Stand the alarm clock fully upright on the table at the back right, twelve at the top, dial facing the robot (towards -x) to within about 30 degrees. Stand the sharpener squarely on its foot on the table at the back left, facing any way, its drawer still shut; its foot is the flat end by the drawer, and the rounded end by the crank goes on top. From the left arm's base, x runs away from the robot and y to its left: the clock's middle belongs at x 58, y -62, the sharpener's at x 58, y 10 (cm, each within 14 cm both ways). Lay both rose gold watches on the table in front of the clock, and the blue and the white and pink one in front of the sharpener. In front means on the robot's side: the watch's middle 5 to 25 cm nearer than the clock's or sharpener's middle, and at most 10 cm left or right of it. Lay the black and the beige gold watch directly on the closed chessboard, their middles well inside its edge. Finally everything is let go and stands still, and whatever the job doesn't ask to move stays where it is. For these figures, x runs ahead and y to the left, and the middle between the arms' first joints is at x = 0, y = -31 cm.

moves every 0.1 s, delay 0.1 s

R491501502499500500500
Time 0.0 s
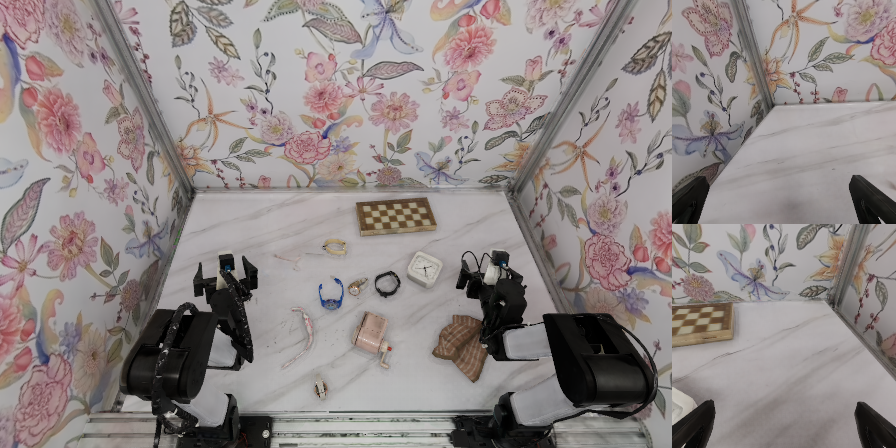C551 R599699376518524595598494483102 L428688373465504594592520533102

R483501505498500500500
R465502510495500501491
R455501515494502501491
R442502520492503501486
R436507521489506501490
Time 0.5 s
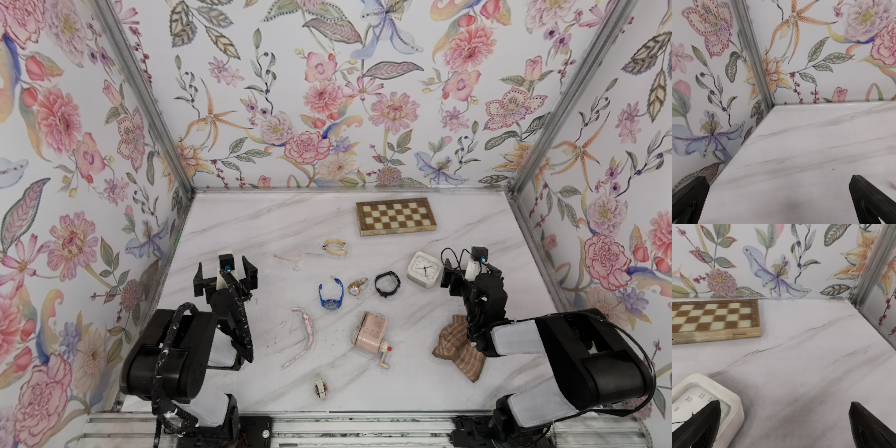C551 R581698381510528595599494491089 L428688373465504594592520533102

R434512520486507501485
R434513519485509500490
R437514517485509499486
R437516516484509498491
R437516515484508497486
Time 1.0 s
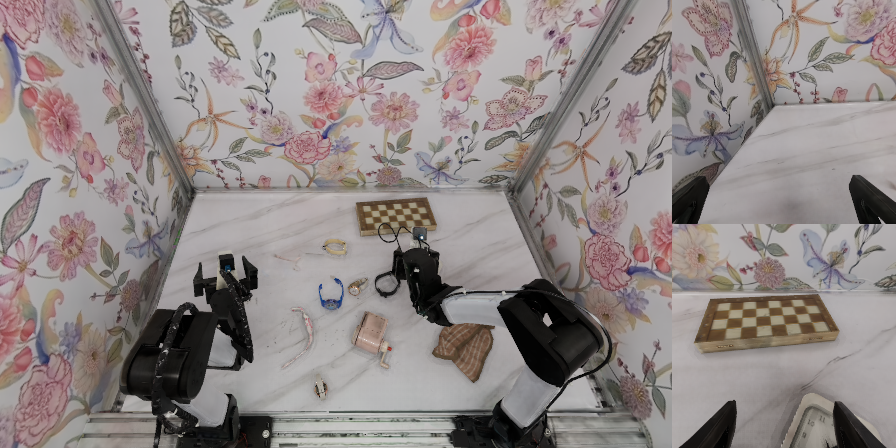C551 R547700391508541591600495493066 L428688373465504594592520533102

R436516515484507497490
R436516513484507497485
R436516512484506496490
R444516509484506495489
R452516506485505494493
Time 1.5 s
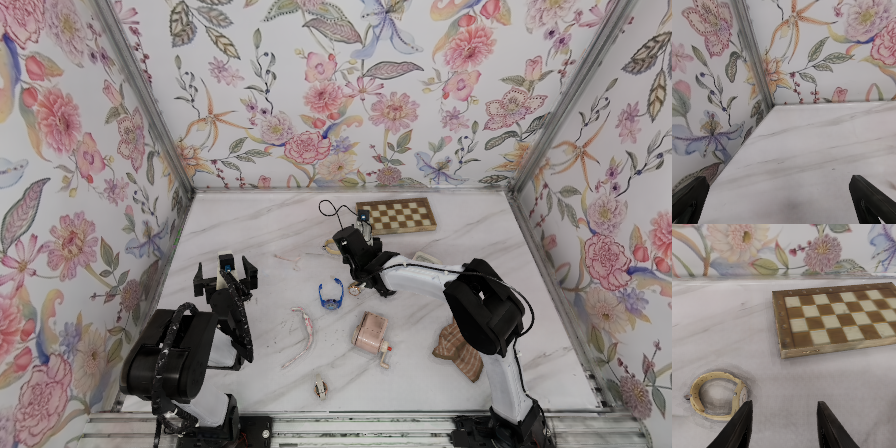C551 R513702401508555583600496493045 L428688373465504594592520533102

R471515501487505494493
R483515498489505493500
R498514495492504493500
R504511495494503494500
R508508494496503495500
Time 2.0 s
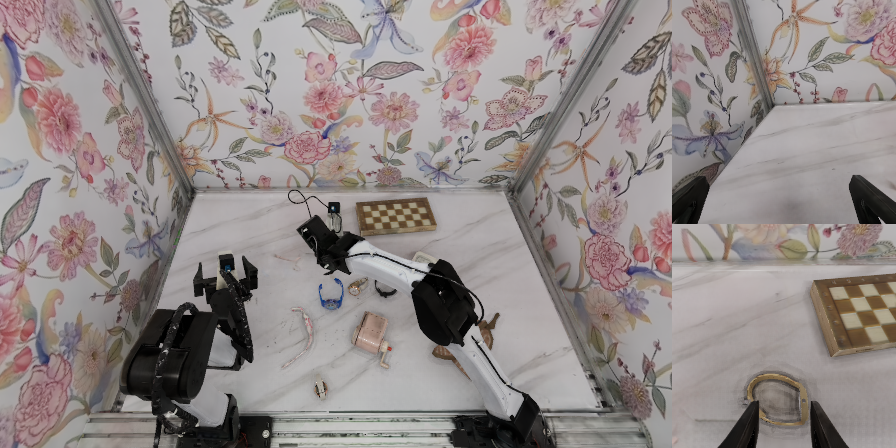C551 R502705403512563577599492491038 L428688373465504594592520533102

R506505497498502497500
R503502499
R502502499
R502501500
hold
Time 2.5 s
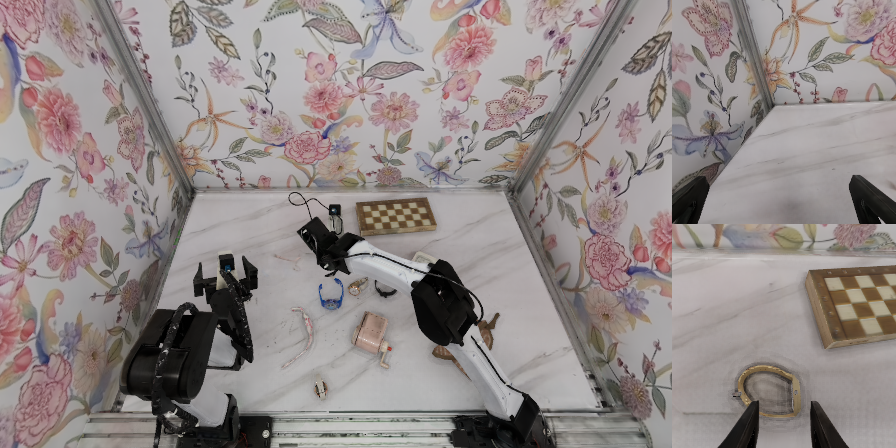C551 R503706402513564575599490491038 L428688373465504594592520533102

hold
hold
hold
hold
hold
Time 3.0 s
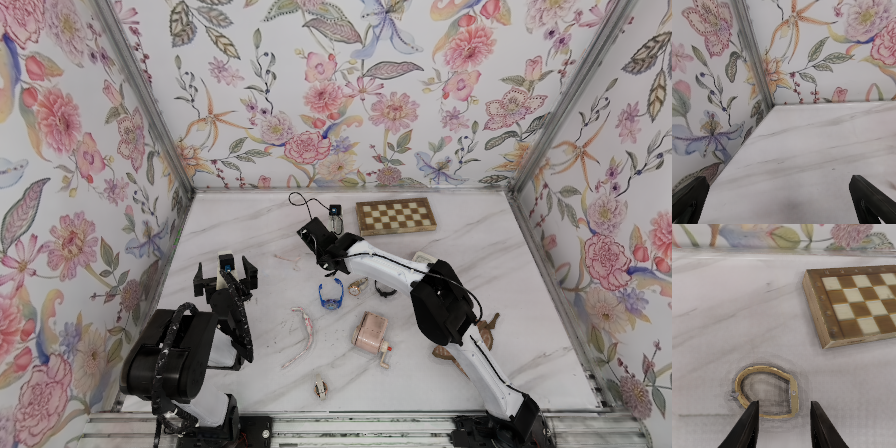C551 R504706402515564576599489490038 L428688373465504594592520533102

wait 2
R507509505500501500500
R513517510
R514527514
R515535516
R511530515
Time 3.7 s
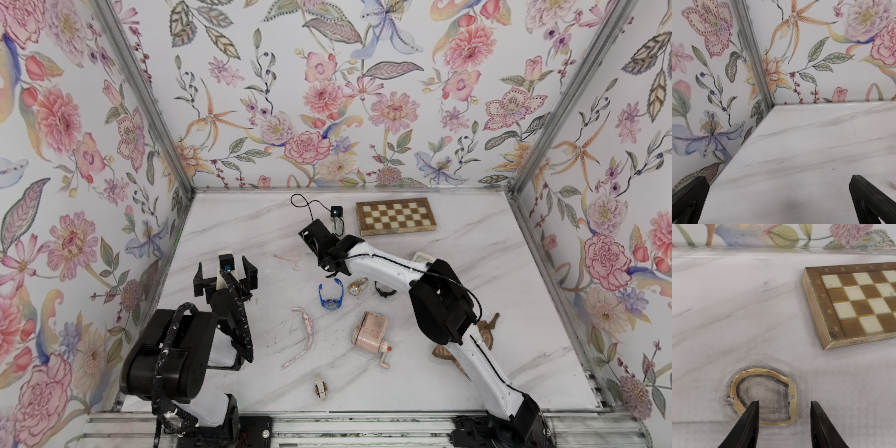C551 R506710404516563576599490488038 L428688373465504594592520533102

R507524511
R502513506500498500494
R500507503500498501494
R502507501
R503508500
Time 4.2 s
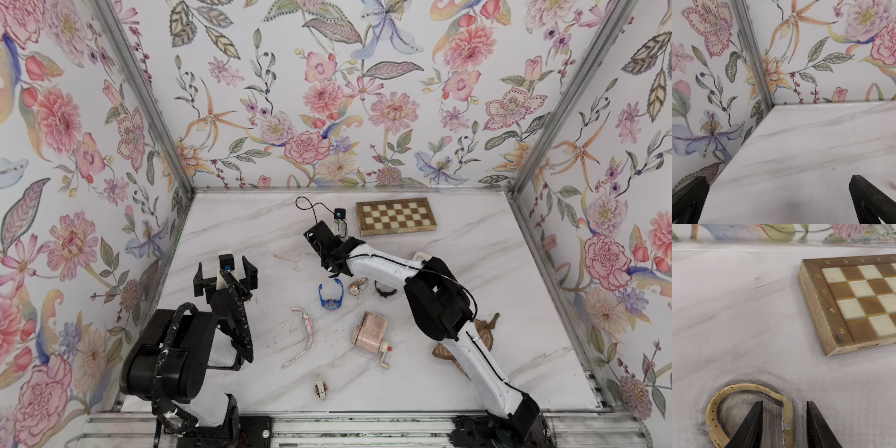C551 R507714407516562577599490487033 L428688373465504594592520533102

R503508499
R503506500
R502505500498499499467
R502502501499499500467
R501501501499499500487
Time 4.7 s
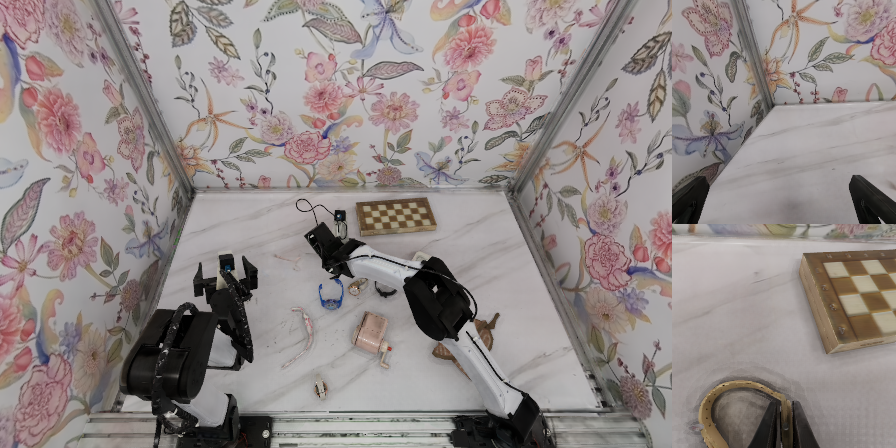C551 R507716407516563576599489488008 L428688373465504594592520533102

R501501500499500500493
R501501499499500500493
R501501499499500500493
R501492499
R502483499
R503471500
R505459502
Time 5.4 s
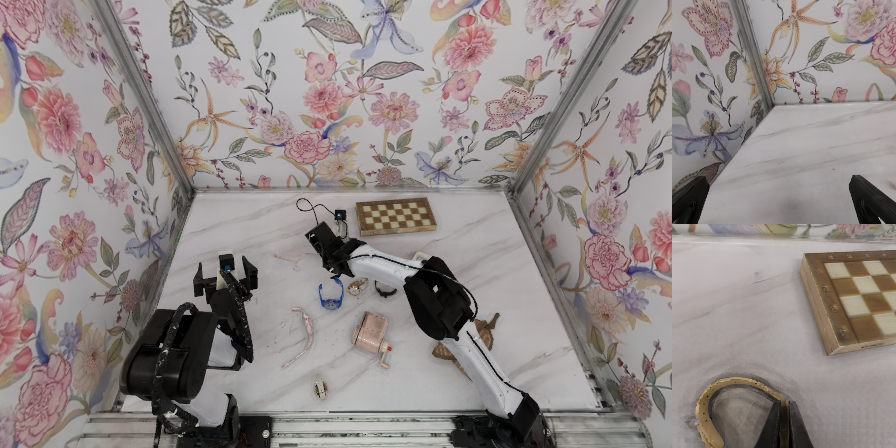C551 R508716407516564575599488489008 L428688373465504594592520533102

R505450504
R504443506503500502493
R502448505504500503493
R500457503504500503493
R499466502504500503493
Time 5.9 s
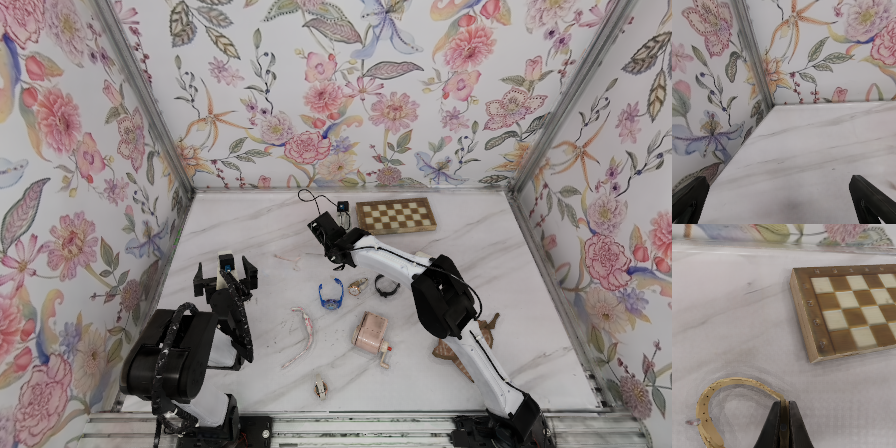C551 R510709408517566573599487489008 L428688373465504594592520533102

R498471502504500503493
R497471502505500503493
R497471503505500503493
R497472503505500503493
R497478502504500503493
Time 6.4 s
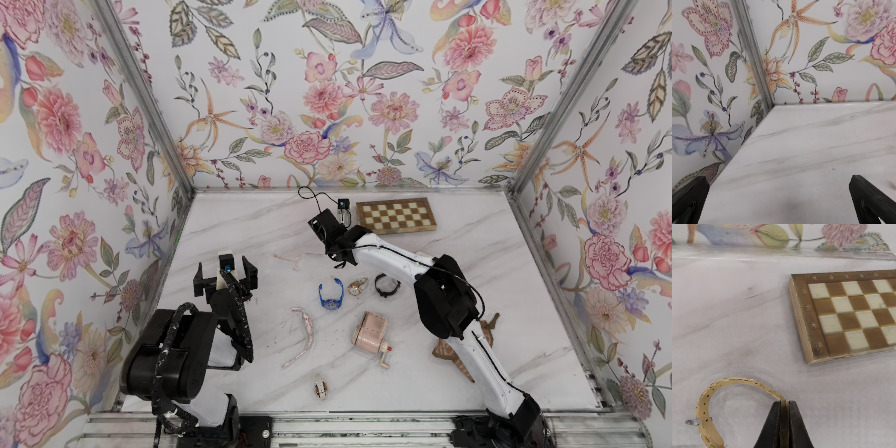C551 R510705408516565574599488490008 L428688373465504594592520533102

R498487501503500501493
R500498500
R500504500
R500505500
R500505500
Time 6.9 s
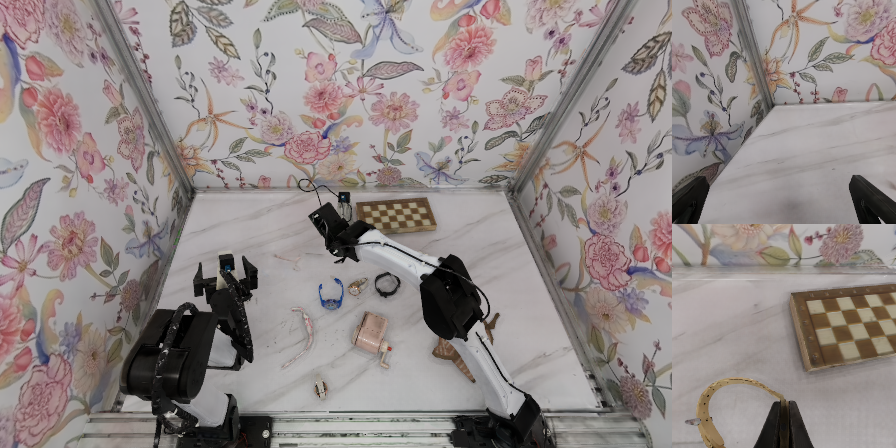C551 R509700409515563576599490490008 L428688373465504594592520533102

R500505500
R501505500
R501506500
R501506500
R500506499
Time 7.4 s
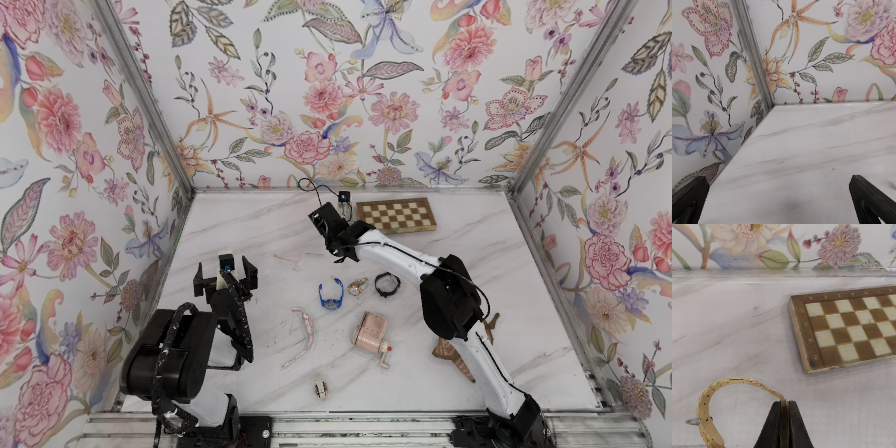C551 R509700409515562577599490489008 L428688373465504594592520533102

R500507499
R501506499
R501506499
R501506499
R501506499
R501506499
R500505499
R500504500
R500503500
R500503500
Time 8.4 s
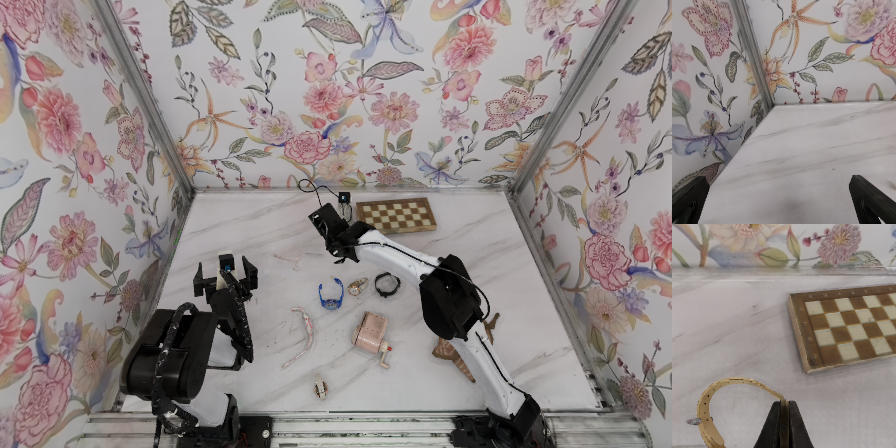C551 R510701409515563576599489489008 L428688373465504594592520533102

hold
hold
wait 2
R508498507 L508501496499502499500
R516497514500498500493 L516502492497504499500
R532495528500494500493 L534504484494507498500
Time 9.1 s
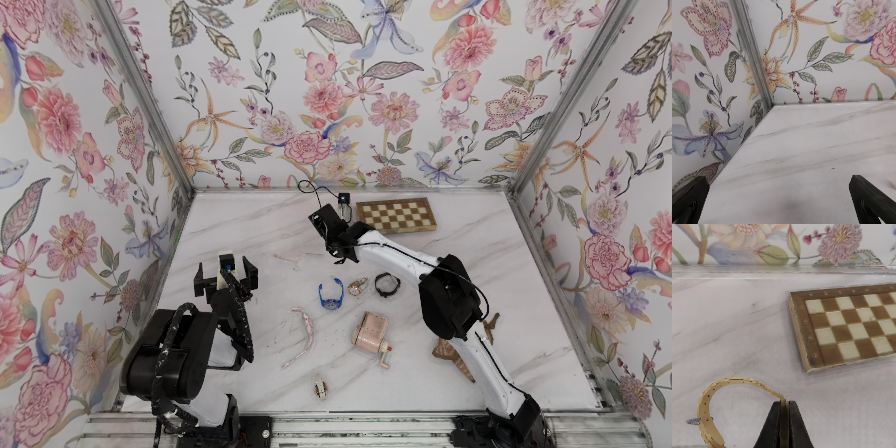C551 R510702410516563576599488490008 L430688372467505594593520531102

R546491540500492501493 L546507477492509497500
R555479551502489503493 L560513469487512496500
R555462558506486505493 L564521463483512496500
R547455556507484506493 L566527459480512496500
R541460551507482505493 L564533458477511498500
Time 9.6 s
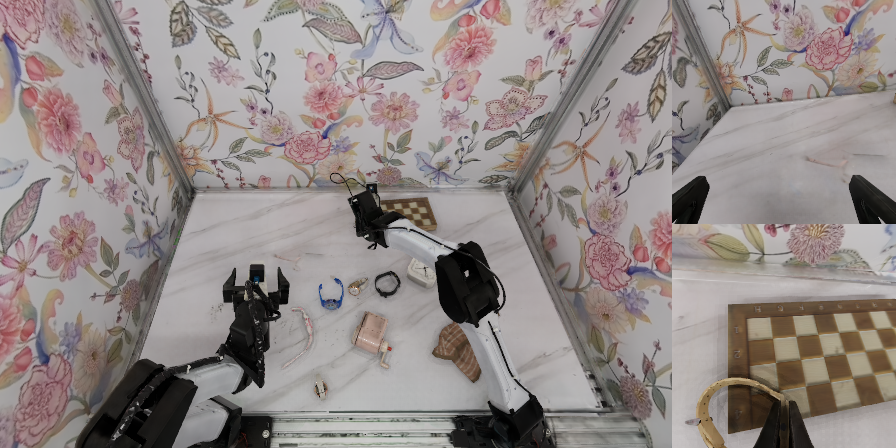C551 R537707427514567573599484495008 L459686361493513599599514506102

R523475538506483505493 L562534460477510500495
R508486530507485505493 L562527461479509500495
R494498519507489504493 L561523461481509500500
R485508512505491504493 L561522461482509500500
R486514506503493503493 L561520462483509499500
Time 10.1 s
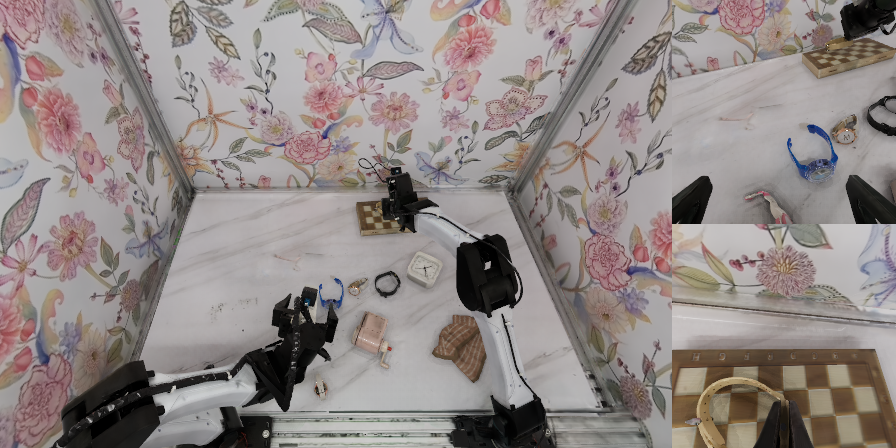C551 R548706438505564577599486505008 L491694344518537591597510477098

R489514504502495503493 L563518462484509498500
R490506503502496503493 L558514466486509497500
R491500503503496503493 L554512469487509497500
R491500502502496503493 L539509477489507498500
R492500501501496503493 L531507482491505499500
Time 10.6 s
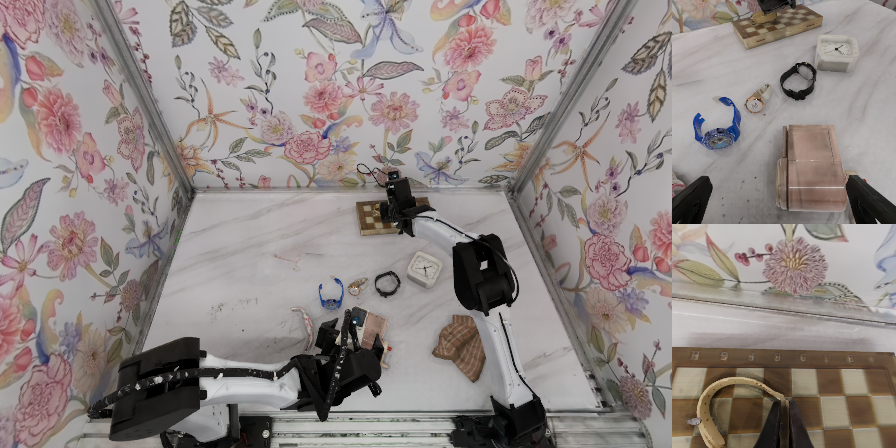C551 R547709438503563578599487506008 L516699330533550580592502461098

R492500500501497502493 L516505490494503500500
R493500500500497502493 L507504495497501500500
R494500500500497502493 L501504498
R495500500 L500503499
R496500500 L500503499
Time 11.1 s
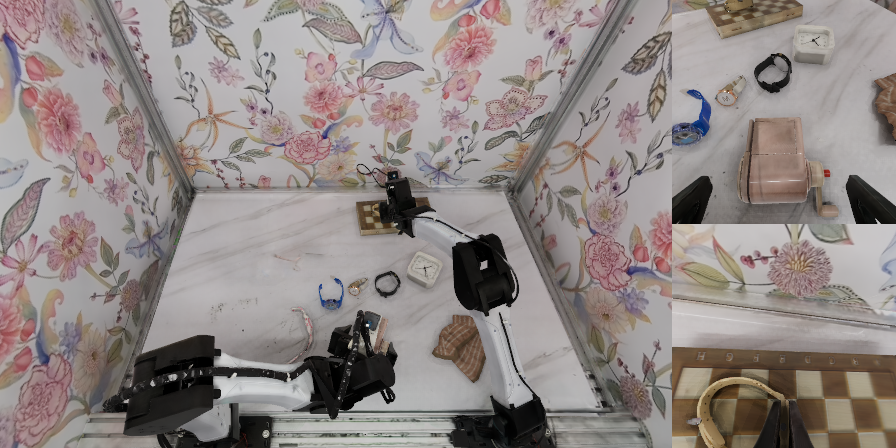C551 R545709439500563578599489509008 L520699328536553577591498459098

R498500500 L500503499
L500502499
hold
hold
hold
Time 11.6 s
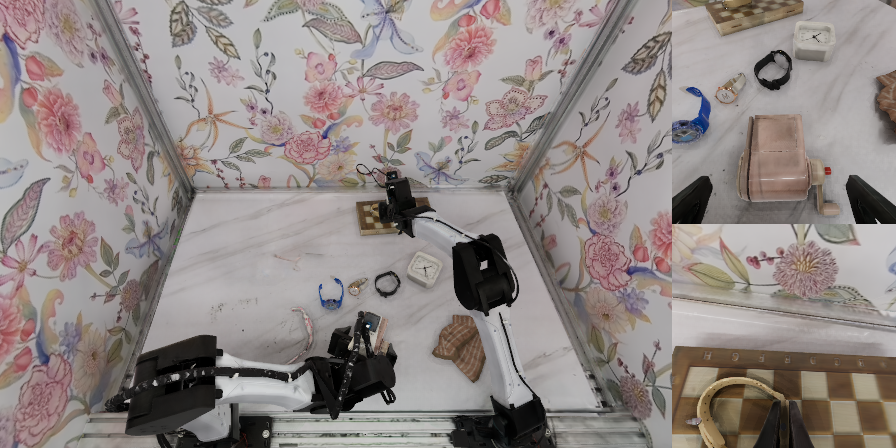C551 R545709439499563578599489510008 L520700327535554576591499459098

hold
hold
hold
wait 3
R500500500500501500523 L502500513
R500500500500501500523 L505499525
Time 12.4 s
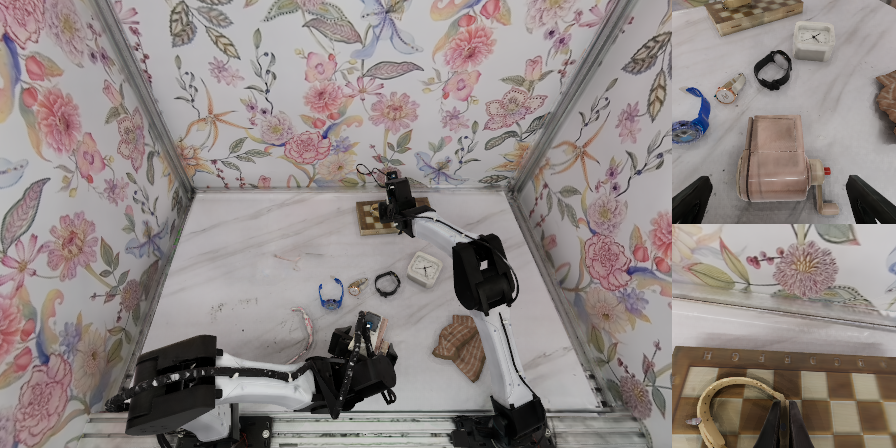C551 R545709439499563578599489510012 L520700327535554576591499458098

R500491496500501500518 L509506533
R501480492 L512511536501502499500
R502468487 L514519527501504499500
R503456484 L515523521501505498500
R503454487503501501500 L514516514501504497500
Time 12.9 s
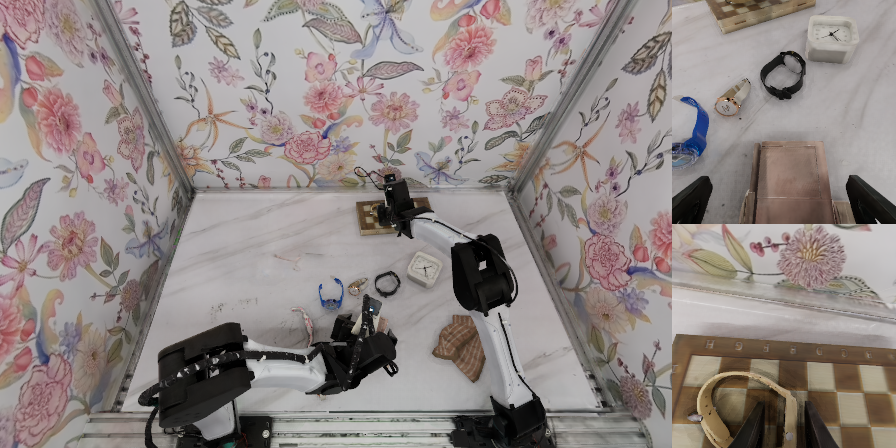C551 R544711435500566575599488511030 L522708339532556576592502460098

R503457494505502502500 L511510510501503496500
R504469497505502502500 L507502506502502496491
R505480497503502501500 L505497505502502496491
R505482497502502501500 L502497504501502497495
R505479499503502501500 L500499503
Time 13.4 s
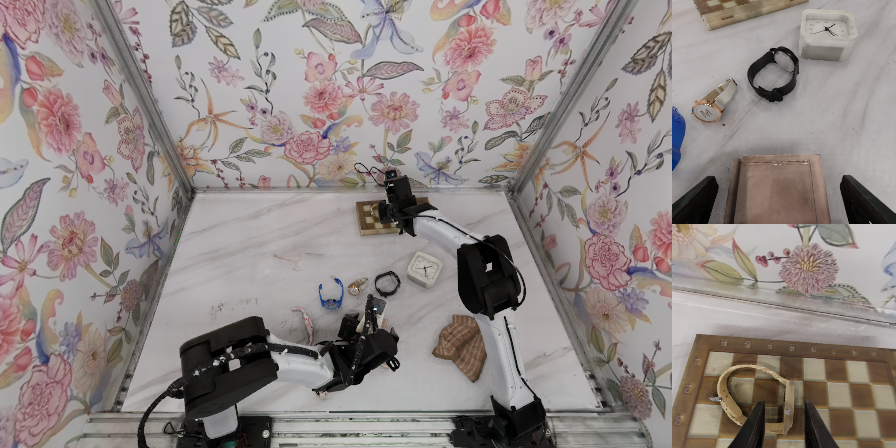C551 R544705434499565576599488512030 L525710341535555576591500458089

R504479499504502501500 L499500502
R503482500503502501500 L499501502
R502490501 L498501501500500500460
R501498501 L497502500500500500460
R500502501 L498502500500500501460
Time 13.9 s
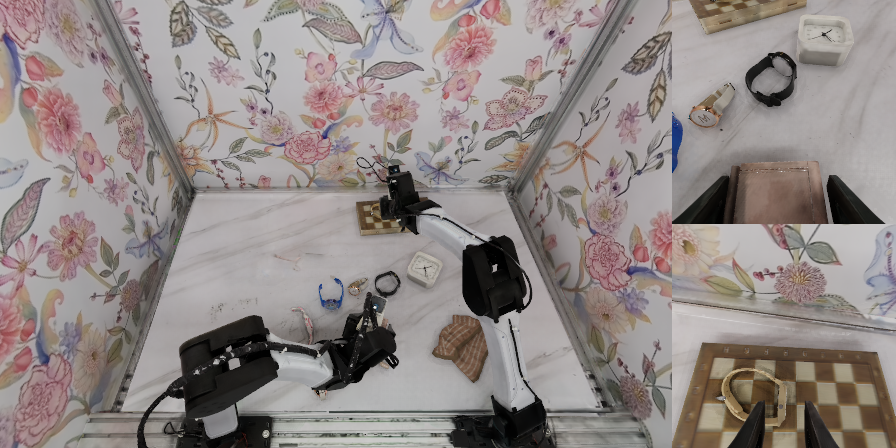C551 R545699433500563578599489509030 L526710342537554576590498457063

R500503501 L498502499500500501460
R500502501 L498502499500500501460
R500502501 L498502500500500501460
R500502501 L497492500
R499502501 L497482500
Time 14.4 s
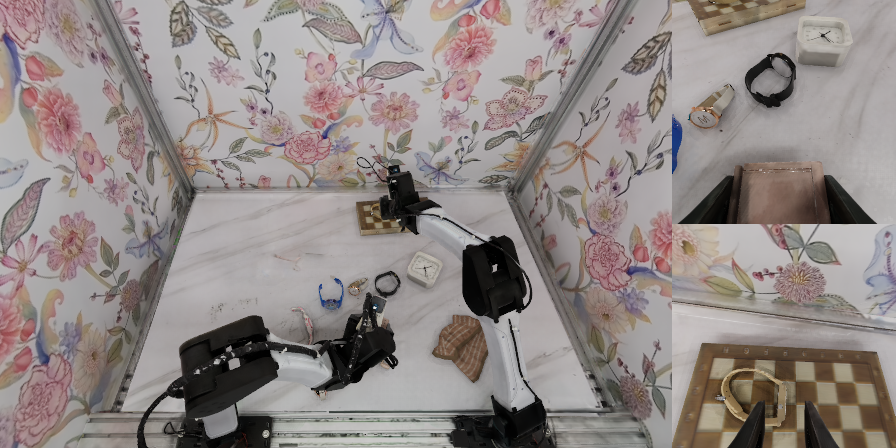C551 R545699433500563578599489509030 L526710342537553576590499457063

R499502501 L495470501
R499502501 L496456503
R500502501 L499448506501499497490
R500503501 L502445508502499495490
R500503500 L504459507502500496490
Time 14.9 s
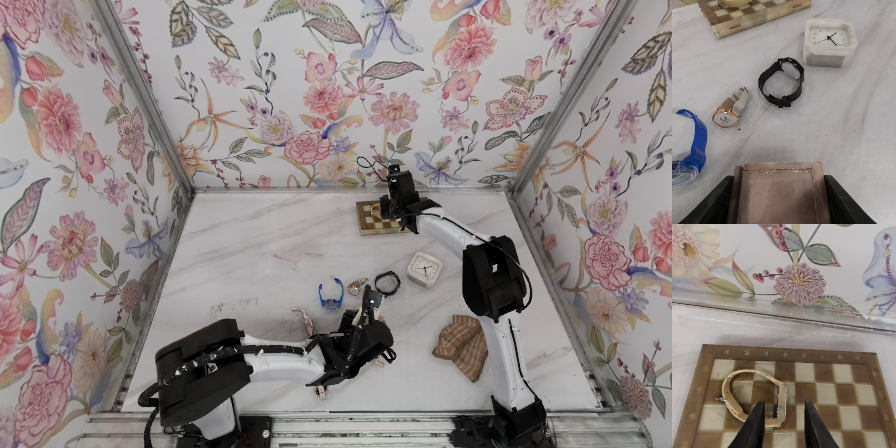C551 R545698434500563578599489509030 L522701342535556575591501458063

R500504500 L503473504502500497490
R500504500 L504482503502500498490
R500504500 L506482503502500496490
R499504500 L508480503503500495490
R500503500 L509478504503500494490
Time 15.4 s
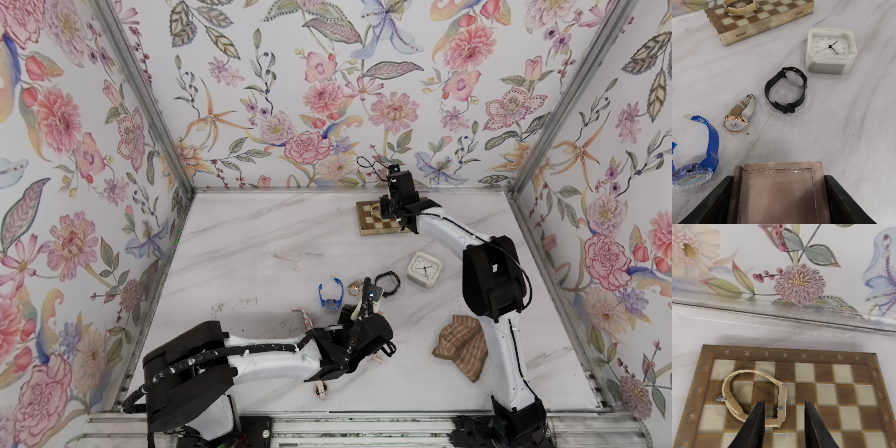C551 R545698434500563578599489509030 L521699342533558574590503457063

R500503500 L508479504503500494490
R500502500 L507482503503500495490
L504489502502500497490
L502496501
hold
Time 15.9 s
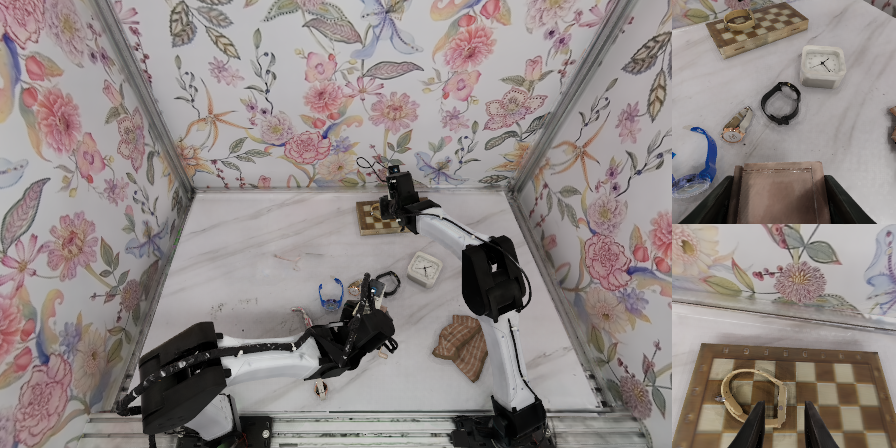C551 R545699434500563578599489509030 L523694343536555575590500457063

hold
hold
L491497507499503504490
L480495514497506509490
L461493527494512516490
L449492533491517523490
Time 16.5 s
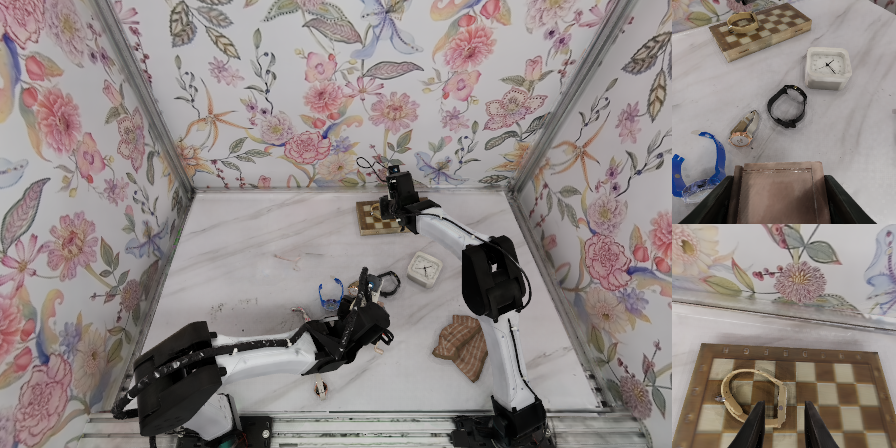C551 R545699434500563578599489509030 L518692349535557574590503456063

L442497534488523529490
L441503530485528533490
L442512524481533537490
L443518520479535539490
L443525519476537541490
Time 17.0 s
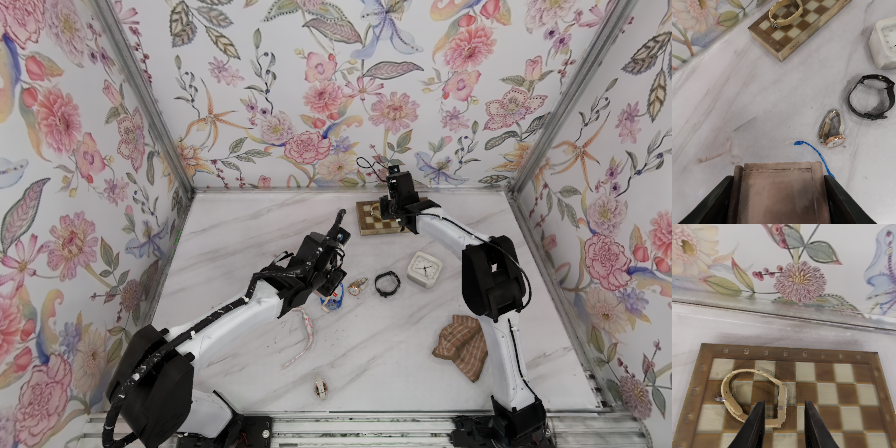C551 R545699434500563578599489509030 L491683371524573564575528440063

L439529517474537541490
L436529517472536540490
L434526516472534539490
R503501494496502502505 L438526514472534538490
R506502488493504503505 L440527510472533538490
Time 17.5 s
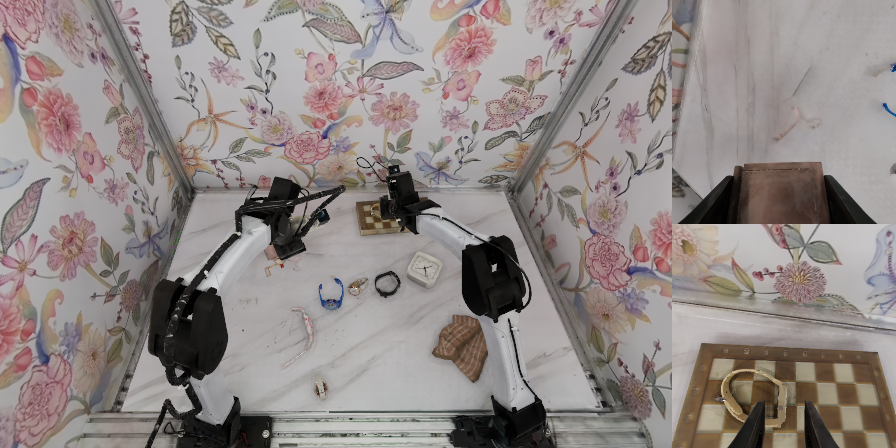C551 R545699433500564577599489509032 L466685390502591542533539414063

R512503475485509506513 L438529510472530537490
R516503464479513508511 L436530511473528536490
R522500453472518511520 L432537515474526535490
R527497444468521513514 L429544517474525535490
R532498436464524514521 L438549514475523533490
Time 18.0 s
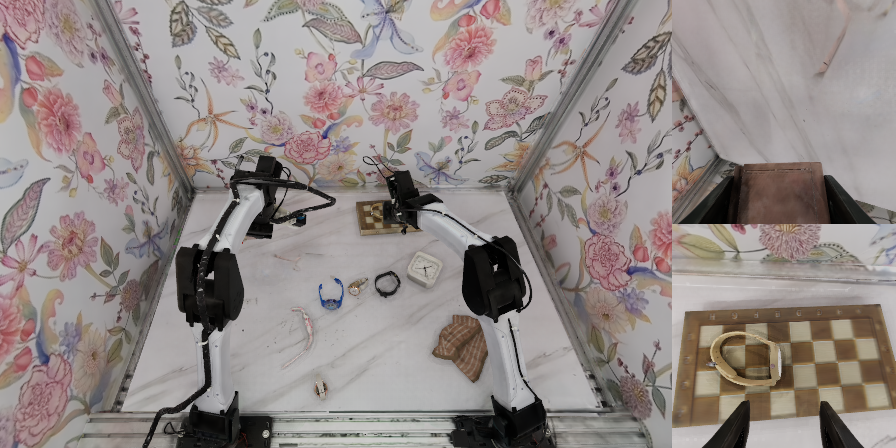C551 R549703423504581559600497497058 L443692405473592529491527404063

R534501430461525514514 L448551510476521531490
R533502425459525513522 L465546503480517523490
R531504423458525513515 L477539501485512516490
R527508425459523512518 L485536498490507509490
R524513427460522511511 L488539494491503506490
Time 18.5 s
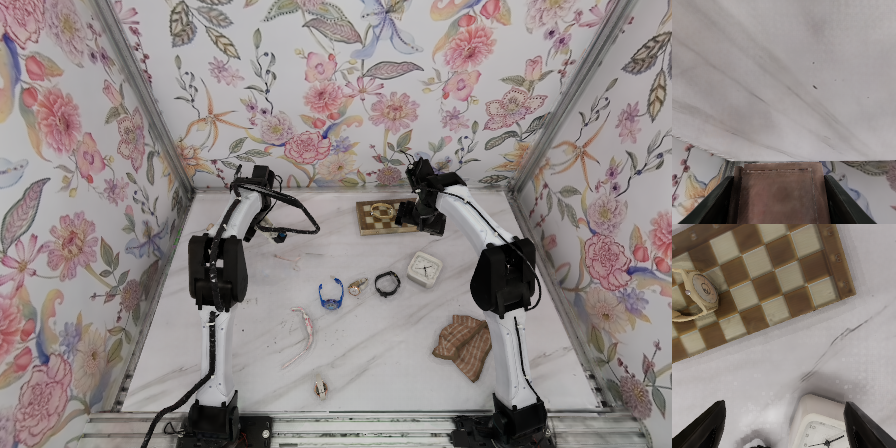C551 R561701404501598521594506467091 L430705412454586524467509406063

R517513438466517509511 L490542489491501504490
R511509449472514508506 L493541487490500503490
R505504464481509505500 L495537486490500502490
R502502475487505503500 L495534486490499502490
R501502482491503502500 L495530485490499502490
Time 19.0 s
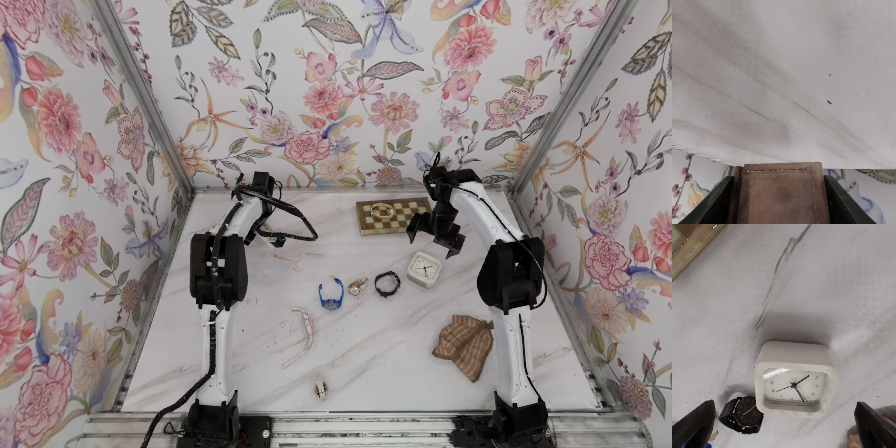C551 R566703391494600495587503451101 L429711413453585526466509407063

R501502486493502501500 L495528483490499502490
R502502487493502500500 L495526482489499502490
R502502488494502500500 L495525481489499502490
R502502490495501500500 L495523481489499502490
R502501493497501500500 L495523481489499502490
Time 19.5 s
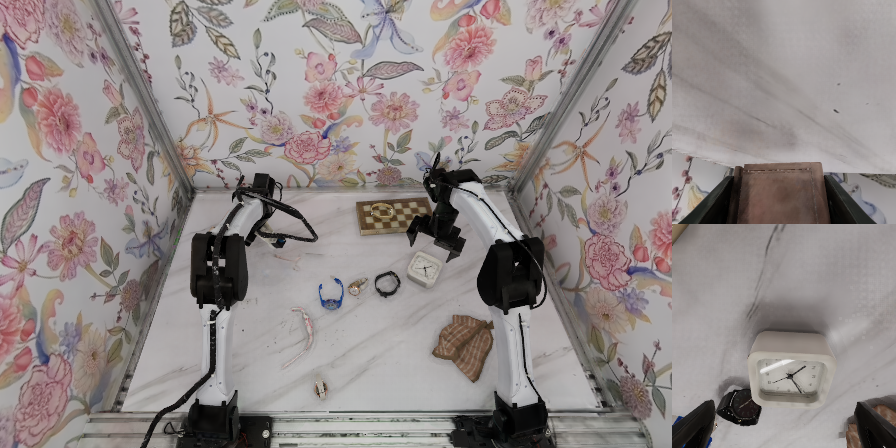C551 R566703388493599491587502450101 L429713413453585526466509407063

R502501495 L496521482490499502490
R501501497 L497516486492499501490
R501501498 L498507491495499501490
L499500497
L499497500
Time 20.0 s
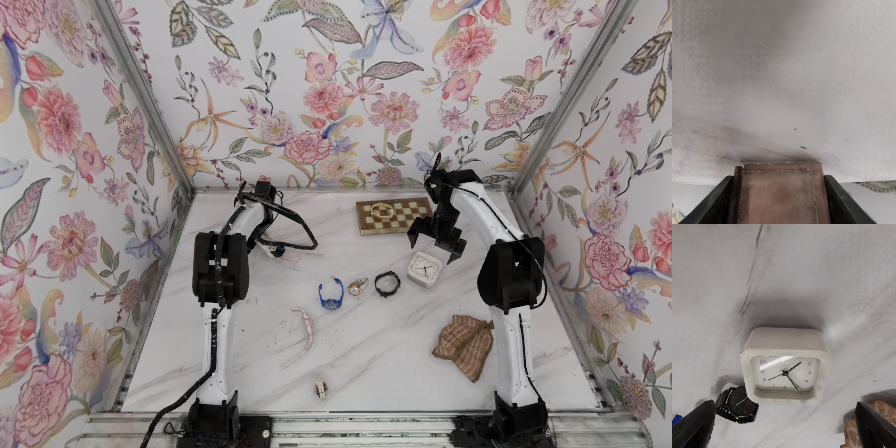C551 R566704387493599489586500450101 L428719409451586517466500406063

L500497501
R500498501 L500497502
R500498501 L500497503
L501497503
R500498501 L500497503
R500498501 L500497502
R500498501 L500499502
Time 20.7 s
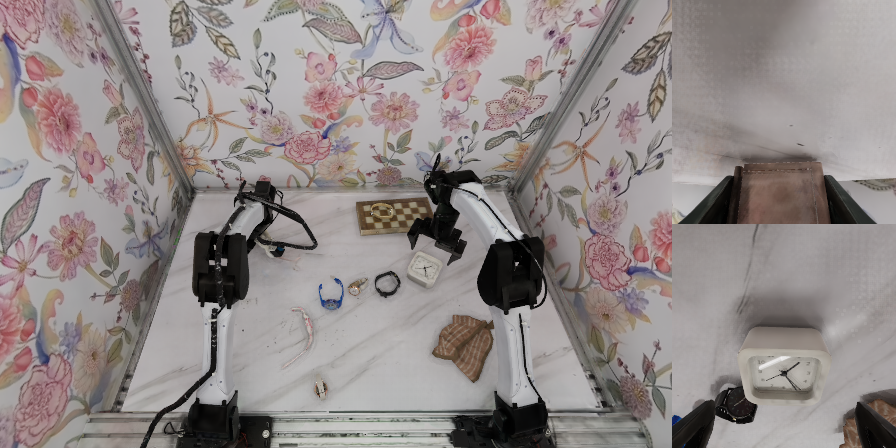C551 R566704387493599488586500450101 L427718409451586517466500406063

R500498501 L500499501
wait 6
R499508500500501500500 L500500500501500500526
R499518500500502500500 L500500500500500500526
R499528499500503500500 L506494497500500500523
R498530501502503501500 L514489494
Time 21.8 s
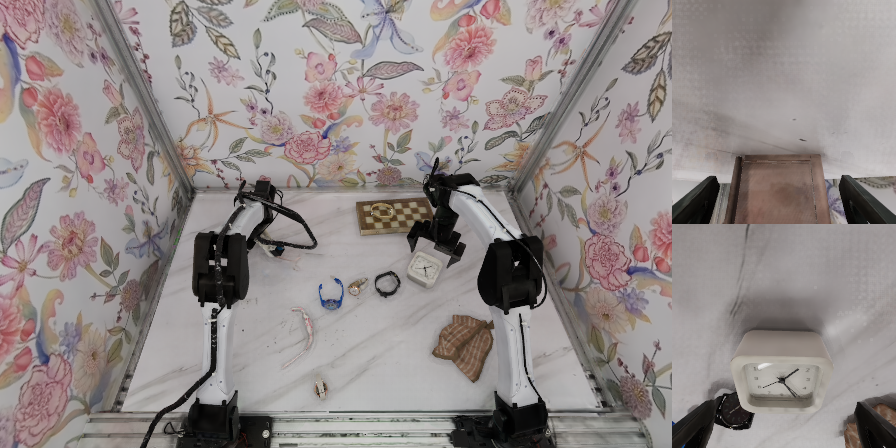C551 R567710385494599485586498449101 L427718409450585518467500406088

R497525505504503501500 L524478491
R496519508505502501500 L530466487
R496511510506502501500 L534451482
R496508508505501501500 L532439477500501497500
R497504505503501501494 L522440476
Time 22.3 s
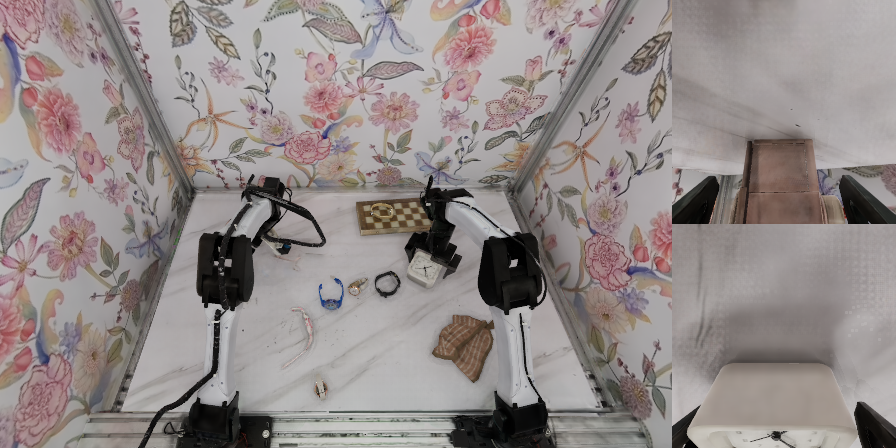C551 R567720385493599487585499447102 L435708406450585518466500406088

R497499504502501501494 L516448477
R497497503502501501493 L510470480497500498500
R498497502 L506488483496500499500
R498497501 L505497487496501499500
R498497501 L505497490497501499500
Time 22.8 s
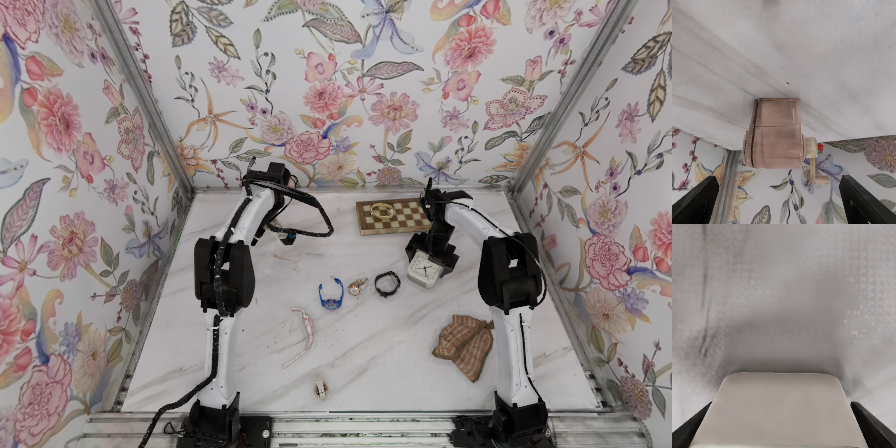C551 R566720386493599488585500447093 L438696403450585519467502405088

R498497500 L505497491
R498498500 L505497492
R499498500500500500460 L505497493
R499499500500499500460 L505497495
R500500499500499499460 L504499497
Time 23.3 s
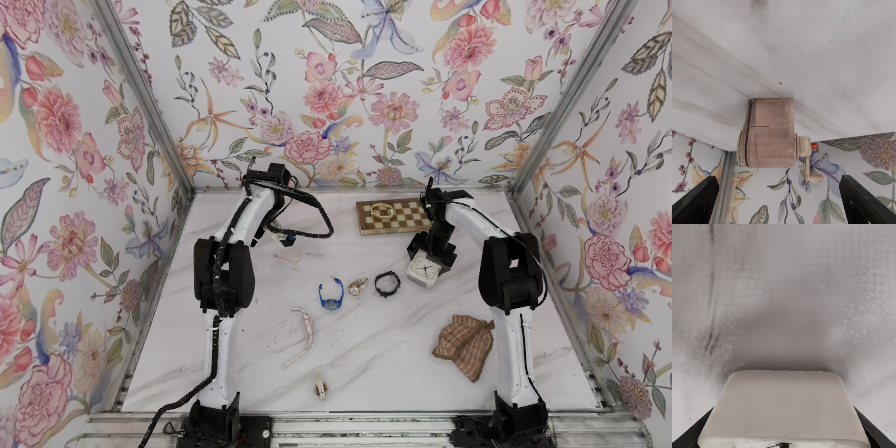C551 R566719386492599489584501446082 L438695401450585518467500406088

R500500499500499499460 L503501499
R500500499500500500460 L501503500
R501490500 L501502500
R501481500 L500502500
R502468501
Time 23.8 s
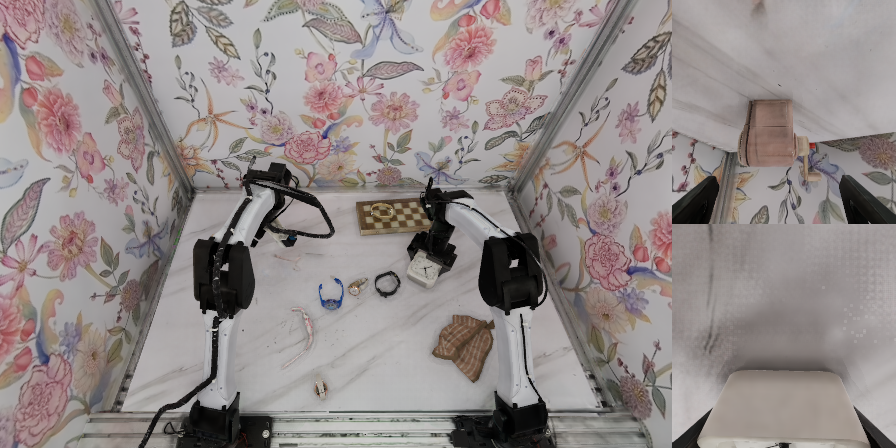C551 R566719386492599488584500446082 L439694401451585518467500406088

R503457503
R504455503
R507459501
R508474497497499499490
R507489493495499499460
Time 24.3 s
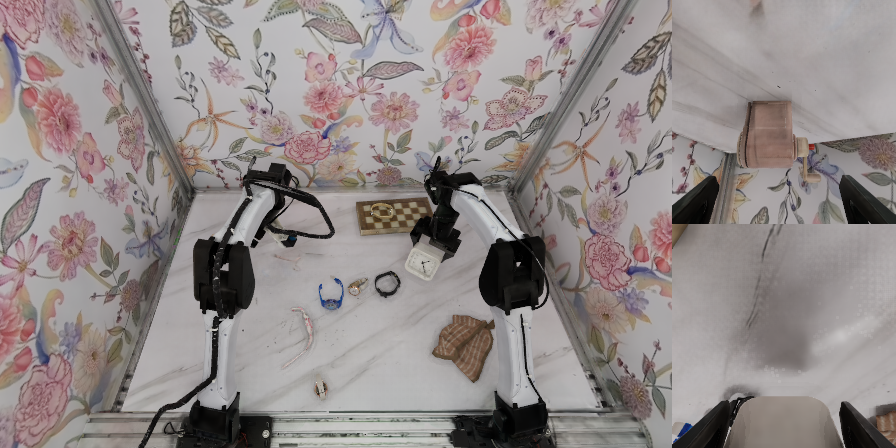C551 R566702390491599495584505446045 L439695400451586517467500406088

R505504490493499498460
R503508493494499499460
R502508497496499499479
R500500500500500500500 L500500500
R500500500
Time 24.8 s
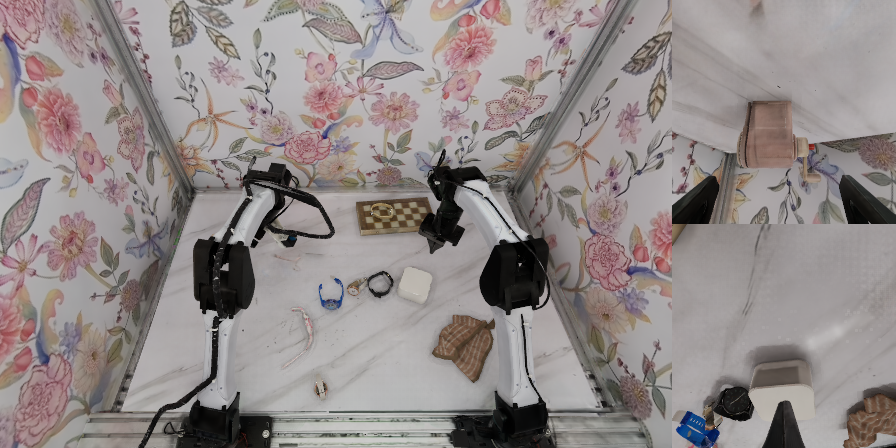C551 R567701388492599491584502446000 L439695400451586517467500406088

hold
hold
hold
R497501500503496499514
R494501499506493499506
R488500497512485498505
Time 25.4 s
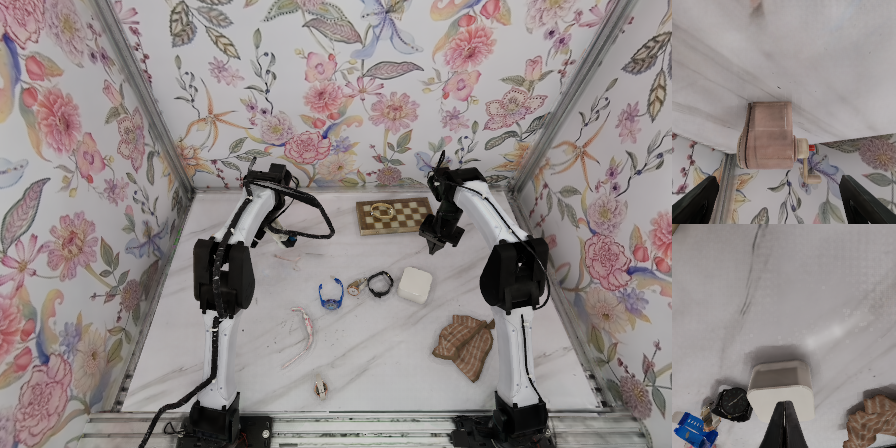C551 R567703387492599490585501447008 L439695400451586517467500406088

R482495498519478497500
R474493500526471496509
R470493505531466496507
R470495509534464496510
R470496513535463495507
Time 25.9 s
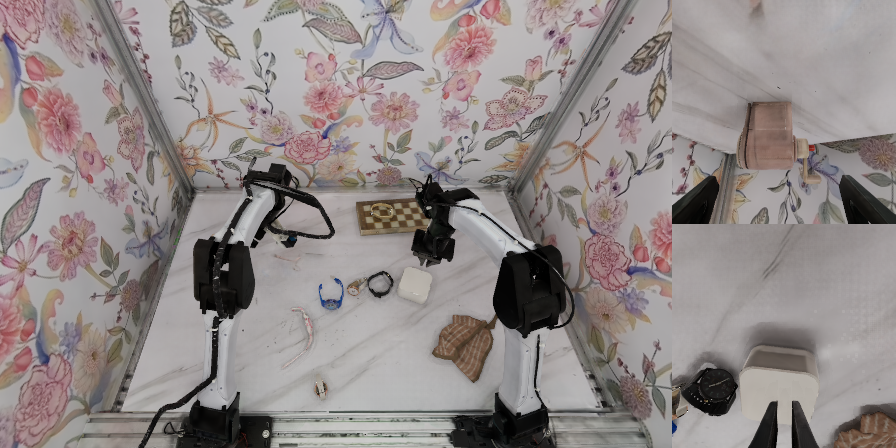C551 R559704378495600508598506479015 L439695400451586517467500406088

R469495515536463495510
R467493515537463496507
R466491514537463496510
R465488514538463497506
R466486516536465497508
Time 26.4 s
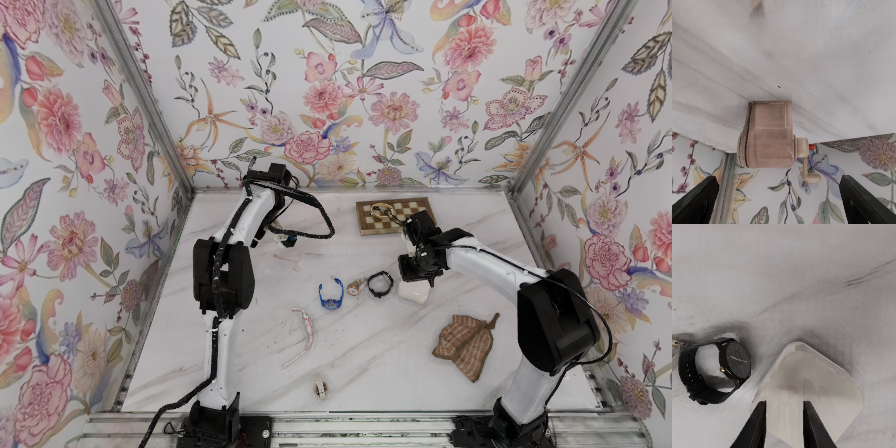C551 R549708373489592537596501528031 L439695400451586517467500406088

R467484516534468498505
R471483517529474499505
R476482515525480500500
R482482515519487501500
R487482513514493502500
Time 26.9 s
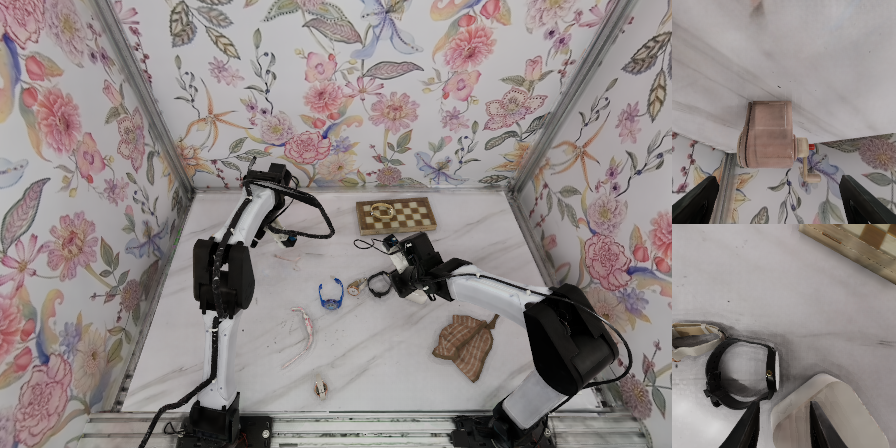C551 R541708373477581553582487555037 L439695400451586517467500406088

R490484512510496503500
R492486509508498503500
R493488507506498502500
R493489506506499502500
R494491505505499502500
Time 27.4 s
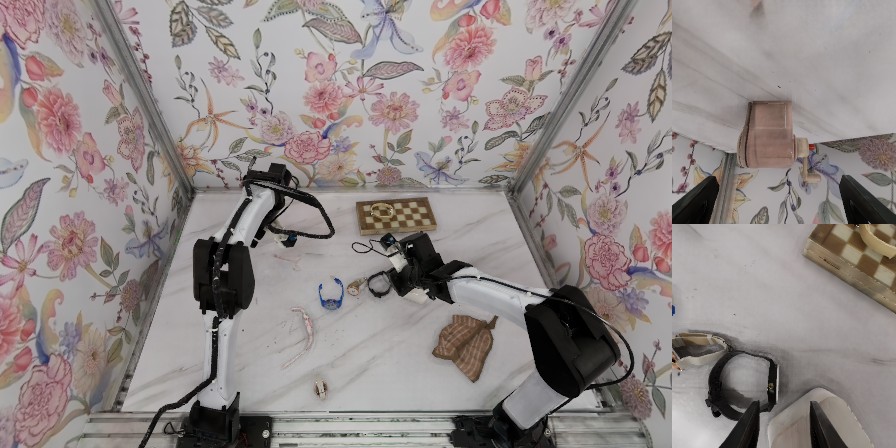C551 R540706376475578557581484557037 L439695400451586517467500406088

R496493504503500502500
R499497503
hold
hold
hold
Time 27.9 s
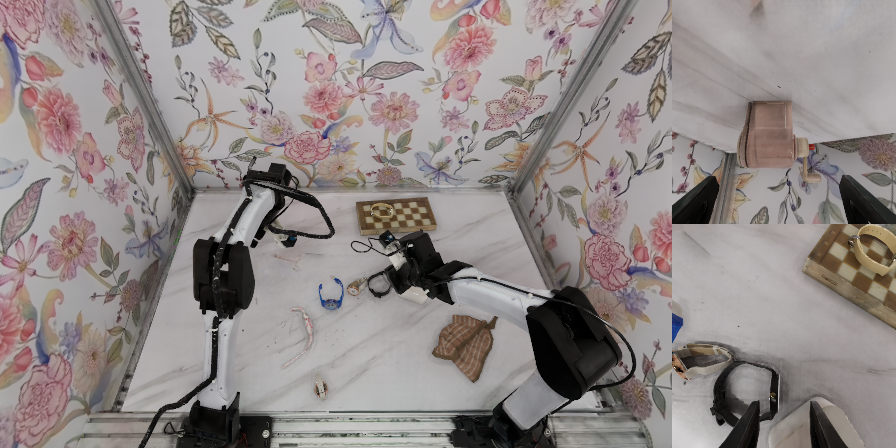C551 R538704377473576559580484557037 L439695400451586517467500406088

R498512502
R494522503500502500500
R493531505
R493539506
R495532506
R497522507
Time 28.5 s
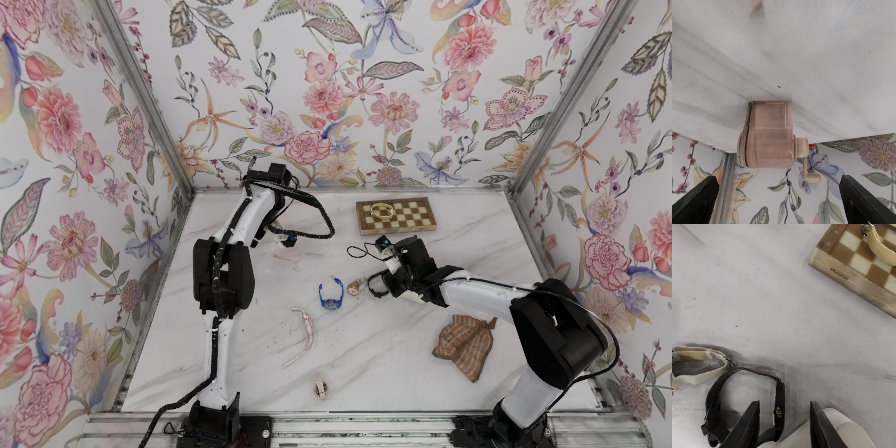C551 R536712378474576559581483557037 L439695400451586517467500406088

R497512504500501500495
R498509502499501500495
R500510500
R500511499
R500511499
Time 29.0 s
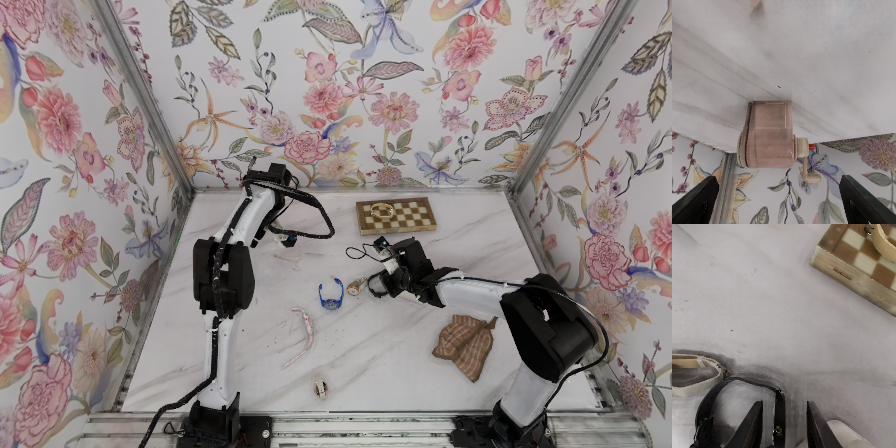C551 R536713379473575561581483556033 L439695400451586517467500406088

R500511499
R500509499498501500467
R500505500499501500467
R500501500500501500487
R500501499499500500492
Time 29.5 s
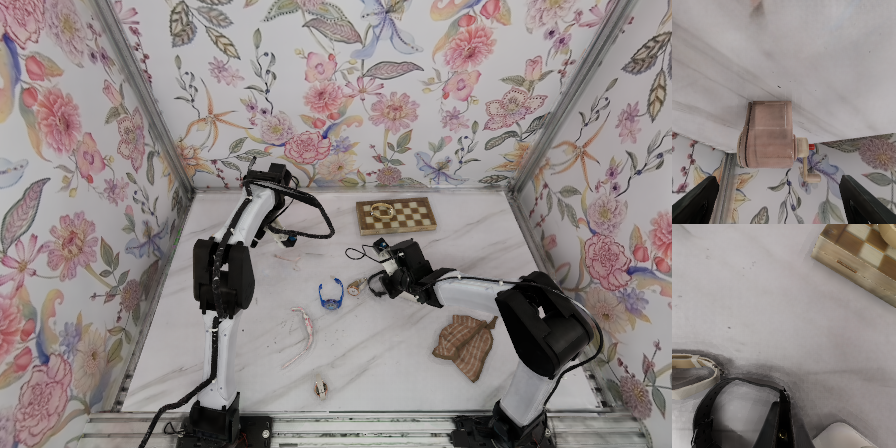C551 R536715379474576560581484556009 L439695400451586517467500406088

R500502499499500500492
R500502499499499500492
R500492499
R500483499
R501471501
R502459503
R502451507
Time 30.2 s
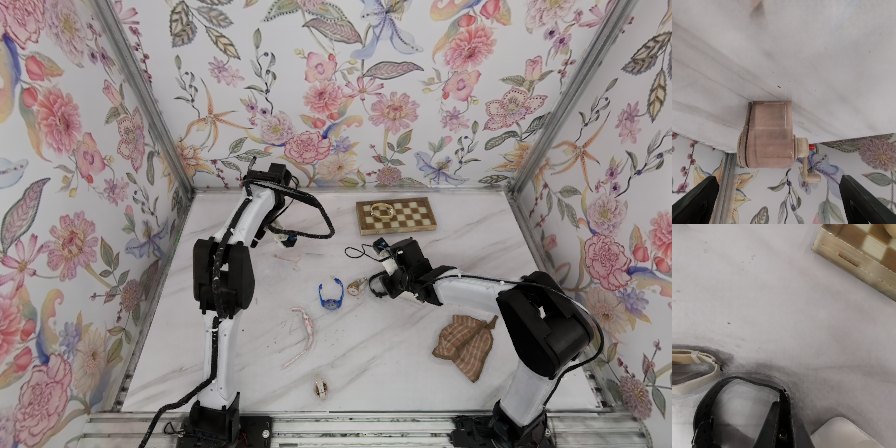C551 R536713379476578557581484556009 L439695400451586517467500406088

R502449509504499502492
R504463507503499501492
R505476503
R504484501
R502484501
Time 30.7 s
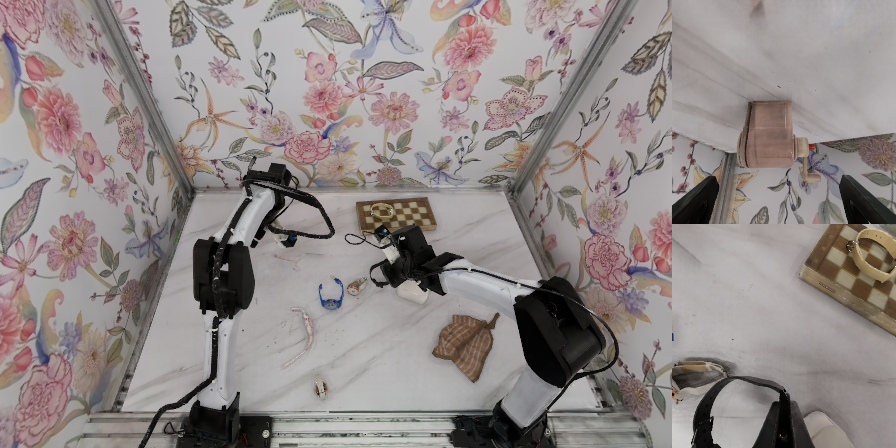C551 R536705380476578558581484556009 L439695400451586517467500406088

R501482503503499502492
R500481504504499502492
R500482505504499502492
R499486505503499502492
R499493503
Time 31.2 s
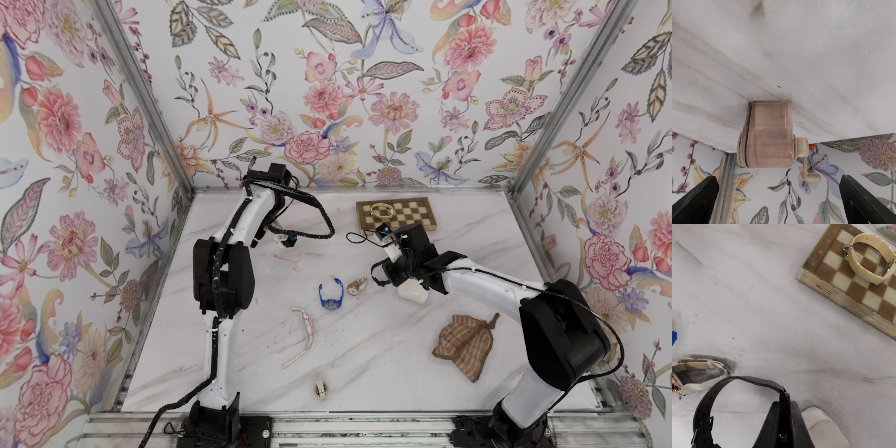C551 R537701381474576560581483556009 L439695400451586517467500406088

hold
R500502499
R500502499
R501502499
hold
hold
R501502499
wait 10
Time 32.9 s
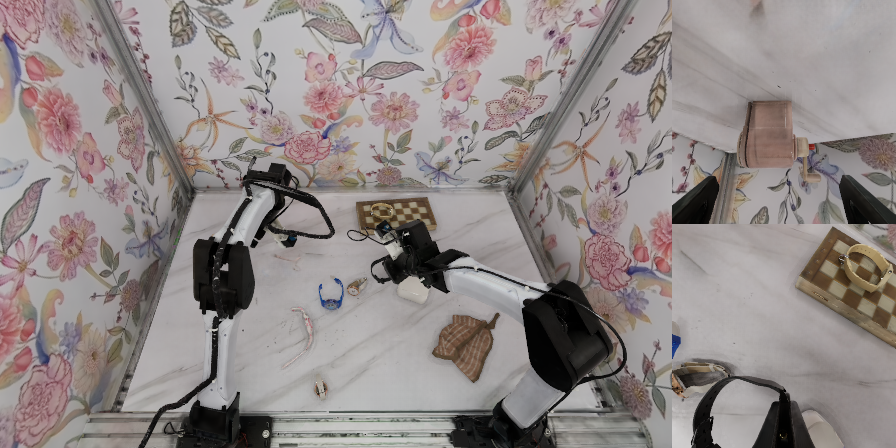C551 R537700381474576560581484556009 L439695400451586517467500406088

hold
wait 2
R504499509500501500492 L502501497500497498500
R508498517500502500492 L505501494501494497500
R517496534501504500492 L510503486502486493500
R520495547501505499492 L516504479504480490500
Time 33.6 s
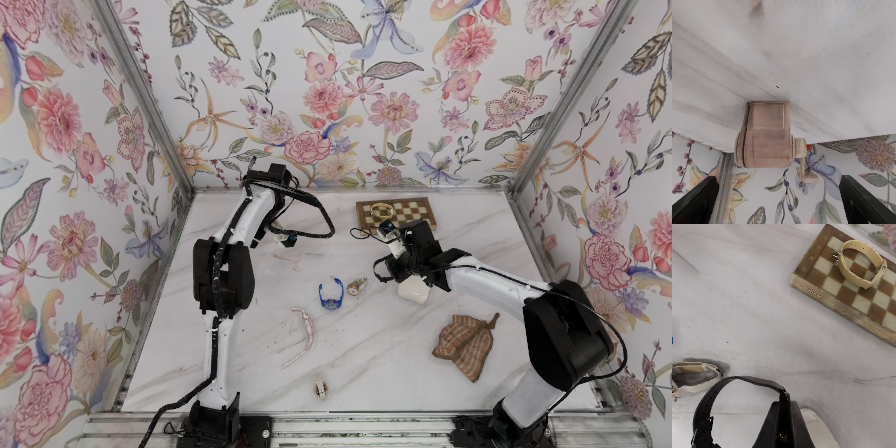C551 R540700385475576561583484554009 L439695399451586516471501404088

R526496560500506499492 L524506470506471485491
R530498566499506499492 L529506463507465482491
R532499568498506499492 L532503461509460479490
R533500568498506499492 L533503460510457478495
R532502566497506499492 L534504460511456477493
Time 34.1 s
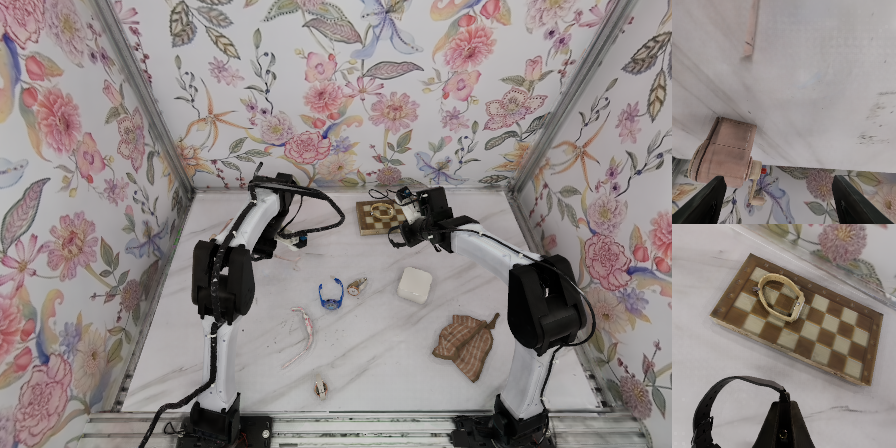C551 R555695413483573566589483542009 L447698386462592505510510401075

R532503564496505499492 L535505462511455477495
R529509557496505499492 L537505466512454477492
R526515549495505499492 L538505470513454476495
R517529531494503499492 L539506471513454476492
R509539519493501499492 L539505472513454476495
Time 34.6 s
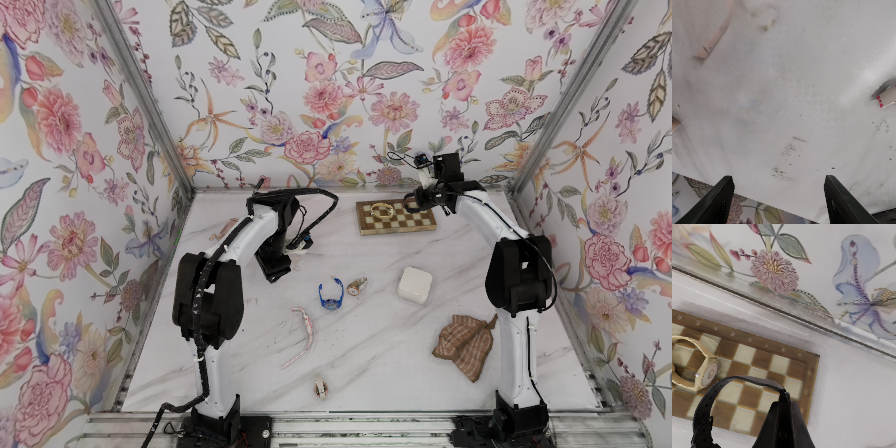C551 R568694439490572569593482532009 L457701368482598501561512421064

R502544506493499499492 L540504475513454476492
R498540503495498499492 L540504477513454475495
R496530503 L540504477512454475492
R497525503 L540503478512454475495
R497521503 L540502479512454475492
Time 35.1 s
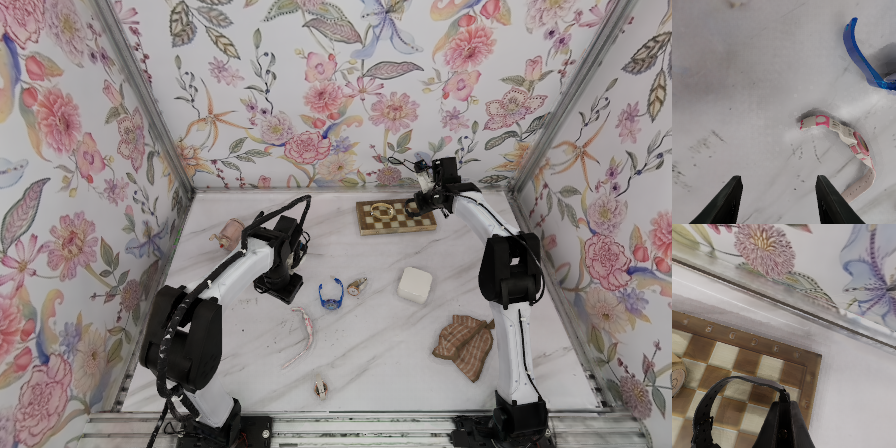C551 R569703439491575565593483533009 L468704352502600509593502464052

R497520503 L540501480512454475495
R497518502 L536500484511457477494
R497517502 L532499489510461478500
R497518502 L525498497508469482500
R497518502 L519497501506475486500
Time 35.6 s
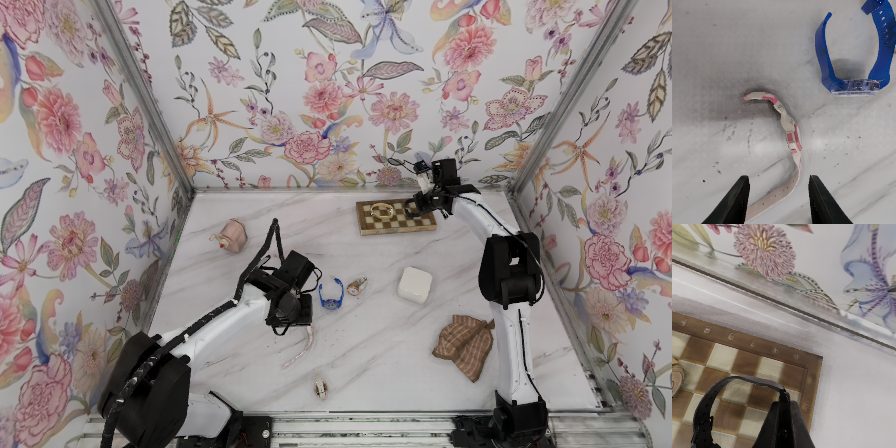C551 R569704440491575566593482533009 L479706340516596524598482507044

R498516501 L513496507505483491500
R498510501 L509496509504489494500
R498500501 L505497509504494496500
L504498507503497497500
L504498506503498498500
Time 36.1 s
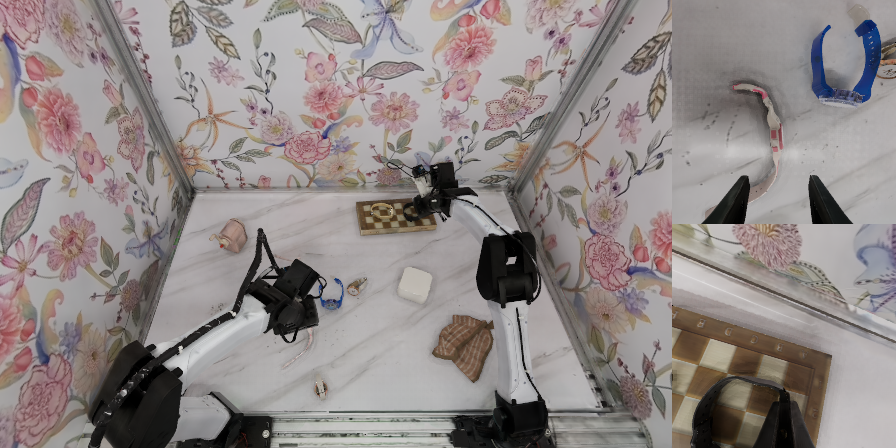C551 R569708440490576564592483534009 L481705340518594528595476520044

L504498506503499498500
L503498505
L502499504
L501500502
hold
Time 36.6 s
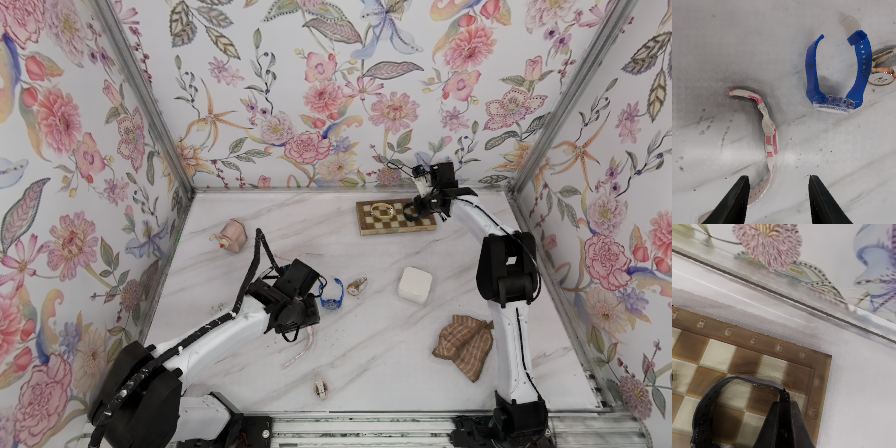C551 R569708440490576564592483534009 L482705342519593531594473521044

hold
hold
hold
R500500500500500500523 L500510501
R500500500500500500523 L500520503499499501500
R501491496500500500518 L500530505
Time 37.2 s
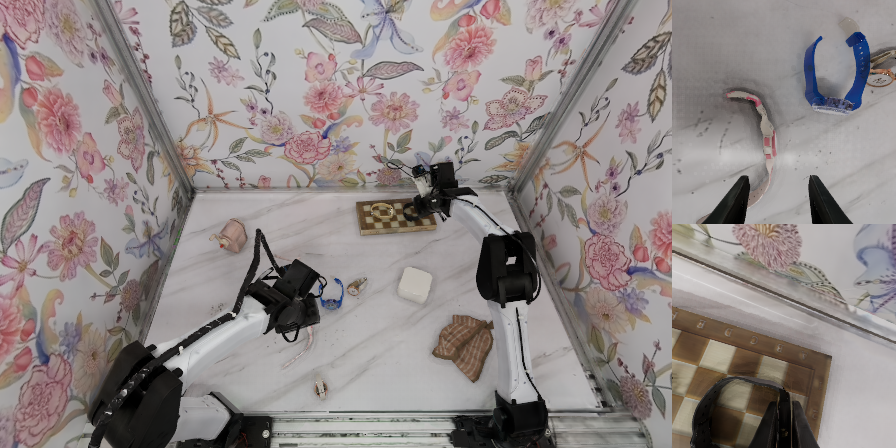C551 R569709440490576564592483534030 L482706342519593531594473521044

R501481493 L502534507
R502470489 L503531508
R502459485 L505525509
R502458487 L506516510
R501460491503500501500 L505512509
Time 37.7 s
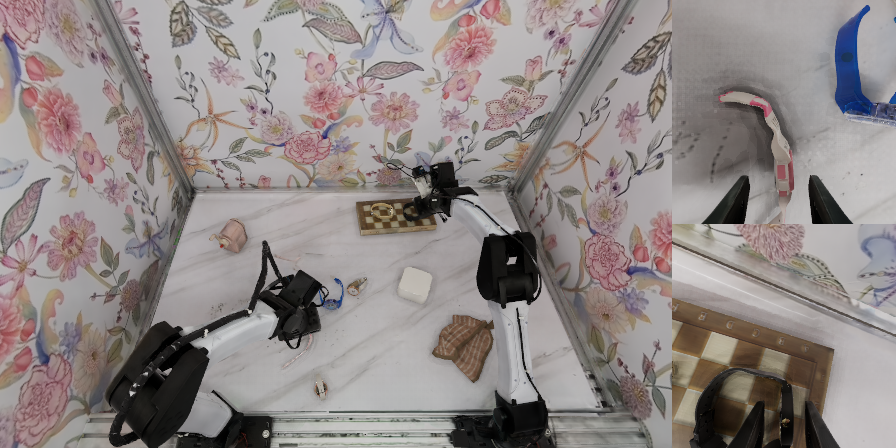C551 R569706438491578562592483535031 L482718342518594529595476521044

R501469494503500501500 L504507507501500499492
R501479494 L502505504501500499492
R501481494 L500503502
R501481494 L500503501
R501482495 L499503500
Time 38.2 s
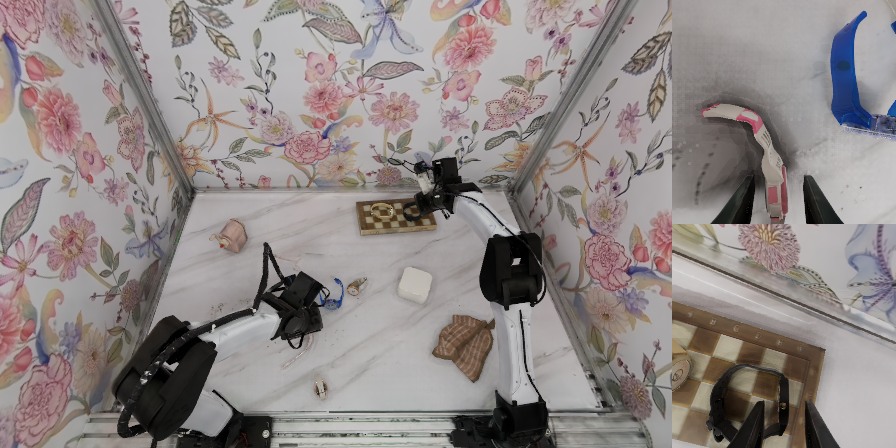C551 R569702437490577563592483535031 L483719344519593531594474521036

R500487496 L499502501
R500497497 L499503500499500501464
R501506498 L499503500499500501464
R501509498 L499502500499500501486
R500507500 L500502499499500500489
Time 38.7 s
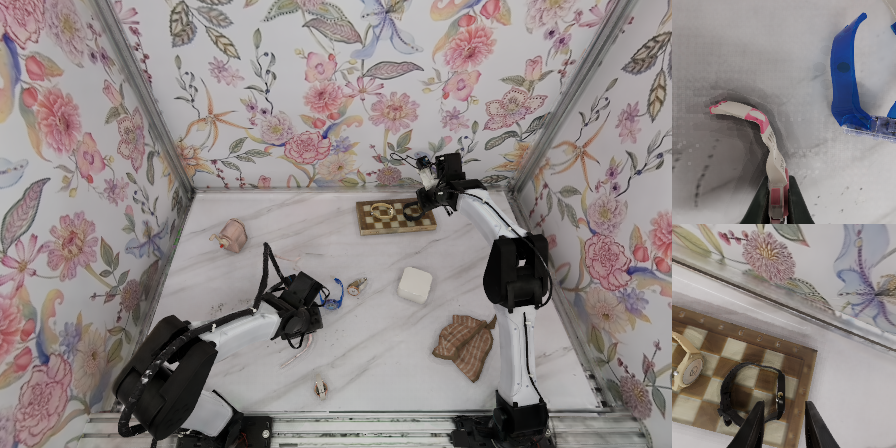C551 R569697436490575565592483534031 L483720344519593532594474520012

R500505501 L500502499499500500489
R500505501 L500502499499500500489
R500505501 L500493499
R500504501 L500483499
R500504501 L498472500
R500504501 L497460502
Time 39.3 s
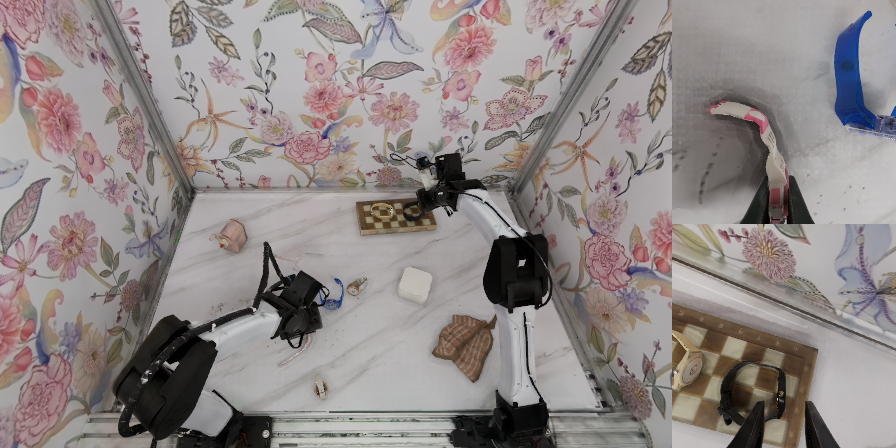C551 R569697436490575565592483534031 L482718343517594530595476521012

R500504501 L496455504
R500504501 L495458502
R500504501 L495473498
R500504501 L497485495
R500502501 L499491495
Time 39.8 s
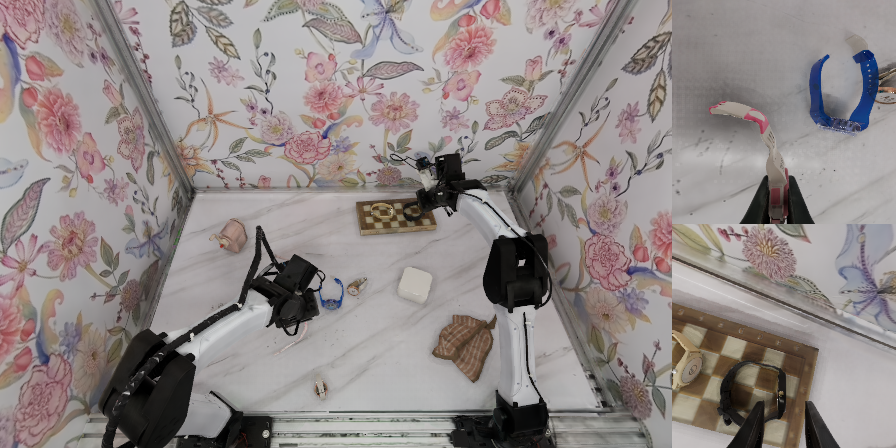C551 R569698436490576564592483534031 L481707346517593531594475522012

L502490497
R500498501 L503489499
R500497501 L503489501
R500497501 L503489502
R500497501 L503492502
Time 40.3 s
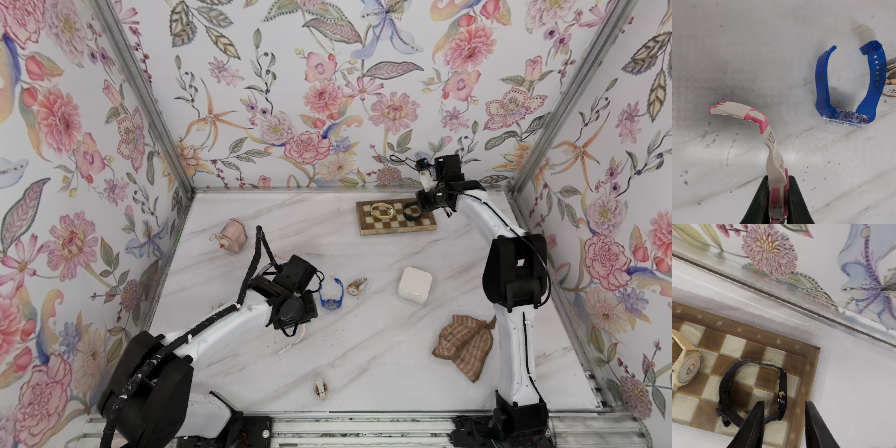C551 R569699436490576564592483535031 L481706345518594530594475521012

R500497501 L502496501
R500498500
R500498500
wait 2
L491500505500498500490
L482500509
R497499490502503501505 L463501519500495501490
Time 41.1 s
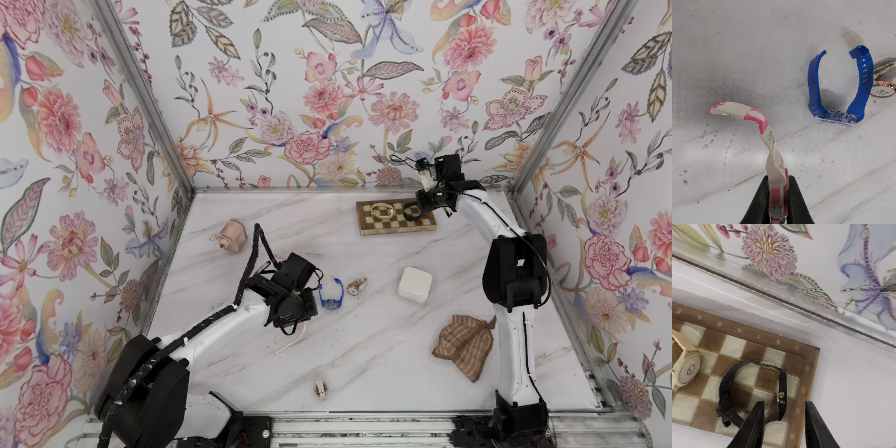C551 R569699436490576564592483534031 L479705346519593531594474523012

R495500481503506501505 L450502524500494501490
R491499459505512503514 L437502530500493501490
R486486449511518504511 L432503533500494501490
R481474438517523506519 L429505535500496501490
R480469437522528507514 L430507535499497501490
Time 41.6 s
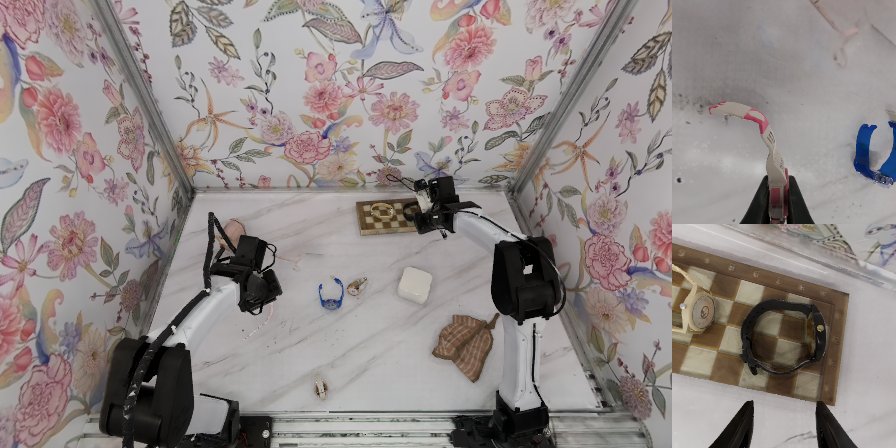C551 R565707416496578562596485525052 L451704359512593535589474539012

R483472434523531508521 L431507536499497500490
R487479432522534509514 L431506537500497500490
R490483429520536509521 L435508534500497500490
R493486427520537509514 L439511531499497500490
R497487430519536509518 L458521522
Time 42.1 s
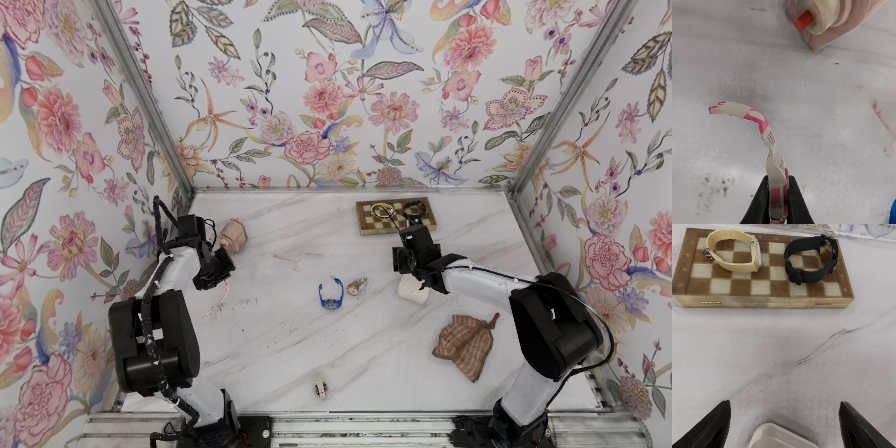C551 R552704384511566574599489495086 L421705375506593536583475549012

R503490432517536508511 L473531515498500499490
R511493445514532505511 L490536506498502498490
R517495455511527503505 L497536505
R522496472508520500500 L500530503
R524495485506515498500 L501528500
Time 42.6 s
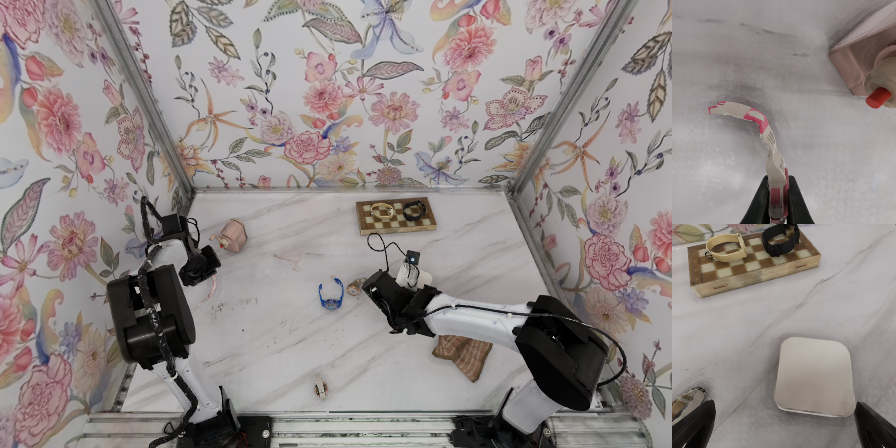C551 R546703363526559577595500468101 L414714379507593535583475549012

R521494493505510497500 L501521499
R517494495504507496500 L501517499
R514494496504505496500 L501514498
R513494497503504496500 L502514496
R511495497503503497500 L502515495
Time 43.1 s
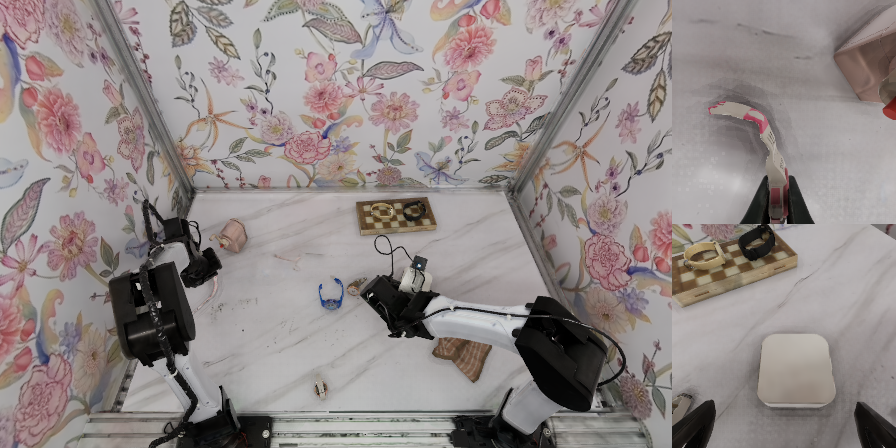C551 R550702362532557576592501461101 L413716380506593537584475549012

R508496498502502497500 L502515495
R504498498 L502513495
L502508497
L501502500
hold
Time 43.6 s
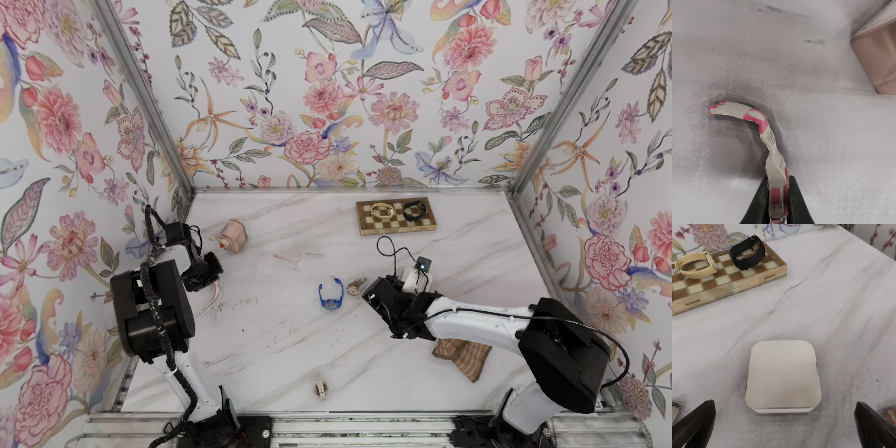C551 R552701362535554576591499459101 L414720378508593535583475549012

hold
hold
hold
R501511506 L500500500500500500523
R503521513 L500500500500500500523
R504532518 L500491498500500500518
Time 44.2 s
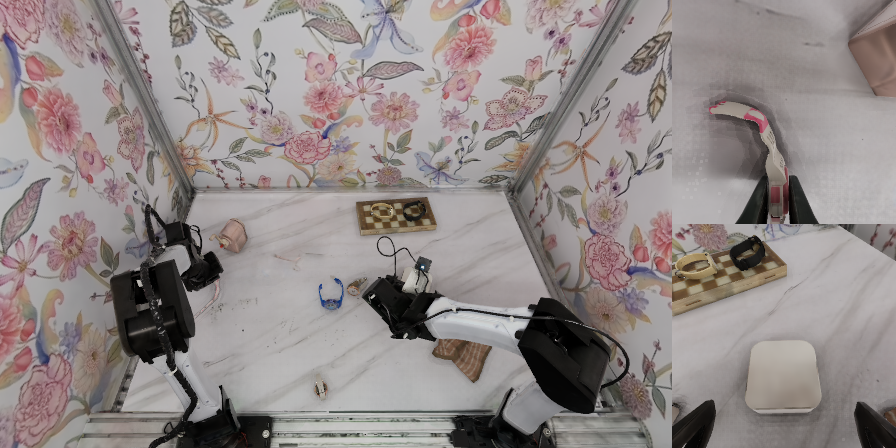C551 R552702362535554577591500458101 L414719379508593535583474549034

R504539522 L499481496
R501538521499497502500 L499470494
R498534521500496503500 L498458494
R495524518500496504500 L497460498503500501500
R494518515500497503500 L498469500503500501500
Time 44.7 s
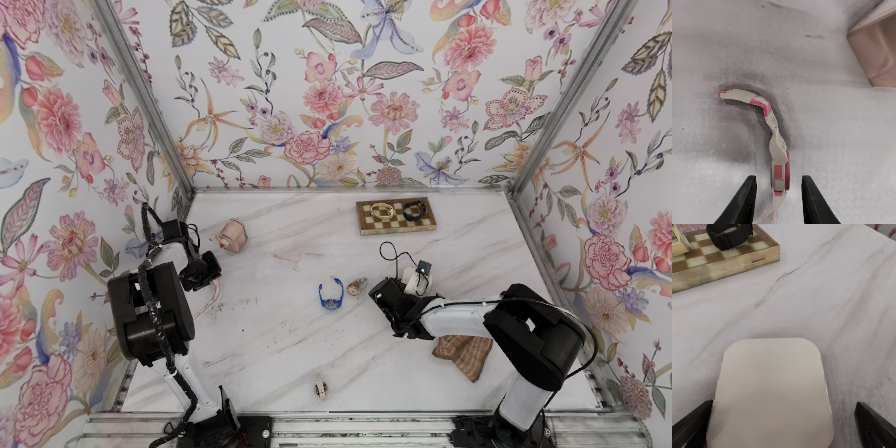C551 R557715368537554576590497457101 L413713377509594534583475549034

R493511510500497503495 L500483498
R494508507500497503495 L501489498
R495507505499497502500 L500489499
R497508503498498501500 L500489500
R497508502498498501500 L499488502
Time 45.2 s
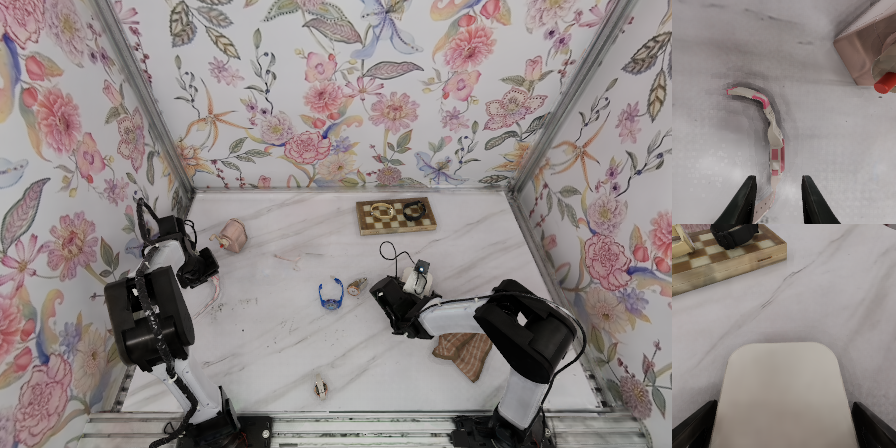C551 R556716370535553577591500458097 L414712376509594533583475550034

R497508502498498501500 L499489503
R498507502498498501460 L499492503
R498505501498499501460 L499497501
R499503500499499500460
R499503500499500500460
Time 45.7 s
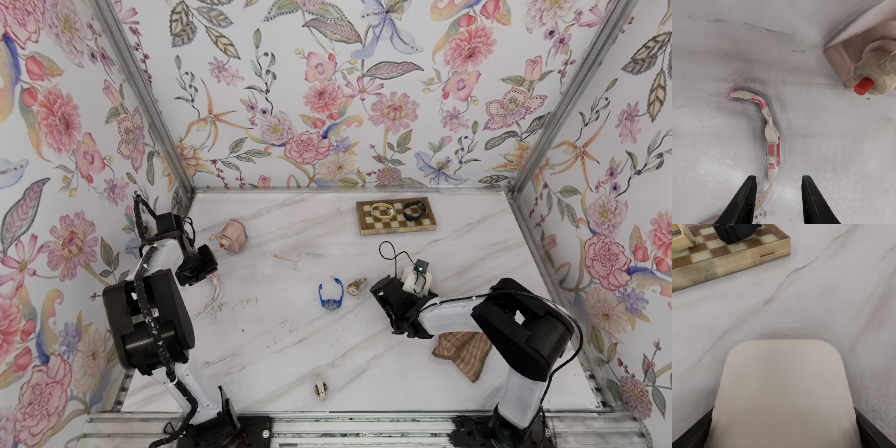C551 R555718371534554577591500459081 L413709377508593535583474549034

R499503499499500500460
R499493499
R500483499
R502470500
R504457500
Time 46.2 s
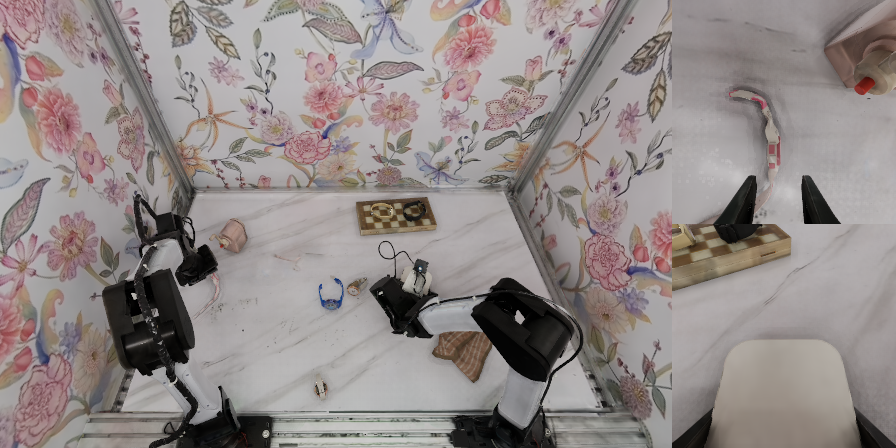C551 R555717370534556576592498460081 L413709377508593535583474549034

R506449503
R507448504504501501490
R506462503503501500490
R505475502
R502482502
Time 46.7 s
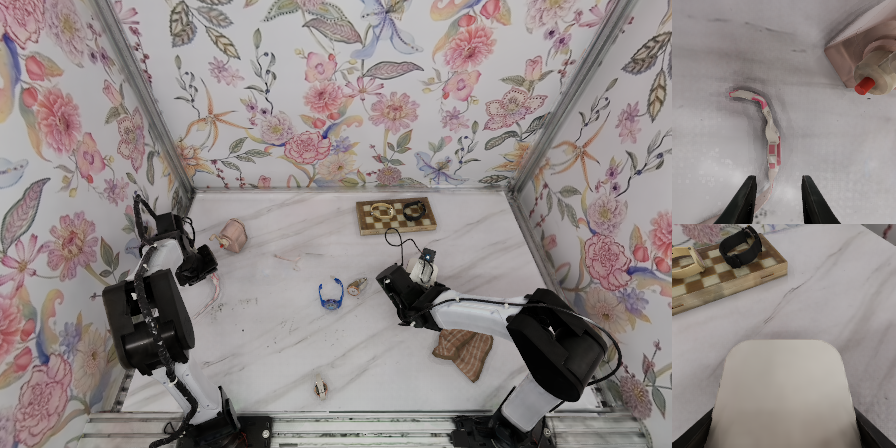C551 R557706370533557575592499460081 L413709377508593535583474549034

R501483503504501500490
R500481505505501501490
R499480505505501501490
R499481505505501501490
R500485504505501501490
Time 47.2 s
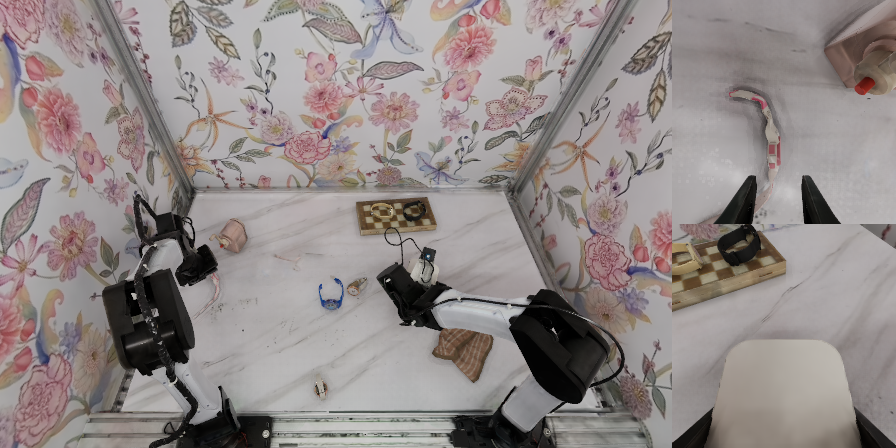C551 R557704371533557575592499461081 L413709377508593535583474549034

R502492502503501500490
R503497501
R502500500
hold
hold
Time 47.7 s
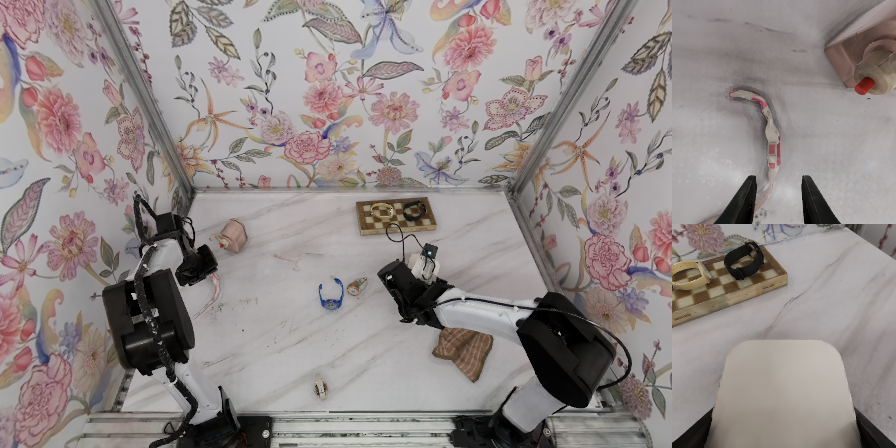C551 R557702371533555577592500460081 L413709377508593535583474549034

hold
hold
hold
hold
R501502499497502503490 L505501499500503501500
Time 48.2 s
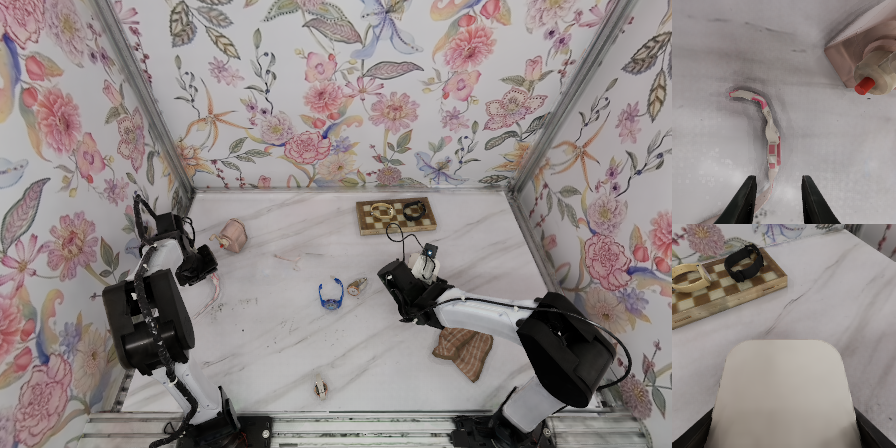C551 R557702371533555577592500460081 L413709377508593535583474549034

R502502499494503506490 L509501498499507501500
R503502499487506512490 L521500496498515502500
R501500499482508519490 L530500493497521503500
R500502497476510526490 L545499489496531504500
R500507492470511530490 L554498486496538504500
R500513486465512533490 L558496482495542505500
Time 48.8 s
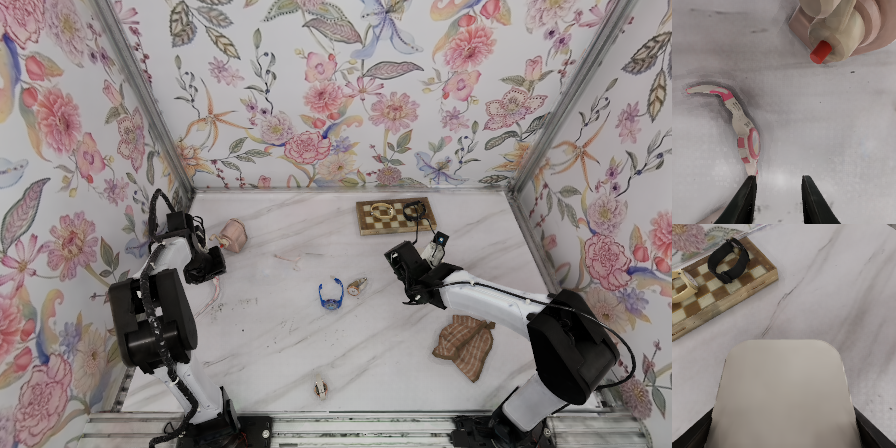C551 R560698375529572564584513448081 L424710376513595530594479525034

R498516483462512534490 L558494480495544505500
R495521479460511535490 L557492479495544506505
R493522476459511536490 L556491481496545506505
R490518474460511537490 L555490481496545506500
R488514475460511538490 L553492480496545506500
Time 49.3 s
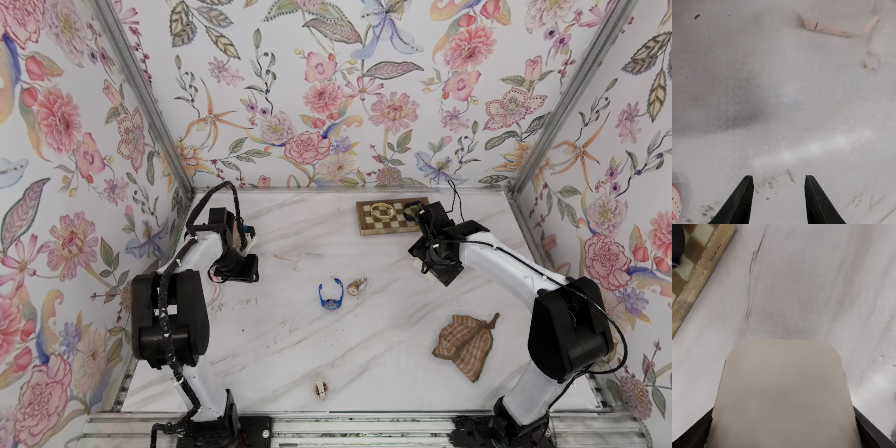C551 R565700376503596529565520427081 L447708371521597515594484471038

R486510475461511538490 L551496479494544507500
R484507476461512539490 L550500478493544508500
R483505475462512538490 L549503477492544508500
R482502475463512538490 L548503475491544509500
R483500476469510532490 L546501475492543509505
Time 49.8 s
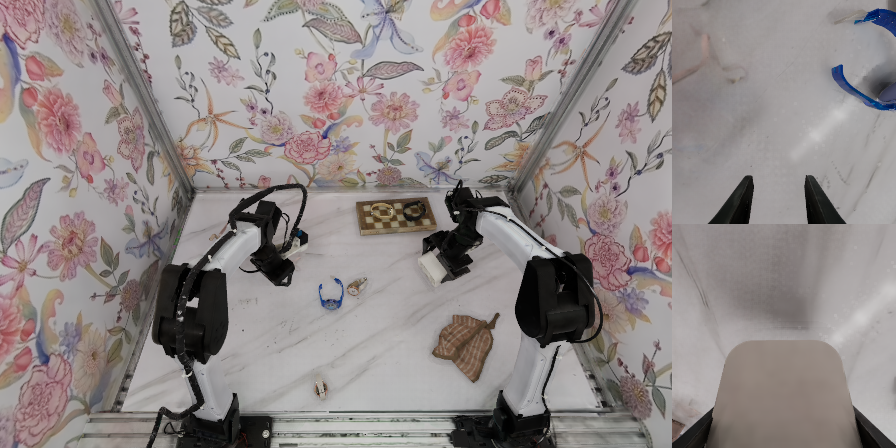C551 R566704375467594496544512411081 L470706367519598502564489424038

R484499479474508527490 L546501476492543509505
R486505482481504520490 L544501475492543510500
R489512486487502515490 L543501475492543510500
R490516488490501511490 L535501476492539510500
R490517488491500510490 L528501477492534510500
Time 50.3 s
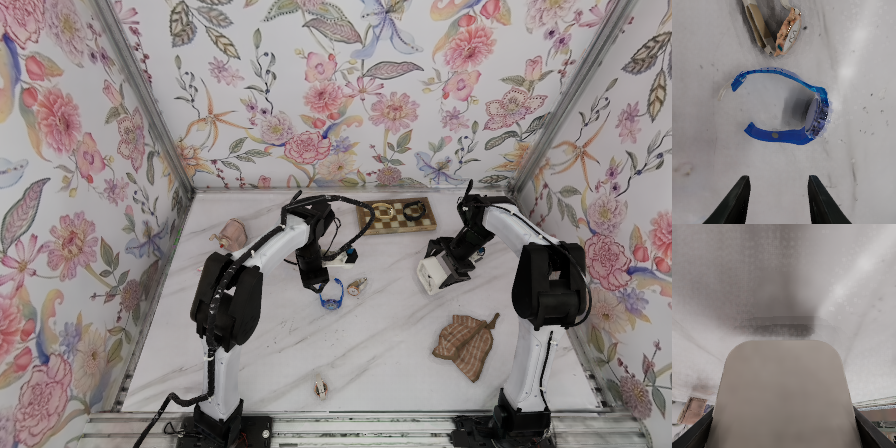C551 R566707372452586485536504407082 L492705363510599491515490402043

R489516489492500509490 L516502479492526509500
R489515489492500508490 L508502481493519508500
R490510489492501508490 L498502484494511507500
R490506490492501507490 L494502486494506506500
R490506489492501507490 L493503488495504505500
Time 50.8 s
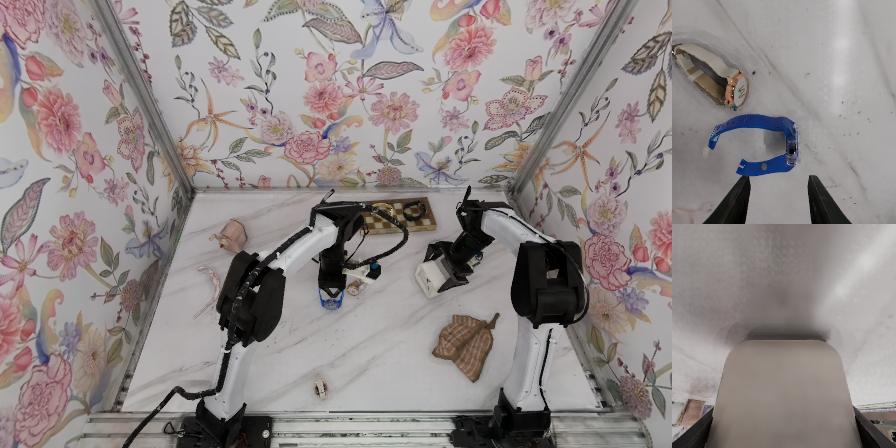C551 R566711372450585485537505407082 L499704360503599487492487401043

R490506489492501507490 L494503490495502505500
R490506489492501507490 L495503490496502505500
R491506489492500507490 L495503490496501504500
R492506490493500506490 L495503492496501504500
R493506490493500505490 L497503494497501503500
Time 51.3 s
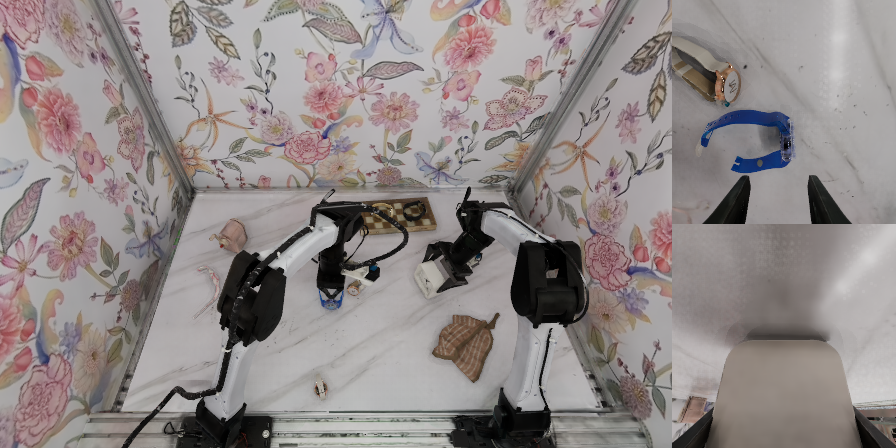C551 R565711372447584484536505407082 L498704359500599485491485402043

R495505491494500503490 L498503495
R496505491494500502490 L500500498
R497505492495500501490
R499505493496500500490
R500504494497499500490
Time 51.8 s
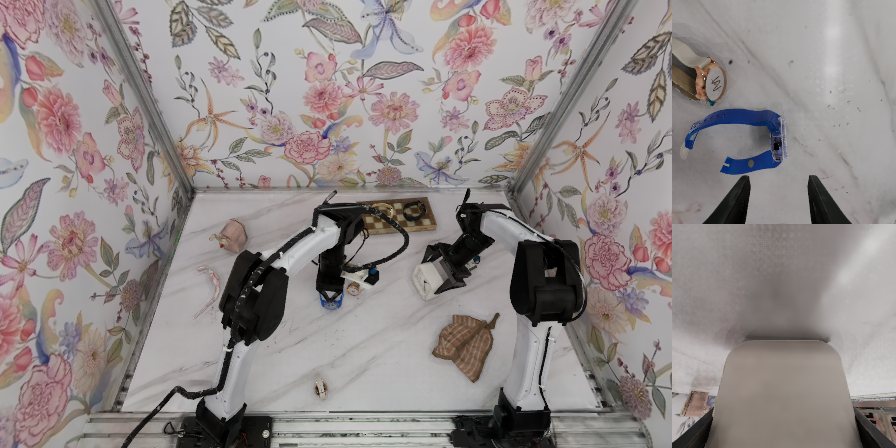C551 R564711371445581482535503406082 L497705358497598482491482402043

R500504495497499499490
R500504495497499499490
R501504496
R501504496
R501504496
R501504496
R501502498499500499521 L501507499501495499500
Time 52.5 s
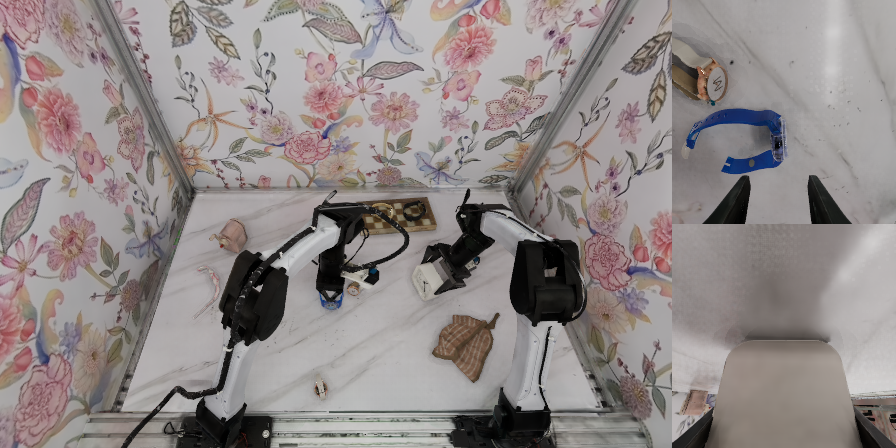C551 R564711371444581482535503406082 L497705358498598483491483402043

R500501501500500500521 L502514497501490499500
R502493501500500500519 L502524496500489499500
R505480505 L504527496501489498500
R508463507504500500500 L506525499502492497500
R511452510505500500500 L507524500502495496500
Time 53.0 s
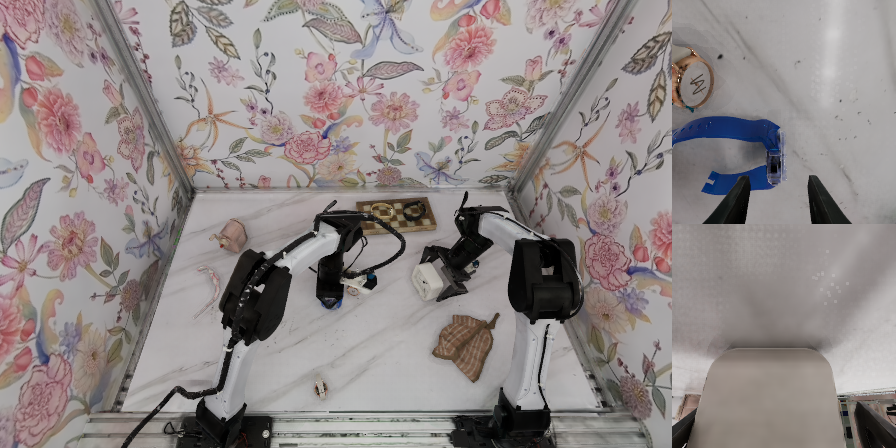C551 R564712369444580477536499407101 L496714356497598481499481402043

R513449510505501500500 L507517501502496496500
R514450506504501499500 L507514500502497497500
R510462502503500499500 L506509499501498497500
R506472500503500499500 L504507498
R503480500503500499500 L503505498
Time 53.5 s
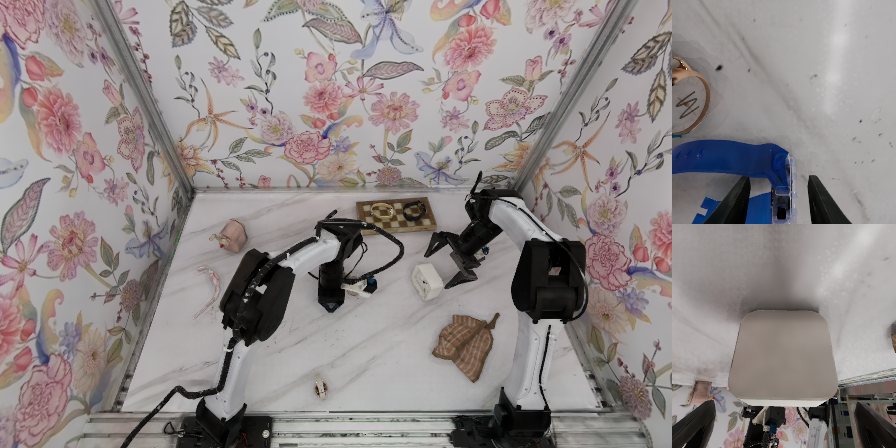C551 R567701372444580478536500407101 L497718357499599484500484401043

R503482501504500499500 L502504497
R503483503505500499500 L501503497
R503483504506500499500 L501503496499498499460
R502484505506500499500 L501502497499498499460
R502486504505501500500 L501501498499498499479
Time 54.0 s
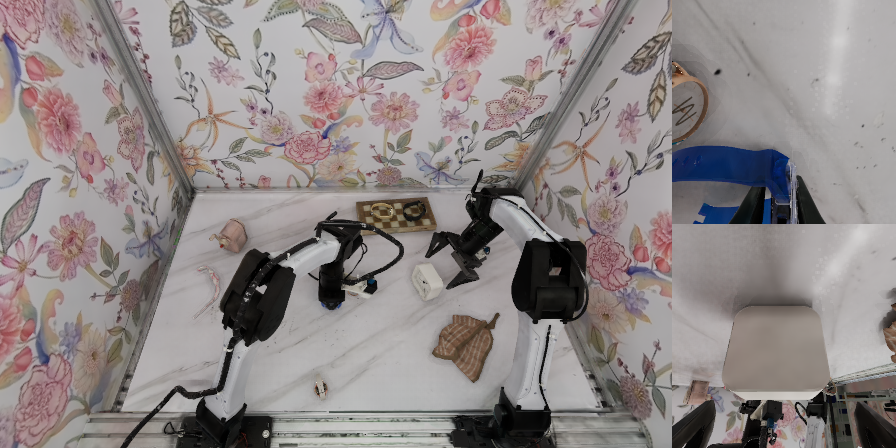C551 R567699371444580478536500407101 L498719356500599484501484401014

R502489503504501500500 L501500499500499499487
R501494501 L501500499500499499487
L501500499500500499487
L500491499
L500482499
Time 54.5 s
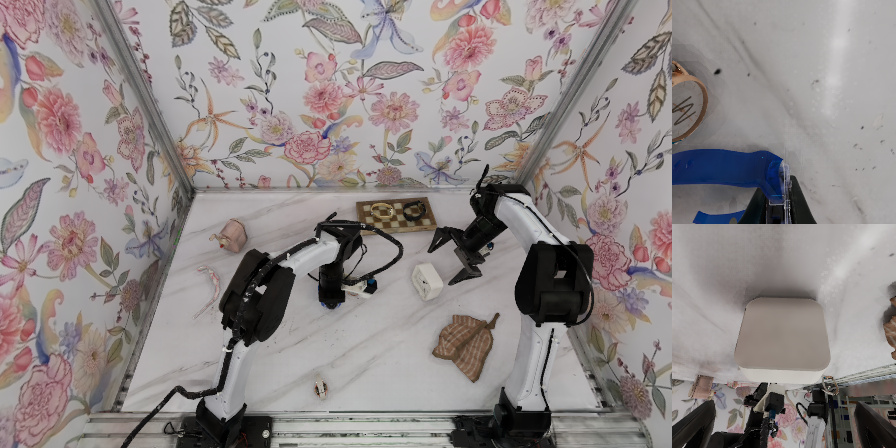C551 R568696372444581482535503407101 L498719356500599484502484401014

L497470499
L495459501
L493453503
L491453502
L490465501
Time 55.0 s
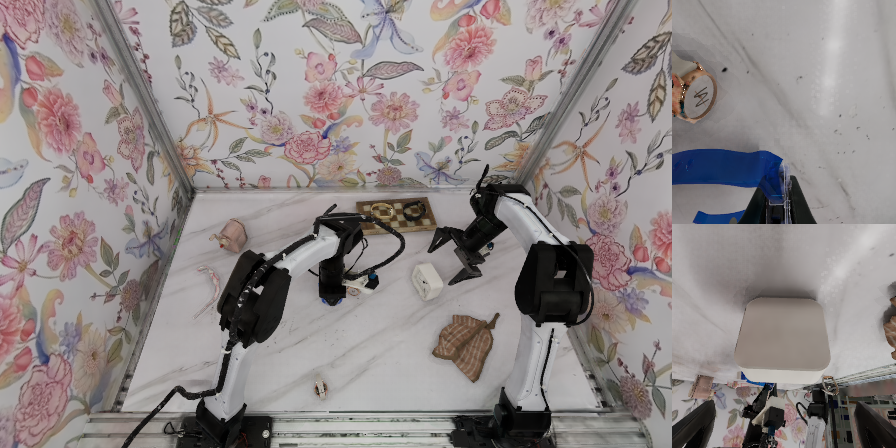C551 R568696372444581482535503407101 L498710356502599483502483401014

L490477500
L493486500
L495488501
L496488502
L496488503
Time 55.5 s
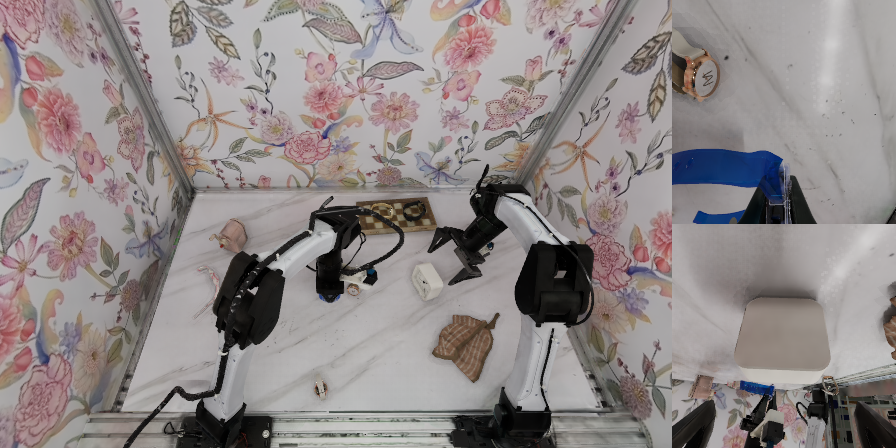C551 R568696372444581482535503407101 L497707355501598482502482402014

L497490503
L497492503
L497495502
L498498502
L498500502
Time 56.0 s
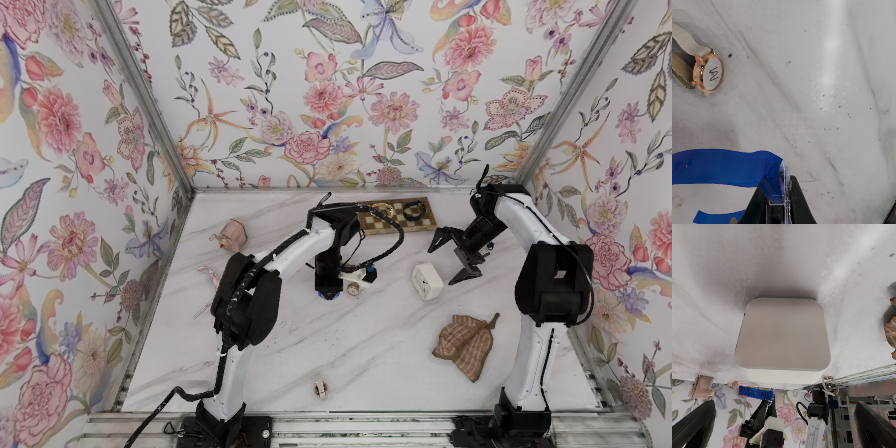C551 R568696372444581482535503406101 L496704355501599483501483401014

hold
hold
hold
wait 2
R499501500501500496500 L491501502500498500490
R498501499503500492500 L481502503500497500490
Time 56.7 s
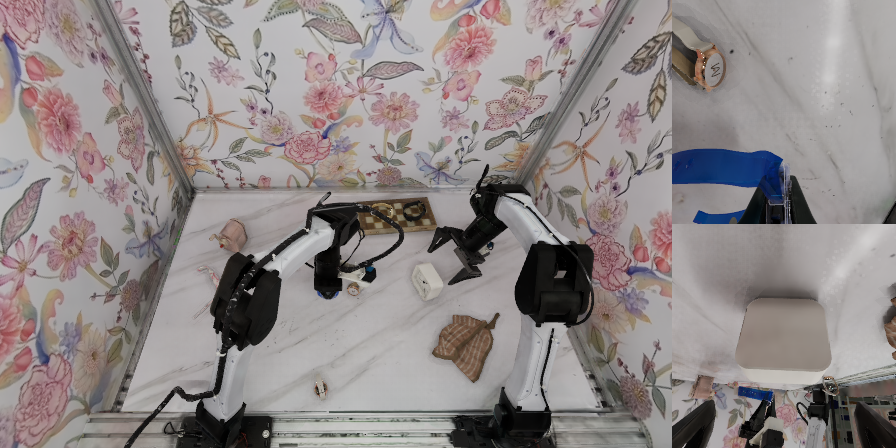C551 R568696372444581482535503406101 L495704356500599483501483401014

R496501499506500483500 L460503506500495500490
R495499497509500475500 L445504507500493500490
R494497497513501467500 L431505509500492501490
R497497499515502461500 L425506511500492500490
R501499501516504458500 L422507511500493500490
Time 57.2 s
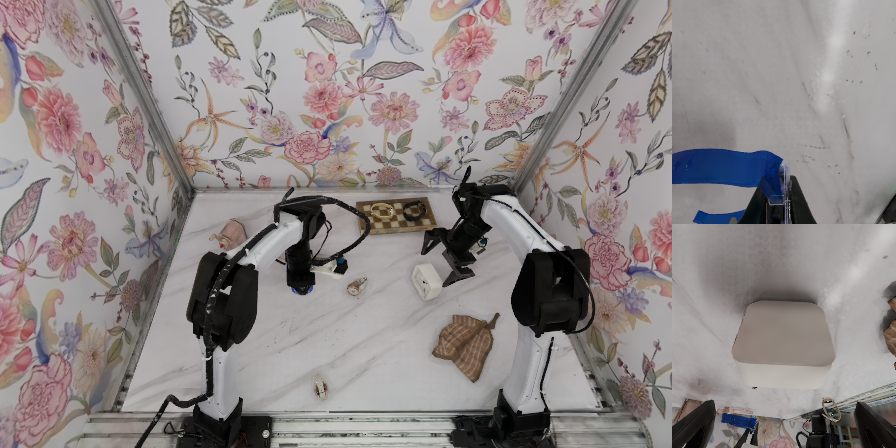C551 R562696370468594489539502408101 L473704360503599483515483403014

R505501504517506456500 L421508510500494500490
R508501504518507455500 L428511509500495501490
R510498504519507454500 L435513507500496501490
R512495505519507456500 L456522504
R513495505518507459500 L472532502
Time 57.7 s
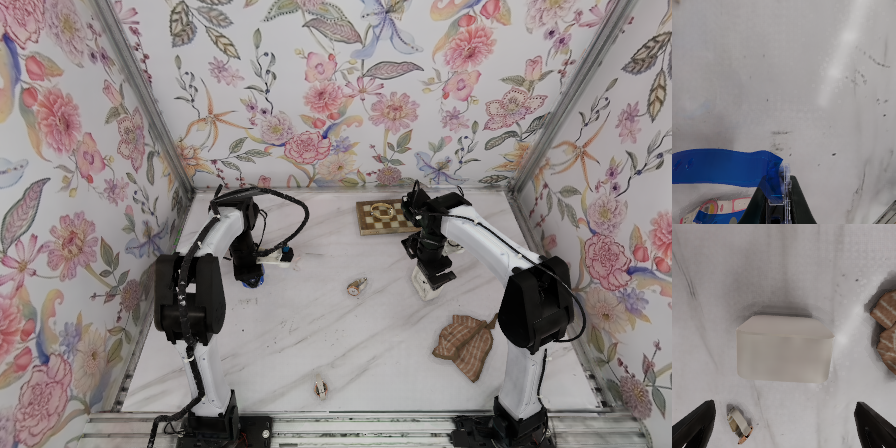C551 R557696368517598507540500408101 L442705365505599486529485405014

R516496505514506465500 L488539499498503500490
R516497506511505471500 L497541499497503499490
R516494506508504479500 L501537499497502499490
R514493506506503486500 L502532500497502499490
R512494505504502490500 L502524499
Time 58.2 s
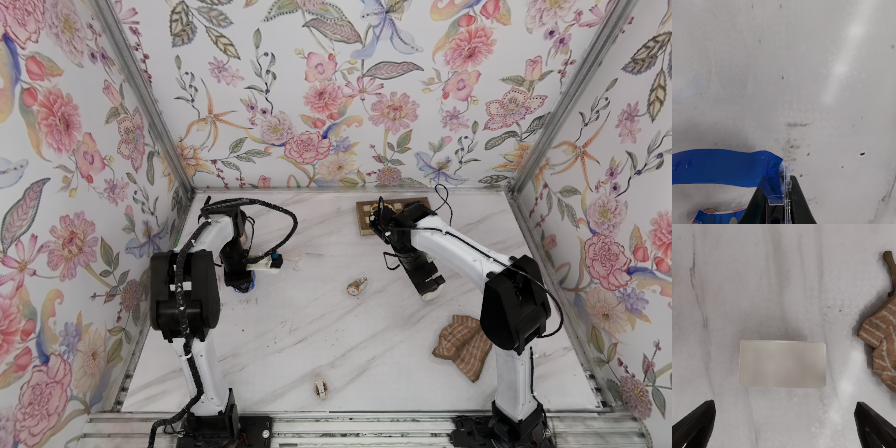C551 R558696369543589516536500407101 L439714366504599486526486405014

R510496503503501492500 L502519498497501499490
R508497502502500493500 L502517495496500499490
R507498502501500493500 L502516494496500499490
R506498502501499494500 L502514494496500499490
R504499501500499496500 L502508496
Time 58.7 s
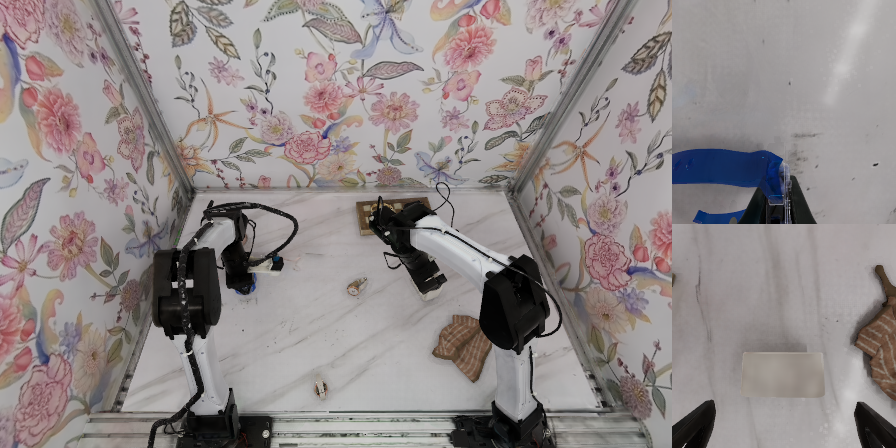C551 R560696369548586517534500406101 L439718365504599484526484405014

R502499500 L502502499
L502500500
L502500499
L502499499
L502500499
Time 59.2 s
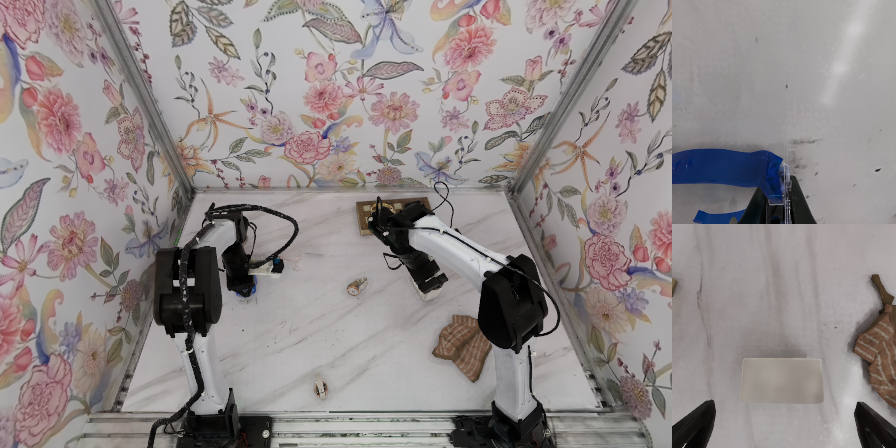C551 R561695369550585518535499406101 L439719365504599484526483405014

hold
hold
R502511502 L500499500500500500523
R504520504 L500499500500500500523
R507531506 L500489500500500500519
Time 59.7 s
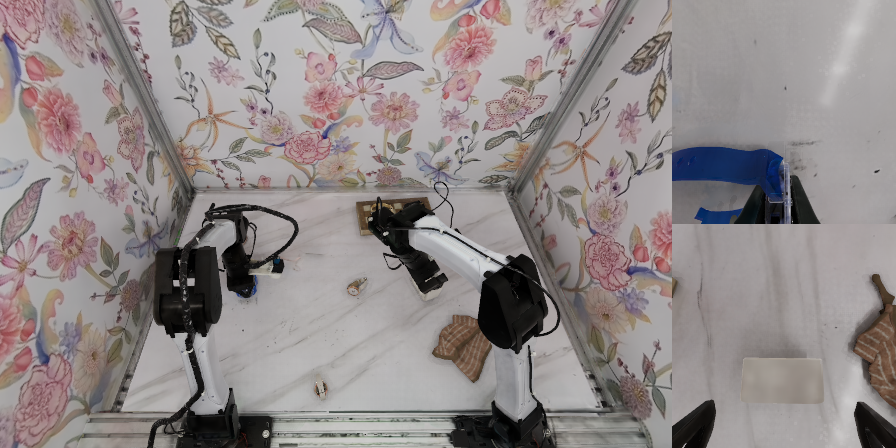C551 R561697369550585518535499406101 L439719365505599484526483405035

R508537507 L500478501
R508536509 L499461496500500501507
R508533509 L499447492501500501507
R505525509 L500442474501500501522
R504519507 L500440460501500501519
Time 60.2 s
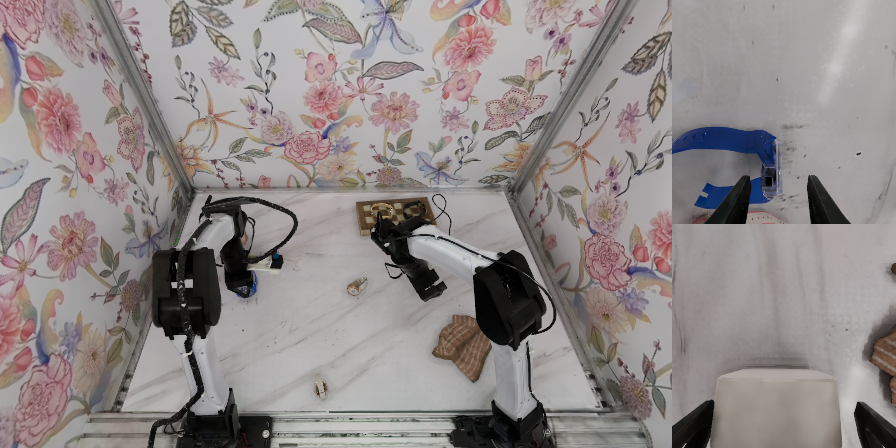C551 R564708370550585517536497407101 L439709363505598483526483405051

R502512506502500501495 L500451457500500501519
R503508504501500501495 L499463459498500500510
R503506503501500501493 L499481473497500500505
R504506502500501500495 L499491484497500501500
R504505501 L498495492
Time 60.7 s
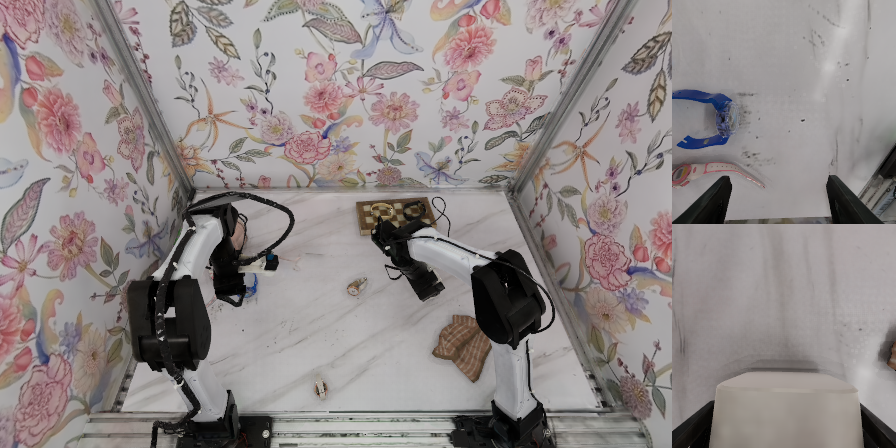C551 R563710371549585519536500407093 L440696352505599484526483405070

R504505501 L498496495
R504504501 L498496496
R503503500 L498496496
R501502499500500500460 L498496497
R500500500500499500460 L498496497
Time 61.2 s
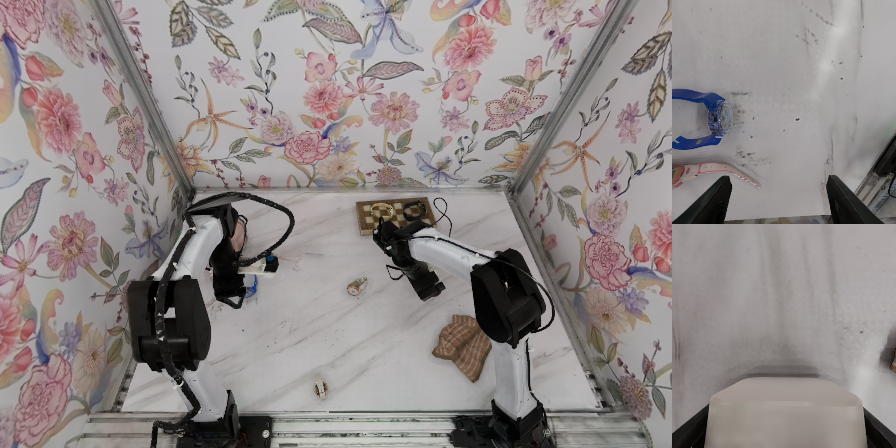C551 R564711372549585518535499406081 L440695351505598483526482405070

R500500500500499500460 L498497499
R500500500500500500460 L498498499
R500500500500500500460
R500490500
R500480500
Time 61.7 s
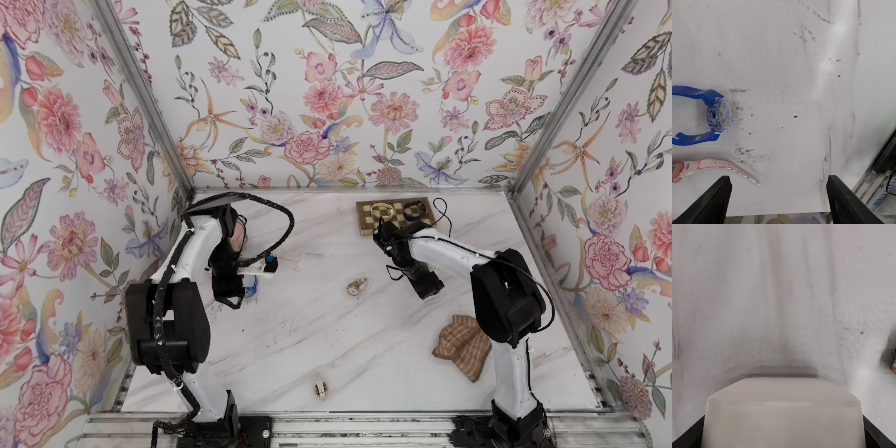C551 R564711372549585518535499406082 L439695351504599483526483405070

R502467502
R503455504
R504451505
R507452503
R506463499
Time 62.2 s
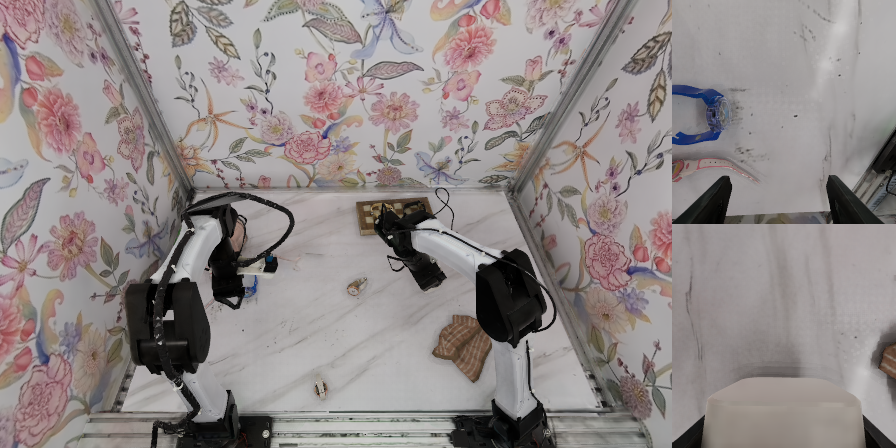C551 R565702374549585518535499406082 L439695351504599483526483405070

R505473497
R504480496
R502482497
R501482499
R501482500503500501490
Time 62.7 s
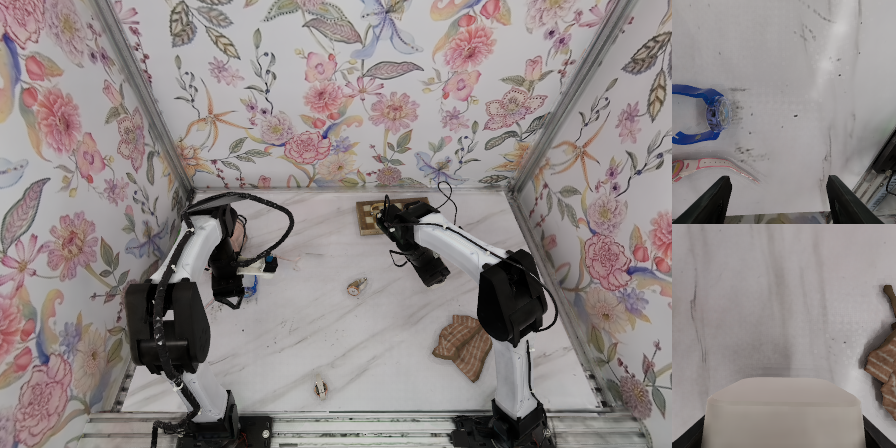C551 R566699373550585516535496406082 L439695351504599483526483405070

R500483500503500502490
R500487501503500501490
R500494500
hold
R500503500
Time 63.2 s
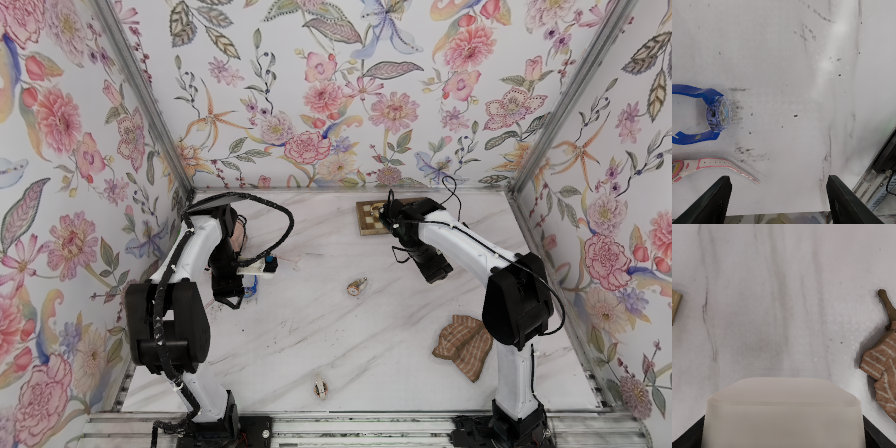C551 R566695373549585518535500406082 L439695351504599483526483405070

R500503501
R500503501
R500503500
R500503500
R500503500
R500503500
R500503500
R500503500
R500503500
R500503500
R500503500
R500503500
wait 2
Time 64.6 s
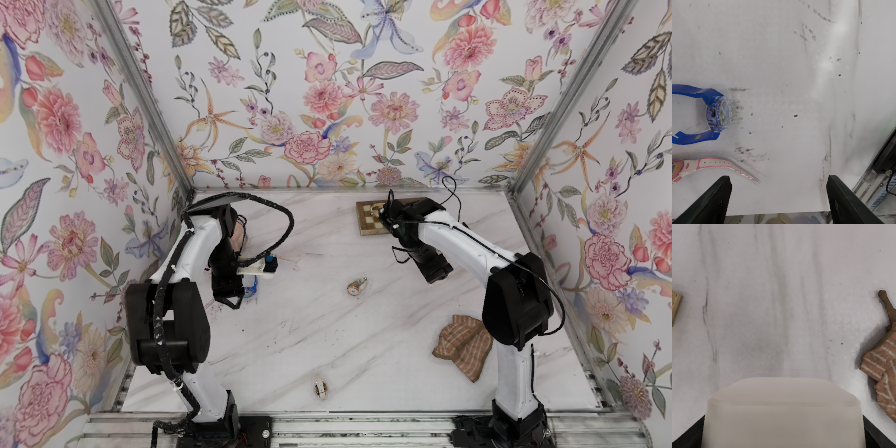C551 R566695374549585519535500406082 L439695351504599483526483405070

R505502507499495500490
R510502514500490500490
R521502529500480500490
R529499542502472500490
R535492557504463501490
R536486568506455502490
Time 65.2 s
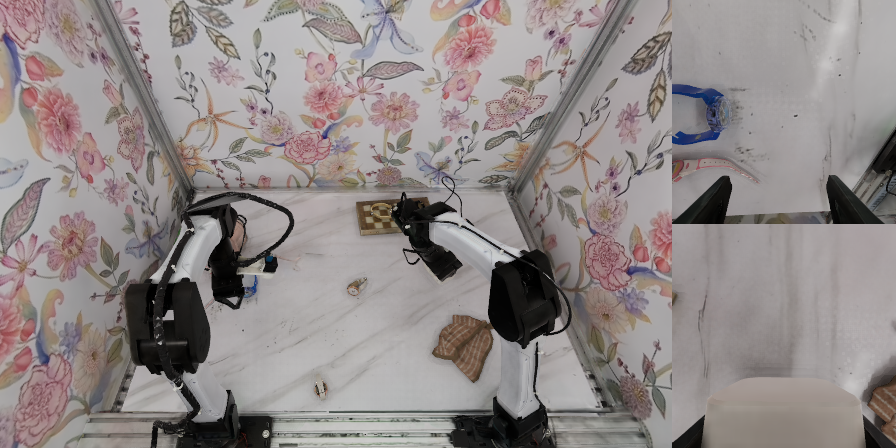C551 R577701381547585523553494415082 L439695351504599483526483405070

R533484575507450503490
R530486577507446503490
R527486578507444503490
R525487579507442502490
R519491575507445502490
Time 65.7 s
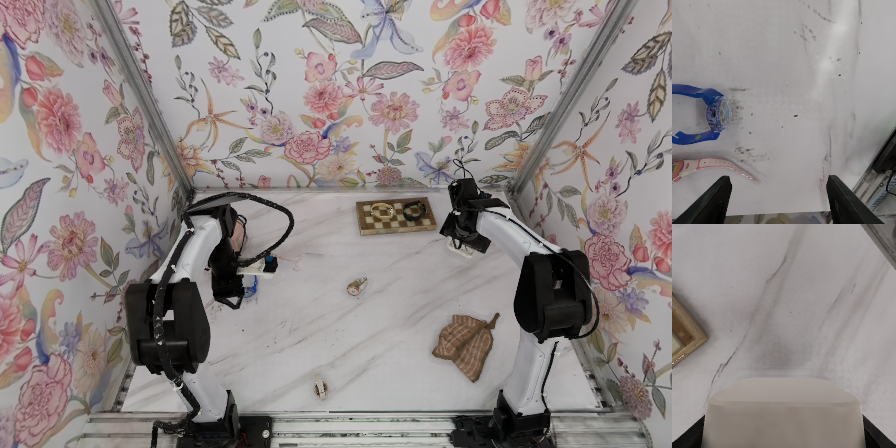C551 R597701404527587541588495453082 L439695351504599483526483405070

R513493569508447502490
R502497552508457503490
R495499540508466503490
R490504529508477503490
R489507525509484504490
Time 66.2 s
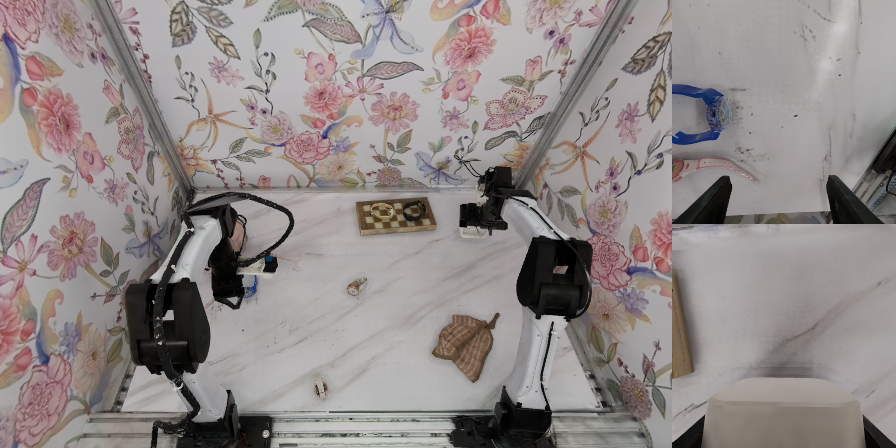C551 R606707418508588546600495492082 L439695351504599483526483405070

R489505523509489504490
R490504520509492504490
R490503517508494504490
R491503515508495504490
R491500514507496504490
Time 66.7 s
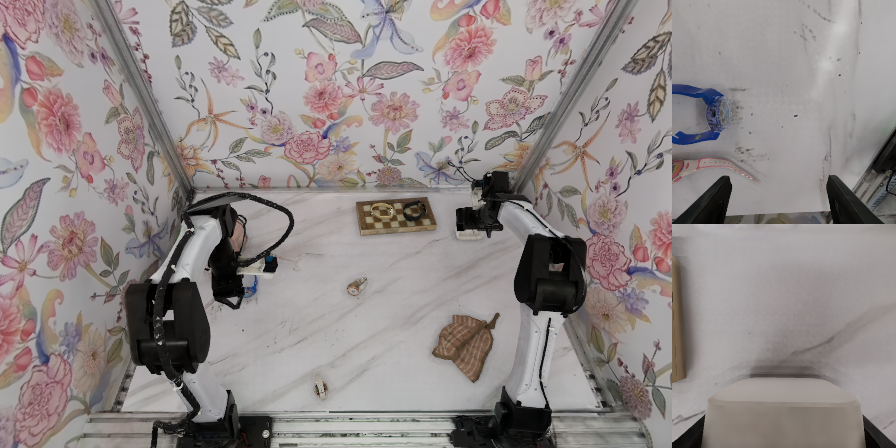C551 R605711421505587549600495498082 L439695351504599483526483405070

R491499512506496505490
R491499510505496505490
R491499510505496505490
R491499510505496505490
R491499509504496504490
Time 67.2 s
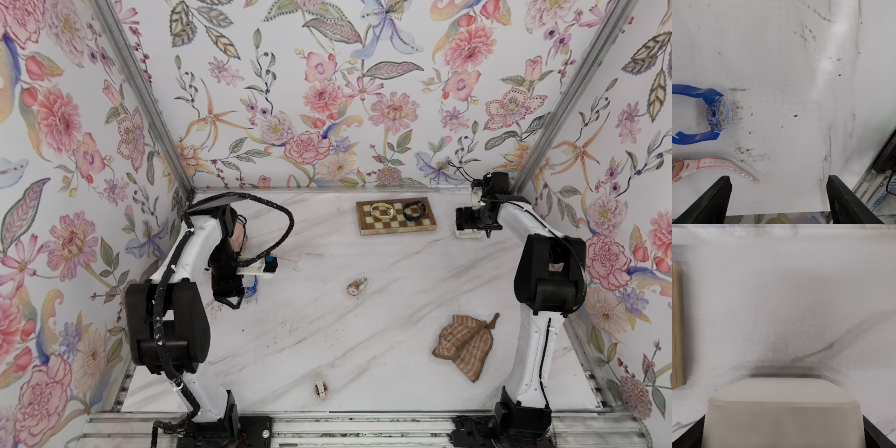C551 R605711422504586551600496499082 L439695351504599483526483405070

R492499508504496504490
R494499506503497503490
R496499504502498502490
R499499502
hold
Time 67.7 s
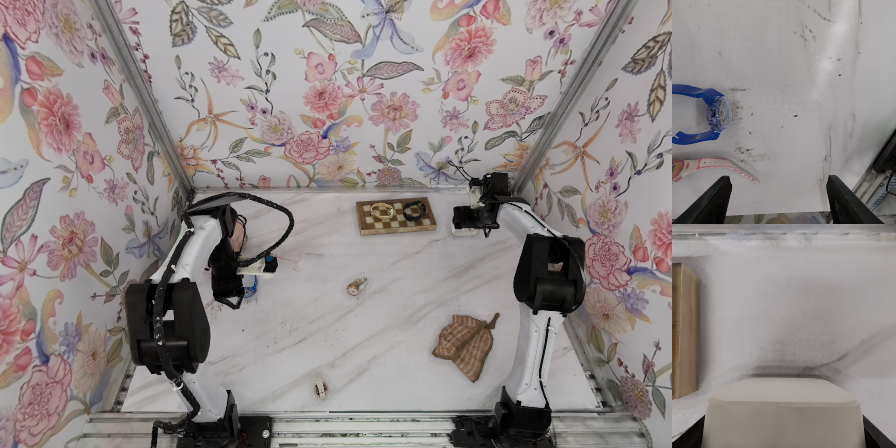C551 R603711424499584554600500502082 L439695351504599483526483405070

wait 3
R501502500
R501504500
R501504500500501499521
R501504499499501500521
R501504498499501500519
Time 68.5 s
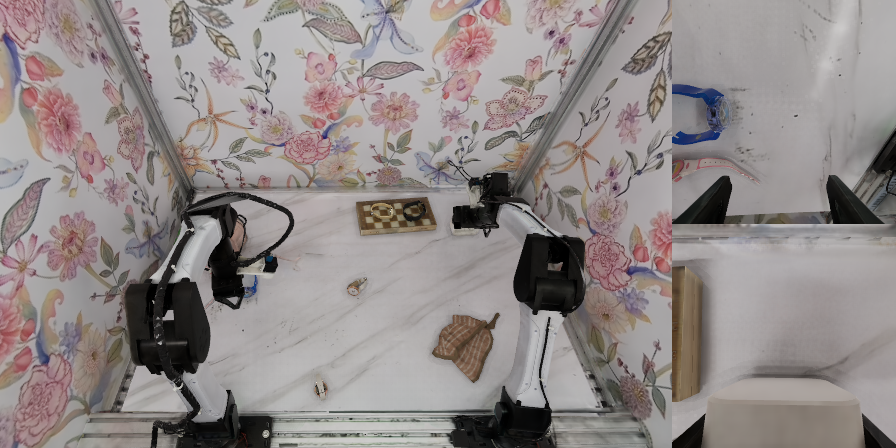C551 R603712425499584555600500502101 L439695351504599483526483405070

R501503498
R501502498
R501502498
R501493495
R501484493
R500467487
R500450483
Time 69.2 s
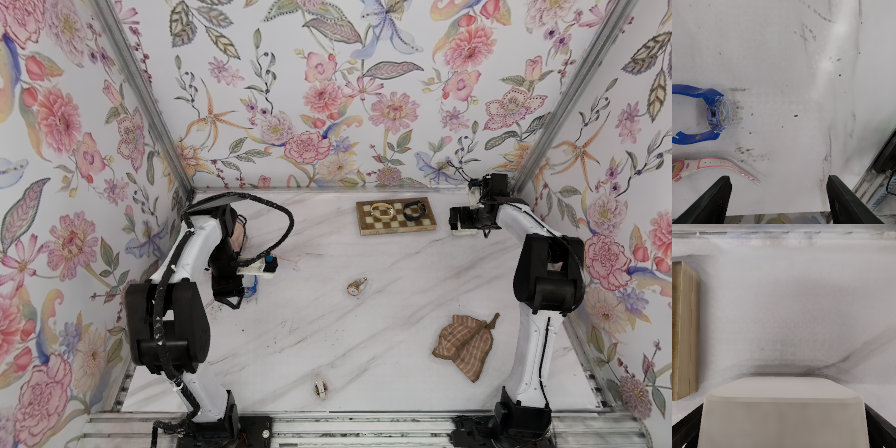C551 R603713423499585552600500502101 L439695351504599483526483405070

R484443468499500499500
R468441456499500499500
R452456443496500499491
R439476437493500500491
R438492435491501500490
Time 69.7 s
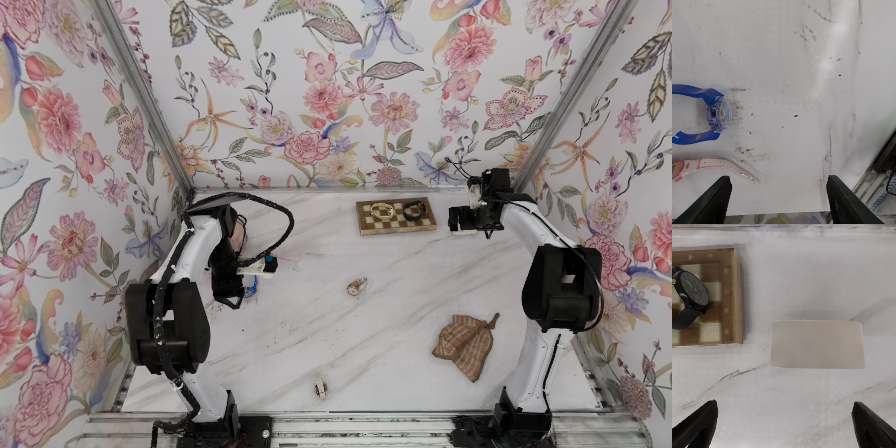C551 R589698408497587549600501506093 L439695351504599483526483405070

R444497435490503499494
R448494436491504499491
R449489438493505499494
R448489437493505499492
R449490436493505498495
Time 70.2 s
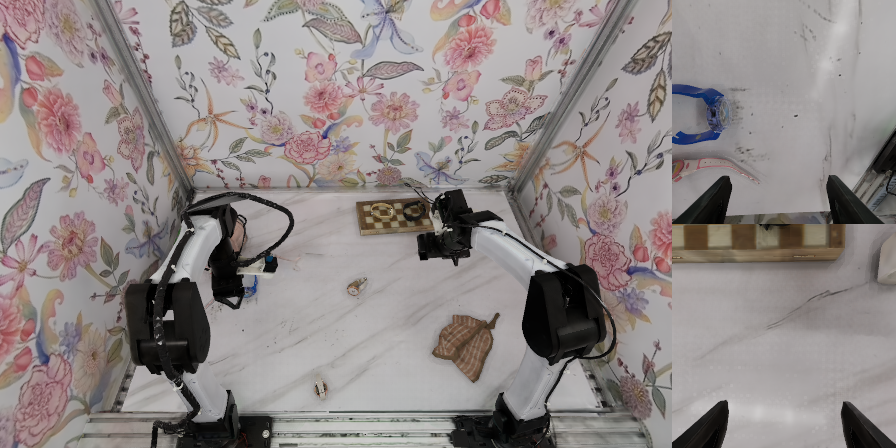C551 R563701383495593536600502509080 L439695351504599483526483405070

R450493435492505498492
R452494434491506498494
R454494435491507498491
R455493435491507498494
R455493435492507498492
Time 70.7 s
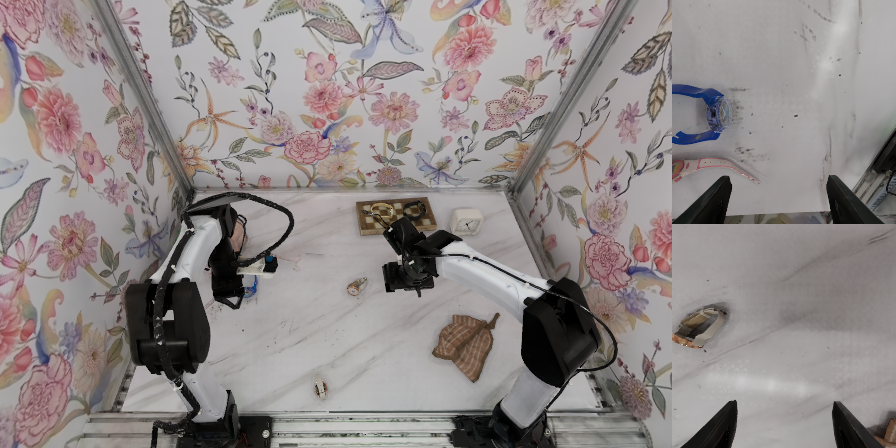C551 R538702358495597524599502512067 L439695351504599483526483405070

R454491437492507498495
R452490440493507498492
R451493441492507497494
R452497439491507497492
R453497438490506496494
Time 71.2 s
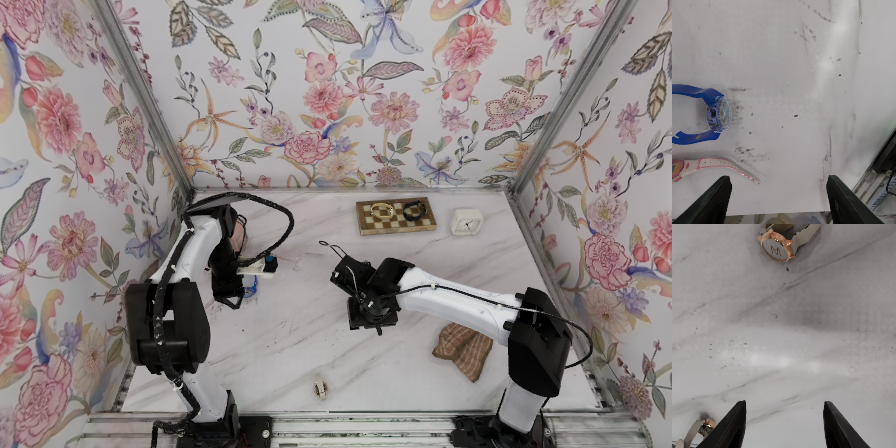C551 R514702333496599514599503512054 L439695351504599483526483405070

R454496438490506497492
R455495440490506497495
R464495447491506496494
R472495455492505496500
R485494467494505495500
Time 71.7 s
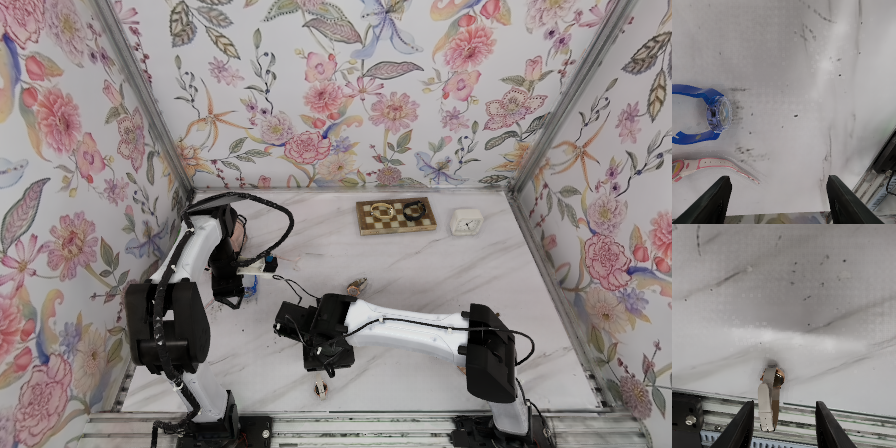C551 R492703311495600503599504512044 L439695351504599483526483405070

R493494476495504495500
R502494486497504495500
R506494492499503496500
R509494495500502496500
R508494497500501496500
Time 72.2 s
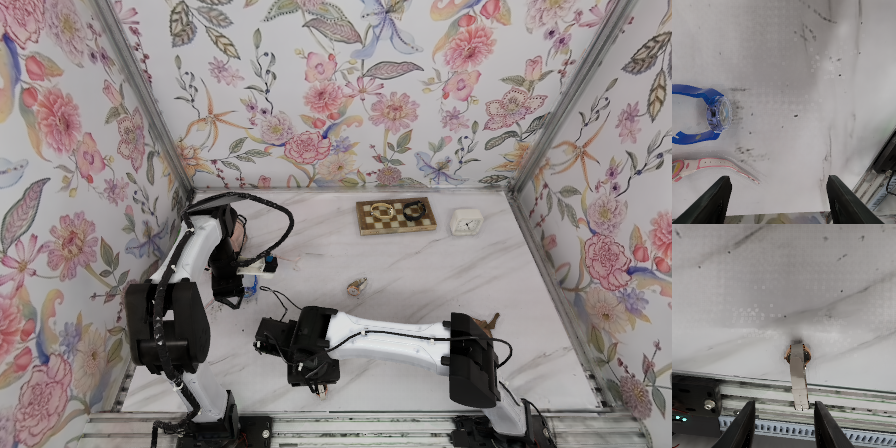C551 R488703306496600500600504508044 L439695351504599483526483405070

R508494497500501496500
R508494497500501497500
R506495497
R504496498
R502496499
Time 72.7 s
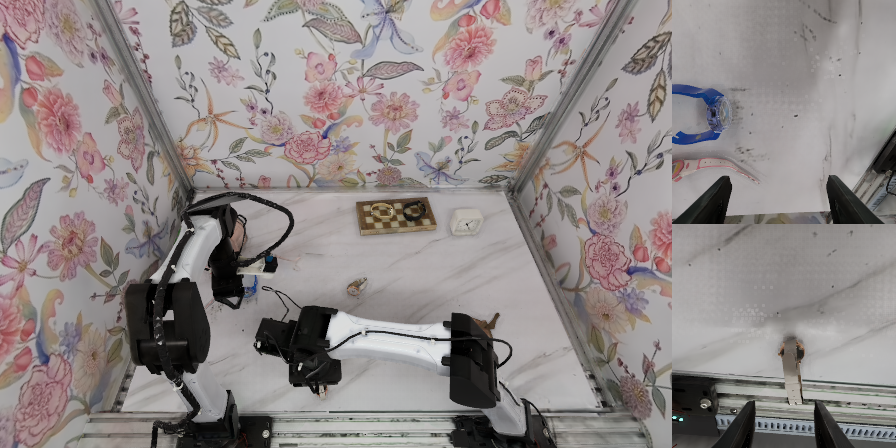C551 R490702305500600499600500507044 L439695351504599483526483405070

R501496500
R500498501
R500498501
R499498501
R499498501
R500498501
R499498501
R499498501
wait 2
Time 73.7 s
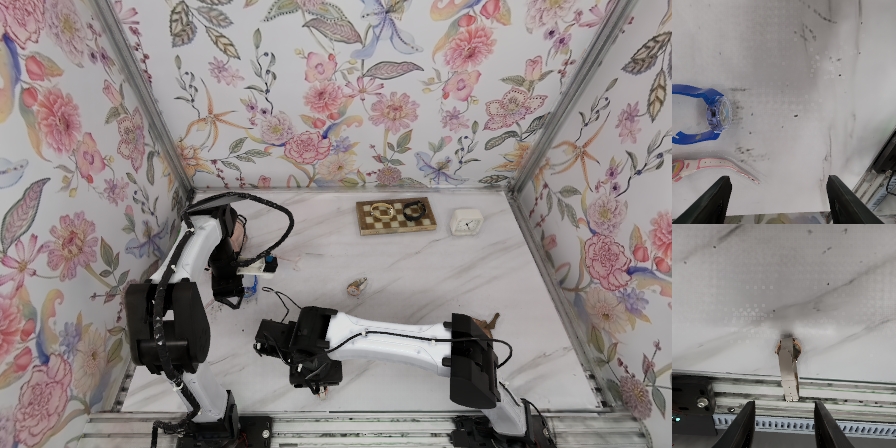C551 R490702305500600499600500507044 L439695351504599484526483405070

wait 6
R501504499500495501500
R503509498500490500500
R505518497500488500500
R506527496500488499500
R503531497500491499500
R500530499500494500500
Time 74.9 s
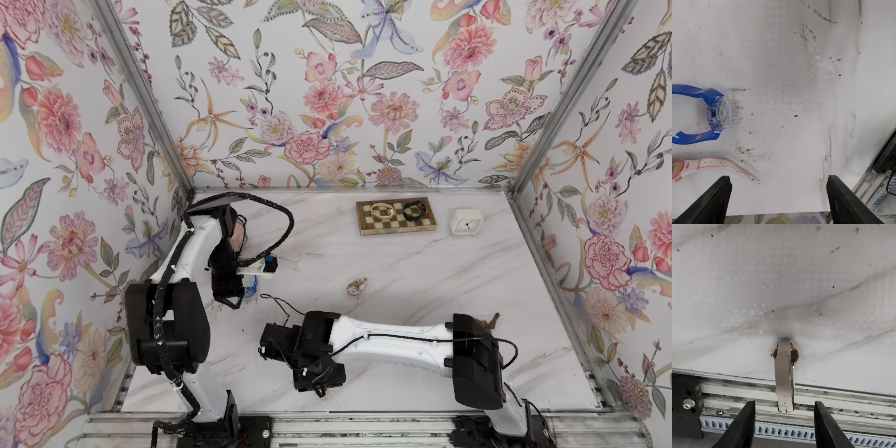C551 R492707304500600499599500516044 L439695351504599484526483405070

R497523500500496500500
R499521500
R500516500500498499493
R503516499500498498493
R504514499499498497500
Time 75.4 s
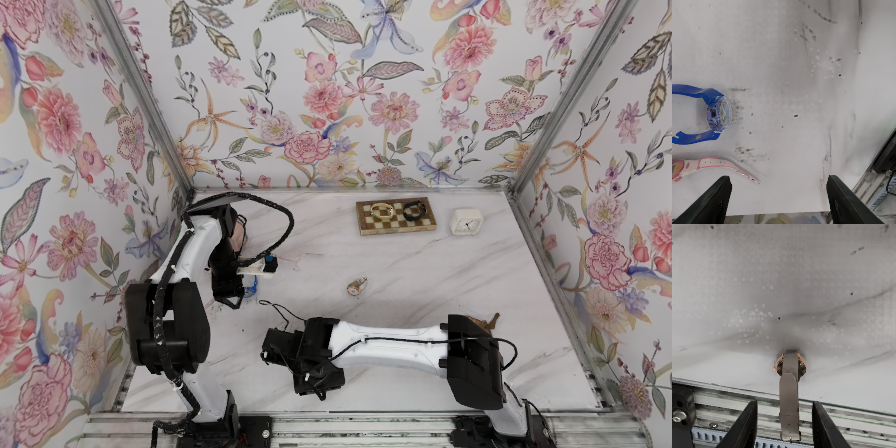C551 R490711304497600500598503518037 L439695351504599484526483405070

R504512499499498497500
R505512498499498497500
R505512498499498496500
R505511498499499496463
R503508499499499497463
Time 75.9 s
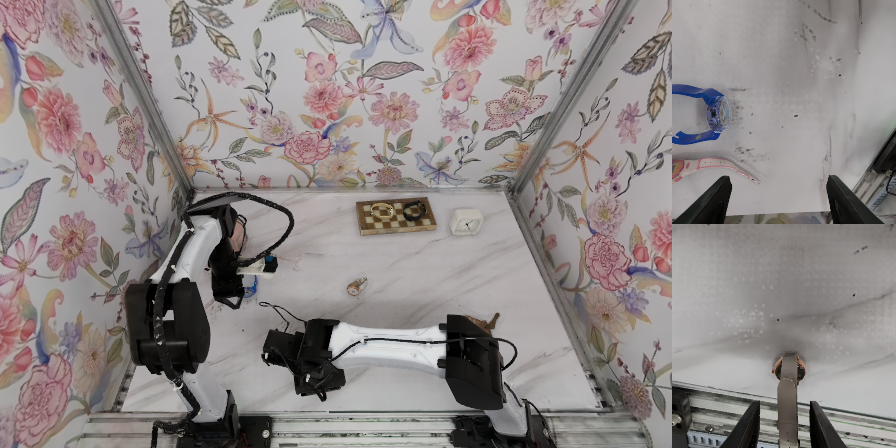C551 R490711304497600500598503519016 L439695351504599484526483405070

R503508499499500497485
R503508499499500497487
R503508499499500497487
R503508499499500497487
R504498498
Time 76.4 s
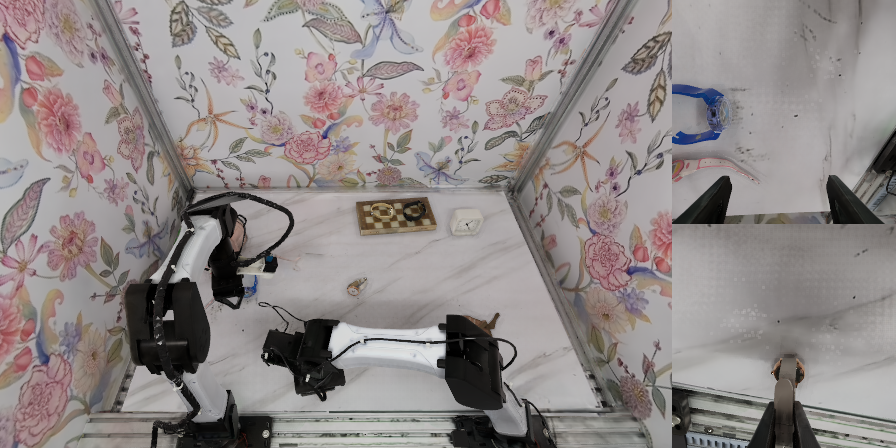C551 R490712305497600501598503520014 L439695351504599484526483405070

R505489497498500497490
R507476498
R507465500
R506459502
R507458503
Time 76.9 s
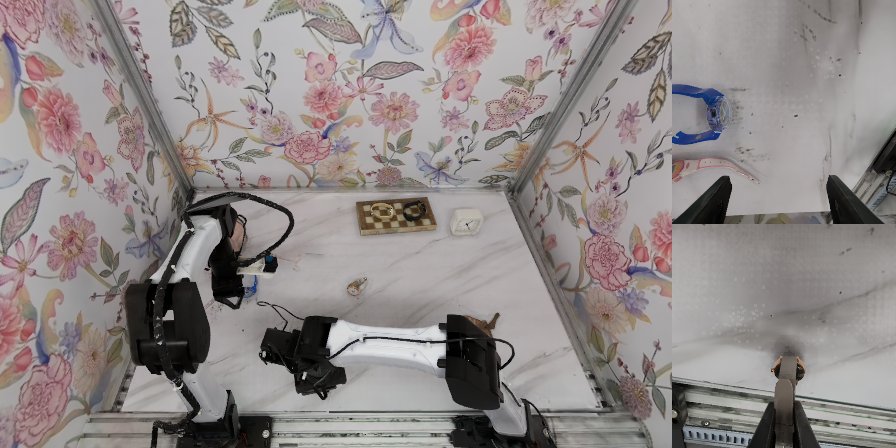C551 R492707304501600500598499521014 L439695351504599484526483405070

R508467501
R506474502
R504478502500501504490
R501478503500501505490
R499478503500502506490
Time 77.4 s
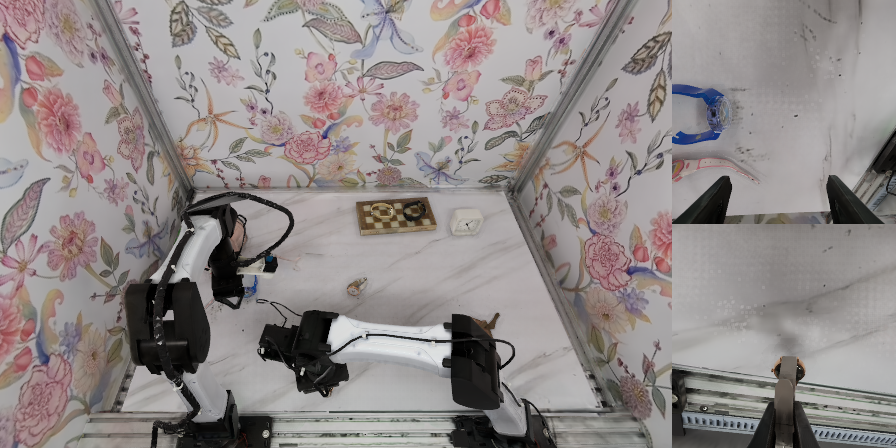C551 R494704304504600499598496522014 L439695351504599484526483405070

R499478503500502506490
R498480502500502505490
R498486501500501504490
R498494500
hold
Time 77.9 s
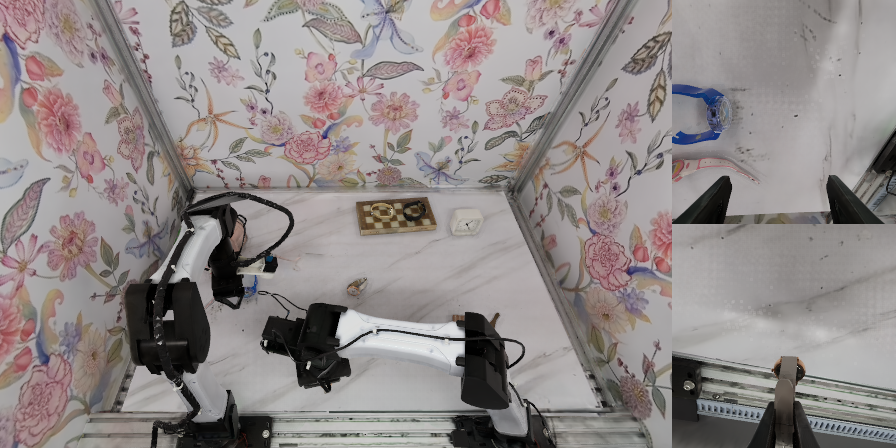C551 R493698305499600500598501521014 L439695351504599484526483405070

R500503500
R500503500
R500503500
R500503500
R500502500
R500502500
R500502500
R500502500
R500502500
R500502500
R500502500
R500502500
R500502500
R500502500
R500502500
R506502504500501500490
R512503508500502500490
R527502518500505500490
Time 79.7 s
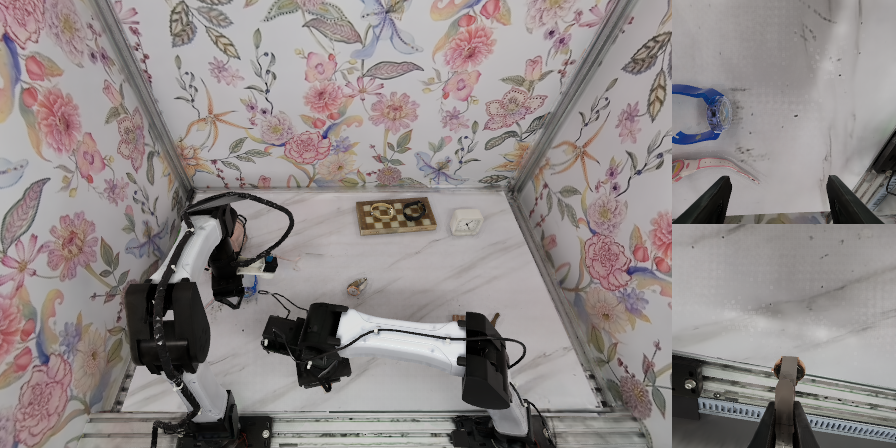C551 R495700305501600499598499520013 L439695351504599484526483405070

R537496526501506502490
R550489536502508504490
R557488542503508505490
R562491545503509505490
R564495547503508504490
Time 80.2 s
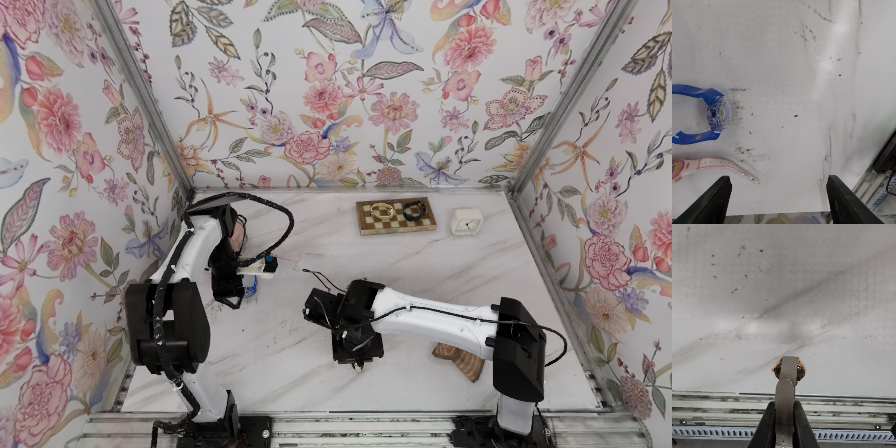C551 R518701319503600498600497503013 L439695351504599484526483405070

R565496547503507503490
R565497547503506503490
R566497546503505502490
R567497546503505502490
R567498545503504502490
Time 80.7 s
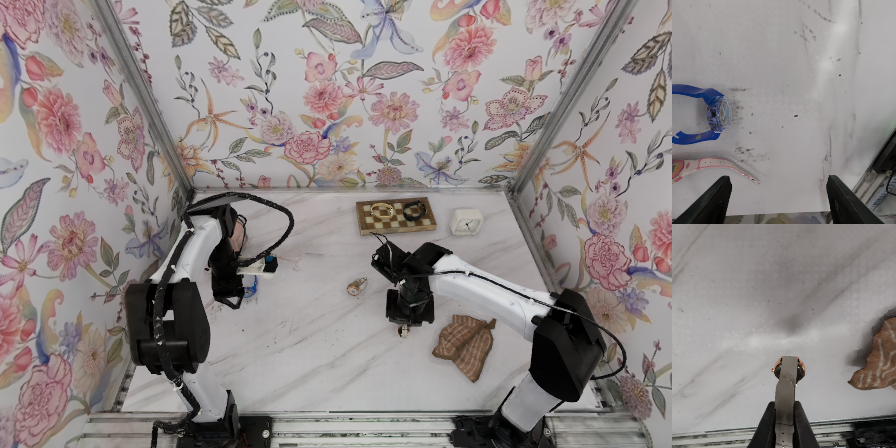C551 R547701340501600498598499482013 L439695351504599484526483405070

R568498545503504501490
R568498544503503501490
R568498545503503500490
R566498549503503500490
R566499551503503500490
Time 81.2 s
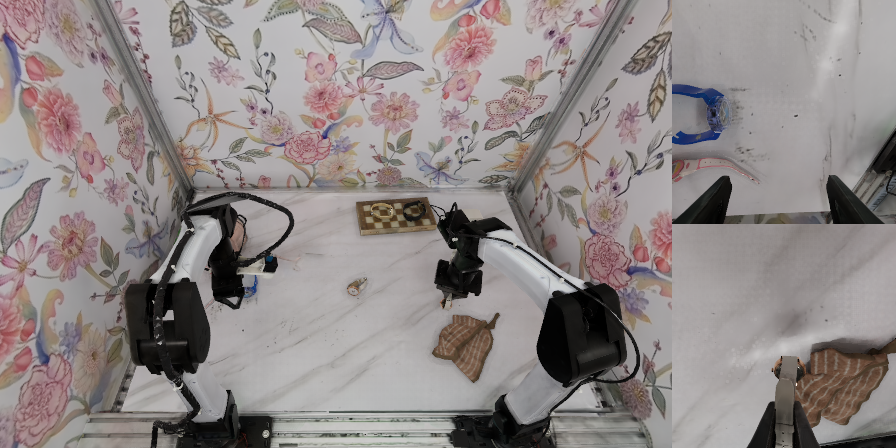C551 R577701358499600499594500465013 L439695351504599484526483405070

R567499550502503500490
R568498548502504499490
R565499544501504499490
R562501540500505499490
R546512529
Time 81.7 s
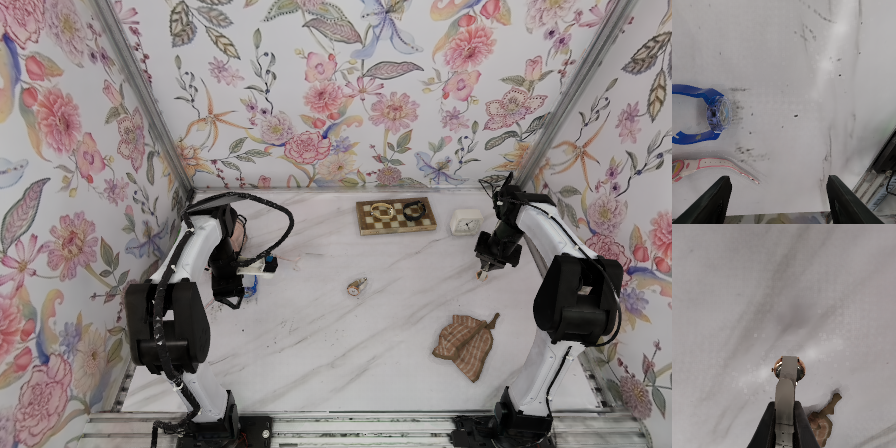C551 R606702379499600502588502452013 L439695351504599484526483405070

R531522519499500499490
R513528507498497500490
R504527506500496500490
R501523505501497499490
R500520504501497499490
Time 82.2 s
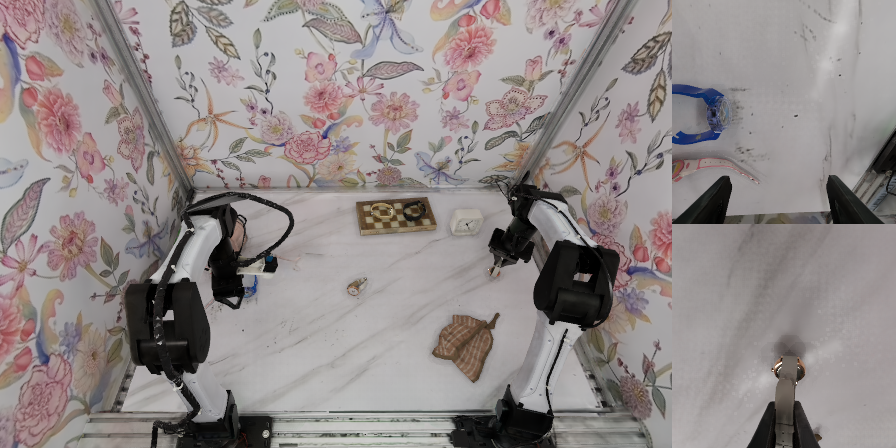C551 R614711382499600500586500450013 L439695351504599484526483405070

R500513505501497499490
R500509504
R499508502
R499508501
R499508500
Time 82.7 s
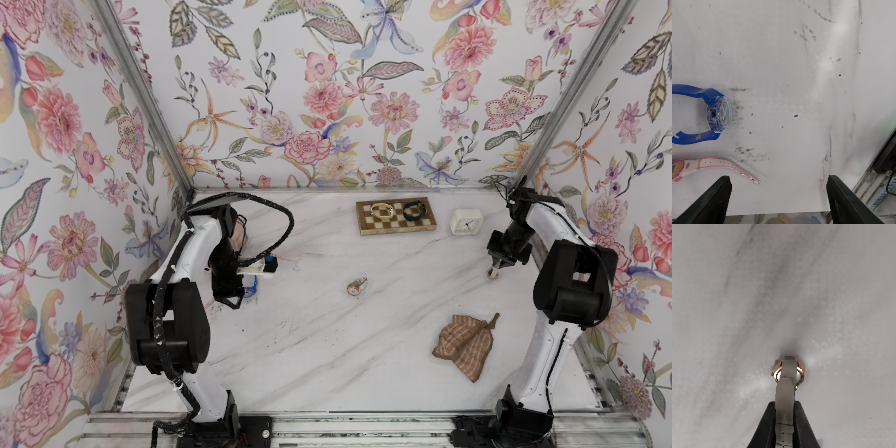C551 R615712383500600502586501450013 L439695351504599484526483405070

R499508500
R499507499
R499507498
R499506496
R498505496
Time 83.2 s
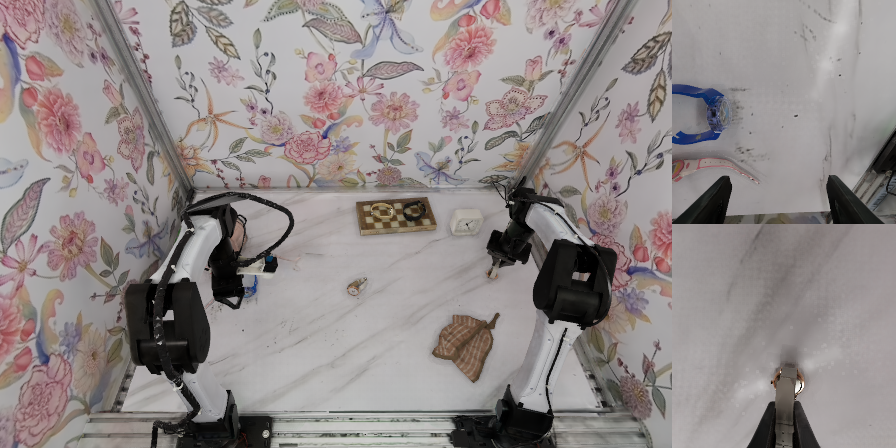C551 R615713385501600503587501451013 L439695351504599484526483405070

R498505495
R498504495497500501523
R498504495497500501523
R498503495498500501519
R499495500
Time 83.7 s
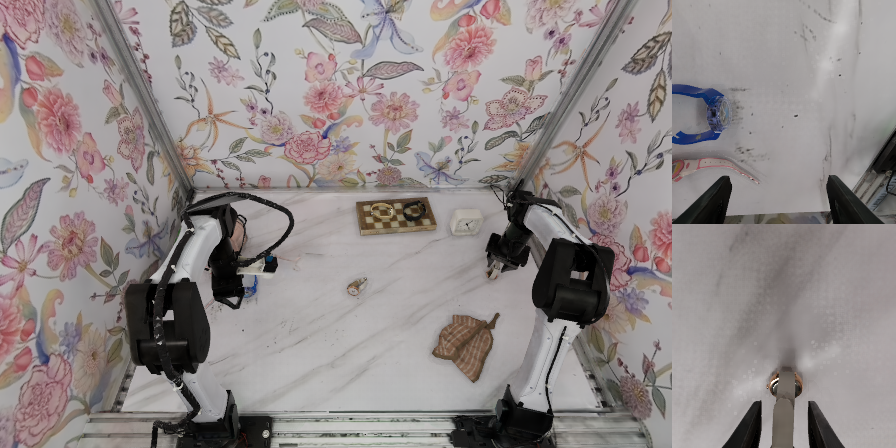C551 R614717382500600497588499452035 L439695351504599484526483405070

R500488506504500500500
R501487508505500500500
R501477507505500500500
R501468507505500499500
R491456504506500498500
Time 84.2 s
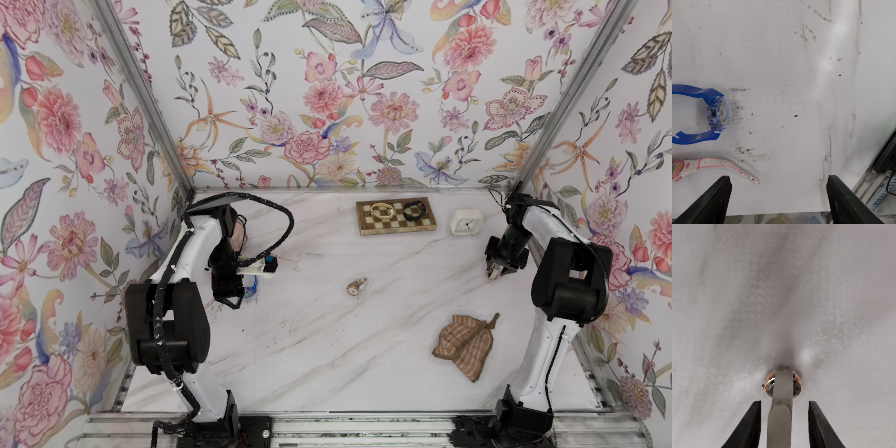C551 R615715382500600497588499452035 L439695351504599484526483405070

R481449500506500498500
R455455494508501497500
R435463491509502496500
R422477486510503495500
R420488487511504495500
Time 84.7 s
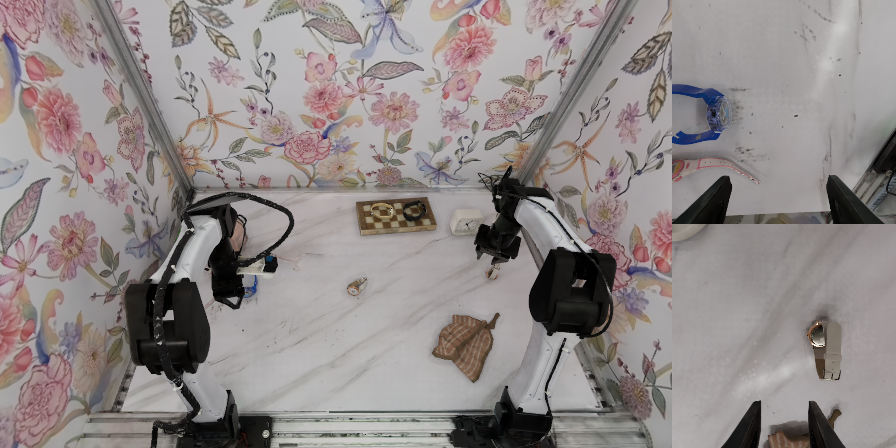C551 R594700379502600506590501457035 L439695351504599484526483405070

R424494491513507494500
R427496494515509494500
R427495496517509493500
R427495497518510494500
R427496497518510494500
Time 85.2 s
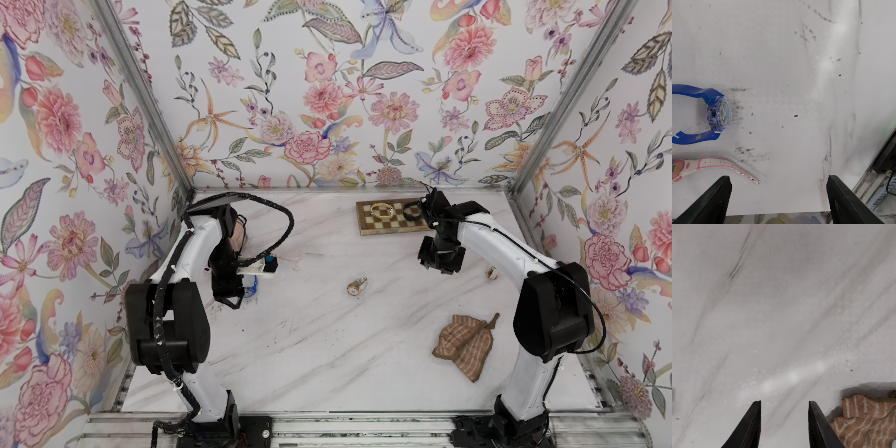C551 R559699372509598518592498461035 L439695351504599484526483405070

R428498497518511494500
R427503499518511494507
R427508500517511494507
R432512500516510494518
R437513500515510494515
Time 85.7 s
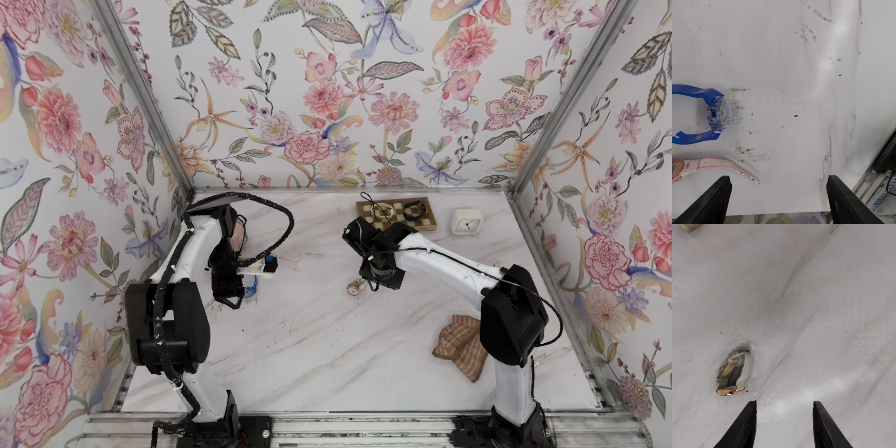C551 R525701366515593534592500460048 L439695351504599484526483405070

R453511501513510495515
R466510502511509495508
R488506504508508495500
R501502507506507496500
R508501507505506497500
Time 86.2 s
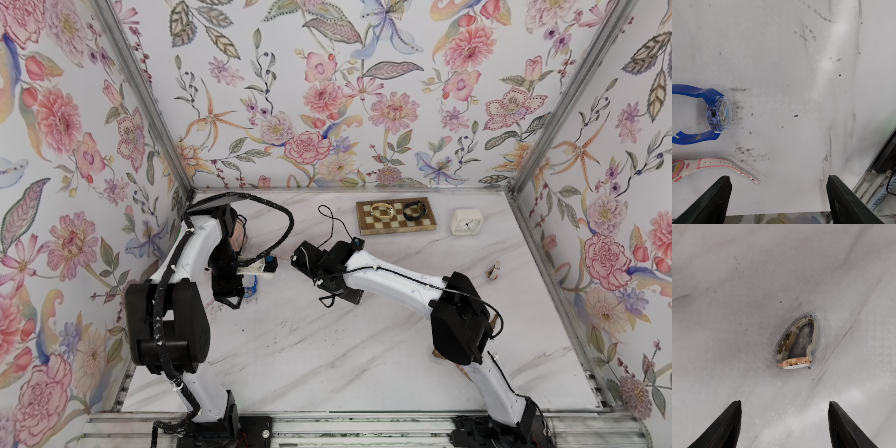C551 R508705364519589542590501457064 L439695351504599484526483405070

R507500507504504497500
R505501507504504498500
R505501507503503498500
R504501506503503498500
R503502505502502498500
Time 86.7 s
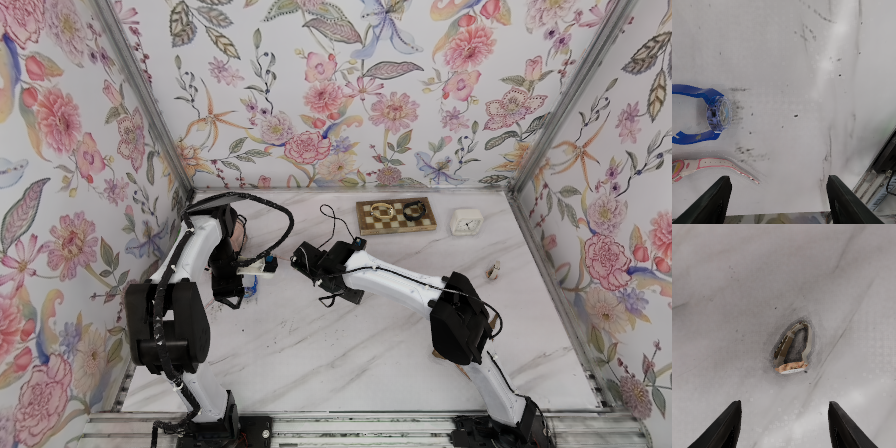C551 R509704365522587543589501454064 L439695351504599484526483405070

R502502504
R501501502
hold
hold
hold
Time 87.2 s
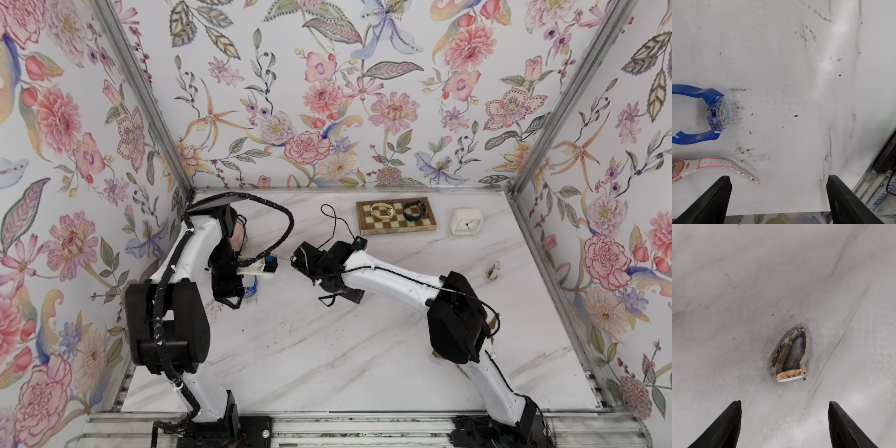C551 R510705366524587544588500453064 L439695351504599484526483405070

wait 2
R501504500495497502500
R502508502491494504500
R504515503485489507500
R504520502479485510500
R502523500481485510500
R496521499485486510500
R491524496491489509500
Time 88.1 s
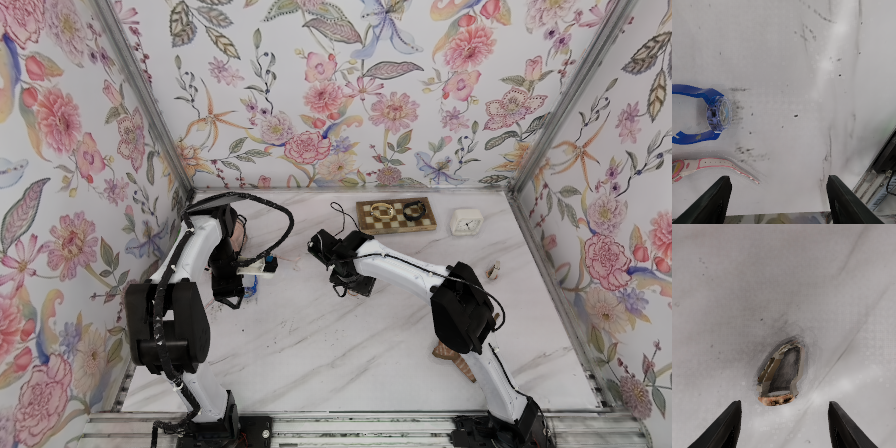C551 R516713370516595529592497460064 L439695351504599484526483405070

R490526496494491507500
R490523496496494506500
R489518498498495505500
R491513498498496504494
R494511497498497502494
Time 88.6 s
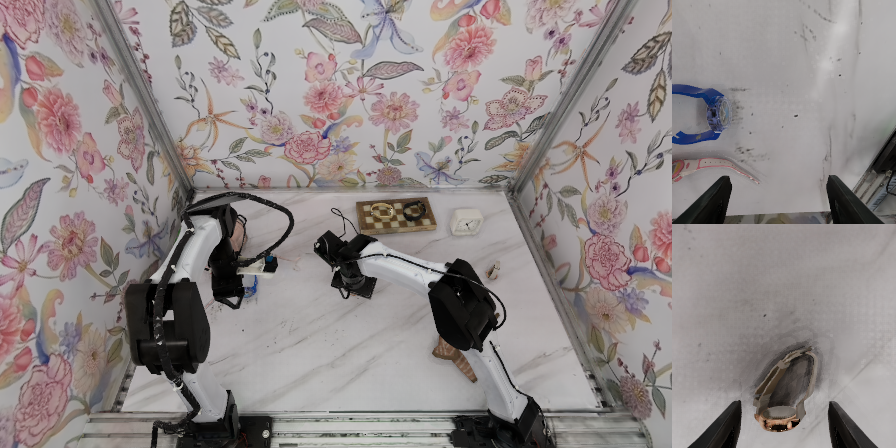C551 R514718370510596527594500466061 L439695351504599484526483405070

R496510495497497502500
R496509495497497502500
R497508495497497502500
R497508494497497501500
R498507495498498501460
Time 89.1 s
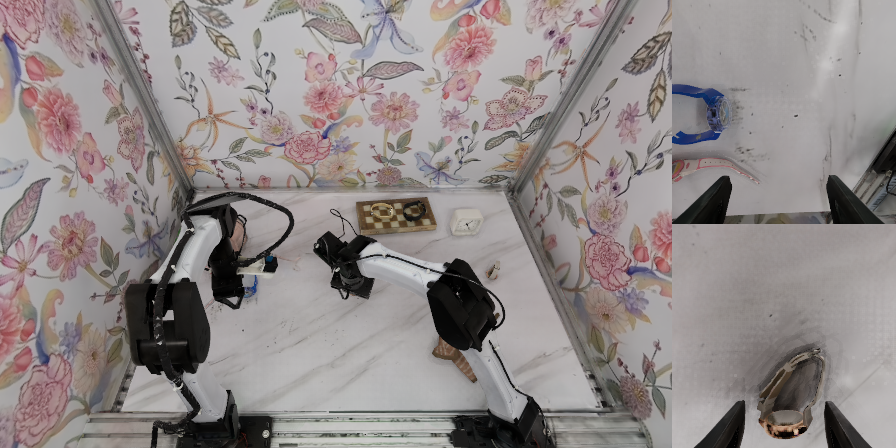C551 R513720369509596526594500467058 L439695351504599484526483405070

R498504497499499501460
R498502498499499501460
R499503498499499500461
R499503498499499500461
R499503498499500500461
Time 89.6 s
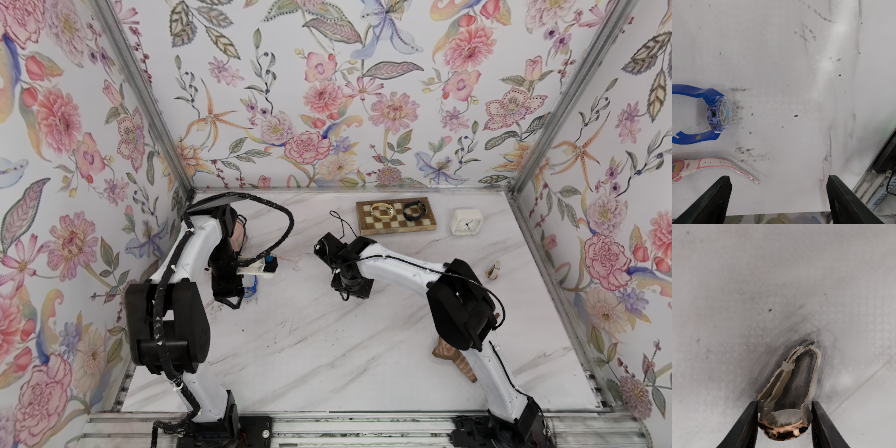C551 R513720369508596525595500468039 L439695351504599484526483405070

R500494498
R500485498
R502473498
R504461499
R506454502
R508450504
R508457504503501501490
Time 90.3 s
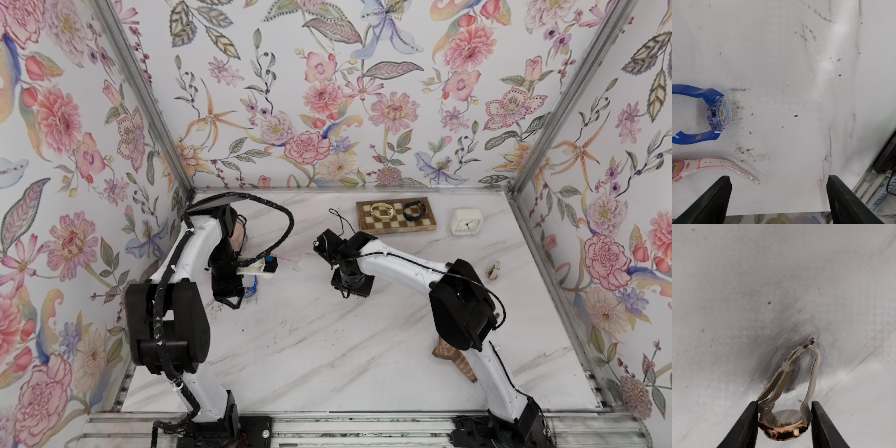C551 R514715368509597522595498469039 L439695351504599484526483405070

R507462504504501502490
R504468504504501502490
R502470504504501503490
R502471505505501503490
R501471506505501503490
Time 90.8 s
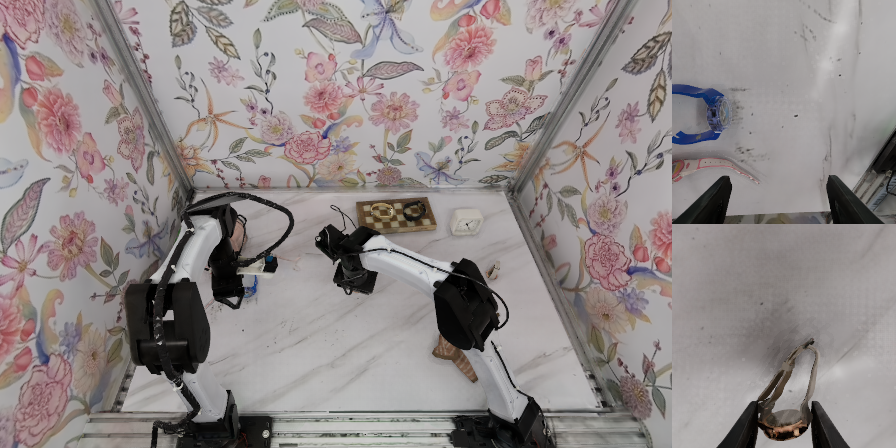C551 R515713367510597520595497469039 L439695351504599484526483405070

R500474506505501503490
R500482506504501502490
R502494503
R503502501
R502505500
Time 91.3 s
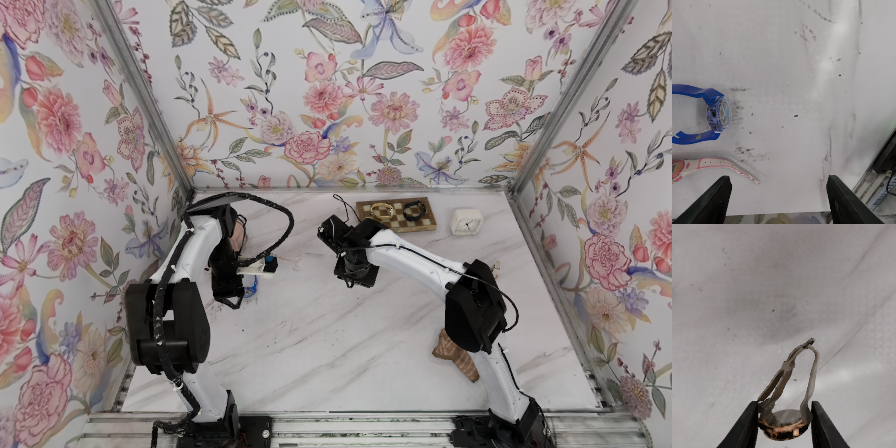C551 R515705369506597524595502468039 L439695351504599484526483405070

R502504501
R501504500
R500504500
R500504500
R500504500
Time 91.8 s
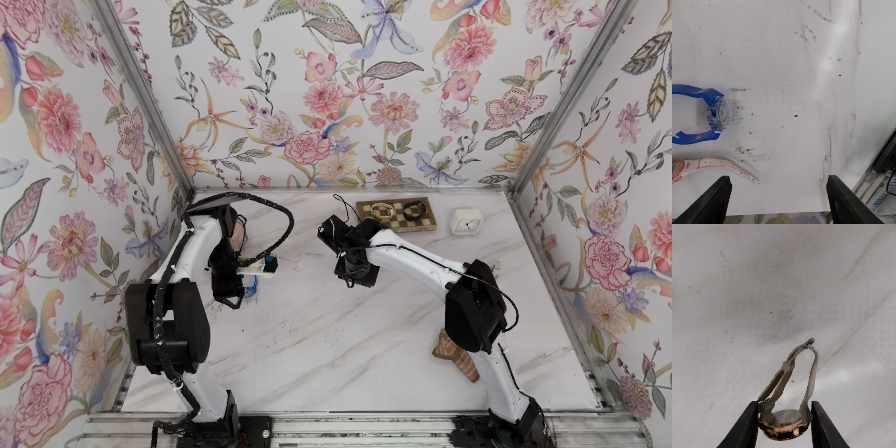C551 R515705369507597525595501468039 L439695351504599484526483405070

R500504500
R500504499
R500504500
R500504499
R500504500
R500504499
R500504499
R500504500
R500503500
R500503499
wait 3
R499498500
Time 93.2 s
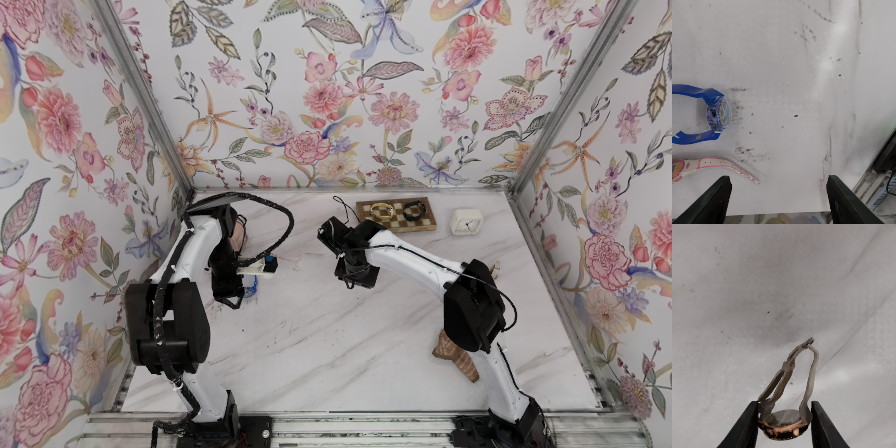C551 R515706369508597524595500468039 L439695351504599484526483405070

R509499502500502500490
R519499504500503500490
R540500508500507500490
R555494513502510501490
R568485518504512503490
R573480522506512505490
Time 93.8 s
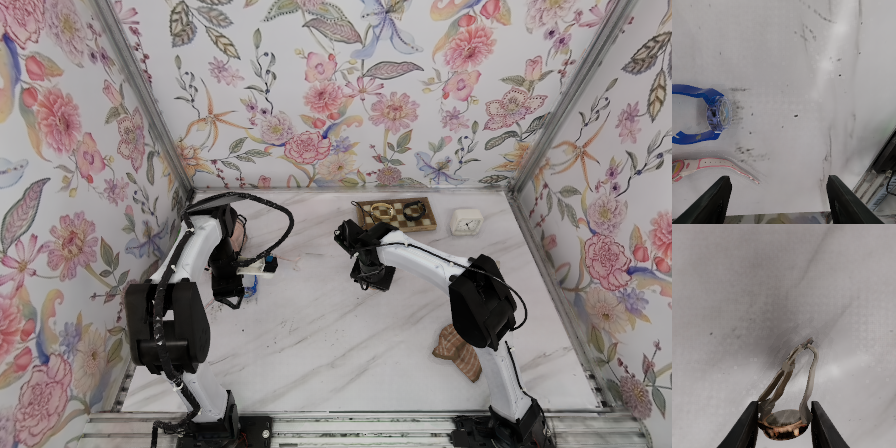C551 R533712370515597518590494457039 L439695351504599484526483405070

R576483522506512504490
R577487521505511503490
R576490520505510503490
R576491520505510503490
R571492519505509503490
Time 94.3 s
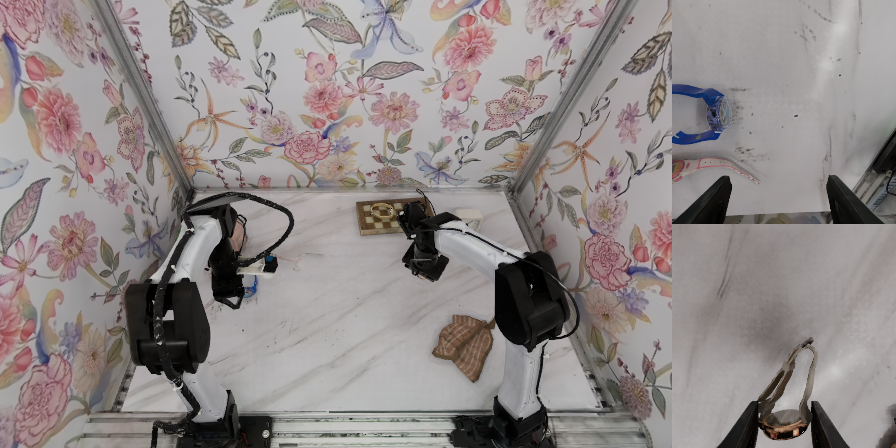C551 R569711378518597517578496438039 L439695351504599484526483405070

R565493519505509503490
R545503514504504503490
R528513511504501502490
R510520507503498502490
R499523507503496503490
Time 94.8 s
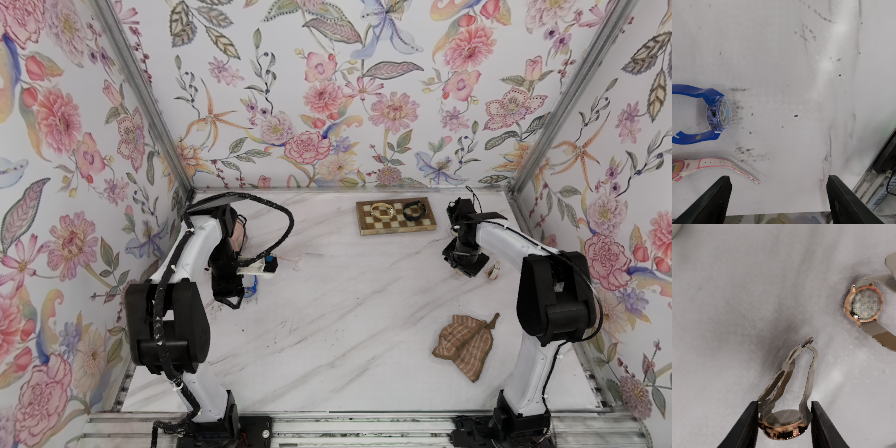C551 R590715381521597516570497429039 L439695351504599484526483405070

R496520507502497503490
R494516506502497503490
R495508506502498502490
R495506506502498502490
R495505506502498502490
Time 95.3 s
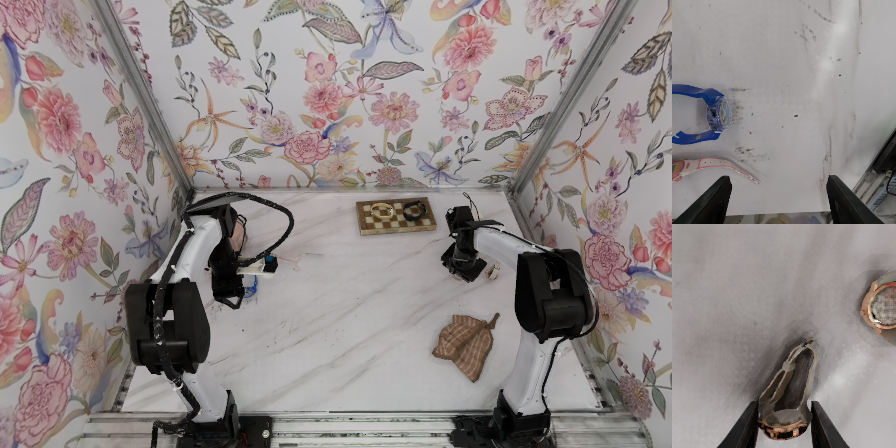C551 R590720381520597517571497429039 L439695351504599484526483405070

R495505505502498502490
R495505503501498502490
R495505503501498503523
R496505502500498502523
R496505502500498502521
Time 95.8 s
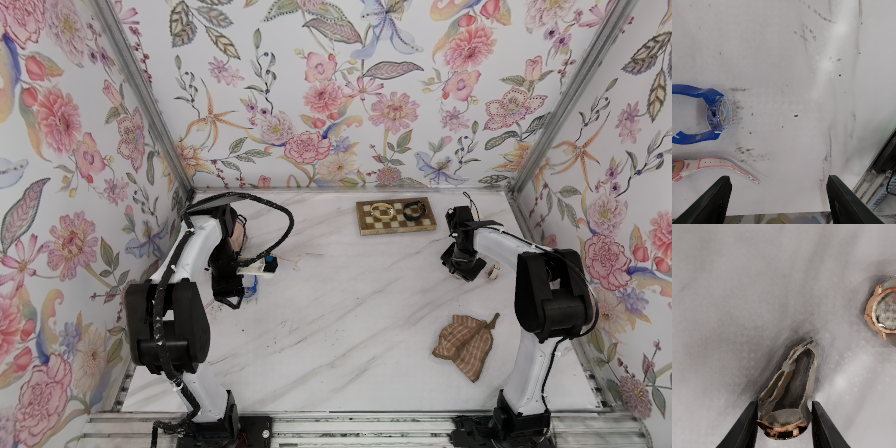C551 R590721382520596518571499430060 L439695351504599484526483405070

R496502501
R497499500
R498499500
R499489499
R498480498
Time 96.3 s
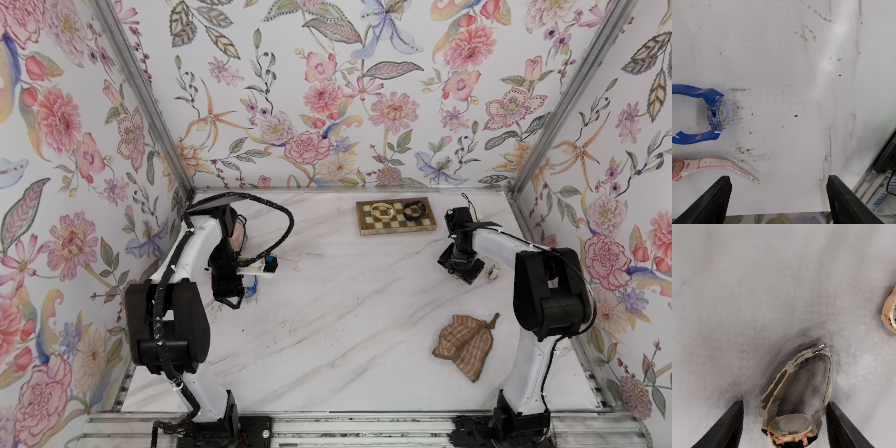C551 R589722383518597518572500431061 L439695351504599484526483405070

R498465492
R498450489
R498438475503500501507
R498434463504500501507
R499445459502500500506
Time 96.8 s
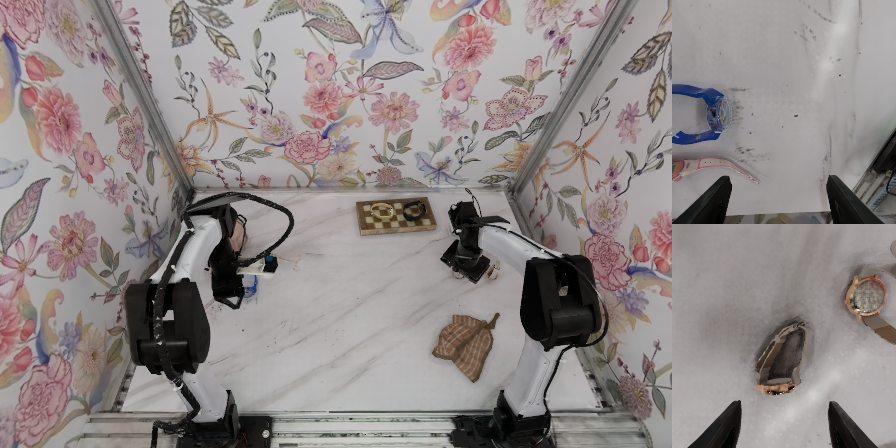C551 R589708377517597520572501431067 L439695351504599484526483405070

R500461458
R500481471497501499500
R501493481497502499500
R501496489
R501495493
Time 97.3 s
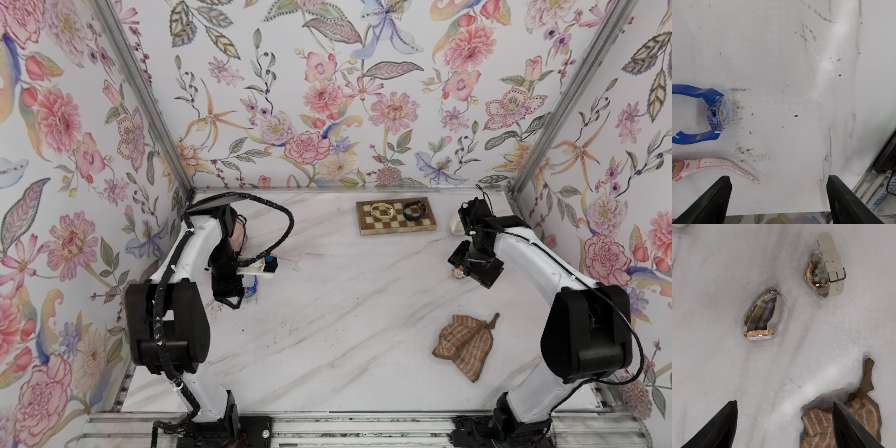C551 R589699368517597519573500432069 L439695351504599484526483405070

R501493495
R501493496
R501493496
R501495498
R501497499
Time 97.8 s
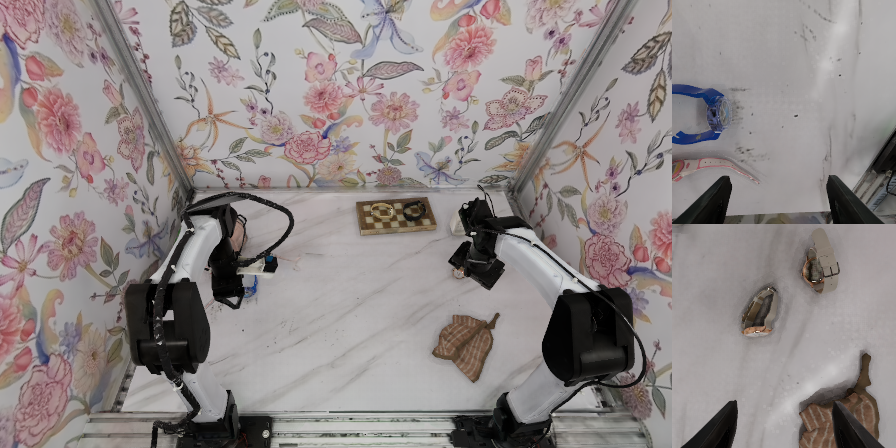C551 R588698367517597519572501431069 L439695351504599484526483405070

hold
hold
hold
hold
hold
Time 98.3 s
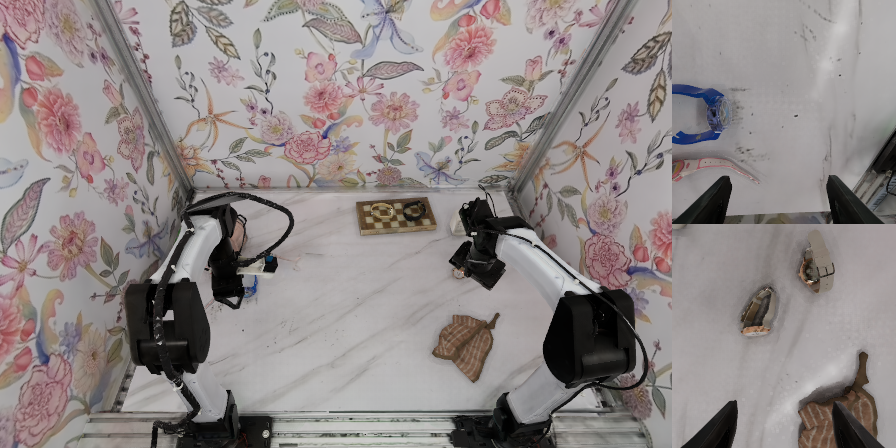C551 R589698367518597519572500431069 L439695351504599484526483405070

hold
hold
hold
hold
hold
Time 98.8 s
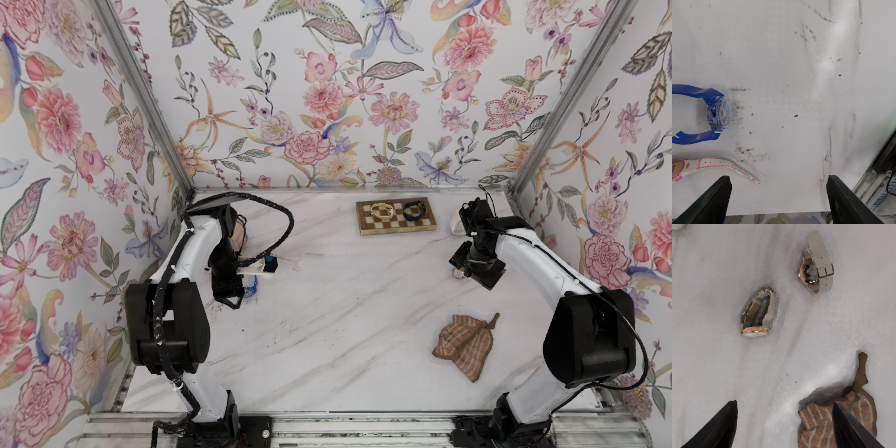C551 R589698367518596519572500431069 L439695351504599484526483405070

hold
hold
hold
hold
hold
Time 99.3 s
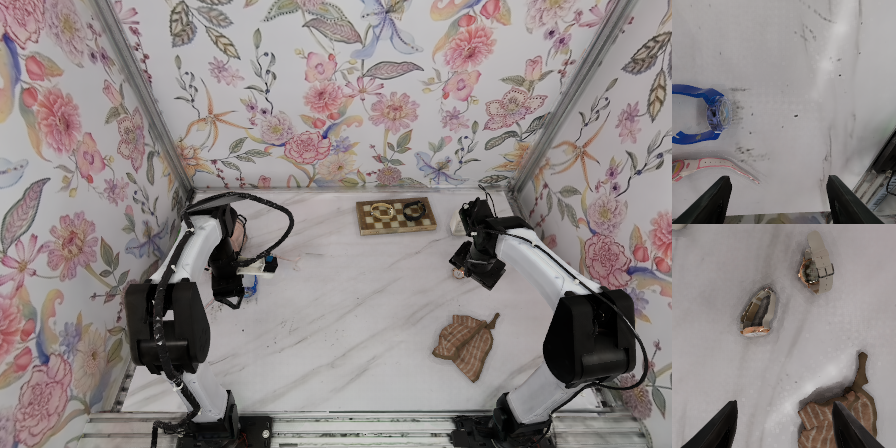C551 R589698367518596519572500431069 L439695351504599484526483405070

hold
hold
hold
hold
hold
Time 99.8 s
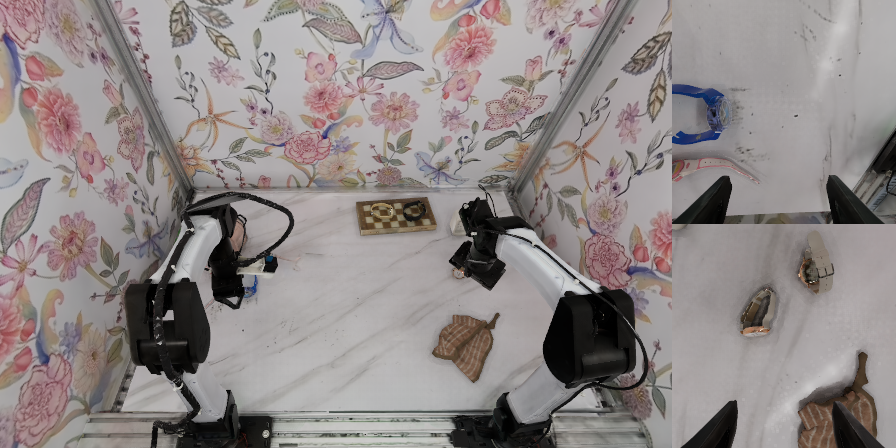C551 R589698367518596519572500431069 L439695351504599484526483405070

done
